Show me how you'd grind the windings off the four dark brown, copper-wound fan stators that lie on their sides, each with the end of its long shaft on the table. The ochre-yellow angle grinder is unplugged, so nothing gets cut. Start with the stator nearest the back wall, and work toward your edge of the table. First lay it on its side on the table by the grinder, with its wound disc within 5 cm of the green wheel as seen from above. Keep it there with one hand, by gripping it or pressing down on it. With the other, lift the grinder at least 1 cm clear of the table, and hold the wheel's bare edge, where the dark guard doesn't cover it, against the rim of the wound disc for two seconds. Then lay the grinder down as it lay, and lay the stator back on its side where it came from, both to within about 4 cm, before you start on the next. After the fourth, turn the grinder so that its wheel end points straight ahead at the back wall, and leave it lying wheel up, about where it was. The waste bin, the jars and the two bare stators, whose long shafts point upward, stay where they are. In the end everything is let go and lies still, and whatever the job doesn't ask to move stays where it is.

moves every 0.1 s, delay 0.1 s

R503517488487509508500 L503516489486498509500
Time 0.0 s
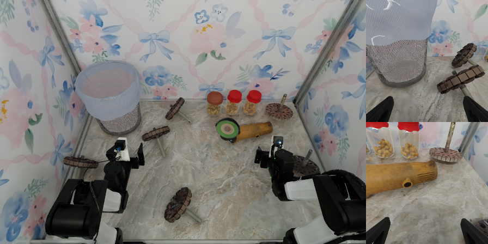C551 R595702375518540590598489485095 L444686372504510599600501496094

R506534475475517515500 L506531478472495517500
R501519481473524522500 L531515489472500522494
R496497492477528525500 L550503507475504525494
R491481502479530526500 L557506526475505525494
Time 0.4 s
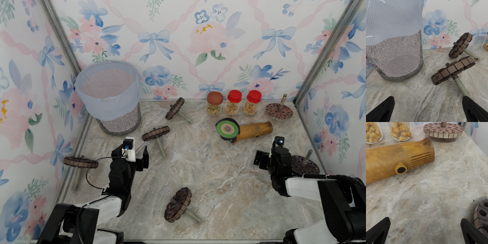C551 R595706372521558579597499474095 L453685369505523597599511493090

R489477503479531526500 L553513533475504526500
R487480502476531526500 L544522537474502526500
R485487500473531526500 L541523539475502525500
R483491500471530527500 L537522541476504525495
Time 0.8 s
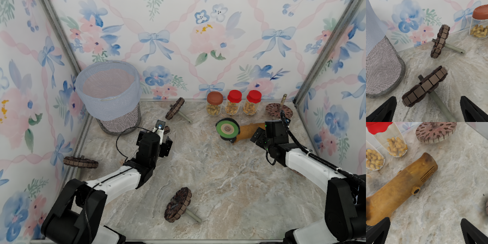C551 R590691382521572566584521449095 L475683383506543590594529480086

R480490500471529527500 L533522542476505525495
R478490501472528528500 L528520549477506525494
R479491501472528528500 L526517555479506524500
R484496502475527527500 L515510554484504519500
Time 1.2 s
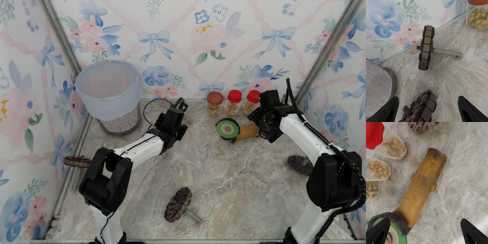C551 R583682393512588546560530426095 L489685403501559581585542469079

R488500504477526526500 L503506550489503515500
R496505502481521521500 L494508525491502511500
R499507501485517517500 L488511509493500509500
R499509493488510510500 L490513497493500506500
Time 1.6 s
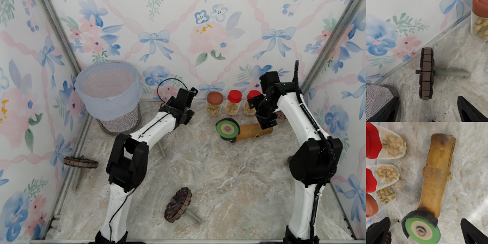C551 R580679401498594533534532411095 L494684419497564577579548463078

R498508489491506505500 L496511497495501505500
R498507488492503502500 L497507500497500503500
R499506491494502501500 L498506501498500503500
R500505493495501500500 L498505502
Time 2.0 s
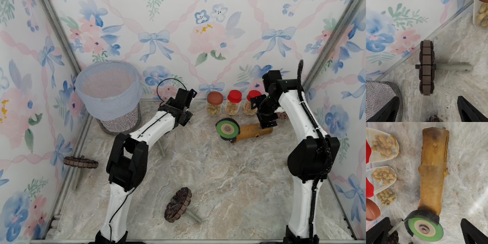C551 R580679401494596528526529408095 L493686418495567574578549460078

R500506495496501500500 L498504501
R500505496497501500500 L498501501
R500504498
R500502499 L499498501
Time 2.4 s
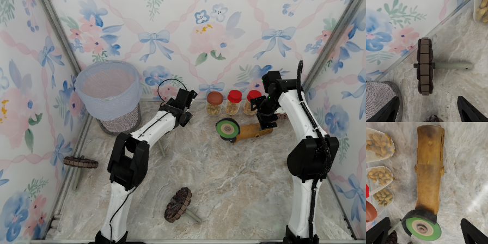C551 R580680400494596525525526407095 L492688418494568573577550460078

hold
hold
hold
hold
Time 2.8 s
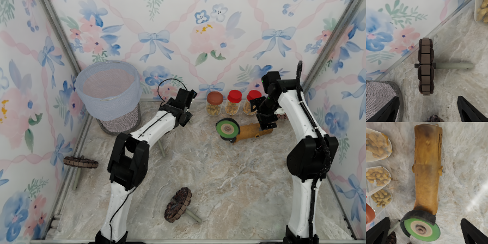C551 R580681399494597524525525406095 L492687418493568573577550460078

R499507509503500500500 L499507509501501499494
R499515518505501500500 L499515519501501498494
R498534520503501500500 L497524527500501498493
R498551517499501500500 L497529529
R498560513497501499500 L498526525500501498500
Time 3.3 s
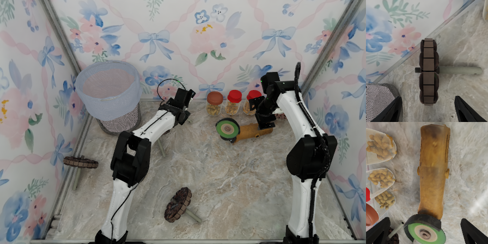C551 R580685403494596527524528407095 L490692424492568573577551461070

R498558512497501499500 L501519521
R498548512 L504509515501502497500
R498540512500500500500 L505503512502502497500
R498534509 L505499507502502497500
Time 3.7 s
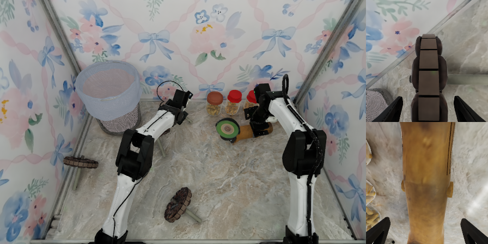C551 R580703405494598521523522405095 L488700430491569572577550461069

R498531507499500499500 L505499504501502497500
R498527504 L505500502501502497500
R498523502498500499500 L505501502
R498514501 L504501502
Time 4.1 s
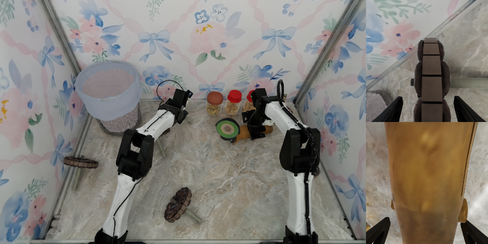C551 R580711407494598520523521405095 L489699431492568573577550461069

R499509500 L504501501
R499505500 L503502501500501499460
R499504500 L502503500499501499460
R498504500 L501503500499500500460
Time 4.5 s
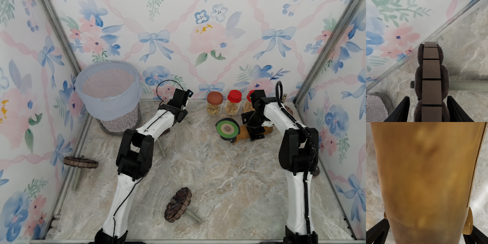C551 R580713407494598519522520405095 L490699431494568573578549461040

R498504500 L500502500499500500470
R499504499 L500501500500500500471
R500504499 L500501500500500500471
R501504498 L500501500500500500471
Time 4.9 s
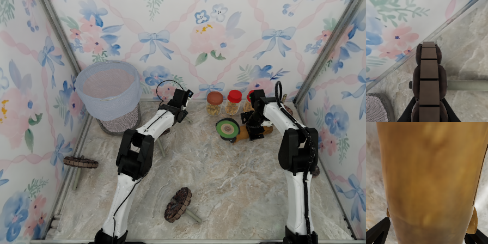C551 R579713408494598520523521405095 L490699431495568573578549460029

R501503498 L500465508511498496490
R501503498 L501429517523496492490
R501502499 L500398521532494489490
L499368525540493486490
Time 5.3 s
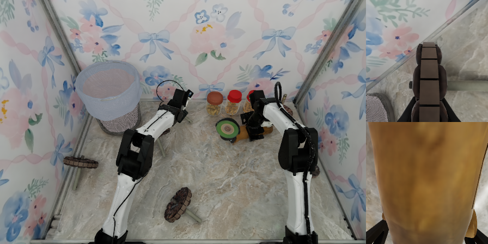C551 R579714407495598519523520405095 L490699431495568574578549461029

L498353520541492485490
L496337515543491484490
L495323498540491485490
L494308482538492486490
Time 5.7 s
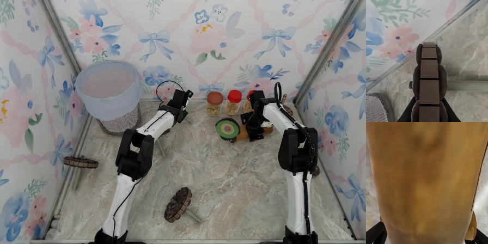C551 R579714407495598519523520405095 L490699431495567574578549461029

L494290470537492487490
L495292481540492486490
L499295500547491483490
L502281501552491481490
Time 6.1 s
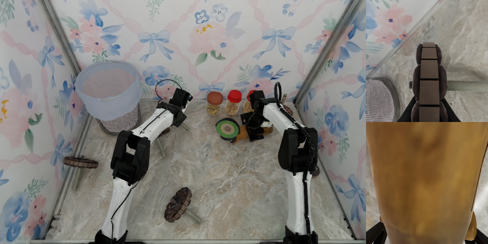C551 R579714407495598519523520405095 L488696418491577563575547453029

L499287509553490481490
L496291512553490481490
L494295515554489481490
L500279504555489479490
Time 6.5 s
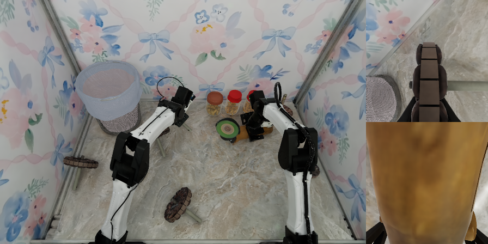C551 R579714407495598519523520405095 L490691415492579561574546451029

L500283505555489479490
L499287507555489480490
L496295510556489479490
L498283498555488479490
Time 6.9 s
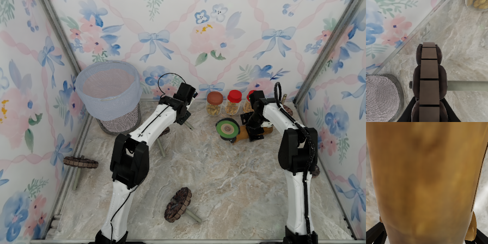C551 R579714407495598519523520405095 L492684412493578562574546451029

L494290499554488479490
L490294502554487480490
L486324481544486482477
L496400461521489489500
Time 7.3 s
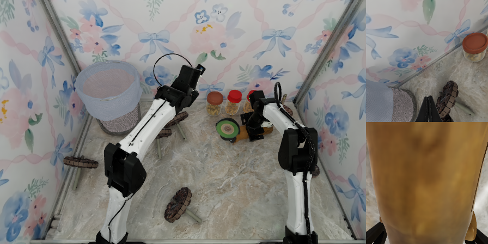C551 R579714407495598519523520405095 L498639413502549587583548471000

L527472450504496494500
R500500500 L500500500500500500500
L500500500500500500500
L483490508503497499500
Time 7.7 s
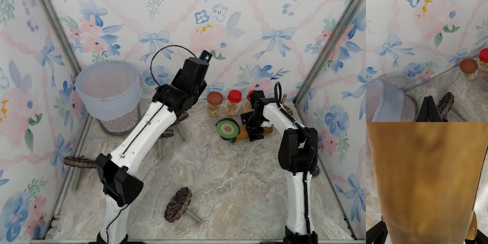C551 R579714407495598519523520405095 L503625405503539592586545478000

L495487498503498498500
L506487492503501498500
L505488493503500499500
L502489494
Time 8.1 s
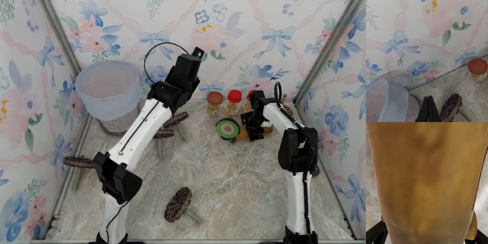C551 R579714407495598519523520405095 L498624408500539592587545481000

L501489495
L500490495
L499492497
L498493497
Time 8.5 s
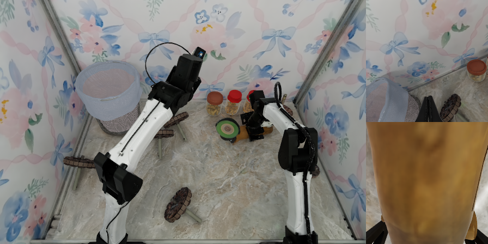C551 R579714407495598519523520405095 L499624407500538592587546481000

L498493498
L498494498
L498494498
L499495498
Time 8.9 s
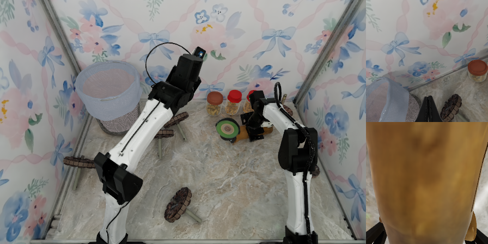C551 R579714407495598519523520405095 L499623407500538593587546482000

L499495498
L499495498
L498506489494506505536
L498517480487511512536
L498530482483514515532
L499542489481515516510
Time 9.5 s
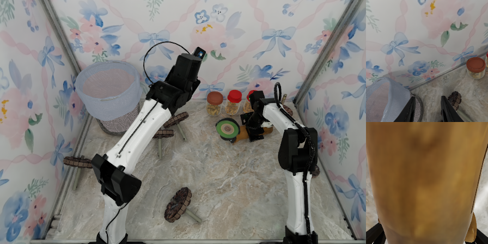C551 R579715407495598519523520405095 L499623404502541591585548477037

L499561496480514517511
L497575499479513517507
L494588500478511518510
L493587499479511516506
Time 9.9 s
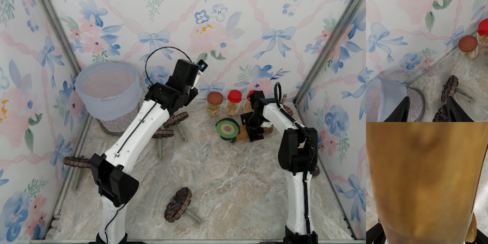C551 R579715407495598519523520405095 L498637402505556583573554459052

L493582498481512515509
L492580499481512514507
L490580499479512515511
L490584500477512516508
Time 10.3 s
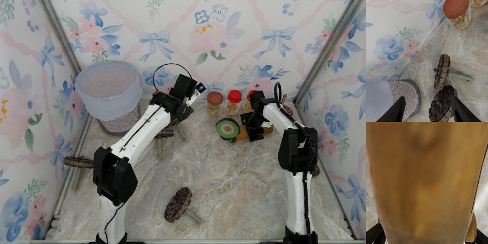C551 R579715407495598519523520405095 L495660400502571571560555443064

L494578507478510515510
L497571510480508513506
L499549507485506509500
L498529501490504505500
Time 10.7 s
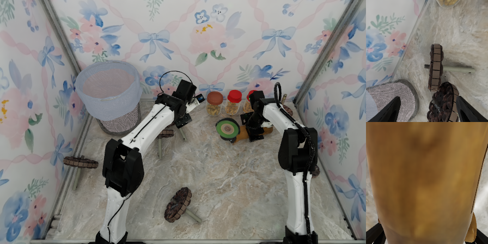C551 R579715407495598519523520405095 L494676404498580560549553431075

L496519496492503503500
L496519496493502503500
L496520496493502502500
L496520497493502502500
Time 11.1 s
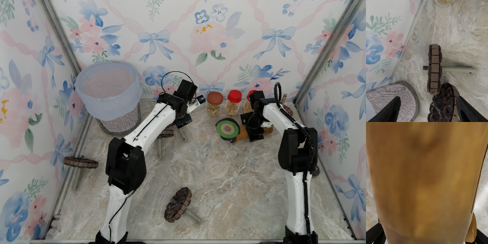C551 R579715407495598519523520405095 L494677405497581559547553429075

L496519497493501502500
L497517498494501502500
L500513498496501501500
L501505499
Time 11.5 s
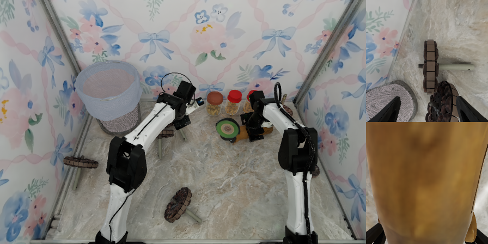C551 R579715407495598519523520405095 L493682404497584554545550426075

hold
hold
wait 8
L500507509502499500500
L500516518503499499500
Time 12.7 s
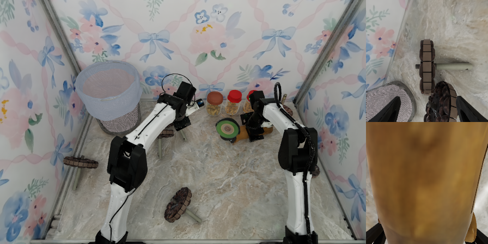C551 R579715407495598519523520405095 L493683404497584553545549425075

L497529523502499500494
L495542523499498501494
L494546519497498502494
L496542514496499502500
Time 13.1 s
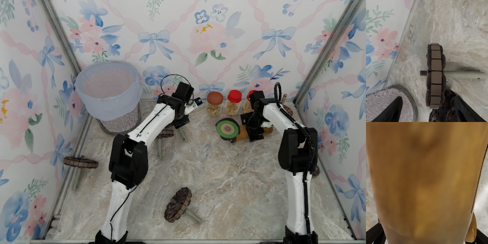C551 R579715407495598519523520405095 L492688410497583556547550428069

L498530509
L499519507
L501511504
L502509502
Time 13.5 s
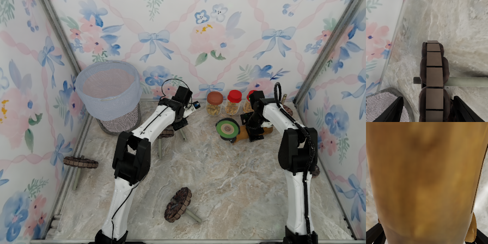C551 R579715407495598519523520405095 L491696413495584554547550427067

L502510501
L501511500
L501511500
L501511500
L501510499498500501460
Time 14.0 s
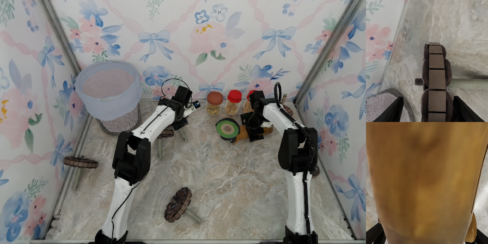C551 R579715407495598519523520405095 L491696414496584554547550427067

L500507499498500501460
L500503499499500501460
L500499500500500501471
L500499500500500500471
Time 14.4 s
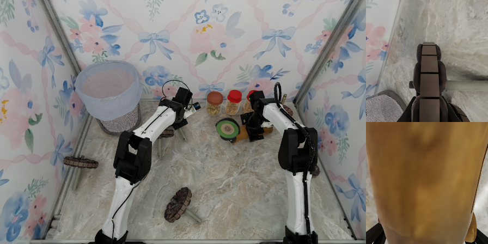C551 R579715407495598519523520405095 L491698413496585553546549426029

L500499500500500500471
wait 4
L502469512511498497490
L505438525522497493490
L503421524525496493490
L502404523527496492490
L504374527532495489490
L505345531538495486490
L507323525543494483490
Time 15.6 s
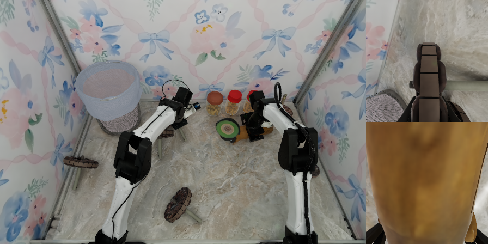C551 R579715407495598519523520405095 L491697412495586550545547424029

L509303522551492478490
L514294512554491474490
L515284498555490472490
L513290499554491474490
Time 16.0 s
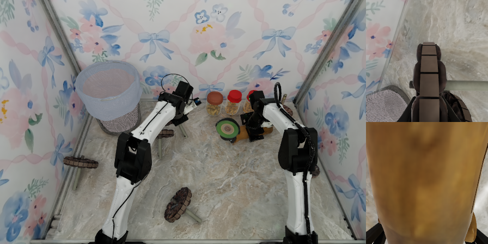C551 R579715407495598519523520405095 L492690411496586551549546426029

L520283490557491471490
L513296499556491472490
L515297492557489469490
L523311483555489467490
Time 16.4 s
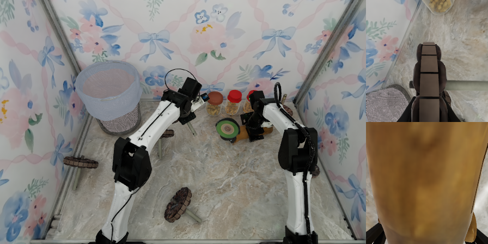C551 R579715407495598519523520405095 L501675404503582557551548428029

L532323474554488464490
L540342472553490461490
L547356475552492457490
L541374484550492456490
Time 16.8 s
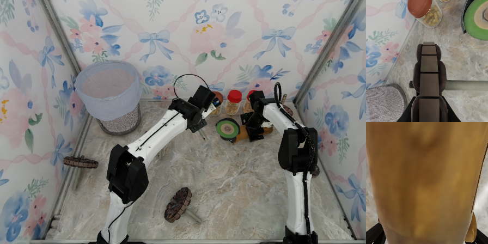C551 R579715407495598519523520405095 L512671390506578562553550431029

L532384495549490456490
L520387507548487458490
L511387517547485458490
R500499501 L508381525547485460490
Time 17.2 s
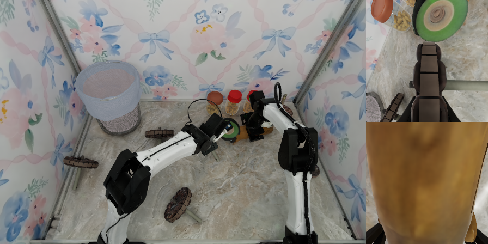C551 R579715407495598519523520405095 L523688376513579560551547427029

L510375532547485461490
L513364539548485461490
R500498501 L517359543547486461490
R500498501 L516364543545487463490
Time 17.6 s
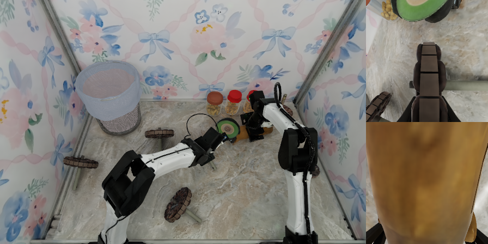C551 R579715407495598519523520405095 L521698373513577562553548430029

R500498502 L515370541542487465490
R500498502 L515374540541488466490
R500498502 L515377539539488467490
L515381539538489467490
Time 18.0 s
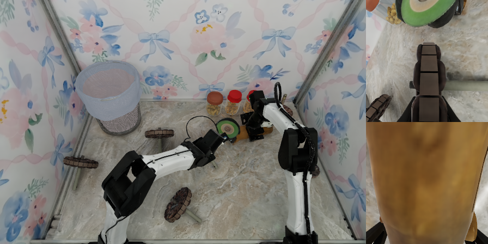C551 R579714407495598519523520405095 L522699374515574566554549432029

L515384539538489468490
R500500500500500500476 L516388539537489468490
R500501500500500500476 L516391538536489469490
R500501500500500500469 L515395538536489470490
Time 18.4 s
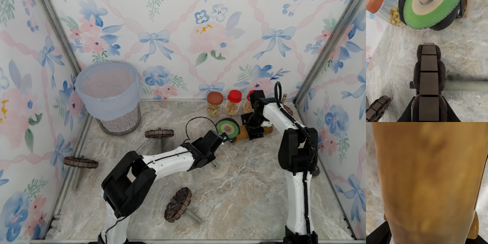C551 R579714407495598520523520405077 L522699375516572567556550433029

R500501500500500500481 L515399538535489470490
R500501501501500500460 L514408536533490472490
R499501501501500500460 L512416533530490475490
R500501501501500500460 L508432526524492480490
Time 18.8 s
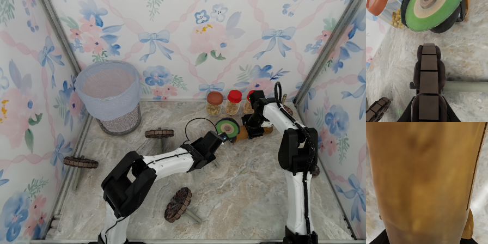C551 R579714407495598519523519405066 L523699376517570569557550435029

L505448520519493485490
L500466512512495491490
L496484505505497497490
L495498501501498500490
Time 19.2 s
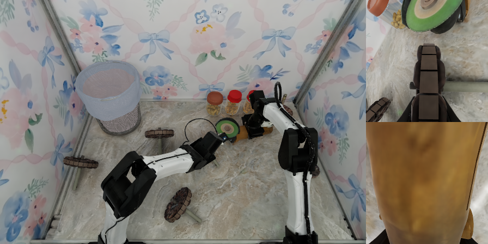C551 R579714407495598519523519405066 L523699376518570569557550435030

L493511498497499504490
L493510498498498504490
L493510498498498503490
L493510498498498503490
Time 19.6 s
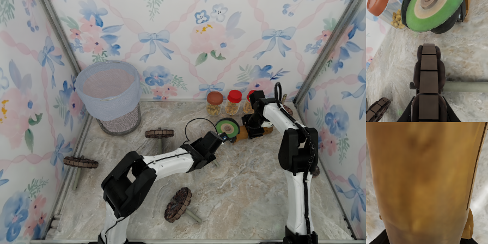C551 R579714407495598519523520405066 L523699376517570569557550435030

L493510498498498503490
L493510498498499503490
L493510498498498503490
L493510497498499503490
L493510497498499503490
L493509497498499503490
L493509498498499503490
L493509498498499503490
L493509498498499503490
L493509497498499503490
R502485499498500500490 L493509498498499503490
R504469496496500500490 L493509497498499503490
R504461503498500500490 L493509498498499503490
R504455508501500500490 L493509498498499503490
R503455507504500501490 L493509498498499503490
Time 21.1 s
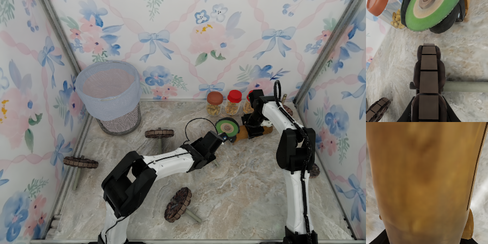C551 R579714407496599515523515404066 L523699376517570569557550435030

R503455506506500501490 L493509498498499503490
R503456506507500501490 L493509497498499503490
R502456506507500501490 L493509498498499503490
R502455507508500501490 L493509498498499503490
R502455507508500501490 L493509498498499503490
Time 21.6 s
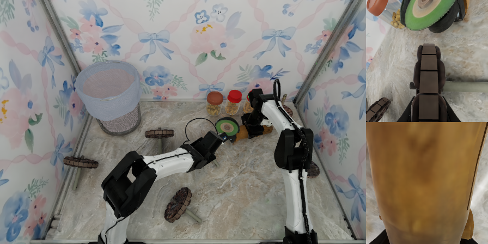C551 R580714407496599512523513404066 L523699376517570569557550435030

R501456508508500501490 L493509498498499503490
R499458511509499502490 L493509497498499503490
R498462513510500502490 L493509498498499503490
R498470512510500502490 L493509498498499503490
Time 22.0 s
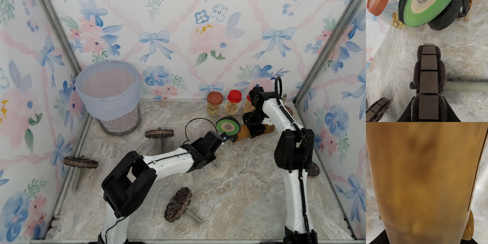C551 R580710406498599511524512404066 L523699376517570569557550435030

R505475510509501491490 L493509498498499503490
R512476510510502480490 L493509498498499503490
R514479511511502473490 L493509497498499503490
R512482511511502470490 L493509497498499503490
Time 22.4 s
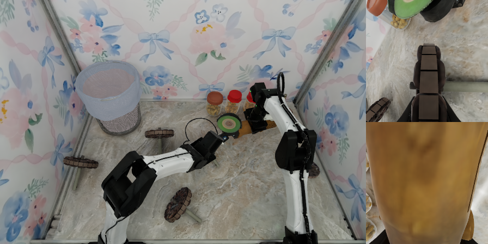C551 R582704408505598517525516404066 L523699376517570569557550435030

R505485510510501472490 L493509498498499503490
R503487510510501472490 L493509498498499503490
R503489509509501476490 L493509498498499503490
R507491509509502479490 L493509498498499503490
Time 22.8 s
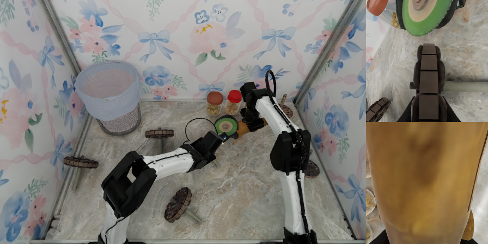C551 R580701409524594523532514406066 L523699376517570569557550435030

R512493509508503483490 L493509498498499503490
R516494509507504485490 L493509497498499503490
R516495507506504487490 L493509498498499503490
R515496507506504487490 L494509498498499503490
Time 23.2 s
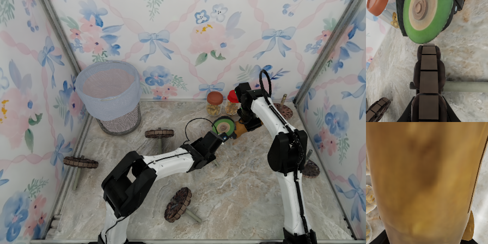C551 R579700409529592525534515407066 L523699376517570569557550435030

R514496507506504488490 L494509498498499503490
R514496507506504488490 L494509498499499503490
R513496506506504489490 L494509498499499502490
R513495505505503490490 L494509498498499503490
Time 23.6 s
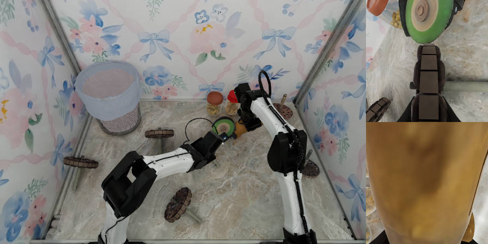C551 R579701410531591526534515407066 L523699376517570569557550435030

R512493504504503491490 L494509498498499503490
R511490504504502493490 L494509498498499503490
R509490504503502494490 L494508498499499503490
R507491503503501495490 L494508498499499502490
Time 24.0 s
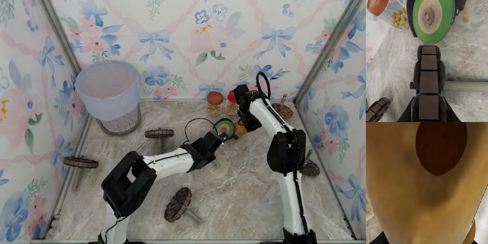C551 R581702410536589527533515407066 L523699376517570569557550435030

R504493502502500497490 L494509498498499503490
R502494501 L494509498498499503490
R501496501 L494509498498499503490
R500498500 L494508498498499503490
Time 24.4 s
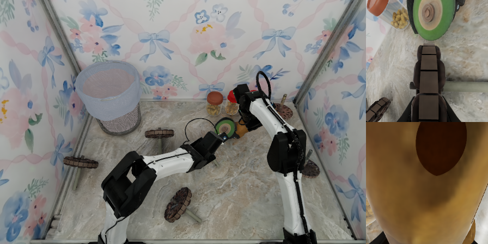C551 R582700411539587529533516407066 L523699376517570569557550435030

L494508498499499503490
R500503500 L494508498499499502490
R500504499 L494508498499499503490
R500504499 L494509498498499503490
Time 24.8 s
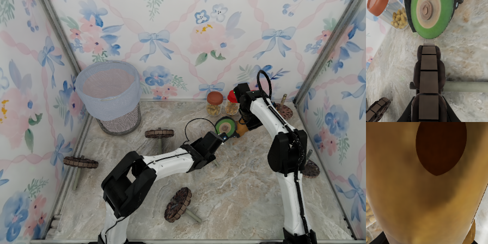C551 R582699411539587530533517407066 L523699376517570569557550435030

R500504499 L494509498498499503490
R500503499 L494509498498499503490
L494508498498499503490
L494508498498499503490
L494508498498499503490
R495498496498501505490 L495508498499499502490
R490495492498501510490 L495508498499499502490
R486494489498501510490 L494508498498499503490
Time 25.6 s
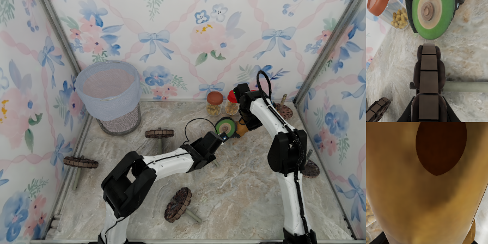C551 R582699411539587529533516407066 L523699376517570569557550435030

R482493488498501510490 L494509498498499503490
R481494485498501508490 L494509498498499503490
R479497483497500507490 L494508498498499503490
R482501485497500506490 L494508498498499503490
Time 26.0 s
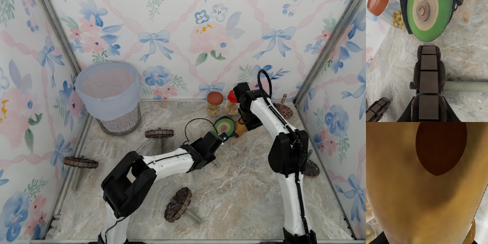C551 R580697409537588530532518407066 L523699376517570569557550435030

R487504489496500506490 L495508498499499503490
R491506492497500506490 L495508499499499503490
R490506493496500506490 L495508499499499502490
R490506493496500506490 L494508498498499503490
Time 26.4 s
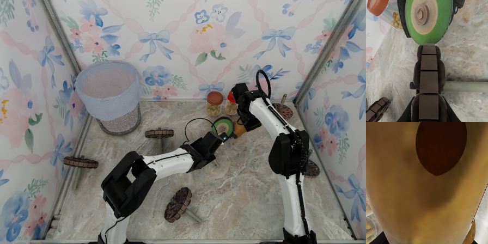C551 R578696407536588530532518407066 L523699376517570569557550435030

R490506493496499506490 L494509498498499503490
R490506494496499506490 L494509498498499503490
R490505495497499505490 L494508498498499503490
R490505495497499505490 L494508498498499503490
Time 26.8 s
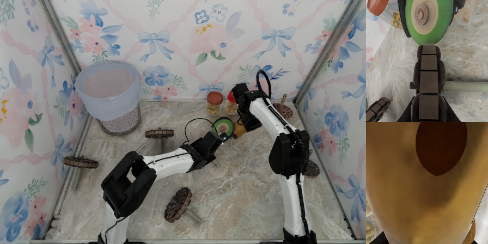C551 R578696407536589529531518407066 L523699376517570569557550435030

R490504496497498505490 L495508498499499503490
R490504496497498504490 L495508498499499503490
R490503497498497504490 L495508498499499503490
R491503497498497503490 L494508498498499503490
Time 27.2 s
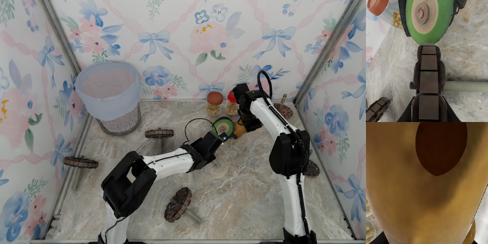C551 R579696406535589528529518406066 L523699376517570569558550435029

R492502498498497502490 L494509498498499503490
R492502498498497502490 L494508498498499503490
R492502498498497502490 L495508498498499503490
R492502498498498502490 L495508498498499503490
R493502498498498502490 L495508499499499503490
R493502498498498502490 L495508499499499503490
R493502498498498502490 L495508499499499503490
R493502498498498502490 L494508498498499503490
R493502498498498502490 L494508498498499503490
R493502498498498502490 L494508498498499503490
R492502498498498502490 L495508499499499503490
R492502498498498502490 L495508499499499503490
R493502498498498502490 L495508498499499503490
R493502498498498502490 L494508498498499503490
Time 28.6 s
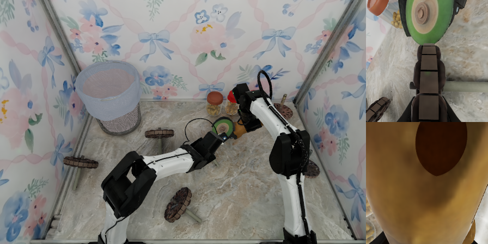C551 R579696406535589528529518406066 L523699376517570569558550435029

R493502498498498502490 L494509498498499503490
R493502498498498502490 L494508498498499503490
R493502498498498502490 L495508498499499503490
R492502498498498502490 L495508498499499503490
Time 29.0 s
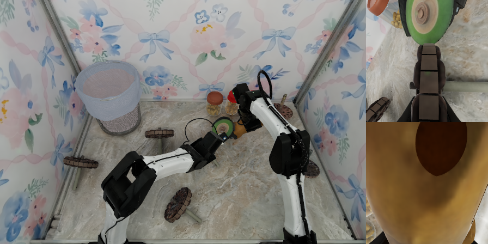C551 R579696406535589528529518406066 L523699376517570569558550435029

R493502498498498502490 L495508499499499503490
R493502498498498502490 L494508498498499503490
R493502498498498502490 L494509498498499503490
R493502498498498502490 L494509498498499503490
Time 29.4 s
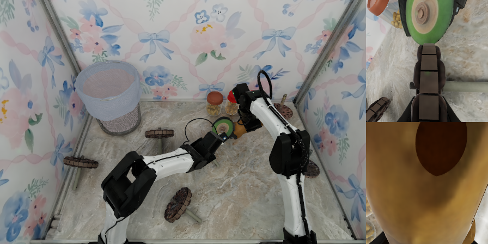C551 R579696406535589528529518406066 L523699376517570569558550435029

R493502498498498502490 L495508498498499503490
R492502498498498502490 L495508498498499503490
R493502498498498502490 L495508499499499503490
R493502498498498502490 L495508499499499503490
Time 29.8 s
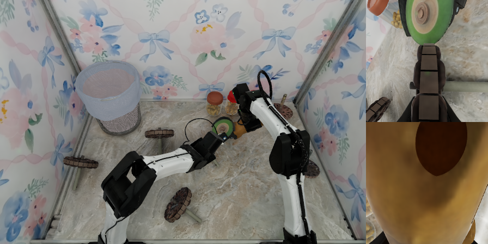C551 R579696406535589528529518406066 L523699376517570569558550435029

R493502498498498502490 L495508499499499503490
R491511505496495515490 L494508498498499503490
R490520511495493529490 L494508498498499503490
R490523513494493536490 L494509498498500503490
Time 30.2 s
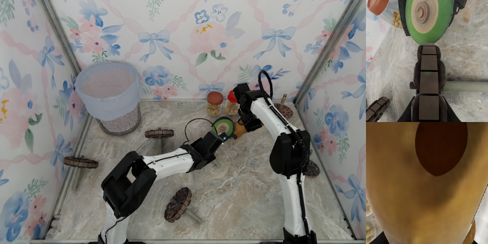C551 R579697407530591527528518406066 L523699375517570569558550436029

R491523515495494536490 L495508499499500504490
R502524516498499525490 L495508499499501504490
R518529520501504517490 L495508499499501504490
R526539512499506505490 L495508499499501504490
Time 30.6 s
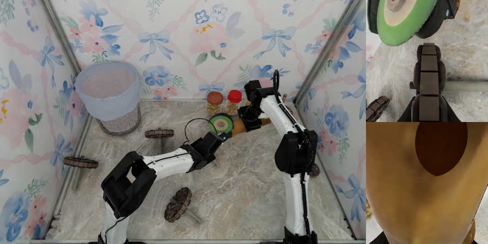C551 R571698406494598521529522407066 L522699375517570569559549436029

R532548503497508497490 L495508499499500503490
R530544501496507495490 L495508499499500504490
R526532503498507495490 L495508499499501504490
R521517510502506497490 L495508499499501504490
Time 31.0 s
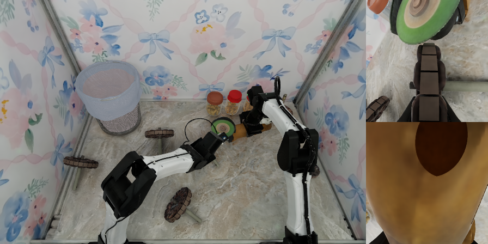C551 R575707404492598516527518405066 L522699375517570569559549436029

R520514514503505497490 L495508499499501504490
R520515512502505497490 L495508499499501504490
R520515510502505497490 L495508499499500504490
R518528505499505497490 L501478508507499496490
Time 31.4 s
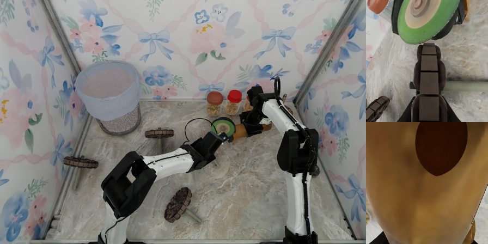C551 R575707405493598517527519405066 L522699375517570569559549436029

R516541498496504497490 L506449518516497489490
R514551485489503497490 L508428522521496485490
R511557475484503497490 L510407526525495481490
R507546479486502498490 L508391526526494481490
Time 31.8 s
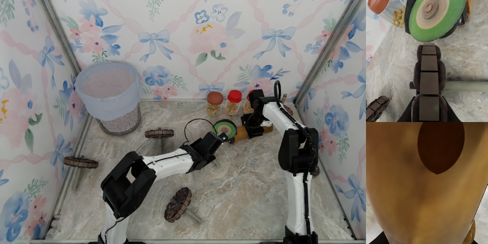C551 R578712405494598518524519405066 L522699375517570570559549436029

R507543479487501497490 L506375526527493480490
R507543479487501496490 L503352528527492480490
R507543479487501496490 L499330531528490479490
R507543479487501496490 L496309542532489476490
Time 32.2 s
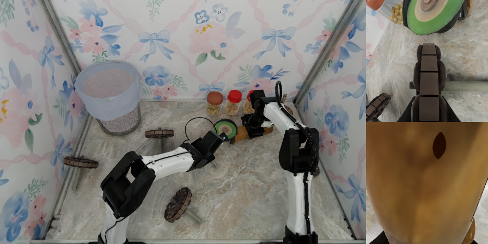C551 R578712405493598517523519405066 L520698374513574566557549434029

R507543479487501496490 L497291554538488470490
R507541480487501496490 L507298555543490465490
R505528487491500497490 L507295564548490463490
R503516495496500497490 L502298567549491465490
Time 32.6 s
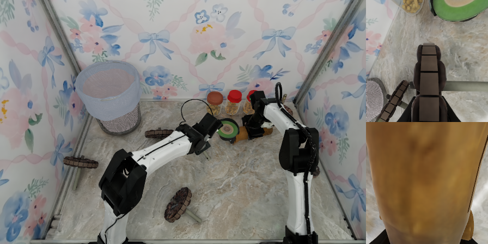C551 R579714406493598518522519404066 L513685380504578562558549435029

R503516495495500497490 L492298578550490466490
R503517494495500497490 L484296587554490466490
R503517494495500497490 L488306570554491467490
R503517494495500497490 L481310569557490468490
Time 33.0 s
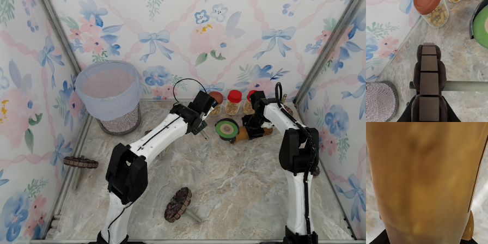C551 R579714406493598518522519404066 L508674397503576565565548442029

R503517494495500497490 L478311568559490469490
R503517494495500497490 L479316576561490470490
R503516494495500497490 L480317581565490469490
R503507499498500498529 L480324576565489471490
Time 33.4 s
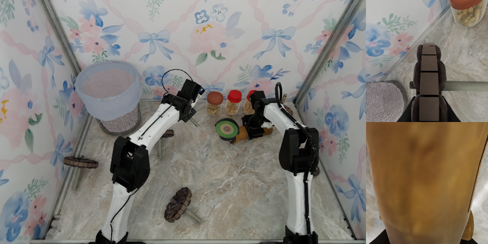C551 R579714406493598518522519404066 L497678413497574567571549449029

R502498503501500498529 L482327571565488472490
R502494503502500499526 L491324562565489474490
R500487501 L502319558566491475490
R499488500 L510301551567493475490
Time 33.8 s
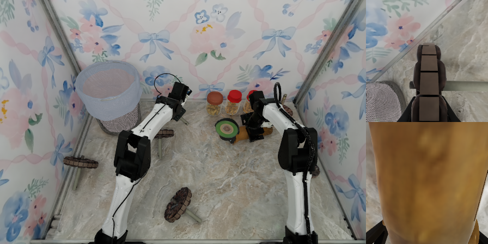C551 R580715407496598519523519405093 L485694425490576564576548455029

R499489498 L517286546569494475490
R499493494 L518277543570495475490
R499495493 L516278542568495475490
R499495493 L514280540567494476490
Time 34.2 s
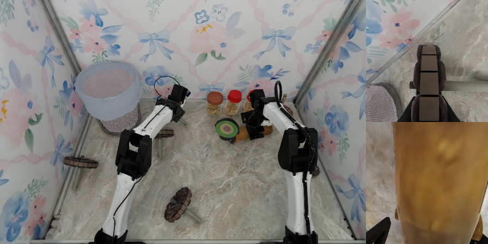C551 R580713408496598521523521405094 L485697428490575565576548457029

R499495493 L514281538566494476490
R499495494 L513281538566494476490
R498495495 L513284537565495477490
R498495497 L511290535563495477490
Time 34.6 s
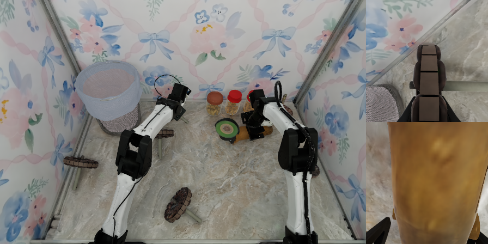C551 R580713408496598520523520405094 L486694429490573568577549459029

R499494499 L508311535560495477490
R499494500 L506334534555495478490
R500494501 L504354530550496479490
R500494502 L504370525545498481490
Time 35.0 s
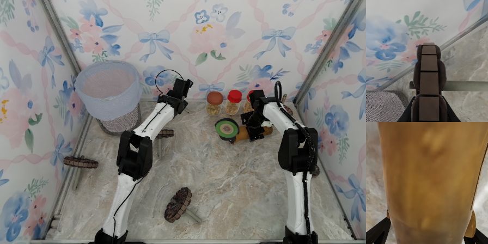C551 R579713407495598518523519404094 L488684434489563577579553468029

R500494502 L505379523542499482490
R500495502 L506386523541500482490
R501496502 L507386522541500482490
R501497501 L508383524542500481490
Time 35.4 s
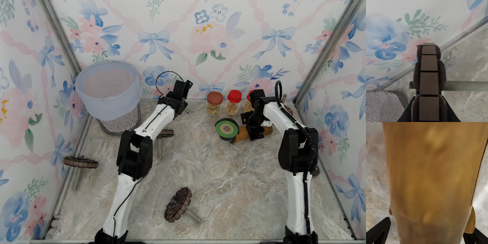C551 R579712407495598519523520405094 L488687434488562577579553469029

L509380526543500481490
L509376528544500481490
L509376529544500480490
L509378529544500481490
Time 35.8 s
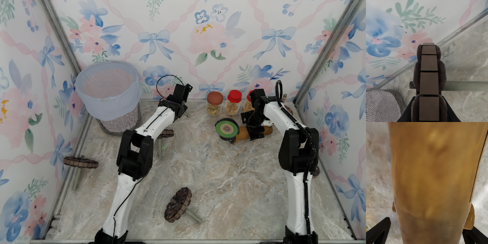C551 R579712407495598519523520405094 L487691433488563576579553469029

L509381528543500481490
L509384527542500481490
L509393524539501483490
L509401522535501484490
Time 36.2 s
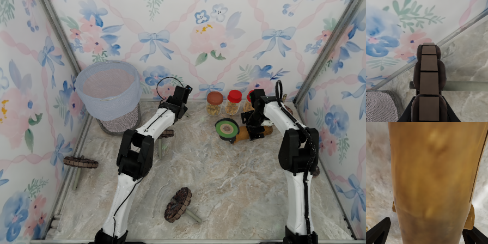C551 R579712407495598519523520405094 L487694434488563577579553469029

L509420516527502487490
L509436512520504489490
L509455508512505491490
L508478501504506494490
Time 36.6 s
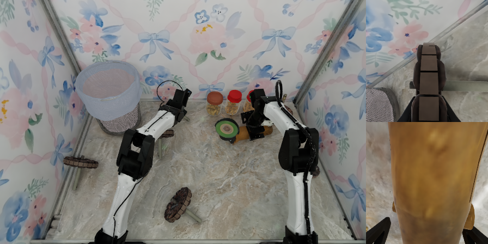C551 R579712407495598519523520405094 L487698432487564575579553469029

L510495500499508497490
L511512500495509499490
L511510501495510500490
L511509502497510500490
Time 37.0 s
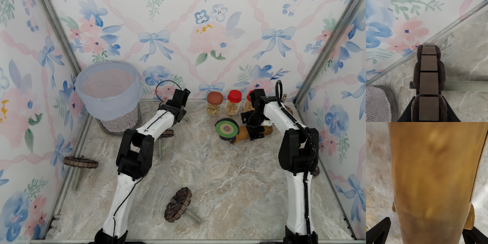C551 R579712407495598519523520405094 L486699432487566574581550469029

L511509502498510500490
L512509502498510500490
L511508502498510500490
L511508502498510500490
L511508502499510500490
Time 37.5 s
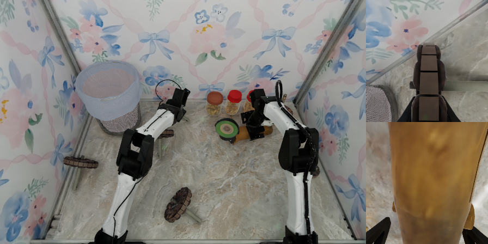C551 R579712407495598519523520405094 L486699432487567573581550468029

L511508501499509500490
L511508500499507500490
L510508499499505500490
L509509498499503499490
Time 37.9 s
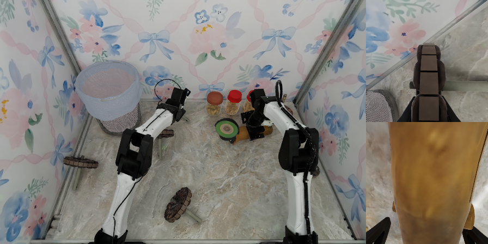C551 R579712407495598519523520405094 L486699433491567573579550464029

L508509498
L508509497
L508509497
L507509497
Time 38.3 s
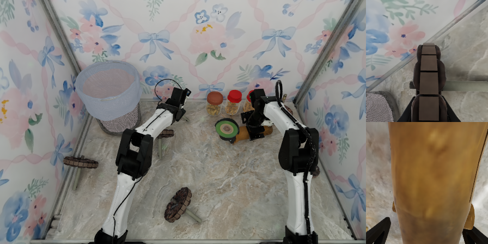C551 R579712407495598519523520405094 L486699433491567574578551463029

L507509497
L506509497
L506508497
L506508497
L506508497
L506508497
L506508497
L506509497
L506508497
L506508497
L503493503503500498540
L501477508507499498540
L499482505505498498540
L485497497497496500527
L475512492491494502522
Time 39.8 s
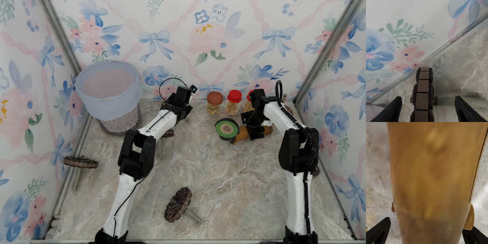C551 R579712407495598519523520405094 L495692436498557582577553465078

L470519489488493503510
L469521488487493503500
L469523488487493503500
L469523488487493503500
L469523488487493503500
L469523488487493502500
L469523488487493502500
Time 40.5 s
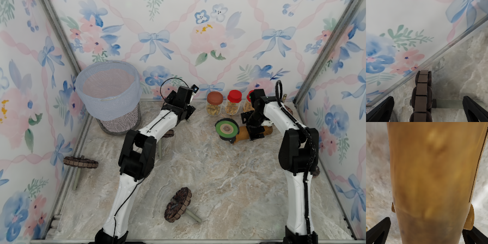C551 R579712407495598519523520405094 L496691436499556583577554465093

L468519482486492503500
L467516475486491503500
L468511461484492505500
L471506451482493507500
L477499444480497511500
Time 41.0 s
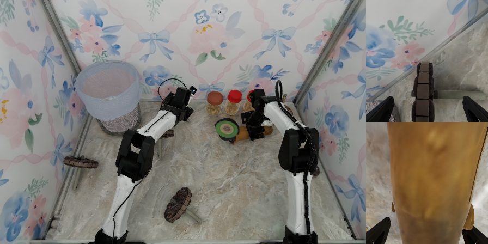C551 R579712407495598519523520405094 L493691432496560580576554464093

L483498440478501516500
L493499434476508521496
L498501430474513526495
L490506423472516530493
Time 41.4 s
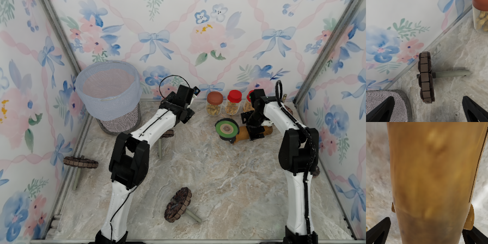C551 R579712407495598519523520405094 L495681420496564576568558455091

L479508418472517532500
L463511417472518534494
L452514419472519535500
L444520432473518534495
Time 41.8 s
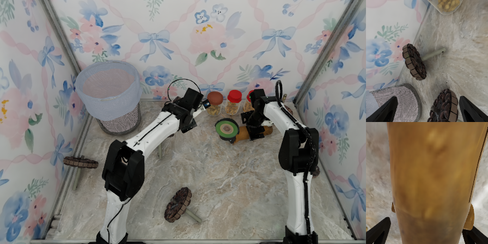C551 R579712407495598519523520405094 L498677401496573568541563434082

L439524442473516533500
L441528459475511528500
L443529471477506524500
L452525478481501518500
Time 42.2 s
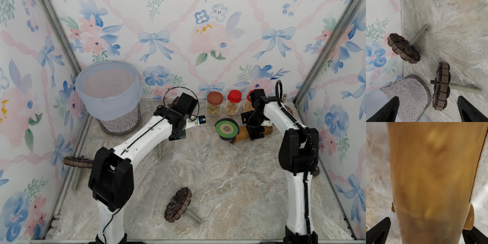C551 R579712407495598519523520405094 L489678390490579560513561422079

L462523477483499514500
L471522475485498511500
L474521475485496509500
L474520476486495509500
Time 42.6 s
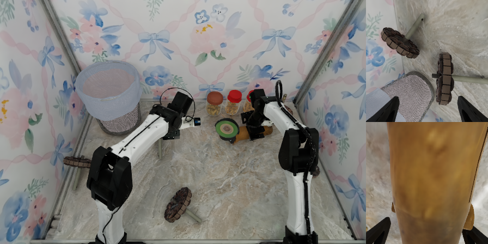C551 R579712407495598519523520405094 L485679390487580558506559420079

L475518477486495508500
L476517478487495508500
L479516480488496506500
L485513482490497505500
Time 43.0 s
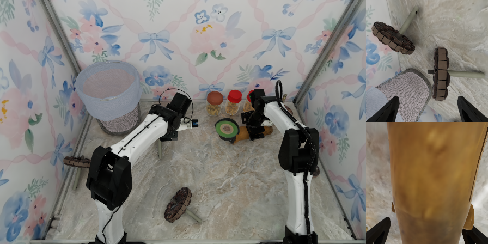C551 R579712407495598519523520405094 L481680388483582554506556417079

L490511485492498504500
L494507488494499503500
L496505492496500502500
L498504495497500502500
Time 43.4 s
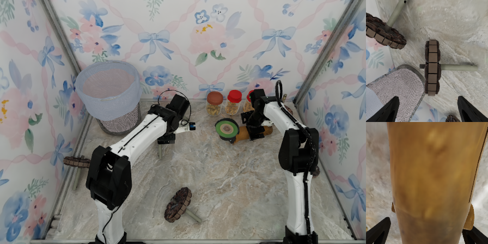C551 R579712407495598519523520405094 L479683385479585549506551414079

L500502498
hold
L502500501
L502499502
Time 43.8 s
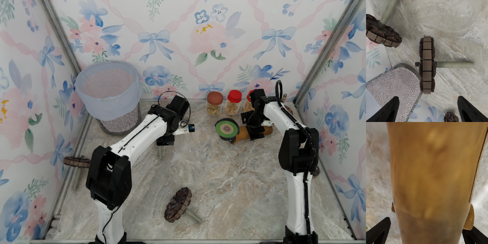C551 R579712407495598519523520405094 L478684383478586547506549413079

L502499502
L502499502
L502499503
L501499503
L501499502
L501500502
hold
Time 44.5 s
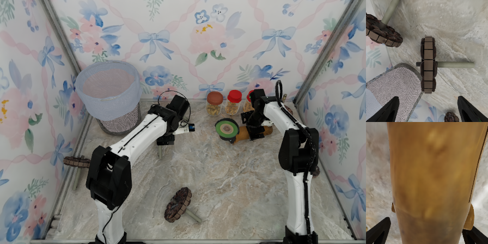C551 R579712407495598519523520405094 L478683384478586547506549413079

hold
hold
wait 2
L500508509502501499494
L499517518504501498494
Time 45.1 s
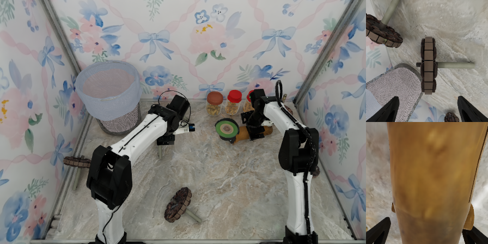C551 R579712407495598519523520405094 L478683384478585547506549413077

L495529521502500498493
L489539519499499500500
L488538514497499501495
L491533509497500500500
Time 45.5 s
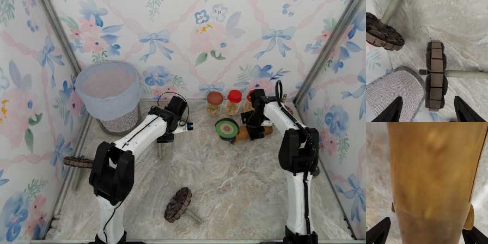C551 R579712407495598519523520405094 L476690390478584549508551415069

L495523505
L496517502498501499500
L498512500
L499510498497502500500
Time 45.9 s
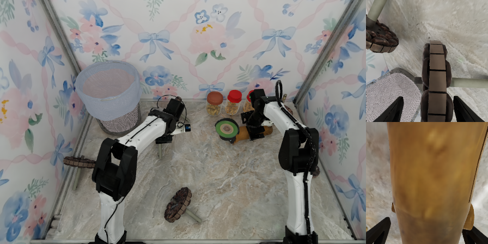C551 R579712407495598519523520405094 L474696393477585548508551414067

L499509497497502500500
L498509497497502500500
L499508497497501499500
L499508496497501499500
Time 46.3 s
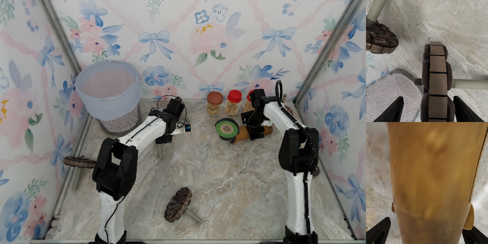C551 R579712407495598519523520405094 L474696393477585548508551414067

L498508496497501500460
L499506497498501500460
L500504498499501500460
L500501500500500500471
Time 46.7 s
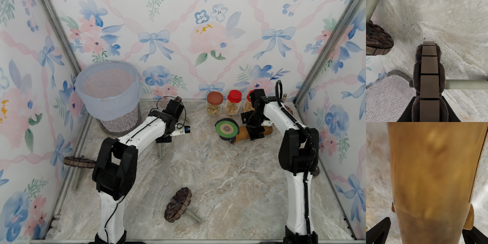C551 R579712407495598519523520405094 L474698392478586546507549413029

L500501500500500500471
L499501501500500500471
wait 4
L500473513511498498490
L500446525522496497490
L499429525524495496490
L497411525527495496490
L502383530533493490490
L506354535539491485490
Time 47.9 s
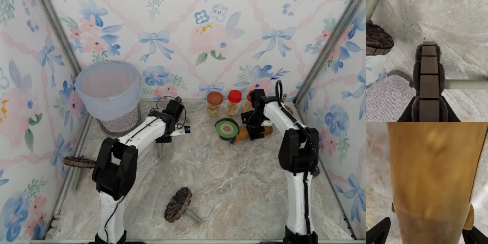C551 R579712407495598519523520405094 L474698392478586546507548413029

L517345531544489477490
L528340530550486471490
L539344524554485465490
L549342515554485461490
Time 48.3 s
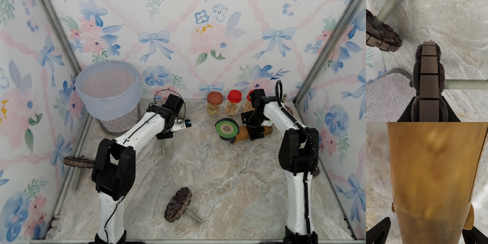C551 R579712407495598519523520405094 L476692392482587546518549415029

L563340509556486457490
L572341507557486453490
L576345506556486450490
L575348507555485447490
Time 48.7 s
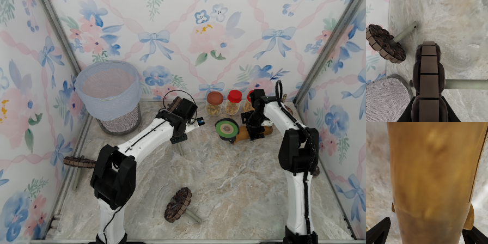C551 R579712407495598519523520405094 L494686386495583555533553422029

L566353509553484446490
L556353512552483445490
L543354517550483448490
L533352523550482450490
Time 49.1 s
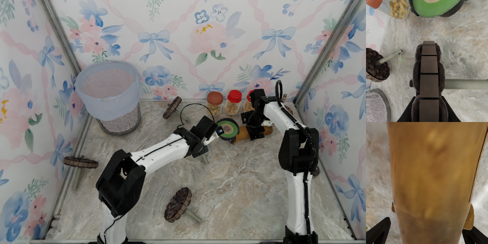C551 R579712407495598519523520405094 L515692376510580560544550426029

R496505500 L523352532549482453490
R492510500 L518353537548482456490
R494509500 L517351541548483459490
R494506502 L517356542545484462490
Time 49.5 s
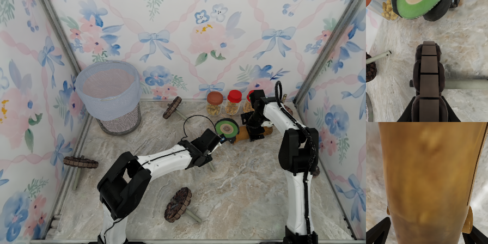C551 R579713406495598518523519405094 L519698372514577563551548429029

R494503504 L517361541543486464490
R495503503 L517366540541487466490
R496503503 L517370540541487467490
R496503503 L517373539540488467490
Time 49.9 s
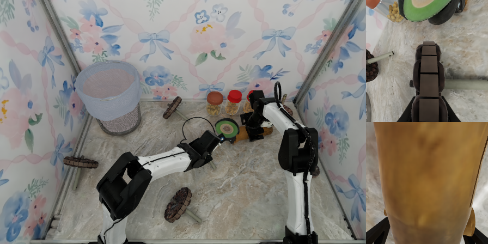C551 R579713406495598519523519405094 L519698373515574566555549432029

R496503502 L517377539539488468490
R497503501 L518380539538488469490
R499503501500500500477 L517384538537488470490
R500503500500500500477 L517388538536488471490
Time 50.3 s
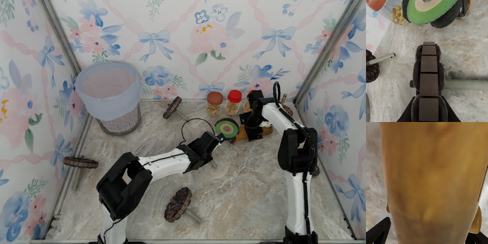C551 R577713407495598520523520405088 L520698374517571568557550434029

R501503500500500500469 L517391538536489471490
R500503502501500500480 L517395537535489472490
R500501505502500500460 L516405535532490475490
R499501505502500501460 L514414532529490478490
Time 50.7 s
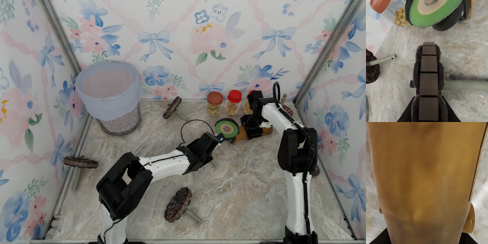C551 R578714405495598518523518404066 L520699375518569570558550436030

R499501505502500500460 L510431524523492483490
R499501505 L506447518517494488490
R500501505 L501465510510495494490
R500501505 L497484502504497500490
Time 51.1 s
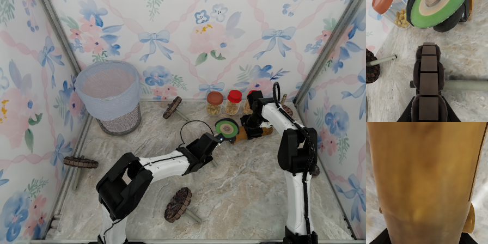C551 R578714405495598518523518404066 L520699375519568571559550437030

R499501504 L495498498500498504490
R500501504 L493512494496499507490
R500501504 L493511495496499507490
R500501504 L494510495496499507490
R500501504 L494511495496499507490
R499501504 L493511495496499507490
R500501504 L493510494496499507490
R500501504 L493510494496499506490
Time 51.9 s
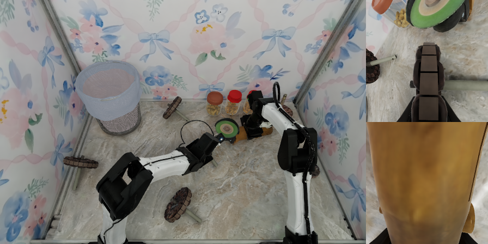C551 R578714405495598518523518404066 L520699375519568571559550436030

R500501504 L493510494497499506490
R499501504 L493510494497499506490
R500501504 L494509495497499505490
R500501504 L493509496498499505490
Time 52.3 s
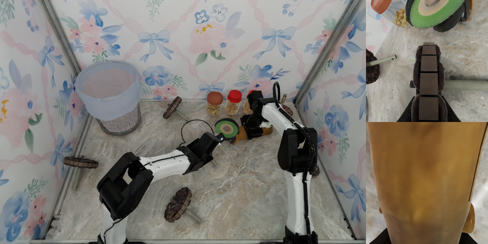C551 R578714405495598518523518404066 L520698375518569570559550436030

R500501504 L492509496498499505490
R500501504 L492509496498499504490
R500501504 L492509496498499504490
R501485501499500500490 L492509496498499504490
R502469497496500500490 L492509496498499504490
R502461503499500500490 L493509496498499504490
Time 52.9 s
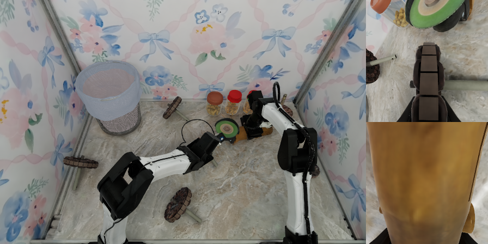C551 R578714405495598517523517404066 L520698375518569570559550436030

R501455509503500500490 L493509496498499504490
R501455508505500501490 L493509496498500504490
R501455508506500501490 L493509496498500504490
R501456507508500501490 L493509496498500504490
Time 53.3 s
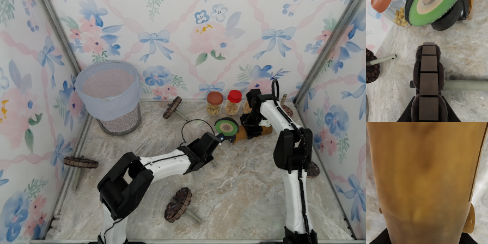C551 R578714406496599511523512403066 L520698375517569570559550437030

R501456507508500501490 L494509496498500504490
R501456507508500501490 L494509496498500504490
R501456507508500501490 L494509496498500504490
R501457507508500501490 L494509496498500504490
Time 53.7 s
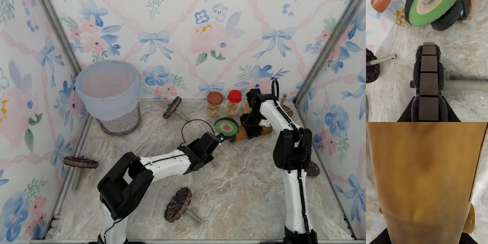C551 R578713406496599511523511403066 L520698375517569570559550437030

R501459507508500502490 L493509496498500504490
R499464505507500502490 L493509496498500504490
R498469503506499502490 L493509496498500504490
R504470503507500491490 L493509496498500504490
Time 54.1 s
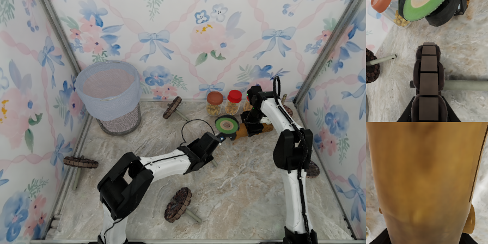C551 R578710407497599513523514404066 L520698375517569570559550437030

R511470506509501480490 L494509496498500504490
R513471510511502474490 L494509496498500504490
R510475511512501471490 L494508496498500504490
R505480510511501473490 L493509496498500504490
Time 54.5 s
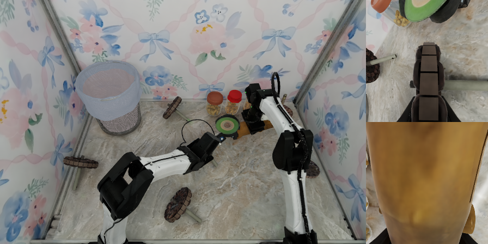C551 R580705407511598517526514404066 L520698375517569570559550437030

R504483510510501474490 L493509496498500504490
R505485510510501477490 L493509496498500504490
R507487511509502479490 L493509496498500504490
R513489511508503483490 L493508496498500504490
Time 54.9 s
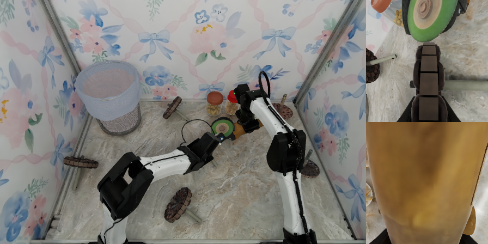C551 R576702408525594522533513406066 L520698375517569570559550437030

R515491510508504486490 L494509496498500504490
R515496509506504487490 L494508496498500504490
R515497508506504488490 L494508496498500504490
R515497508505504488490 L494509496498500504490
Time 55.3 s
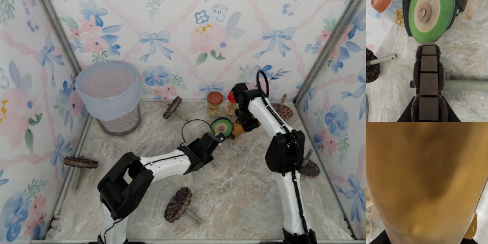C551 R575700408528593524533514407066 L520698375517569570559550437030

R515498508505504488490 L494508496498500504490
R514498508505503489490 L494508496498500504490
R513498507505503490490 L493509497498500504490
R511499506504502491490 L493509497498500504490
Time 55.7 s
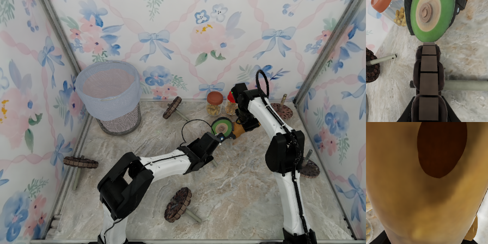C551 R577700409532591526532515407066 L520698375517569570559550437030

R510501504502502493490 L494509496498500504490
R508502501500501494490 L494509496498500504490
R507504499499501495490 L494509496498500504490
R505504499499500497490 L493509496498500504490
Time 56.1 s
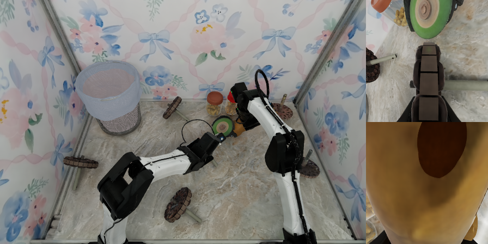C551 R578698411536589529532517407066 L520698375517569570559550437030

R503505498 L494509496498500504490
R501506498 L494509496498500504490
R501504498 L494508496498500504490
L493509497498500504490
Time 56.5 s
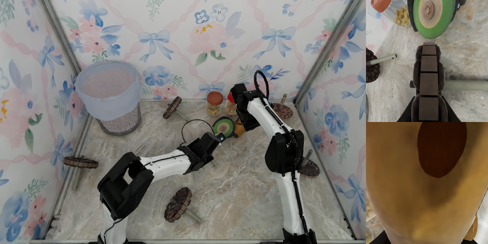C551 R579700410538588528532516407066 L520698375517569570559550437030

L493508497498500504490
L493509496498500504490
L494509496498500504490
L494509496498500504490
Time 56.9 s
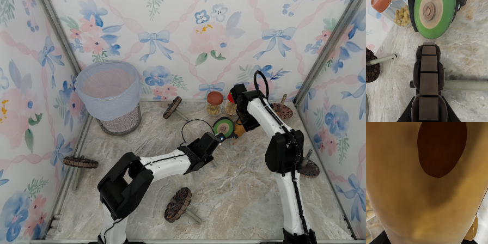C551 R579700410538588528532516407066 L520698375517569570559550437030

L494509496498500504490
L494508496498500504490
R494495499500501504490 L494509496498500504490
R487492497499501507490 L493509497498500504490
R483491495499501507490 L493508497498500504490
R479491493500501508490 L494509496498500504490
R476497490499500507490 L494509496498500504490
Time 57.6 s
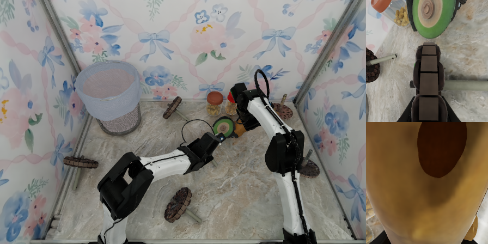C551 R578698410538588528531516406066 L520698375517569570559550437030

R475500486498499506490 L494509496498500504490
R480500487497499506490 L494508496498500504490
R486497489498500506490 L494509496498500504490
R491490494500501506490 L494509496498500504490
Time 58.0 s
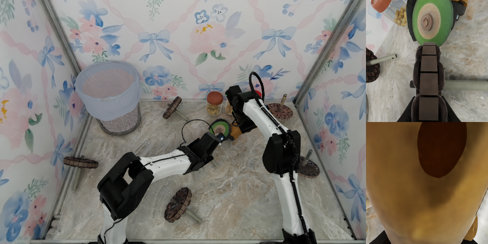C551 R574701407537589526533514406066 L520698375517569570559550437030

R492489495501501505490 L494508497498501504490
R493489495501501505490 L494508497498501504490
R493489495501501505490 L494508496498501504490
R493489495501500505490 L495509496498501504490
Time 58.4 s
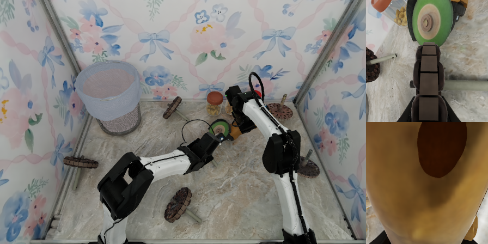C551 R574701407537589526532514406066 L520699375517569570560550437030

R493489496500500505490 L495508496498501504490
R493490497500499505490 L495508496498501504490
R492490498501499504490 L495508496498501504490
R492490499501498504490 L495508496498502504490
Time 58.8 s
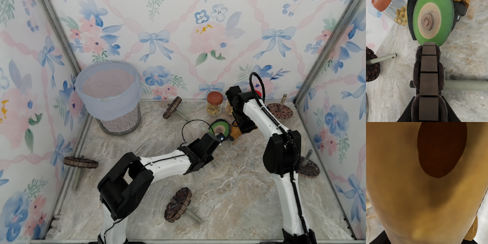C551 R574701406537590525530514406066 L520699375516569571560550437030

R492491499501498504490 L495508497498502504490
R492494499500498504490 L496508497498503504490
R492498499499498503490 L496508497498503504490
R493503499 L497508497498503504490
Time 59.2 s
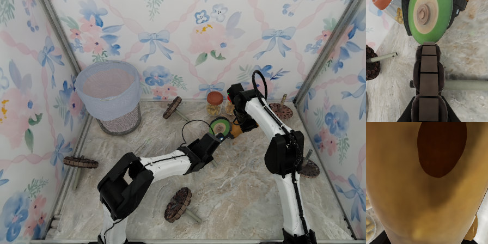C551 R574697407534590527529517406066 L520699375516569571561550438029

R494507499498498500490 L497508497498504504490
R495509499497498500490 L497508498498504504490
R495509499498498500490 L497508498498504504490
R496509499498498500490 L497508498498504504490
R496509499498498500490 L497508498498504504490
R496509499 L497508498498504504490
R496509499 L497508498498504504490
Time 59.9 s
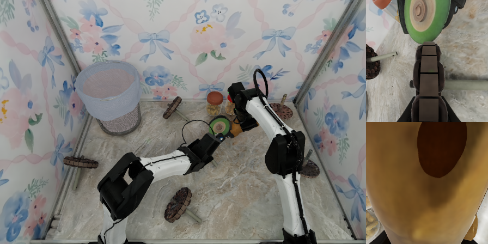C551 R573696407533590528529518406066 L520699375515569571561550438029

R496509499 L497508498498504504490
R497509498 L497508498498504504490
R497509498 L497508498498504504490
R497509498 L497508498498504504490
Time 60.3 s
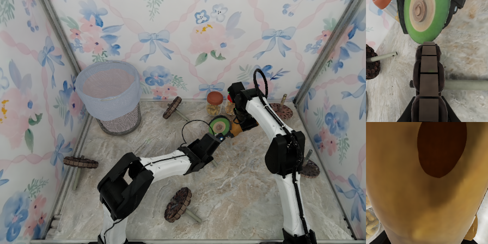C551 R573695407533590528530518406066 L520699375515569571561550438029

R498509497 L497508498498504504490
R498509497 L497508498498504504490
R498509497 L497508498498504504490
R498508497 L497508498498504504490
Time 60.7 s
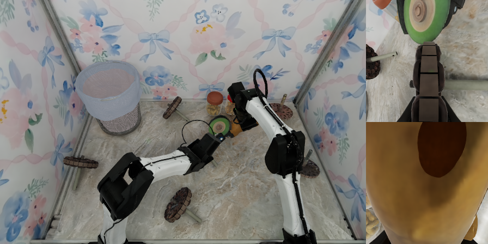C551 R573696407533590529530519407066 L520699375515569571561550438029

R498508497 L497508498498504504490
R498508497 L497508498498504504490
R498508497 L497508498498504504490
R498508497 L497508498498504504490
R498508497 L497508498498504504490
R498508497 L497508498498504504490
R498516505496497513490 L497508498498504504490
R498524514495495528490 L497508498498504504490
R501527515495495535490 L497508498498504504490
R504527514495496536490 L498508498498504504490
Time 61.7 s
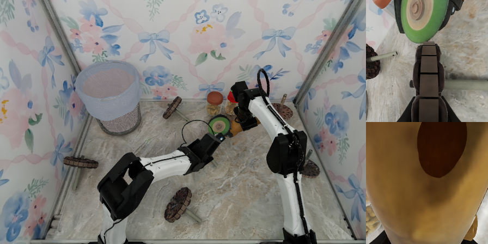C551 R572698408519594527531520407066 L520699374515569571561549439029

R518528512497502526490 L498508498498504504490
R532526512499507517490 L498508498498504504490
R535529507499509507490 L498508498498504504490
R535528500499509500490 L498508498498504504490
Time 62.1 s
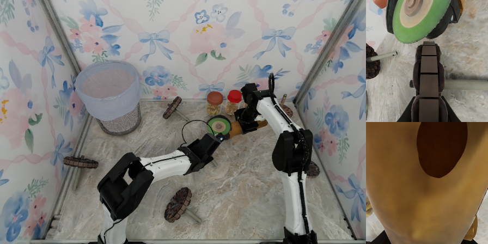C551 R570705406493598518530520407066 L520699374515569571562549439029

R529517502501508498490 L498508498498504504490
R524504507503507498490 L498508498498504504490
R519495509504506499490 L498508498498504504490
R519495509504506499490 L498508498498504504490
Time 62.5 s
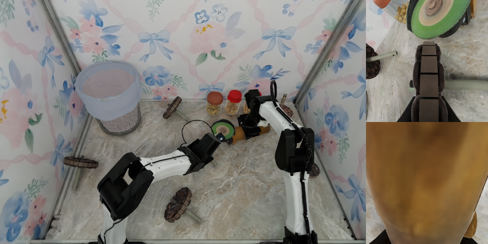C551 R574712405493599515527516405066 L520699374515569571562549439029

R519495509504506499490 L498508498498504504490
R519495509504506499490 L498508498498504504490
R519508504502506499490 L503478508507502497490
R516520498499505498490 L509448517516500490490
R516533490494505497490 L512426522521499485490
R517545481488504496490 L515404527526498481490
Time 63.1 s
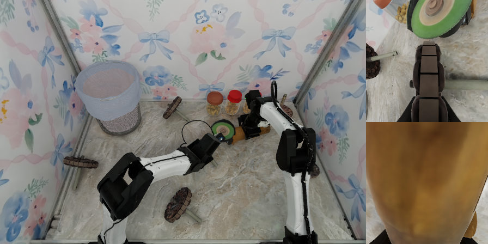C551 R574712404492598516527518405066 L519699374515569571562549439029

R517544482488504496490 L512391526526498483490
R516542482488504496490 L510378526527498483490
R515540482487503496490 L505369526524498488490
R514539481487503496490 L501359528523498491490
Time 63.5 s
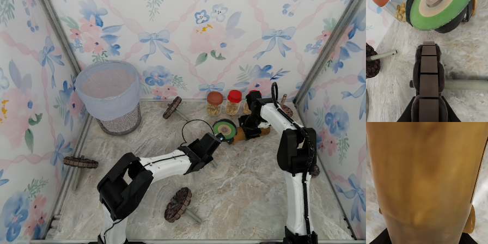C551 R575713405492598517525518405066 L519699374513571569560550438029

R514539481487503496490 L493354534523499495490
R514539481487503496490 L490350542525499494490
R513529489492503496490 L484350556528497491490
R512519497496503497490 L483350568531496489490
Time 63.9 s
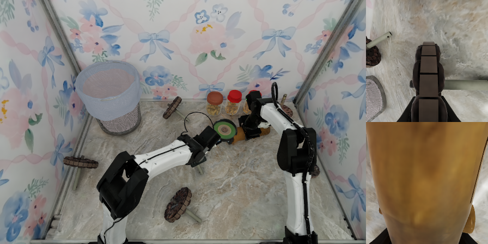C551 R575713405492598517525518405066 L507697369494584554542551425030

R511518497496502497490 L475354575534495488490
R511519497496502497490 L468360576535496491490
R511519497496503497490 L461372572534495495490
R511519497496503497490 L455382568532494499490
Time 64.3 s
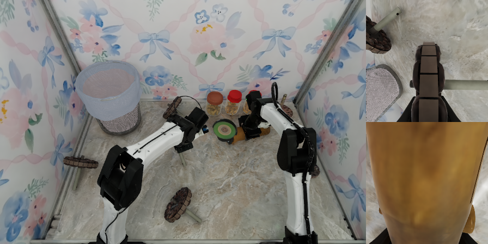C551 R575713405492598517525518405066 L491689378480587545535549420029

R511519497496502497490 L461392566533494500490
R511519497496502497490 L466398565534494502490
R511510501498502497529 L478402563537495501490
R510501505501502498529 L486404563540495500490
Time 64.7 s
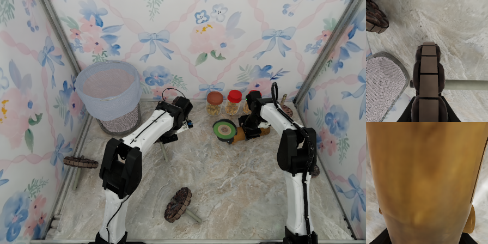C551 R575713405492598517525518405067 L475691385467588533530543415029

R509497506502502498525 L496406560542496497490
R497494500 L502407559543496495490
R487496496498498502500 L506408557545496493490
R480497494497496503500 L507408557546496492490
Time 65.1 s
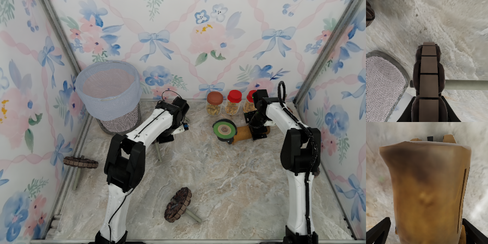C551 R584712408498598522520522405093 L471697387461588528526540412029

R480499492496496503500 L508411556546496492490
R479500492496496504500 L507415554544495492490
R479501492497495504500 L508419554543495490490
R479502492497495504500 L507422555543495489490
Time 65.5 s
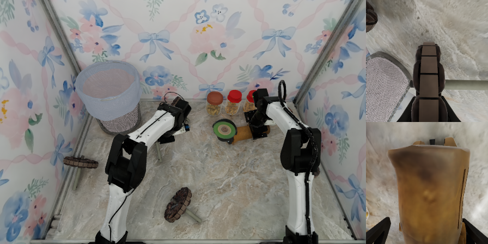C551 R584711408499598522520522404094 L471698388459586531523543413029

R481502492497496504500 L507425556543495488490
R485502493497497504500 L507428557542495488490
R492501495498498503500 L507433557541495487490
R499501496 L507436557541495487490
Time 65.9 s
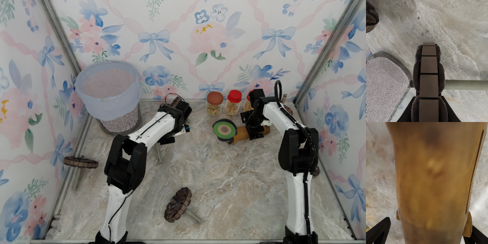C551 R578711407496598521523521405094 L471698388458584534522545414029

R502501498 L507444552537495487490
R502501498 L507451548533495487490
R503501498 L509465540524496487490
R503501498 L510479532517497486490
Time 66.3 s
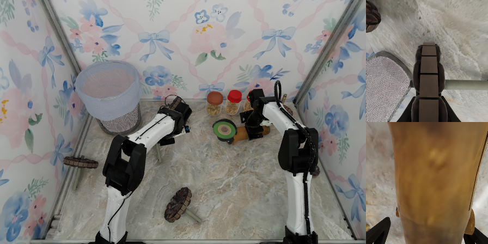C551 R578711407494598521523522405094 L471698387458583536522548415029

R502501498 L511493527511497487490
R501501498 L512507523505498487490
R501501498 L512506524506498487490
L513505525507498487490
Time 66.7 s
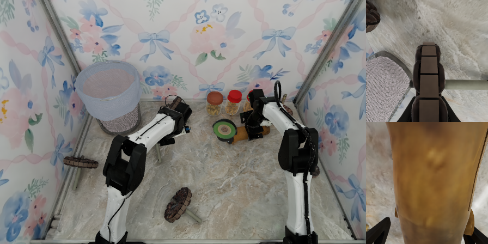C551 R578712407494598520523521405094 L471698387458583536522547415029

L513505524507498486490
L513505525507498486490
L512505525507498486490
L512505524508498486490
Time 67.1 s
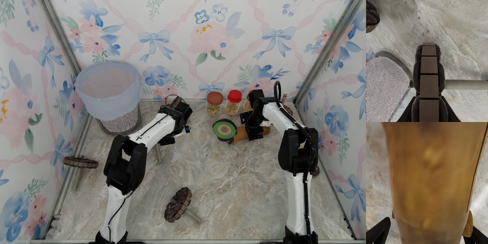C551 R578712407494598520523521405094 L471698387457583535521547414029

L512505524508498486490
L512505524508498486490
L512505524508498486490
L512505524508498486490
L512505524508498486490
L512505524508498486490
L512505524508498486490
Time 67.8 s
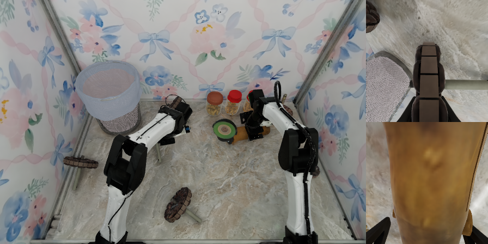C551 R578712407494598520523521405094 L471698387457583535521547414029

L500500500500500500490
hold
hold
L498500501500499497490
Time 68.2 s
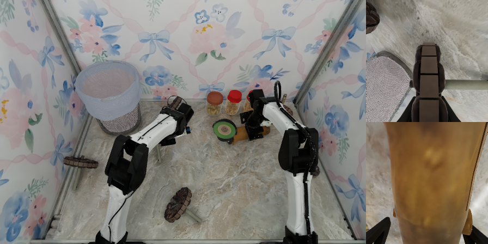C551 R578712407494598520523521405094 L472698387455582536519548414029

L498499502499498495490
L493472509508497497490
L487445517517496498490
L493425528524495492490
L499404539532495484490
L499402544535494480490
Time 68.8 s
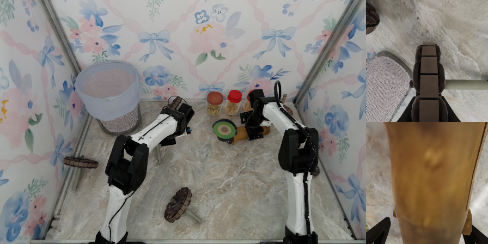C551 R578712407494598520523521405094 L472698387456583535520547414029

L501400548540494478490
L504407548541494481490
L506414548540495483490
L508419548540495486490
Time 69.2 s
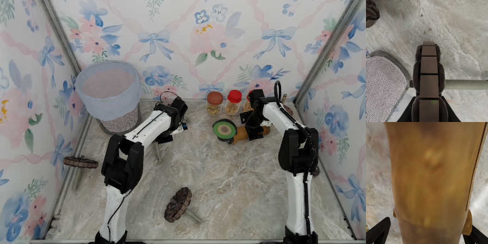C551 R578712407494598520523521405094 L469698388462587532528544414029

L510424549540495487490
L510428549540496487490
L510432550539495488490
L511439546535496488490
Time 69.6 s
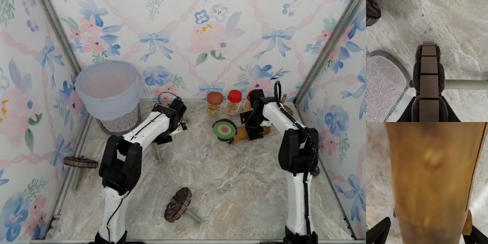C551 R578712407494598520523521405094 L469698388463587534528545415029

L511447542532497489490
L512462534524498489490
L513477526516499490490
L515493522509500491490
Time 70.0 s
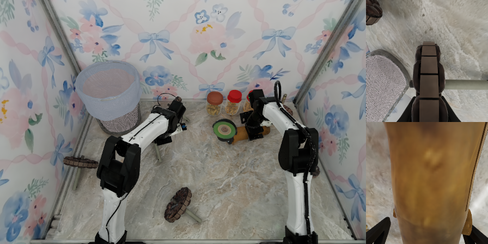C551 R578712407494598520523521405094 L469698387464586535529546416029

L517508518503501492490
L517507519504501492490
L517507519505501492490
L516507518506500491490
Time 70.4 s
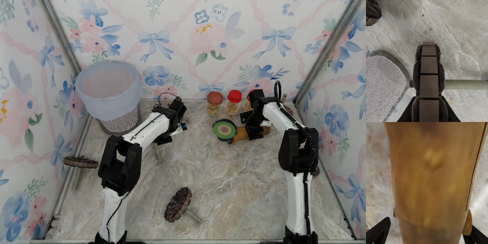C551 R578712407494598520523521405094 L469698388463586534528546416029

L516506518506500490490
L516507518506500490490
L516507518506500490490
L516507518506500490490
L516507518506500490490
L516507518506500490490
L516507518506500490490
L516507518506500490490
L516507518506500490490
L516507518506500490490
L500500500500500500490
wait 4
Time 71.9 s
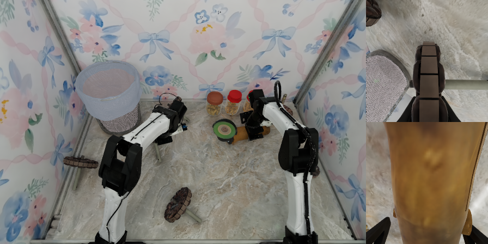C551 R578712407494598520523521405094 L469698387463586534528546415029

hold
L496477507507498501490
L491454513515497503490
L492432517519497502490
L493411520523497500490
L501395536529498496490
L513380556538498491490
L520390567544499489490
L524399571550499488490
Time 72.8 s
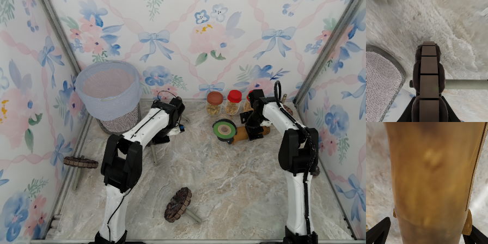C551 R578712407494598520523521405094 L466696385460589524528536411029

L521410561548499489490
L517419551543499491490
L514424546540498493490
L513423545539498494490
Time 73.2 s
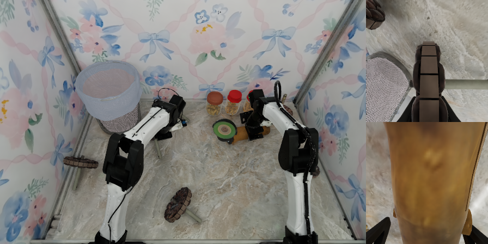C551 R578712407494598520523521405094 L469697391464588531529542414029

L513425546539498493490
L513429546538498493490
L513432547538498492490
L513436548537498492490
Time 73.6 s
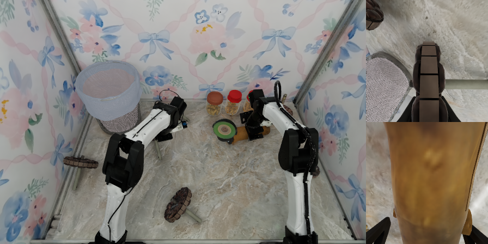C551 R578712407494598520523521405094 L469698390463587532527544414029

L513439549537498492490
L513442550536497491490
L513446550536497491490
L513450550535497491490
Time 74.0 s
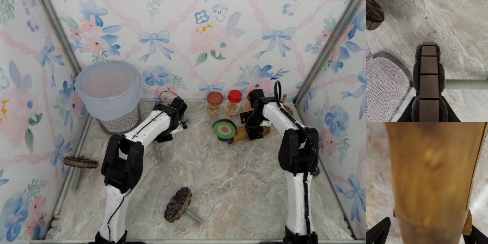C551 R578712407494598520523521405094 L469698390462586534527545415029

L513457546532498491490
L512463543528498491490
L512475534521498491490
L512486526514499492490
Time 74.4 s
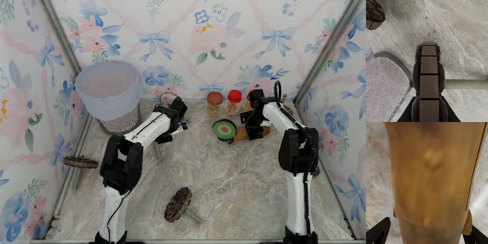C551 R578712407494598520523521405094 L469698390462585536526547416029

L513498521509500492490
L514509516504500492490
L513509517504500492490
L514508518505500492490
L514508518505500492490
L513508518505500492490
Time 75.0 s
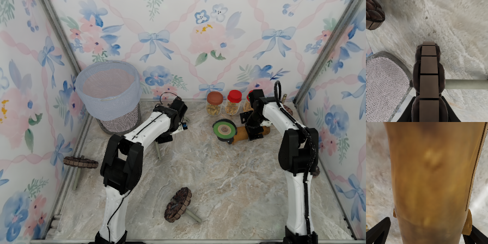C551 R578712407494598520523521405094 L469698390462585536526547416029

L513508517505500492490
L513508517505500492490
L513508517505500492490
L513508517505500492490
L513508518506500492490
L513507518506500492490
L513508517505500492490
L513508517505500492490
L513508517505500492490
L500500500500500500490
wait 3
L501496502502500499540
L500492505503500500540
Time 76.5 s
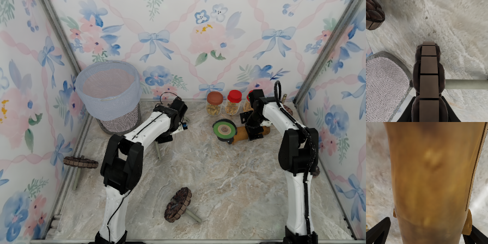C551 R578712407494598520523521405094 L469698389462585535526546415032

L502492506504500499540
L512483517510501495528
L519479521514501492522
L521480522514501491509
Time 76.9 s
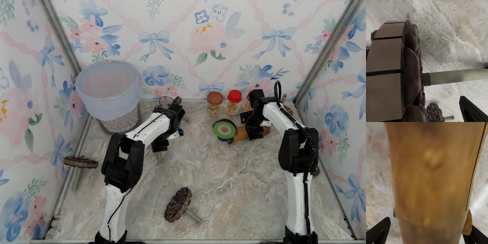C551 R578712407494598520523521405094 L464702384455586525524538411088

L521481523514502491500
L521481523514502491500
L521481524515502491500
L522481524515501491500
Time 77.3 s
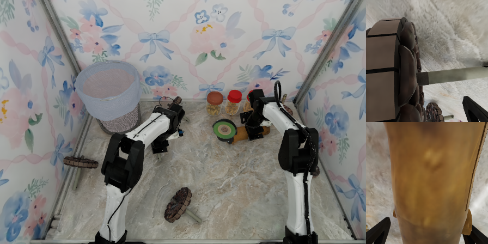C551 R578712407494598520523521405094 L464703384455586524524538410093

L522480524515501491500
L522479525515501491500
L522473518513500492500
L520467509511499493500
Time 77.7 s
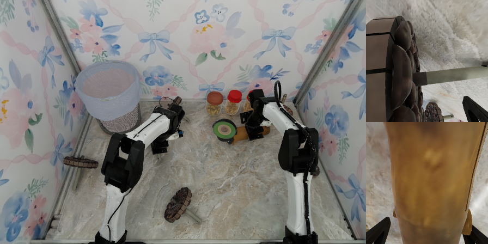C551 R578712407494598520523521405094 L464703384455586524524537410093

L524456507514496492500
L529449505516494490500
L529442508524488485500
L525440509530482481500
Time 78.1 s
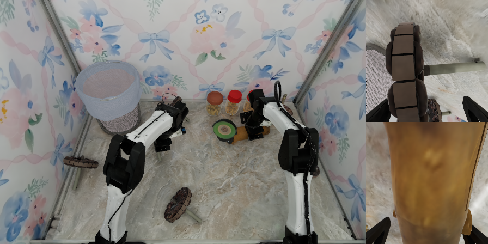C551 R578712407494598520523521405094 L468696383456586526527540413093

L515446507534475478500
L509452507536470476500
L499462503536468475500
L492469501536467474500
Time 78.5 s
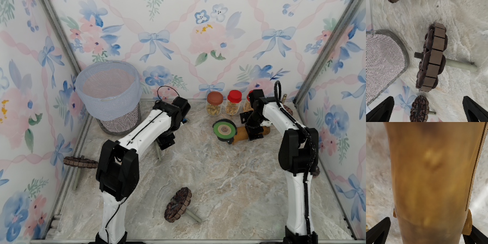C551 R578712407494598520523521405094 L469686381459585534550552431093

L485472498537466474495
L480470499539466473495
L474470501540465473500
L472471501540466473500
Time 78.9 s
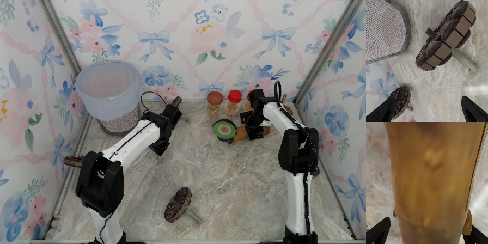C551 R578712407494598520523521405094 L461685372460583539575554462089

L469474500540466474500
L466477499540466475500
L463479498540466475495
L462480499540467475495
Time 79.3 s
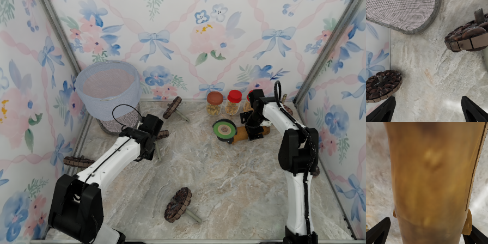C551 R578712407494598520523521405094 L447685364459580545590544502087

L461480499541467476500
L461481500541468476500
L463482502541468477500
L464483504540468477500
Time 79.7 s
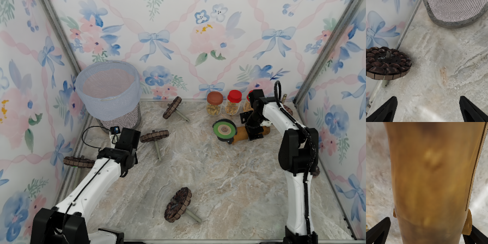C551 R578712407494598520523521405094 L430687355455575548587525544084

L466483506541469477500
L467483507541469478500
L468484507542468479494
L468483508542467480494
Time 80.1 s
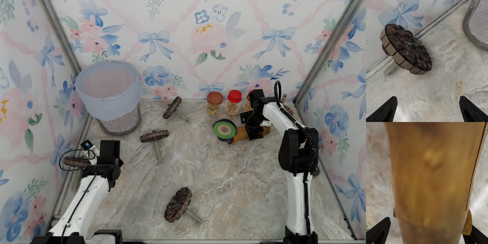C551 R578712407494598520523521405094 L415691348449571548566497575083

L475483513540468482495
L481483517538471484500
L488482520533477488500
L488484518528482491500
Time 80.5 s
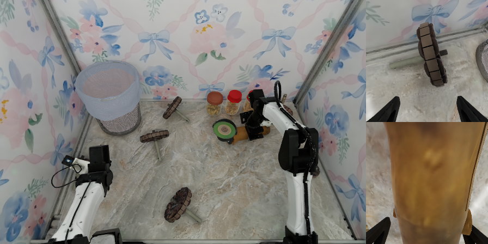C551 R578712407494598520523521405094 L407694345444569546536471589077

L492482518522488495500
L494480518519493498500
L497478518517497500500
L497477518516498501500
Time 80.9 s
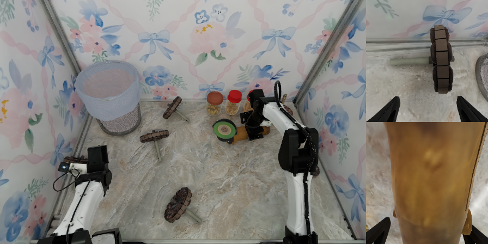C551 R578712407494598520523521405094 L405695345443569544523462590077

L497478518515499501500
L497478517515499502500
L498479516514500502500
L498482514511500502500
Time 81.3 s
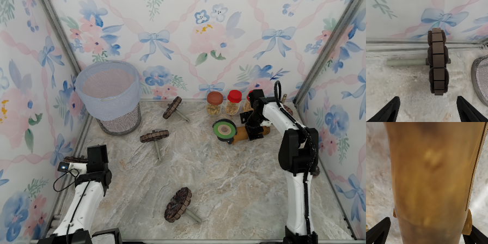C551 R578712407494598520523521405094 L405693346442567547521457588077

L499487510508500501500
L499493507505500501500
L500495504
L500497502
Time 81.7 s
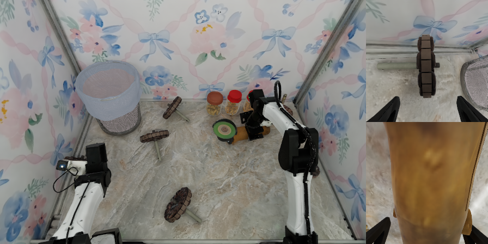C551 R578712407494598520523521405094 L405690349441562552522451584077

hold
hold
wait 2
L494503508501500501500
L487506516504500501500
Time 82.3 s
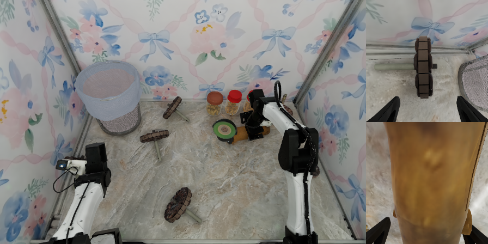C551 R578712407494598520523521405094 L404689349441561553522449583077

L482516518502499501492
L480523516499499501492
L484523513498500500493
L487520511498501500500
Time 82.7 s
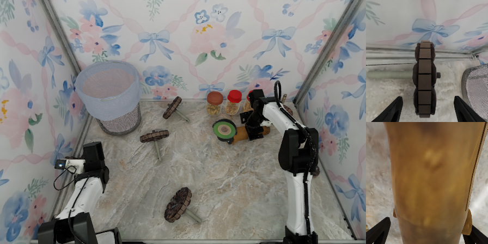C551 R578712407494598520523521405094 L399695353439561550518450584069

L491514508498501500500
L495511506
L498507505
L499505504
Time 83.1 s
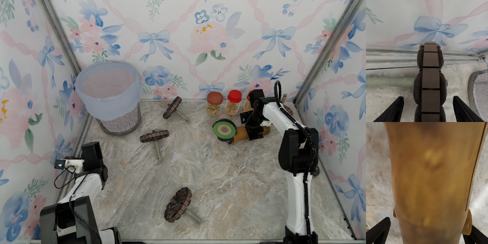C551 R578712407494598520523521405094 L396698354438562548517451585067

L500505502
L500506501498502499500
L500506501498502499500
L500506501498502499500
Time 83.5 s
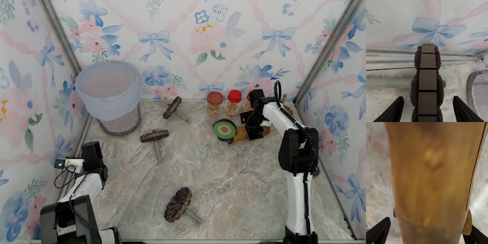C551 R578712407494598520523521405094 L395698355438561549518450585067

L500505501498502499460
L501503501499502499460
L501502500499501499460
L500501500499500500471
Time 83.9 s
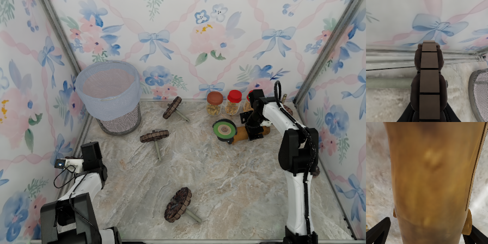C551 R578712407494598520523521405094 L395700355439562549519451585029

L501501500499500500471
L500501500500500500471
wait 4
L494473509511498504490
L487446517522495509490
L483427521528493511490
L480409524534491514490
L482395528535493514490
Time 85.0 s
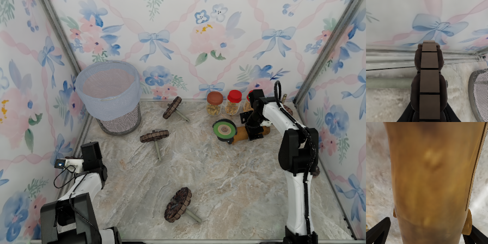C551 R578712407494598520523521405094 L395700355439562549518451585029

L485381531536495515490
L494364529536502516490
L500347529538508517490
L503335527542514520490
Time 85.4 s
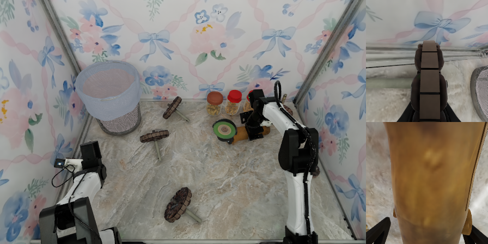C551 R578712407494598520523521405094 L398699353443567547520455587029

L503324529546517522490
L504324529548520524490
L506328525548522524490
L509334521547522524490
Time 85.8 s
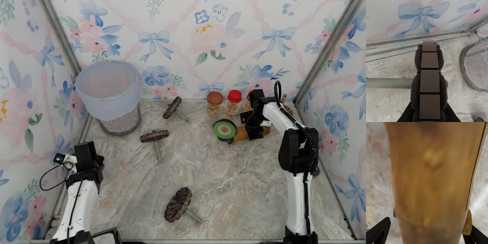C551 R578712407494598520523521405094 L406688350458569558538455581029

L514338518546523524490
L524341520547525523490
L533340523549527522490
L541339527551528520490
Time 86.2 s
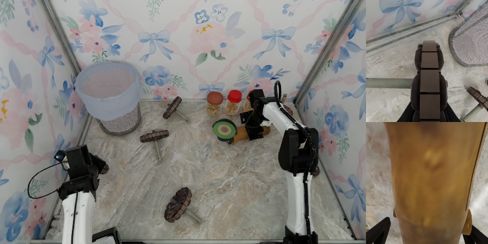C551 R578712407494598520523521405094 L414682345473571565555456571029

L547337530553528518490
L556339535555530514490
L562342537556530509490
L567347538556531505490
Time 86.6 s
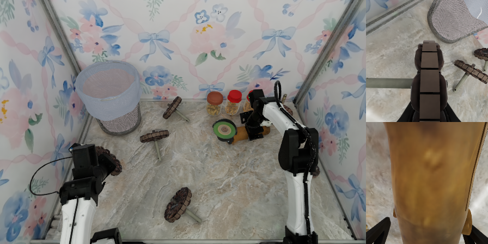C551 R578712407494598520523521405094 L430677345493572569573457553029

L570350539556530500490
L575353541555531496490
L579356544554531492490
L583358545554532489490
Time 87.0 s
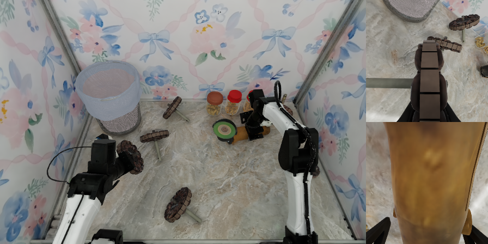C551 R578712407494598520523521405094 L452674346517573567586456526029

L587356546555533485490
L588355548555533482490
L590352550556534478490
L590355551555535476490
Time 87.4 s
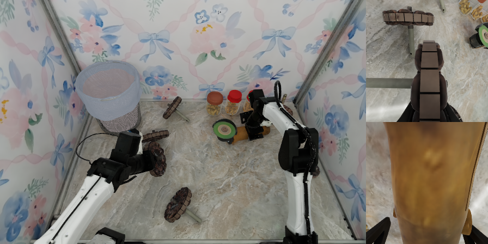C551 R578712407494598520523521405094 L473677348536577552590457500029

L591359550553536474490
L589366547550538474490
L587373544546539473490
L582381541543540472490
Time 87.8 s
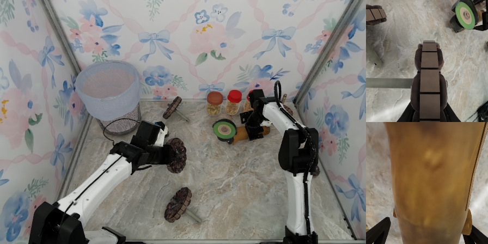C551 R578712407494598520523521405094 L491679354551577538586455475029

L579388538540541472490
L573395535537542471490
L568401532534542471490
R492505498 L562405531531541469490
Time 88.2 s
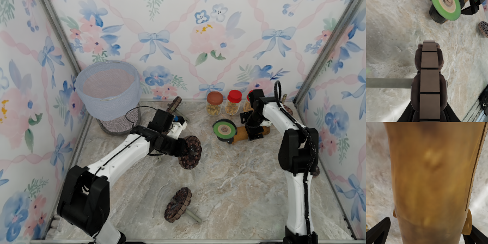C551 R578712407494598520523521405094 L504684362560577520575454453029

R484510496 L557409530529539468490
R487510496 L551412529528534467490
R488505499 L544413528526529466490
R493499503 L539413524525524466490
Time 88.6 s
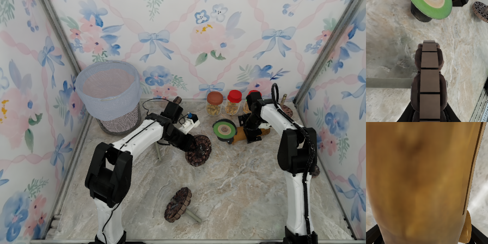C551 R576715405494598518523519405094 L512691369564577503561452436029

R498498504 L539413521524520466490
R499499503 L539412514523517465490
R499499502 L540410511522516465490
R499499502 L541408511522515464490
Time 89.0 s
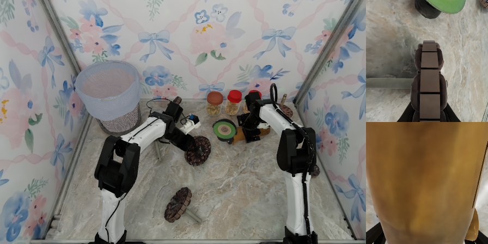C551 R575715405494598519523520405094 L512698373563577500556454432029

L541414509520514465490
R499499500500500500477 L540417508519514465490
R499499499499500500477 L539421508519513466490
R499499499499500500469 L538424508518513467490
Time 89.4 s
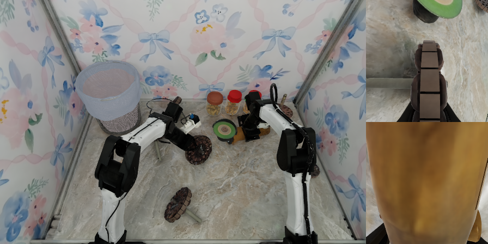C551 R575715406494598520523520405078 L513698374566575501554454430029

R499499499499500500480 L537428509518512469490
R499498502501500500460 L537431509519512470490
R499499502501500500460 L537435508519512471490
R499499502501500500460 L533445505516511475490
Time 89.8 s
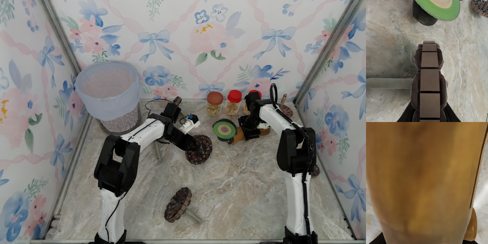C551 R575715405495598518523519405066 L513698375569572501552452429029

R499499502 L529453501513510479490
R499499502 L522469496507508486490
R499499502 L516485492502506493490
R499499502 L512498490498505497490
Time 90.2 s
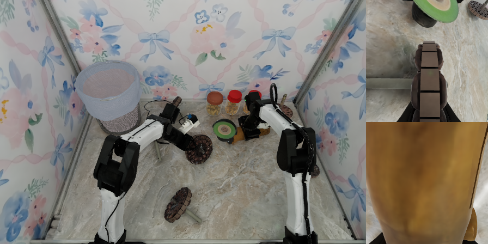C551 R575715405495598519523519405066 L513699375571571501550451429029

R499499502 L508512487494504501490
R499499502 L509511487495504501490
R499499502 L509511487495504500490
R499499502 L509511487495504500490
R499499502 L509511487495504500490
R499499502 L509510487495504500490
R499499502 L509511487495504500490
R499499502 L508510488495504500490
R499499502 L508510488495504500490
R499499501 L508510488495504500490
R499499502 L508510488495503500490
R499499501 L508510487495503500490
R499499501 L508510487495503500490
R499499501 L508511487495503500490
R500484497499500501490 L505507493497502500490
R500469493497500500490 L501503497499500500490
R500462497499500500490 L501503497
R499455502502499501490 L502503497
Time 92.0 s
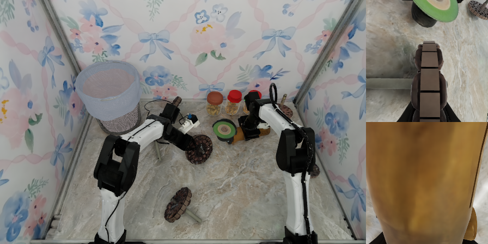C551 R575715404496599516522516404066 L513699375571571501550451429029

R500456505505499502490 L502503497
R501457509507499502490 L502504497
R502459512509499503490 L502503497
R502461512509499503490 L502504497
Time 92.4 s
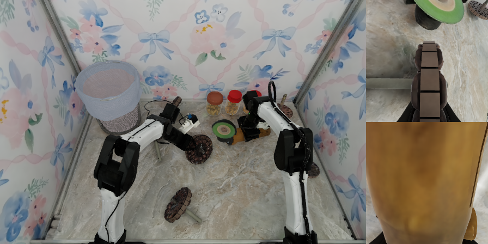C551 R574713402497599511523511403066 L513699375571571501550451429029

R502462512509499503490 L502504497
R502462512509500503490 L502503497
R502464511508500502490 L502504497
R501469510508499502490 L502504497
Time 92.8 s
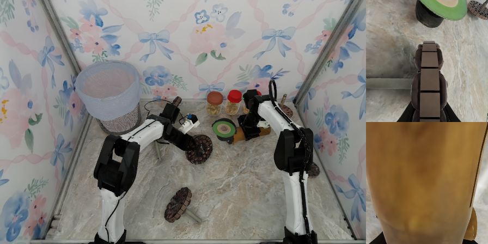C551 R574711403497599512523513403066 L513699375571571501550451429029

R501475506506499502490 L502503497
R501482502504500501490 L502504497
R507480503506501490490 L502504497
R513478505509502479490 L502503497
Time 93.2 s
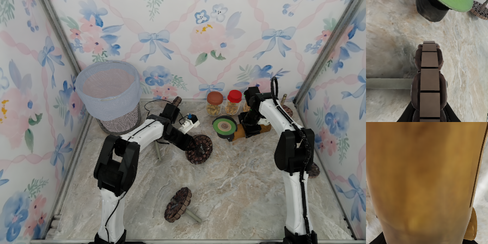C551 R574708404496599515524515404066 L513699375571571501550451429029

R514479505510502472490 L502504497
R511483505510502469490 L502504497
R505489503508502471490 L502504497
R503493502508502472490 L502503497
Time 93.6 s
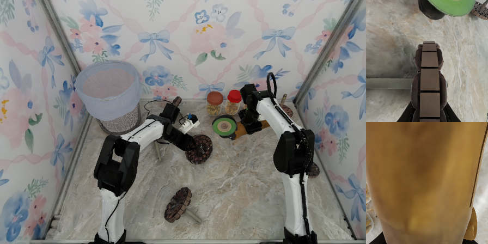C551 R576702405515596522528517406066 L513699375571571501550451429029

R505496502507502475490 L502504497
R509498503506502477490 L502504497
R514499503505504481490 L502504497
R519500504505505483490 L502504497
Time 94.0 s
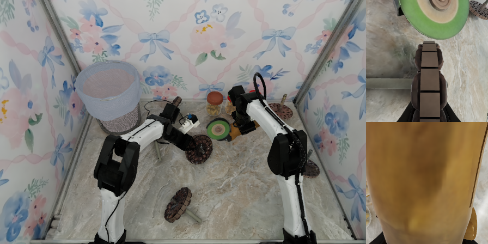C551 R570700404526593526534517407066 L513699375571571501550451429029

R520501504504505485490 L502504497
R519502504504504486490 L502503497
R518502504504504486490 L502504497
R518502504504504487490 L502504497
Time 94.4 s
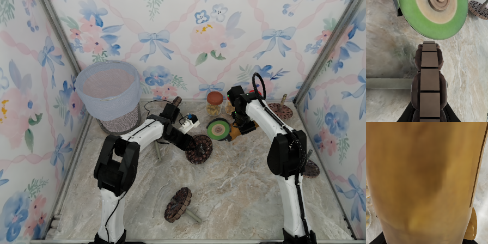C551 R571700404528592527534516407066 L513699375571571501550451429029

R517502504504504487490 L502504497
R515500504503503489490 L502504497
R512498504503503490490 L502504497
R510497504503502491490 L502503497
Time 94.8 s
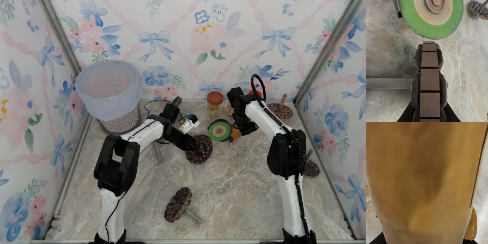C551 R573701404533591527533516407066 L513699375571571501550451429029

R508498503502501493490 L502503497
R507500502501501495490 L502504497
R505501501500501496490 L502504497
R504502500 L502504497
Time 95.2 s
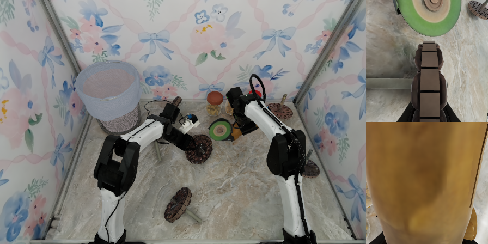C551 R574700405538588529532517407066 L513699375571571501550451429029

R503503500 L502503497
R502503500 L502503497
R501504500 L502504497
R500504500 L502503497
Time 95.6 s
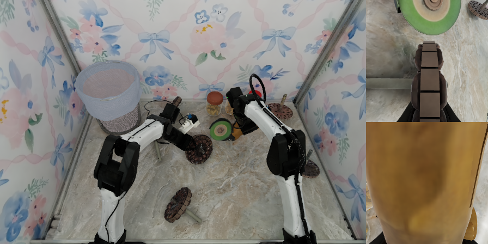C551 R575699406539587529532517407066 L513699375571571501550451429029

R500504500 L502504497
R500503500 L502504497
R500503500 L502504497
L502504497
L502503497
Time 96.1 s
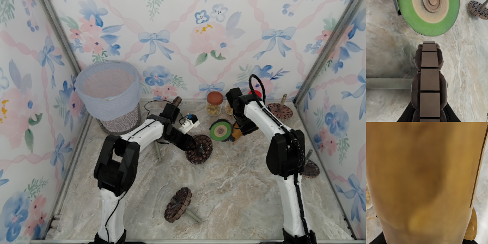C551 R575700405540587528532515407066 L513699375571571501550451429029

L502504497
L502504497
R496498497501500499490 L502504497
R492496493501501498490 L502503497
R489496490 L502504497
R486497488 L502504497
R487498486500499499490 L502504497
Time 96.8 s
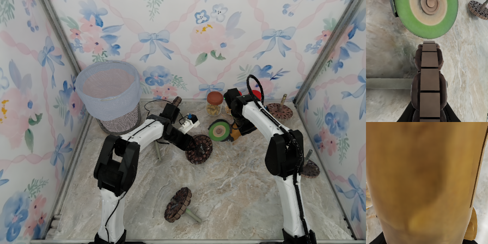C551 R573700405541586529532516407066 L513699375571571501550451429029

R489498485 L502504497
R492499486 L502503497
R492496487 L502503497
R491494489498497501490 L502504497
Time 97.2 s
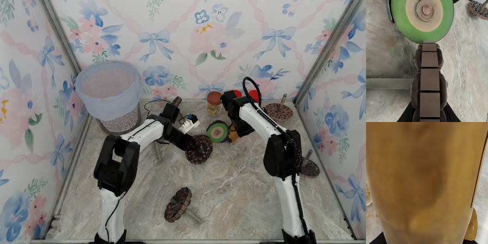C551 R572701404543585529531517406066 L513699375571571501550450429029

R491494489498497501490 L502503497
R491494489498497501490 L502503497
R491494489498497501490 L502504497
R492494489498497501490 L502503497
R492494490498497502490 L502503497
R492494491498497502490 L502503497
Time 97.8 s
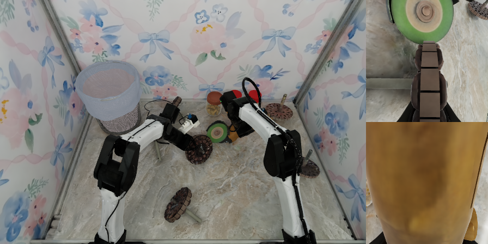C551 R572701403544585530530517406066 L513699375571571501550450429029

R492496493498497502490 L502504497
R492499494497497502490 L502503497
R493503495497497502490 L502503497
R494506496497498502490 L502503497
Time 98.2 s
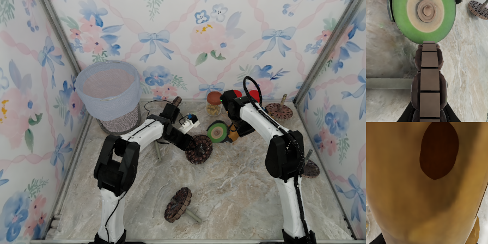C551 R572697402544584531531518407066 L513699375571571501550450429029

R494508497497498502490 L502503497
R494509497497498502490 L502503497
R495508498497498502490 L502504497
R495508497497498502490 L502504497
R495508497497498502490 L502503497
R495508497497498502490 L502503497
R495508497497498502490 L502503497
R495508497497498502490 L502504497
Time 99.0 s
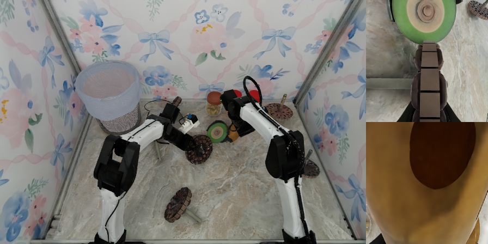C551 R571697402544584532531519407065 L513699375571571501550450429029

R495508497497499502490 L502503497
R495508497496499502490 L502504497
R495508497497499502490 L502503497
R495508497497499502490 L502503497
R495508497497499502490 L502503497
R495508497497499502490 L502503497
R495508497497499502490 L502504497
R495508497496499502490 L502503497
R495508497497499502490 L502504497
R495508497497499502490 L502503497
R494514505495496514490 L502503497
R493520513493493526490 L502503497
R497522518493493533490 L502503497
R501520521493495536490 L502503497
R499514521495496536490 L502503497
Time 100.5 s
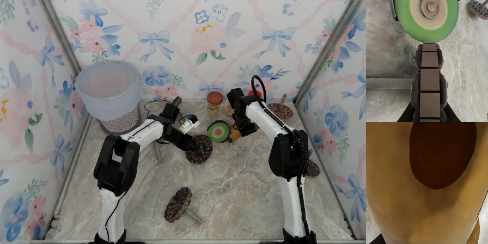C551 R572701403528592526532517407066 L513699375571571501550450429029

R498509523498498535490 L502503498
R506508528501502530490 L502503498
R516509533503506526490 L502503498
R524516530503508517490 L502503498
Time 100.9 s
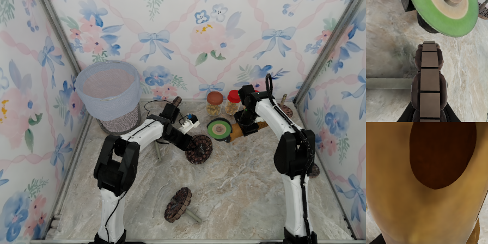C551 R569702402499598519534518408065 L513699375571570501550450429029

R531521526503510510490 L502503498
R528525518501510504490 L502503498
R522529511500509501490 L502503497
R517527511500508502490 L502503497
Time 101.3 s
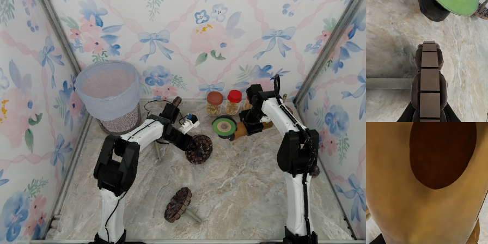C551 R575704404496598518529518406065 L513699375571570501550450429029

R513523512501507504490 L502503498
R511514517503507505490 L502503498
R512512520504507505490 L502503497
R513512519504508505490 L502503497
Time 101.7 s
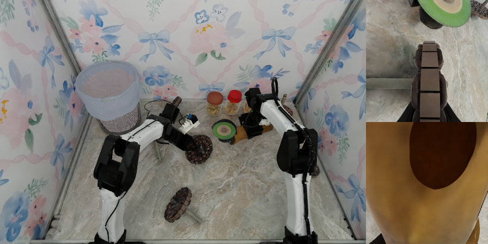C551 R575707402498599515530515406065 L513699375571570501550450429029

R514512519504508505490 L502503498
R511511518504507505490 L502503498
R510510515503506504490 L502503498
R506504510502504503490 L502503498
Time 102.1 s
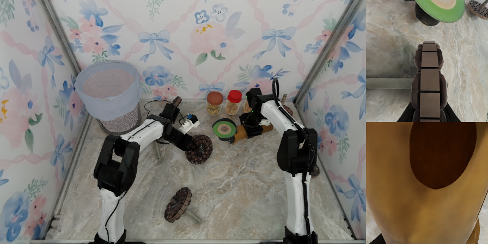C551 R577710404496599516526517405065 L513699375571570501550450429029

R501498506502501502490 L502503497
R496492504503500502490 L502503497
R493490504503498501490 L502503497
R492490503503498501490 L502503498
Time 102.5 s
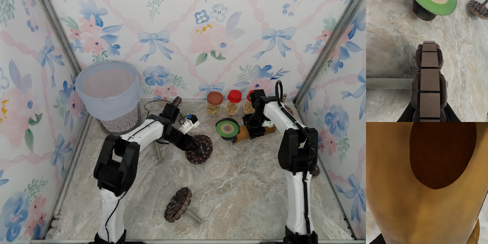C551 R580713406496599516522517404065 L513699375571570501550450429029

R494491502 L502503498
R496492501 L502503498
R500493501 L502503497
R502493501 L502503497
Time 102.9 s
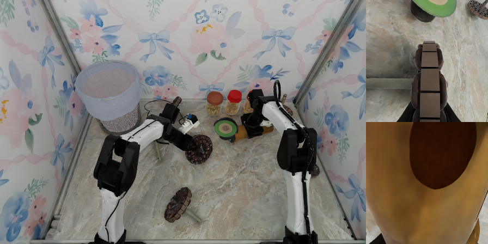C551 R578712406495598517523518404065 L513699375571570501550450429029

R503493501 L502503498
R503493501 L502503498
R504507496499501499490 L511473502506503492490
R504520491496500499490 L519444507513505483490
R505534482491500498490 L521424506515506480490
R505546472486500498490 L523404505517507478490
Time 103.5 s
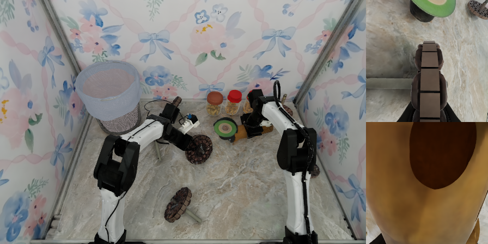C551 R578713407494598518523519404065 L513699375571570501550450429029

R505542472486500498490 L524375515523502476490
R505541472486500497490 L524346525529497474490
R505541472486500496490 L519336519530489472490
R505540473486500496490 L513326513534483469490
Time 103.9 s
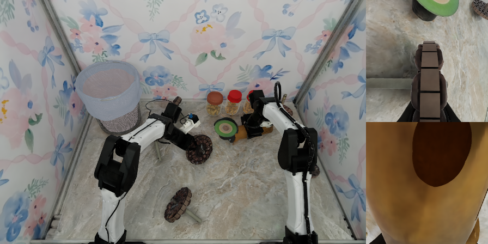C551 R578714407493598518522519404065 L513698375568574502555451433029

R505540473486500496490 L504320505537478467490
R505540473486500496490 L498317499539476465490
R504530481490500496490 L494320500541476464490
R502517488494499497490 L491325504542475464490
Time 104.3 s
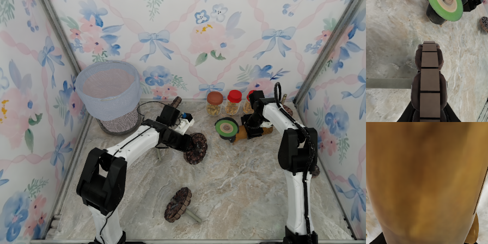C551 R578714407493598519522520404066 L508688368562576519572455448029

R502516488494499497490 L482333509543473465490
R501516488494499497490 L474337512544471466490
R501516488494499497490 L466340513546470467490
R502516488494499497490 L462340514547470468490
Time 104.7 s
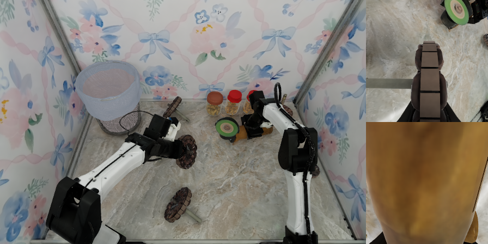C551 R578715407493598519522520404065 L497681359553577536584456468029

R502516488494499497490 L455343515549470469490
R502516488494499497490 L447348516549469471490
R501507492496499497529 L440353517551468473490
R501498497499499498529 L437358517551467476490
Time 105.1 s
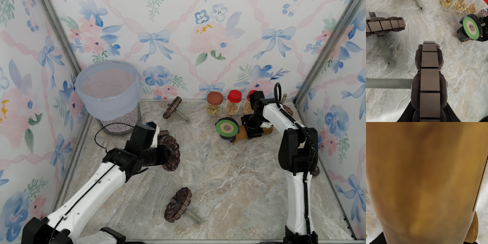C551 R578715407493598519522520405067 L481676353541574553590457491029

R501494498499499499525 L435362518553467479490
R502492498 L433363519554468483490
R504497497 L430363521557468486490
R504502496 L427362523559467489490
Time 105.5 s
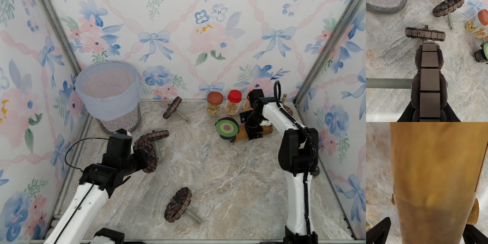C551 R577711408494597522524523406093 L459674349523573565589457517029

R504505495496501500500 L424362525561466493490
R504506495496501500500 L422362526562465498490
R503506495497501500500 L422363528562465502490
R503506495497501501500 L421362530564464506490
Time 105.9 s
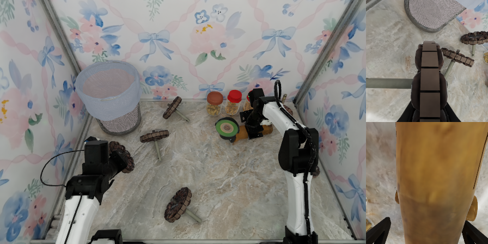C551 R577711408495597522524523406093 L437676347499572570578457546029

R503506496497501501500 L422360533565463508490
R503505496497501501500 L420359536567461511490
R502505497 L415363540568456510490
R500505499 L402370541568448510490
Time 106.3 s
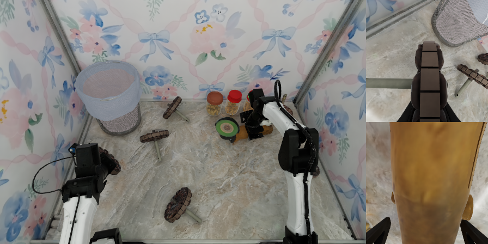C551 R578711407495598521524521405093 L426678346485572568569458560029

R499504500 L395380543567440508490
R499504501 L386390545565431507490
R499504501 L384399549564427506490
R499504500 L384406553564423506490
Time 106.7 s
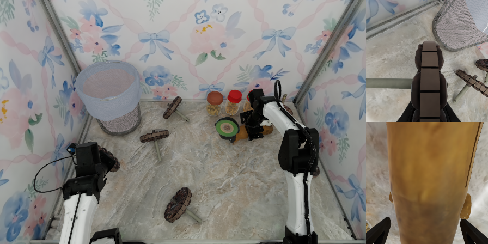C551 R577711407494598520524521405093 L424679348482571568564456563029

R500505500 L388411557564425507490
R500506499 L392417562564426508490
R501505499 L394423563564428508490
R501505499 L395431564563430509490
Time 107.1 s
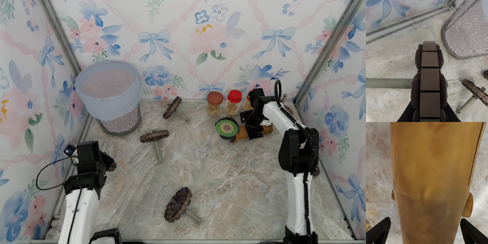C551 R577710407494598521524521405093 L420682349475572565557457570029

R501505499 L397436561562433510490
R500505499 L399440558560435511490
R500504499 L402442556560438512490
R500503499 L404441553559441513490
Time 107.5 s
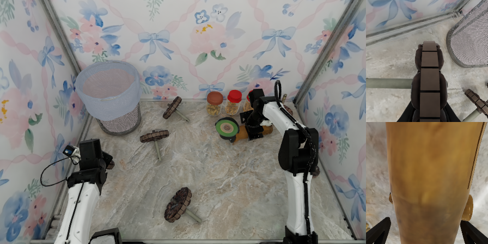C551 R577711407494598520523521405093 L416686352469572562550457575029

L407439551560444514490
L410436550560447515490
L413435548560450516490
L416433547559453517490
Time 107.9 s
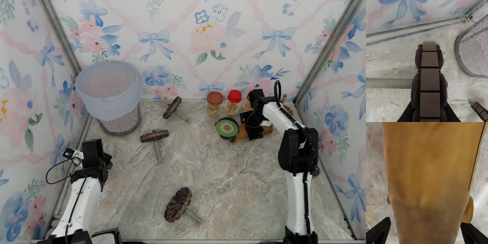C551 R577712407494598520523521405093 L412691354463572558543457580029

L419431545559455518490
L423429543558458518490
L427433539555461519490
L432436536552464518490
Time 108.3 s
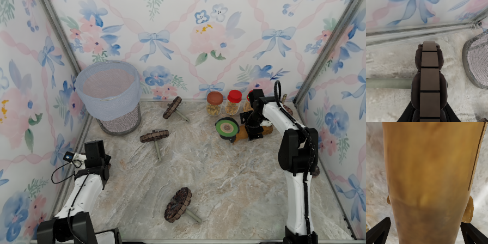C551 R577712407494598520523521405093 L408698356457571555535457583029

L440447528543468517490
L449462517533472514490
L500500500500500500490
L500500500500500500490
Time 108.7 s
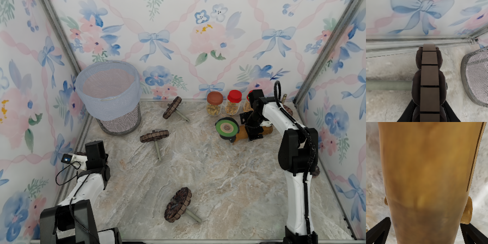C551 R577712406494598519523520405093 L403699359448564557529451582029

L500495500498502498490
L500495500498501498490
L495468510509500502490
L490441520521498505490
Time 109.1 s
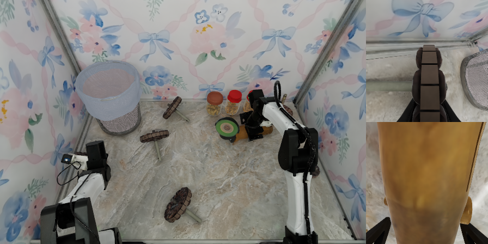C551 R577712406494598519523520405093 L403699359447563556528451582029

L487420526528497507490
L484399532536496510490
L480381534542493511490
L476362537547491512490
L470366534547486513490
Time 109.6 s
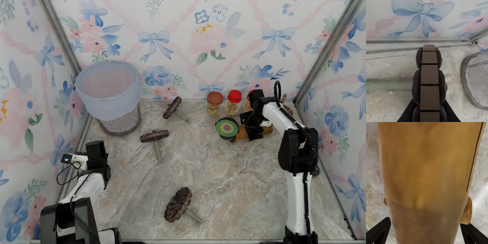C551 R577712406494598519523520405093 L403699359447564556528451582029

L464370531548481513490
L460374530548478515490
L457378530548477516490
L457385530546477517490
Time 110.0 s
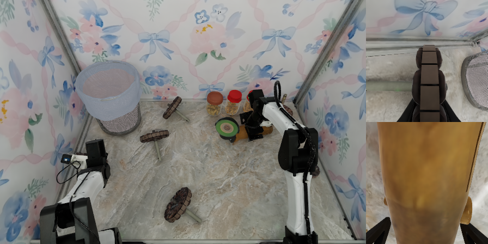C551 R577712406494598519523520405093 L403699359448566554525451583029

L457391530545478517490
L459395529545480517490
L460400529544481516490
L462403528544482516490
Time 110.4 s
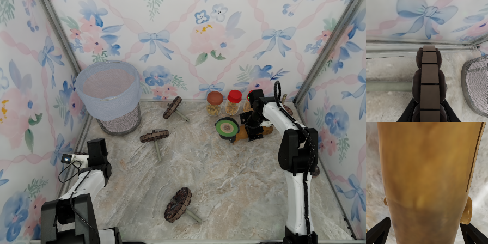C551 R577712406494598519523520405093 L402699359444564553523450584029

L464407527543483515490
L467418523539485513490
L470430520535486512490
L475444513527488509490
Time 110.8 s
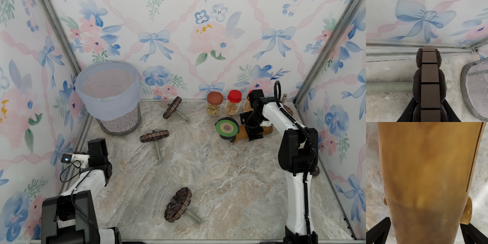C551 R577712406494598519523520405093 L401699360442561554523449583030

L479458506520490506490
L483472499512491503490
L488486491504493500490
L490496488499494499490
L493506484495495497490
L493506484495495497490
L493505484495495497490
L492504485495495498490
L492504485496495498490
L492504485496495498490
L493504485496495498490
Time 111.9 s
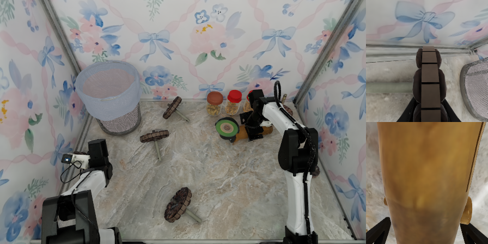C551 R577712406494598519523520405093 L401699360441560554524449583030

L493504485496495498490
L493504485496495498490
L494505486496495499490
L494505486496494500490
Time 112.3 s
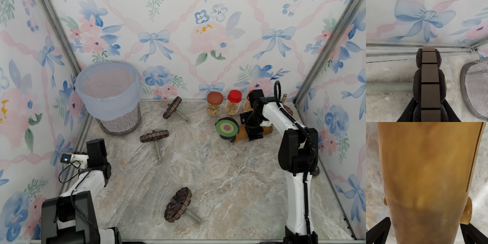C551 R577712406494598519523520405093 L400698360443561554524449583030

L494505486496494500490
L494505486496494500490
L494505486496494500490
L494505486496494500490
L494505486496494500490
L494504486496494500490
L494504486496494500490
L494505486496494500490
L488479496507492504490
L483453507519490507490
L480438512524489509490
L477423518529488511490
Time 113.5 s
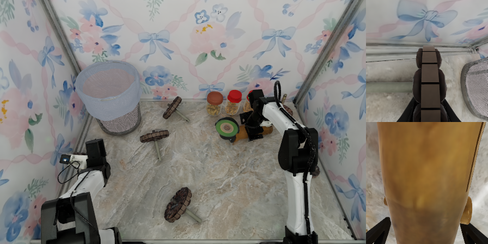C551 R577712406494598519523520405093 L400698359443563554523449583030

L476407523532489513490
L475391527535489514490
L472373528538490515490
L469356531541491518490
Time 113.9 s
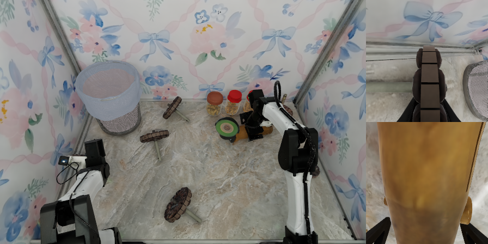C551 R577712406494598519523520405093 L400698357443565550519451585029

L468350534545493520490
L468343539549493523490
L469351545552494525490
L470358549553495525490
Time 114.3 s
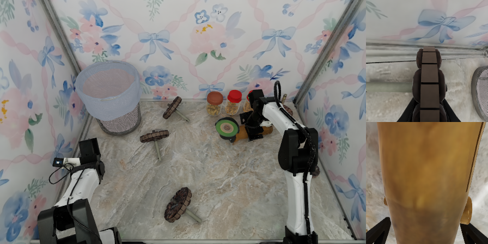C551 R577712406494598519523520405093 L397697352444571543514457589029

L471365551553495525490
L471372552553495525490
L472376552552495526490
L473381553551495525490
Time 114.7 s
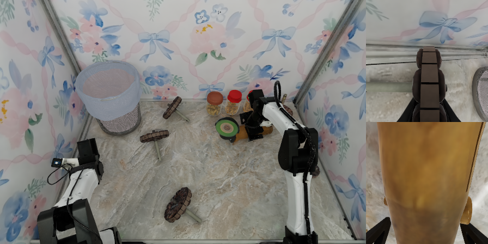C551 R577712406494598519523520405093 L397698352444571543514457589029

L473385552550495525490
L474388552549495524490
L474391551548495524490
L475394551547495523490
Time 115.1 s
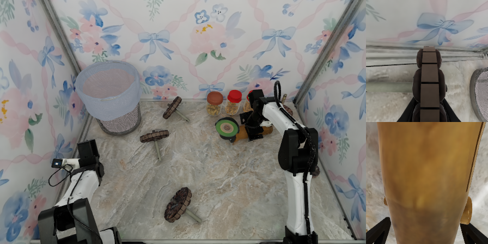C551 R577712406494598519523520405093 L396698353443568546515454587029

L476397550546495522490
L477400549544496522490
L478404548543496521490
L479407547543496521490
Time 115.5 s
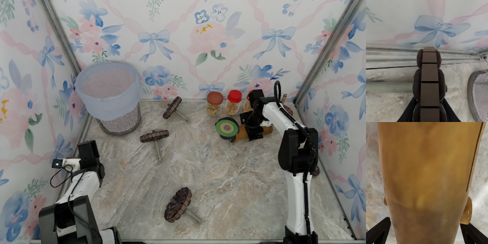C551 R577712406494598519523520405093 L395698355441565548515451586029

L481418543539497519490
L484428540535497516490
L488443532527498512490
L492458525520499509490
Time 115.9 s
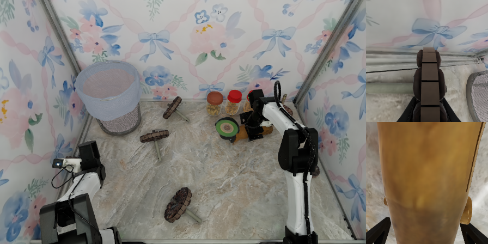C551 R577712406494598519523520405093 L394698355439562549517450585030

L496472517513501506490
L501486508505502503490
L503495504501502501490
L505504500496503499490
L505504501497503499490
L505502501497503499490
L505502501497503500490
L505502502497503500490
L505502502497503500490
L505502501497503500490
L505502501498503500490
L504502501
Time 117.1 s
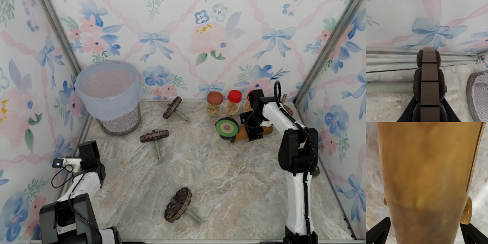C551 R578712406494598519523520405093 L394698355439562549517450585029

L503502500
L502502500
L502502500
L502502500
L502502500
L502502500
L502502500
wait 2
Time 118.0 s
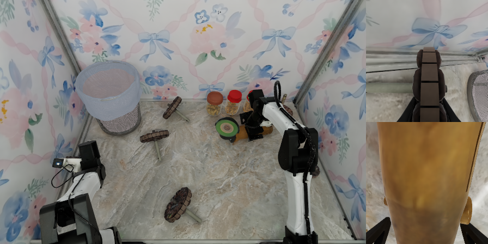C551 R578712406494598519523520405093 L394698355439562549518451585029

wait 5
L498492504501500500540
L496482507503501501540
L496482507504500500540
L491473513511497502528
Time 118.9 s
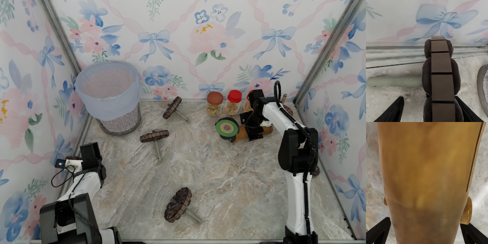C551 R578712406494598519523520405093 L397703353443569545521459589069

L488470516514495503522
L487469517515494503510
L486468518515494503500
L486468518516494503500
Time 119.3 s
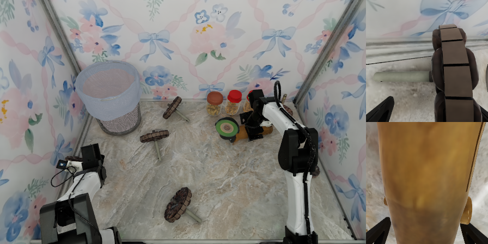C551 R578712406494598519523520405093 L398705351446572543523464590093

L485467520517493504500
L485466521517493504500
L484465521517493505500
L484465521518493505500
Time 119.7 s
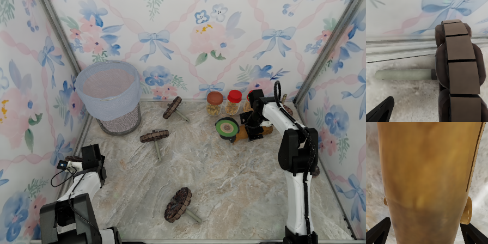C551 R578712406494598519523520405093 L399706350447574542523465591093

L488465510514491504500
L493465500511489504500
L500456492509491505500
L506451488508493507500
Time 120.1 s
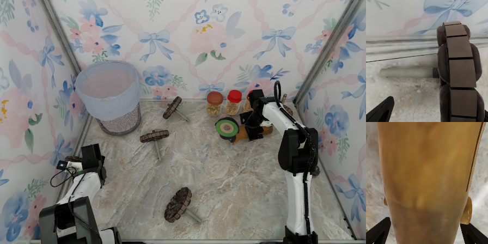C551 R578712406494598519523520405093 L400704348446574541522466591093

L511443493506500510500
L515440497503506513500
L521440500499512515500
L525442499495516517500
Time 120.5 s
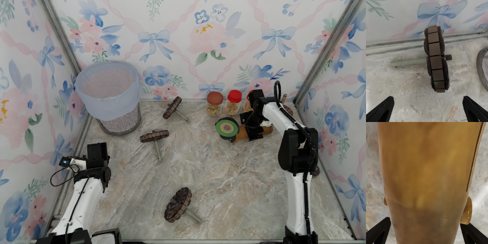C551 R578712406494598519523520405093 L408692345446572544533470590093

L534446494494518518496
L540448489494519518500
L545454483496518517500
L545458480497516515500
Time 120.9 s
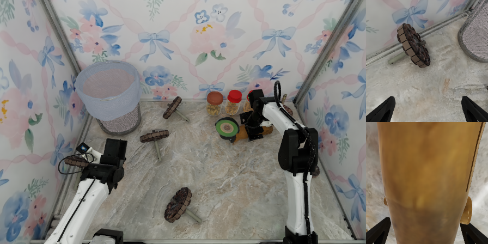C551 R578712406494598519523520405093 L425680344450570551562489577090

L547464478498515513500
L548468478499514512500
L551473478500514511495
L552476478500513509495
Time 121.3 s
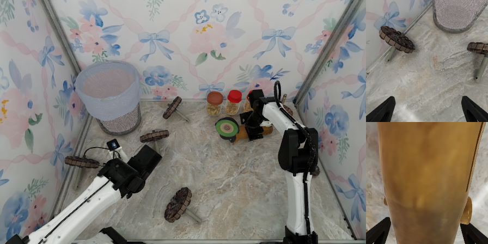C551 R578712406494598519523520405093 L447672336457570557584508553089

L555480478501514507500
L558483478501514505500
L560489475502516503500
L562493473501518501500
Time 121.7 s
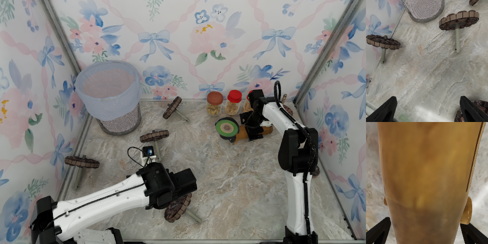C551 R578712406494598519523520405093 L469670327464570561593526526085

L558500468498520501495
L556505465495522502495
L549510465491523505495
L546513467487524509500
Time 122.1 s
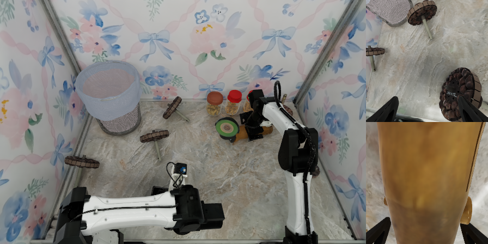C551 R578712406494598519523520405093 L488672314475572565593536496080

L535516472486523510500
L526519475487522511500
L516517481490517508500
L512516486492513505500
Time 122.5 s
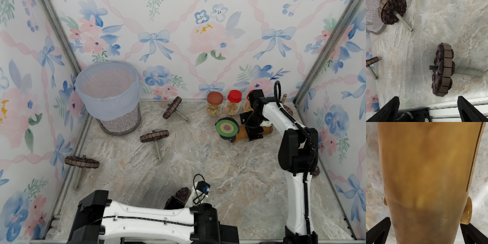C551 R578712406494598519523520405093 L497678304478577560580549466078

L510511493496507501500
L510506498499502497500
L511502501501500494500
L510501502501498493500
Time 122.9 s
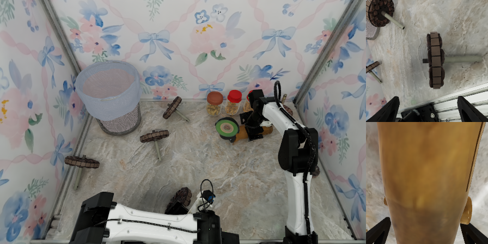C551 R578712406494598519523520405093 L497682301477579557571553454078

L510500503502498492500
L510500503502497492500
L508499503502497493500
L506498503502497494500
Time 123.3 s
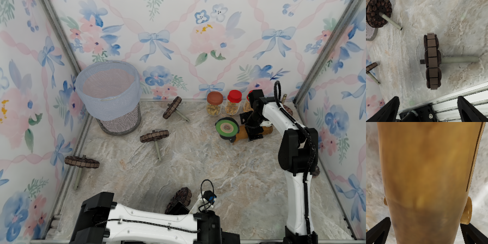C551 R578712406494598519523520405093 L498682301479580556572551454078

L504498503502498496500
L502498503502499497500
L501497503
L500497502
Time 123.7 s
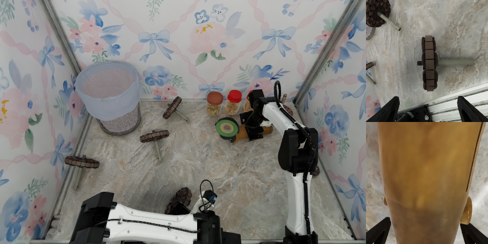C551 R578712406494598519523520405093 L500683301481580557575549455078

L499497501
L499498501
L499498501
L499498500
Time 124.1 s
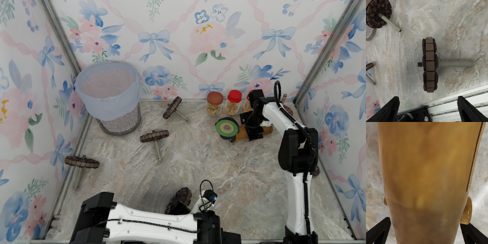C551 R578712406494598519523520405093 L500682301482580558575549456078

hold
hold
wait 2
L505509503500500498500
L510518506500500496500
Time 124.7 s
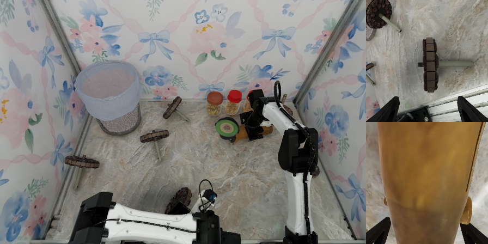C551 R578712406494598519523520405093 L500682301482580558576548456078

L508528511500500496500
L506533517
L500533520500500499500
L496531522500500500500
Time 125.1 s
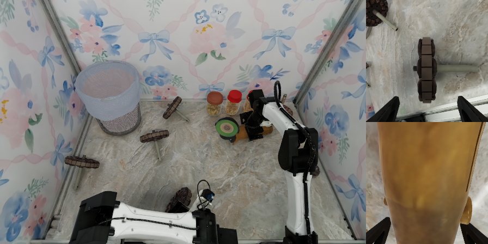C551 R578712406494598519523520405093 L499690305481580557577548458078

L497523518500500500490
L499518514500501499490
L503511509500501498492
L502508506
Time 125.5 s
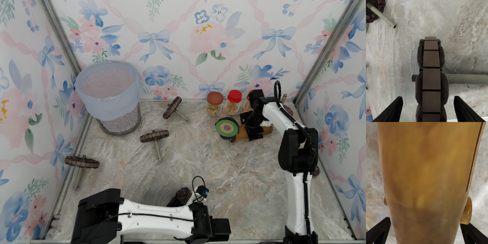C551 R578712406494598519523520405093 L496697310478579557576550459068

L503504504
L503503502
L503502502
L502502502
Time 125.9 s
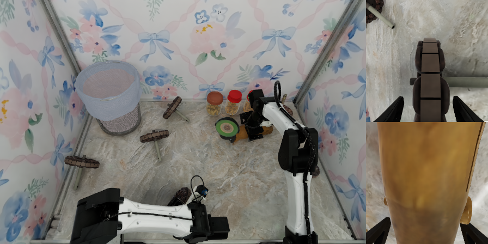C551 R578712406494598519523520405093 L496698311479580557577549459066

L502502502
L501502502
L501501501500501500460
L501501501500501500460
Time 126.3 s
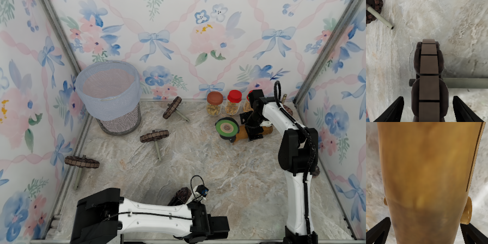C551 R578712406494598519523520405093 L496699311480580557577549458057

L501500500500500500460
L501500500500500500471
L501500500500500500471
L501500500500500500471
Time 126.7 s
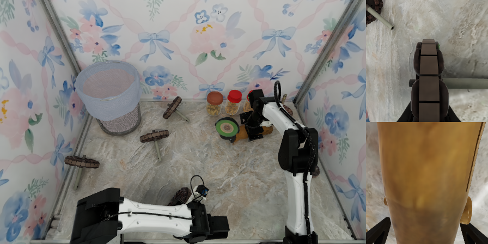C551 R578712406494598519523520405093 L496699311480580557577549458029

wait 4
L494474509508502504490
L487448519515504507490
L502427523517508501490
L518408528519511494490
L532402549524511487490
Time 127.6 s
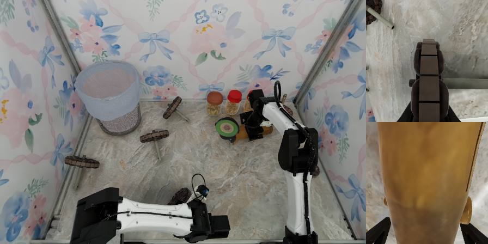C551 R578712406494598519523520405093 L496696311479581555574550455029

L539405566527509482490
L538417582529506484490
L537425590530504487490
L541426594531503487490
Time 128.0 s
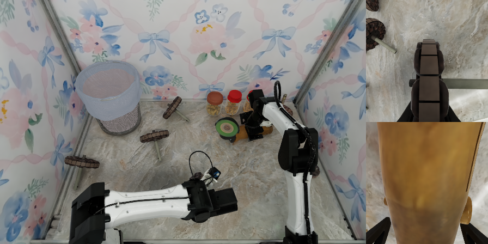C551 R578712406494598519523520405093 L507684323493582557575542449029

L548425597533502485490
L555419599535502480490
L558410601537502475490
R499505503 L554408598538501473490
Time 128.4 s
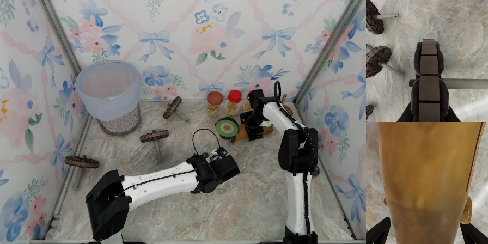C551 R578712406494598519523520405093 L514685345494579561570547446029

R499509505 L551407594538500471490
R499509505 L544411582537498472490
R499509505 L540414573537497472490
R499509505 L535417559535497472490
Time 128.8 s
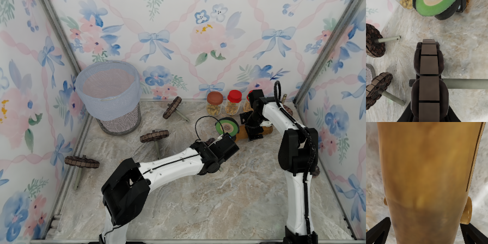C551 R578712406494598519523520405093 L521689363499576565568549445029

R500509505 L533418550534496471490
R500508504 L531417543534495470490
R500506502 L529419540533493471490
R500503501 L528419539532492472490
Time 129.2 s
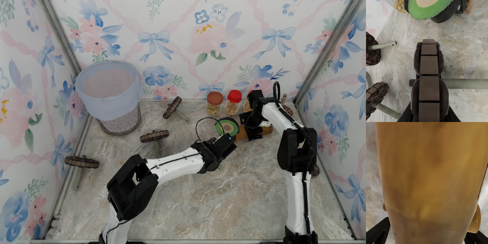C551 R577714407494598519523520405093 L523695367502575566565549442029

L528418540532492471490
R500499501501500499477 L528415541532491470490
R500500500500500499477 L529414541532491470490
R500500500500500499469 L528417539532491471490
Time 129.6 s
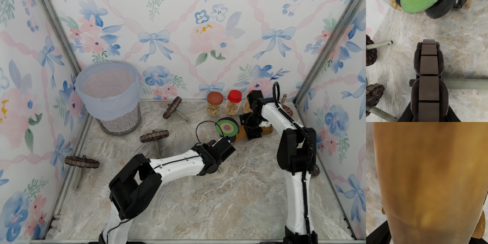C551 R577714407494598519523520405077 L523699368502575566565550442029

R501500500500500500481 L527421539531491472490
R500498503502500500460 L526426538530491472490
R500499503502500500460 L525431536529491474490
R500499503502500500460 L520443531525492478490
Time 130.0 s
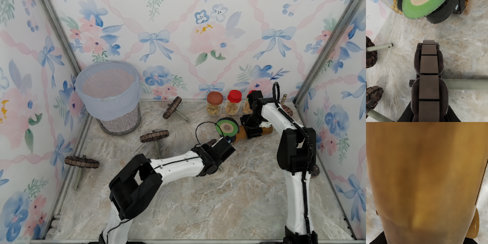C551 R578715407495598518523519405065 L524699369504573569566549444029

R500499503 L515455525520493482490
R500499503 L509471516513495489490
R500499503 L502487508506497495490
R500499503 L499500503502498499490
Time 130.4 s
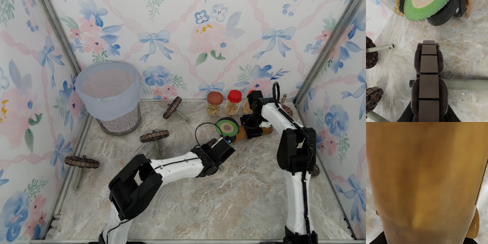C551 R578715407495598518523519405065 L525699369505571570567550445029

R500499503 L496512499498499502490
R500499503 L497511499498499502490
R500499503 L497511499
R500499503 L497511499
R500499503 L497511499
R500499503 L496511499
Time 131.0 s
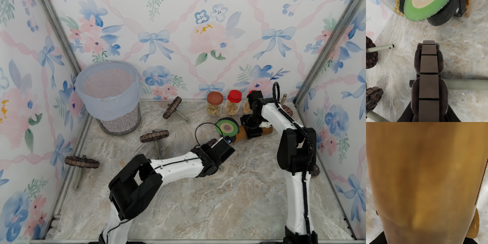C551 R578715407495598518523519405065 L525699369505571570567550445029

R500499503 L497511499
R500499503 L497511499
R500499503 L497510499
R500499503 L497510499
R500499502 L497510499
R500499502 L497510499
R500499502 L497510499
R500499502 L497510499
R501484498499500500490 L498507499
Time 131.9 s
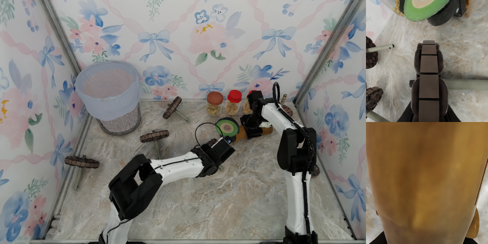C551 R578715407495598518523519405065 L525699369505571570567550445029

R502469493497500500490 L499504500499500501490
R501462497499500500490 L499504499
R500455501501500500490 L499504499
R500455501 L499504499
R500456501 L499504500
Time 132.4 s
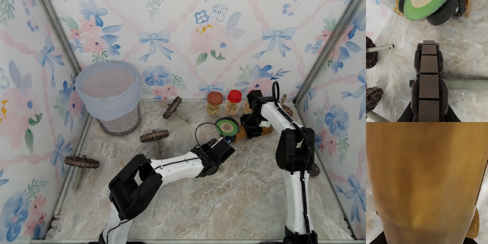C551 R578715407495599515523516404065 L525699369505571570567550445029

R500456500504500500490 L499504500
R500456500504500500490 L499504499
R500456501504500500490 L499504500
R501456501504500501490 L499504499
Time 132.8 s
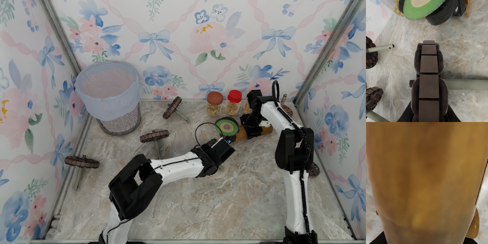C551 R578714407496599515523515404065 L525699369505571570567550445029

R499457501505500501490 L499504500
R496462502505499503490 L499504500
R496467501505499503490 L499504500
R496471501504499503490 L499504500
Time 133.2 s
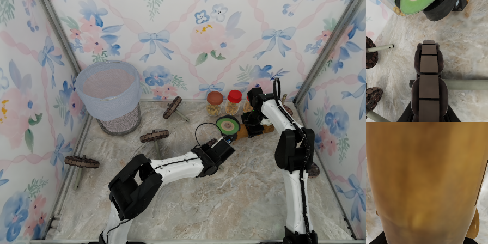C551 R579711407497599514523514404065 L525699369505571570567550445029

R504471503507500490490 L499504499
R511470506510501478490 L499504499
R513471507512502471490 L499504500
R510476507512501468490 L499504500
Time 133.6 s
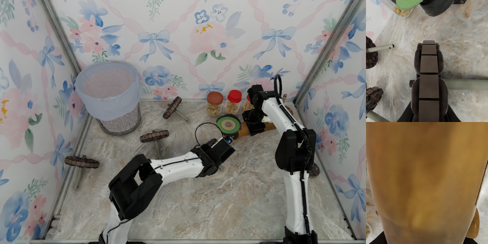C551 R580705407506598517525515404065 L525699369505571570567550445029

R506483505510501470490 L499504499
R506490504509501470490 L499504499
R508496503507501474490 L499504500
R511498503506502476490 L499504500
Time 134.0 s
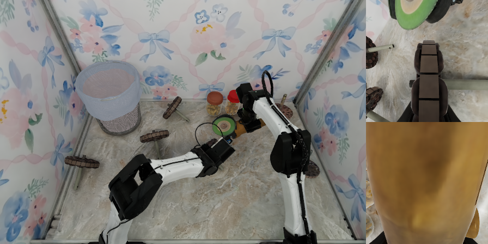C551 R576700407525594525532516407065 L525699369505571570567550445029

R516497505506503480490 L499504499
R520497506506504483490 L499504499
R522498506506504484490 L499504500
R522498506505504485490 L499504500
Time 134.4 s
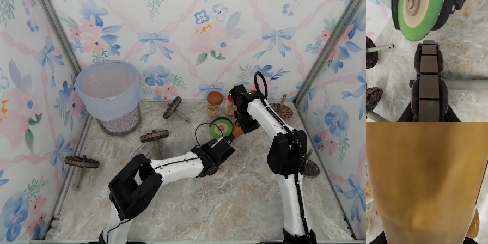C551 R574700406530592526535515407065 L525699369505571570567550445029

R521499506505504486490 L499504499
R520498506505504486490 L499504499
R519499505505504487490 L499504500
R517497504504503488490 L499504500
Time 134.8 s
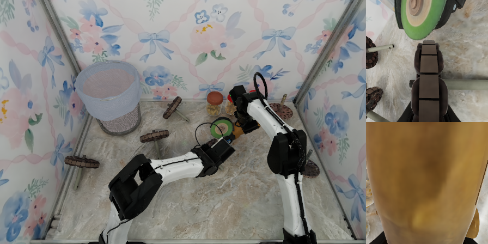C551 R576700407533590527534515407065 L525699369505571570567550445029

R515495504504503490490 L499504499
R512492504503502492490 L499504500
R510492504503502493490 L499504499
R508494502502501494490 L499504500
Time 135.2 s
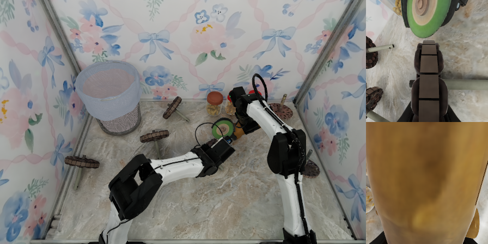C551 R578701407538588528533515407065 L525699369505571570567550445029

R505495501501501496490 L499504500
R503496501 L499504500
R501497501 L499504500
R500498501 L499504499
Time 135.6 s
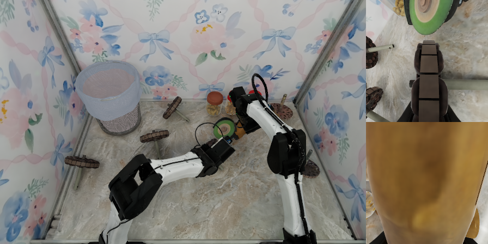C551 R579700407542586529533515407065 L525699369505571570567550445029

R500498501 L499504499
L499504500
L499504500
L499504500
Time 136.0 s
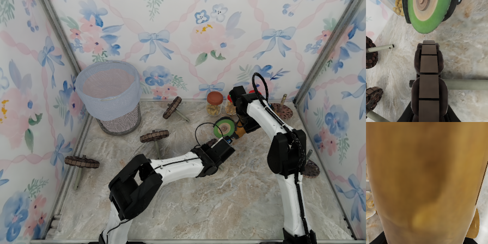C551 R579699408542586529533516407065 L525699369505571570567550445029

R500503499 L499504500
R500504499 L499504499
R500504499 L499504500
R499504500 L499504500
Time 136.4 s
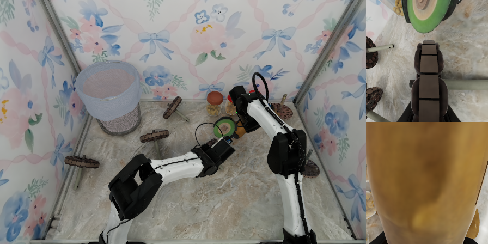C551 R580699408542586529533515407065 L525699369505571570567550445029

R500503500 L499504500
R496503496 L499504499
R492503491501501501490 L499504500
R489503488 L498504500
R487502485 L499504499
R486497483500499501490 L499504500
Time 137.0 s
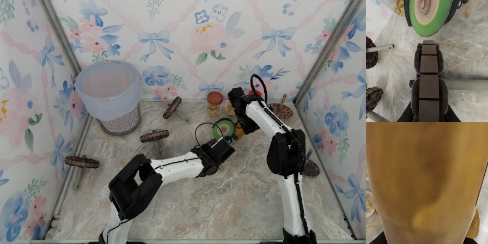C551 R578701406543586528532515406065 L525699369505571570567550445029

R486490485 L499504500
R491486489502499502490 L499504500
R493486491 L499504500
R494488492 L499504500
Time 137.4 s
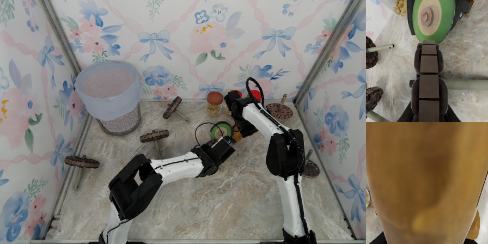C551 R576702404544586528532514406065 L524699369505571570567550445029

R494491492 L499504500
R495492492 L499504500
R495492492 L499504500
R495493492 L499504500
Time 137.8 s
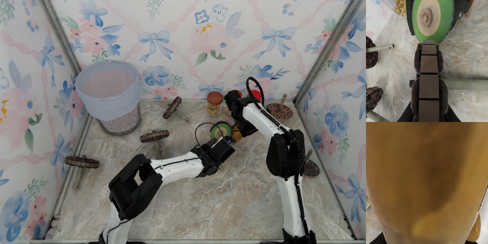C551 R575701404543585529532515407065 L524699369505571570567550445029

R496496493 L499504500
R496500495 L499504499
R495502496 L499503500
R494502497498498502490 L499503500
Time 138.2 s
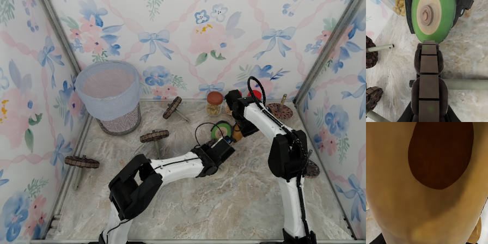C551 R576699403544585530532516407065 L524699369505571570567549445029

R495502497498498502490 L499503500
R495502497498498502490 L499504500
R495502497 L499504500
R495502497 L499503500
R495502497 L499504500
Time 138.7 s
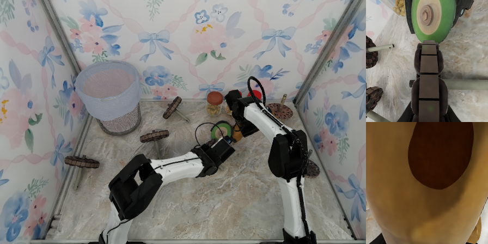C551 R576699403544585530532517407065 L524699369505571570567549445029

R495502497 L499503500
R496502497 L499503500
R495502497 L499504500
R496502497 L499504500
R496502498 L499503500
R496502498 L499503500
R496501498 L499504500
R496501498 L499504500
R496501498 L499504500
R496501498 L499504500
R496501498 L499503500
R496501498 L499504500
R496501498 L499504500
R496501498 L499504500
R496501498 L499503500
R496501498 L499503500
R496501498 L499504500
R496502498 L499503500
R493509506496497515490 L499503500
R489516513493494529490 L499504500
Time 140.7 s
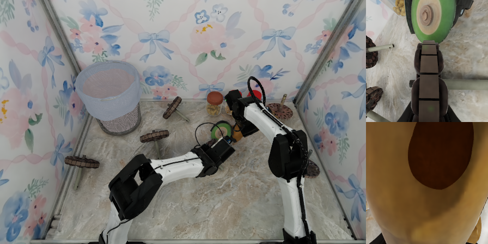C551 R576699403543585530532517407065 L524699369505572570567549445029

R490517519493494537490 L499504500
R489515523494495540490 L500503500
R490512525497498535490 L500503500
R495517527499501531490 L500503501
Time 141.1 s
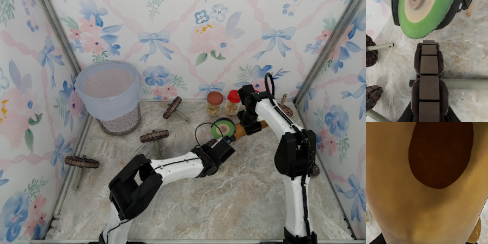C551 R574699403511597523533518407065 L524699368504572570568549445029

R512530527500506520490 L500503501
R526543525498509512490 L500503501
R531552517496511503490 L500503501
R528557509495511498490 L500503501
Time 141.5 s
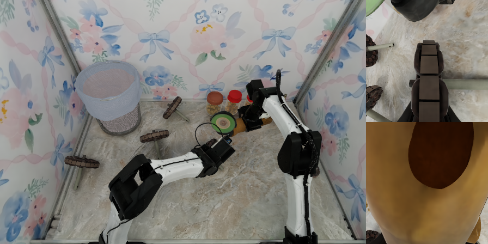C551 R572696404491597522531523408065 L524699368504572570568549445029

R521552509496509498490 L500503500
R516543511498508499490 L500503501
R511530518501508501490 L500503500
R511527522503508501490 L500503501
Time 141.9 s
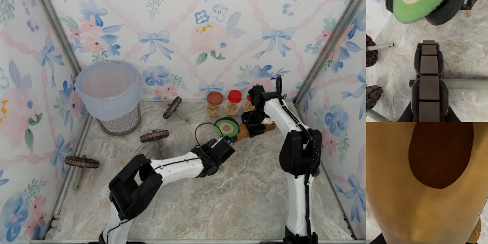C551 R576704401495599516529516406065 L524699368504572570568549445029

R511526521503508501490 L500503501
R512527519502508501490 L500503501
R512540513499507500490 L506474511509499493490
R510552504496506500490 L512445521518496486490
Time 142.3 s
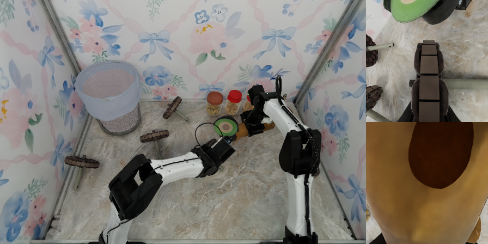C551 R576705404495598518528519406065 L524699368504572570568549445029

R510559491490504499490 L512427524521495484490
R509560479485503498490 L512411527524494482490
R507545482488502498490 L506392526524490481490
R508539484489501497490 L500373524524487480490
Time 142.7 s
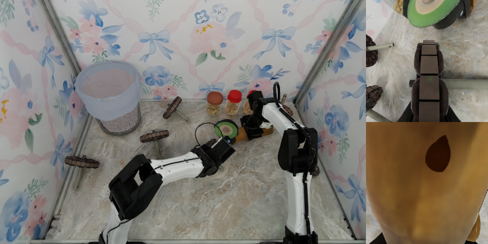C551 R577713404494599515524517404065 L524699368504572569568549445029

R508539484489501497490 L491370506522484482490
R508539484489501497490 L487368490523482480490
R508539484489501497490 L484369476525482478490
R508539484489501497490 L479370464526483480490
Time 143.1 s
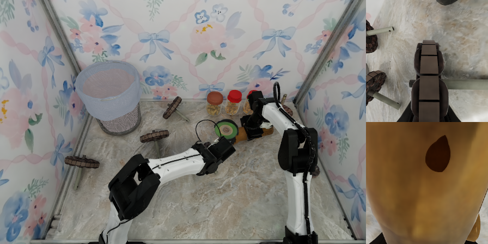C551 R577713404494599515524517404065 L517698362492579561567549445029

R506529492494501497490 L473377456528483480490
R504518500498501498490 L467389456529483481490
R504515499498501498490 L461406457528484483490
R504515499498501498490 L457421459526484487490
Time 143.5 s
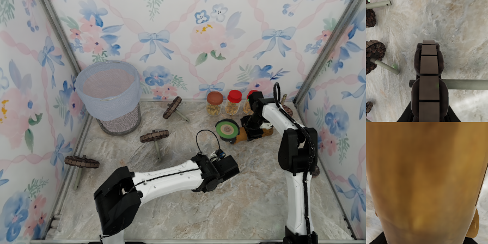C551 R578714404493599515523516404065 L510691340487583555570547446029

R504515499498501498490 L460435465525486489490
R504515499498501498490 L465444470525489490490
R504515499498501498490 L475451481525492489490
R503515499498500498490 L481457489524494489490
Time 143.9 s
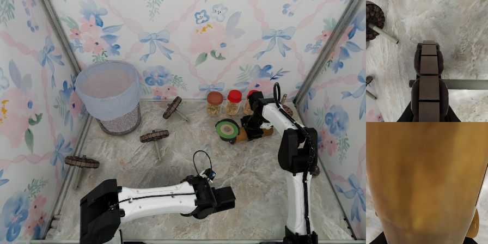C551 R578714404493599515523516404065 L500691319478583551572550451029

R503506503500500498530 L488462500523496490490
R502497507503500499530 L493467507522498490490
R502493507503500499526 L496468514521499491490
R500491498500500500500 L499470517521501491490
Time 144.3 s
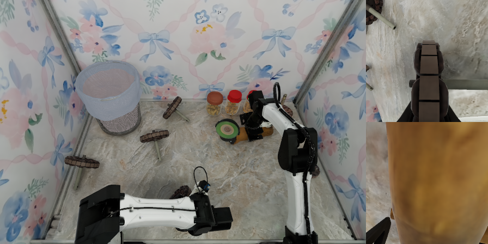C551 R578714407495598521523521405093 L496696312475582552574551456029

R499492493 L502469519520502492490
R499492493 L503470520520503493490
R500492493 L504472520520503493490
R500492493 L504476520520503493490
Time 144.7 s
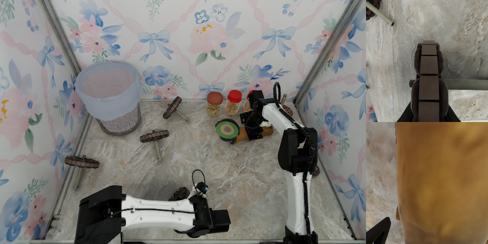C551 R578714408495598521522522405094 L495698312475582552575550457029

R500492493497499501500 L506479520520504494490
R499492493497499501500 L507483520519504494490
R499492493497499501500 L508487520518504495490
R498494493 L508491520518503495490
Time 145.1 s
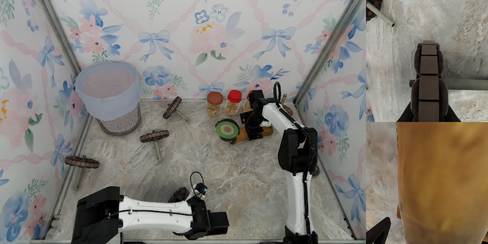C551 R578713408495598521522522405094 L494699312477581554576550458030

R499496494 L505498515514503497490
R498497494 L501505511510502499490
R498497496 L502507507505502498490
R498498497 L503508502501501498490
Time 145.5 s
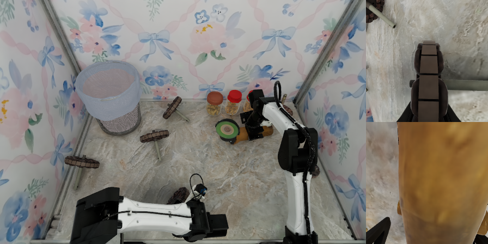C551 R578713407496598520523520405094 L494699312478580556576551459030

R498497499 L503508502
R499497500 L503508503
R499497500 L503508503
R500498501 L503508503
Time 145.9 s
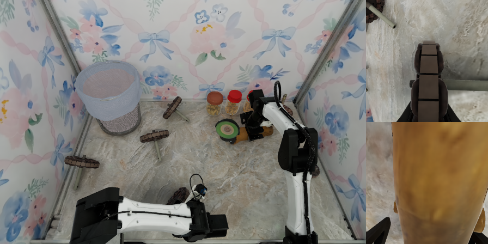C551 R578712407495598519523520405094 L494699312478579556576551459030

L503508503
L503508503
L503508503
L503508503
L503508503
L503508503
L503508503
L503508503
L503508503
R501501496 L501501502501501499540
R502502491 L499495502501501501540
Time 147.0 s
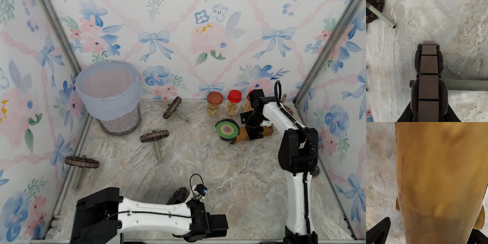C551 R578712407494598519523520405094 L494699312478579557576551459033

R501503491 L499494501501500500540
R501504494 L502490500501501497527
R502491488497500499500 L503489499501501496521
R503478477493500499500 L503490499500501496509
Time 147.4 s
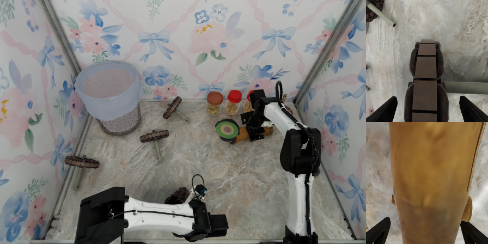C551 R578711405494598520523521405094 L493701312474579556574553459088

R502462475494494499500 L504490498500501496500
R501450479496488499500 L503491498500501496500
R499451488501472499500 L504491498500501496500
R498458492502460499500 L503490498500501496500
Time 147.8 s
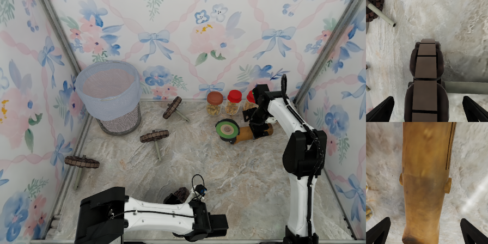C551 R578698401494598519530520407094 L493701312474579556574553459093

R499477491502447498500 L503491498500501496500
R499491492502439497500 L503491498500501496500
R498503491503433496500 L499485493500499498500
R496505494505430497500 L494479488499497501500
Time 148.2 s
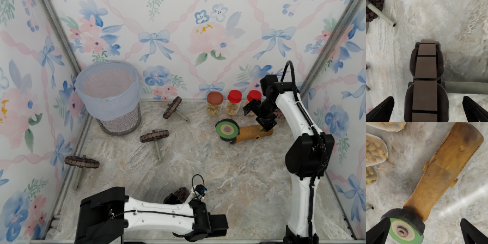C551 R579687400487597521570524433094 L493701312474579556574554459093

R495508497508429498500 L498471483500497500500
R495510499510429498500 L503467478500497498500
R494516499511429498500 L507464477500497495500
R494519500512429498500 L508463478501497493500
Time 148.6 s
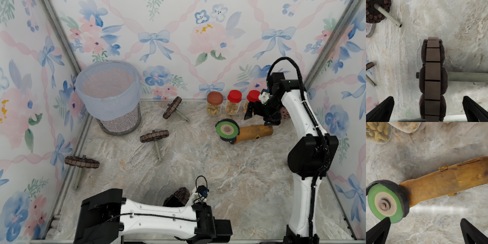C551 R579683399477595519597524494094 L495693308474578557574554460093

R493520501515429499500 L506460481503497488500
R493521501517430500500 L504457482503498484500
R493523501519430500500 L502459486503499483500
R492525500520431500500 L503461489502499483500
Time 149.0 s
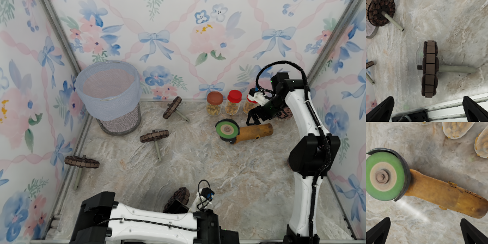C551 R579682399469593518579515559094 L499682303482578559579548461093

R492528500522432501500 L501474494502499489500
R491530500524432501500 L500485497502499493500
R492531499524437502500 L499491499502499496500
R493530498523442503500 L499492499501500496500
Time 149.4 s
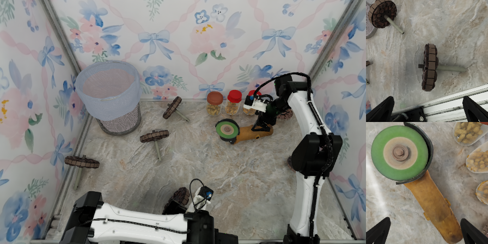C551 R579685399460590517527494596094 L500676301489579560583541462093

R494527498518454504500 L499492499501500496500
R495524498513465504500 L500492499501500496500
R494522498506478504500 L500492499501500496500
R493523496501487504500 L500494500
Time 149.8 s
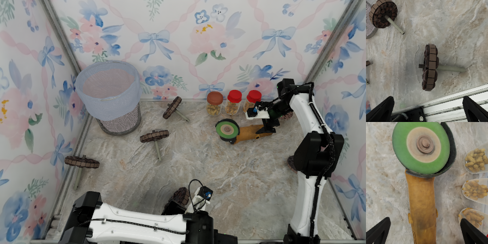C551 R580687399454587517484473595094 L499675300490579561584540462093

R493523496497493505500 L500496500
R494522496495496505500
R494519497495498505500
R495519497494499504500
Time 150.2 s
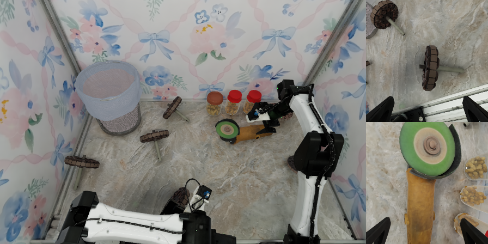C551 R579688399452586516476469592094 L499674301492579561584538463093

R496519497494500504500
R498516497495500503500
R499509497497500502500
hold
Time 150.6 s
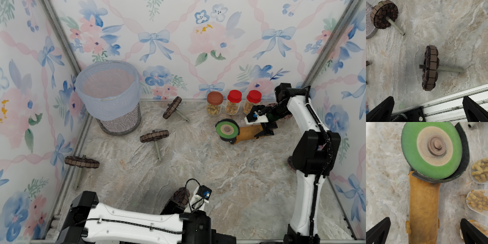C551 R578693398449585512476473593094 L499674300492579561585538463093

hold
hold
hold
R499508506501501499500
R498517512
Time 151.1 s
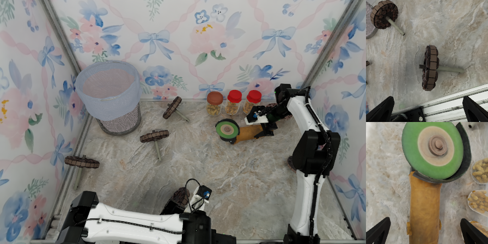C551 R578693398449585512477473593094 L499674300492579561585538463093

R497528513
R497537512498502499500
R497537509497502499500
R495533509498502498500
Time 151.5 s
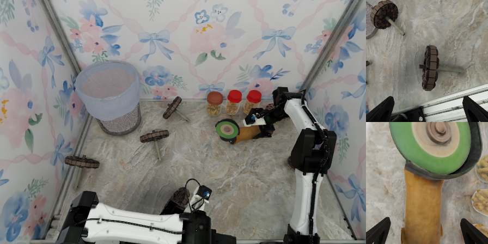C551 R578701401449585512477474594094 L499674300492579561585538463093

R495526507
R494522506499501498500
R495518505
R497516504498501498500
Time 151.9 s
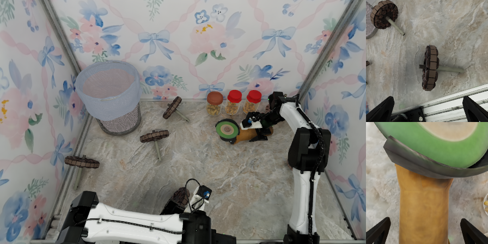C551 R577709403448585511478475594094 L499674300492579561585538463093

R498511502
R498507501
R498503502
R498502502
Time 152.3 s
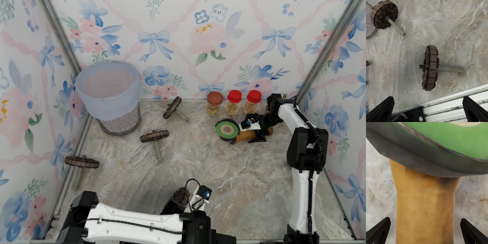C551 R577712403448585510478476595094 L499674300492579561585538463093

R498502502
R499502502
R500501502
R502500502
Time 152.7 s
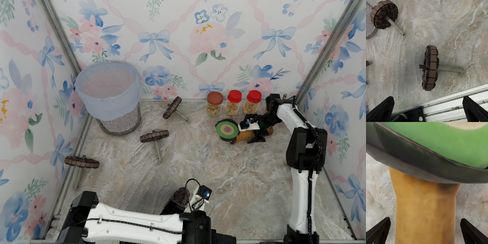C551 R576713403449586509478477595094 L499674300492579561585538463093

R502498502501500499460
R501498502501500500460
R501499501501500500460
R501499502502499500460
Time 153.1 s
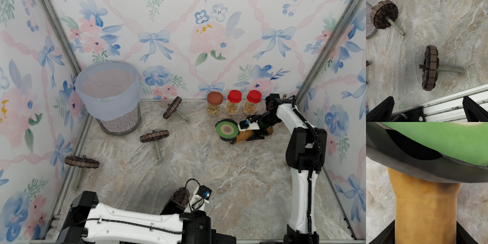C551 R576713403450586509479478595067 L499674300492579561585538463093

R501499502502499500460
R501499502502499500460
R493463506508498506490
R485427509515497511490
R487395530526502512490
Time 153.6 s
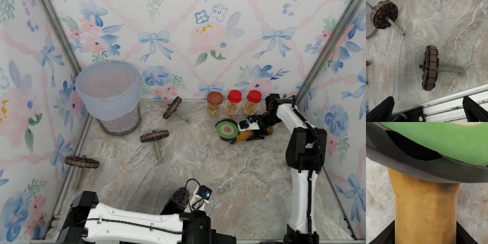C551 R576713403450586509479478595066 L499674300492579561585538463093

R488364549536506512490
R490356545537517513490
R490356536537525516490
R491369520532531518490
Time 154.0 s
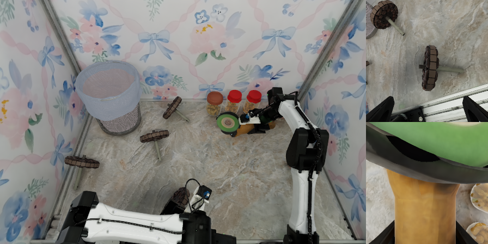C551 R578705410453586521488470594066 L499674300492579561585538462093

R491375512529533519490
R490378518531534519490
R490376527536535518490
R491373532539536518490
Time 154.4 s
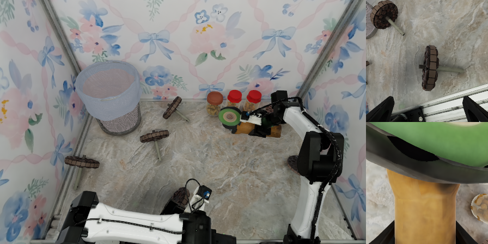C551 R579701403462586533522474594066 L499674300492579561585538462093

R492369535541537518490
R493367538543537519490
R495366541544537518490
R495368542544538518490
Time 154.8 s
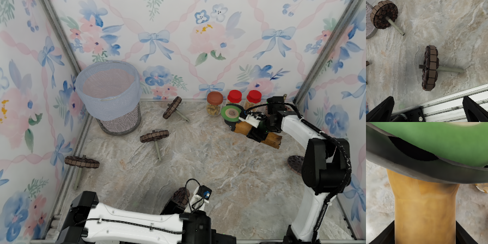C551 R579701399476587543555476580066 L499674300492579561585538462093

R496370543544539518490
R496374543543539518490
R496377544543540518490
R496380545543540517490
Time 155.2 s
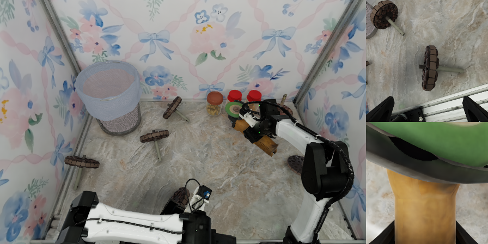C551 R578701397492587548580477555066 L499674300492579561585538462093

R497383545542541517490
R496387547542539516490
R497392548542537514490
R497397552542532512490
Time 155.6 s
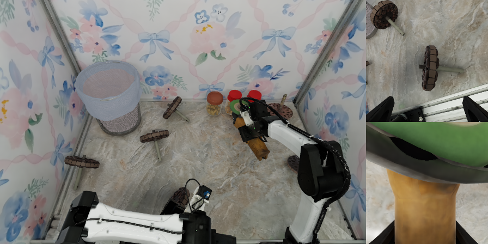C551 R575701396505587549594480527066 L499674300492579561585538462093

R497402556542529511490
R498409558541523509490
R499413557541519507490
R500414556540515505490
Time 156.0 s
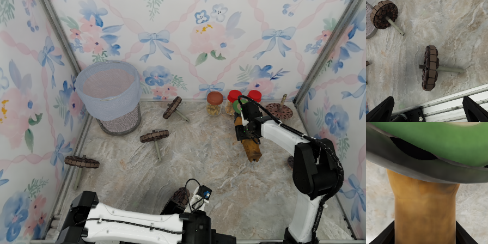C551 R573704397512587548598482508066 L499674300492579561585538462093

R501414557541512504490
R501412558542510504490
R501411558542509504490
R501414556542509503490
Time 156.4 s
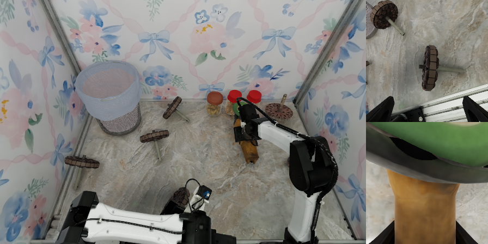C551 R573707398514587547598482504066 L499674300492579561585538462093

R502418554540509503490
R502423552539509503490
R502425550538509502490
R503432544533508502490
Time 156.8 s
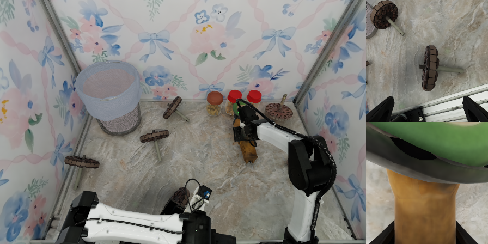C551 R573710399514586549598483503066 L499674300492579561585538462093

R503438538529507501490
R503453525520506500490
R504472511511504499490
R505491502504504498490
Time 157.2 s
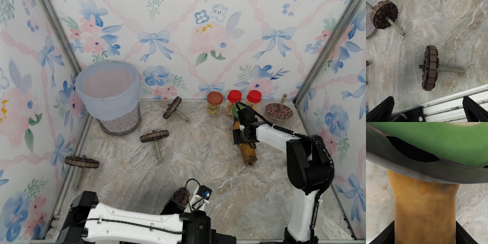C551 R573713398514587548598482503066 L499674300492579561585538462093

R506509493497503497490
R506508493497503497490
R506507494498503497490
R506507494498503497490
R506507494498503497490
R506507494498503497490
R506507494498503497490
R506507494498503497490
R506507494498503497490
R506507494498503498490
R506507494497503498490
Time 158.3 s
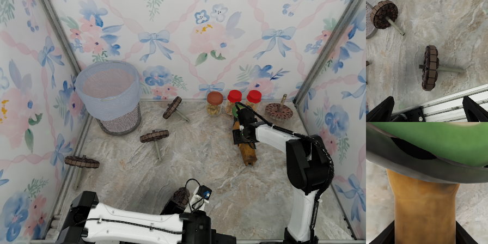C551 R573713398515587548598481503066 L499674300492579561585538462093

R506506494497503499490
R506506494497503499490
R506506494498503499490
R504505496498502499490
R501503498499501500490
R501502498
R501501499499500500490
R501499499
R501497500
R501497500500500500529
R501497500500500500529
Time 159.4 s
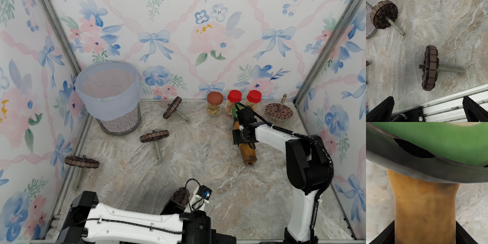C551 R573713398516586548598481503067 L499674300492579561585538462093

R500497501500500500525
R497493504
R496492505502498502500
R496492505502498503500
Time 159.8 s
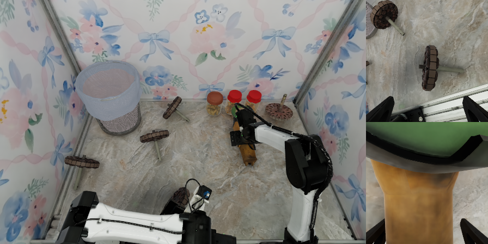C551 R574714396519587545598478501093 L499674300492579561585538462093

R496488500500498502500
R496484495497498501500
R493473495497498501500
R491462496
R489451499
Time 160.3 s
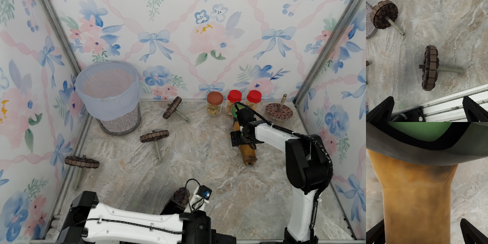C551 R574713395520589541597477502093 L499674300492579561585538462093

R487444500503499502500
R485434498505499503500
R485428497507499503500
R486431497508499503500
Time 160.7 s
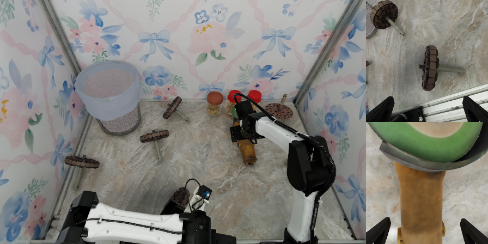C551 R572702394519590540597478503093 L499674300492579561585538462093

R488436498509499503500
R492454498507499503500
R495468499506499502500
R496477500505499502500
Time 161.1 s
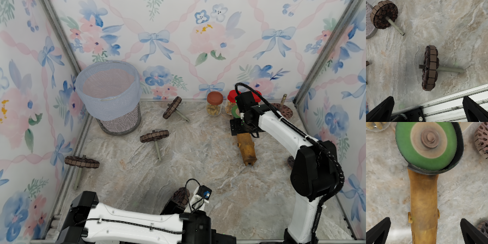C551 R569690393518588543598479503093 L499674300492579561585538462093

R496478502506499502500
R495477503506499502500
R495477503506499502500
R496478503506499502500
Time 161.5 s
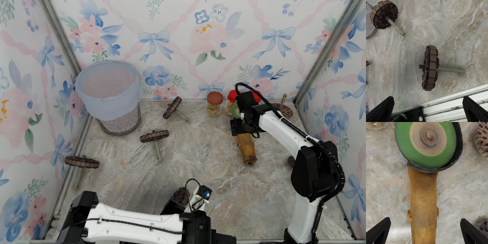C551 R569689393518589543598479503093 L499674300492579561585538462093

R497482504505499502500
R498490503503500501500
R498498503
R499503501
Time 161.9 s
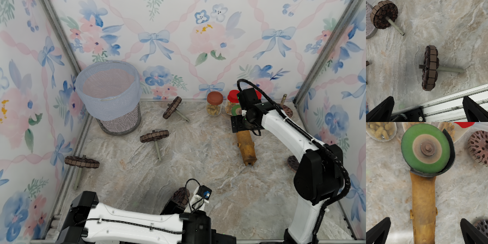C551 R568683393516587547598480502093 L499674300492579561585538462093

R500504501
R500504501
R500504501
R500504501
R500504501
R500504501
R500503501
R500503501
R500503501
R500503500
R500503500
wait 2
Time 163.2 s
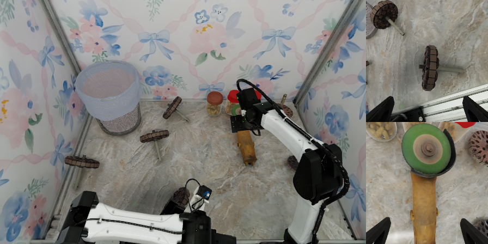C551 R568683393516587547598480502093 L499674300492579561585538462093

hold
hold
hold
hold
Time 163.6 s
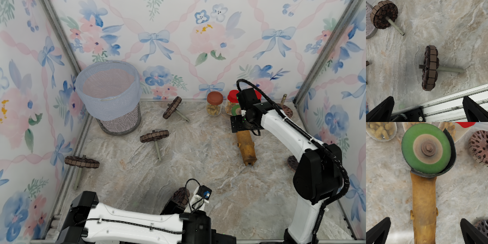C551 R568684393516587547598480502093 L499674300492579561585538462093

hold
hold
hold
hold
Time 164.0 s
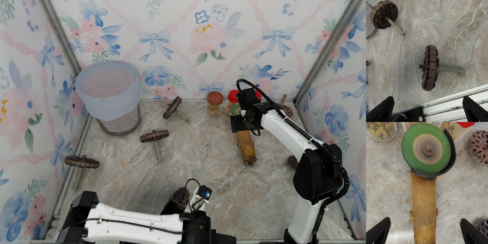C551 R568684393516587547598480502093 L499674300492579561585538462093

done
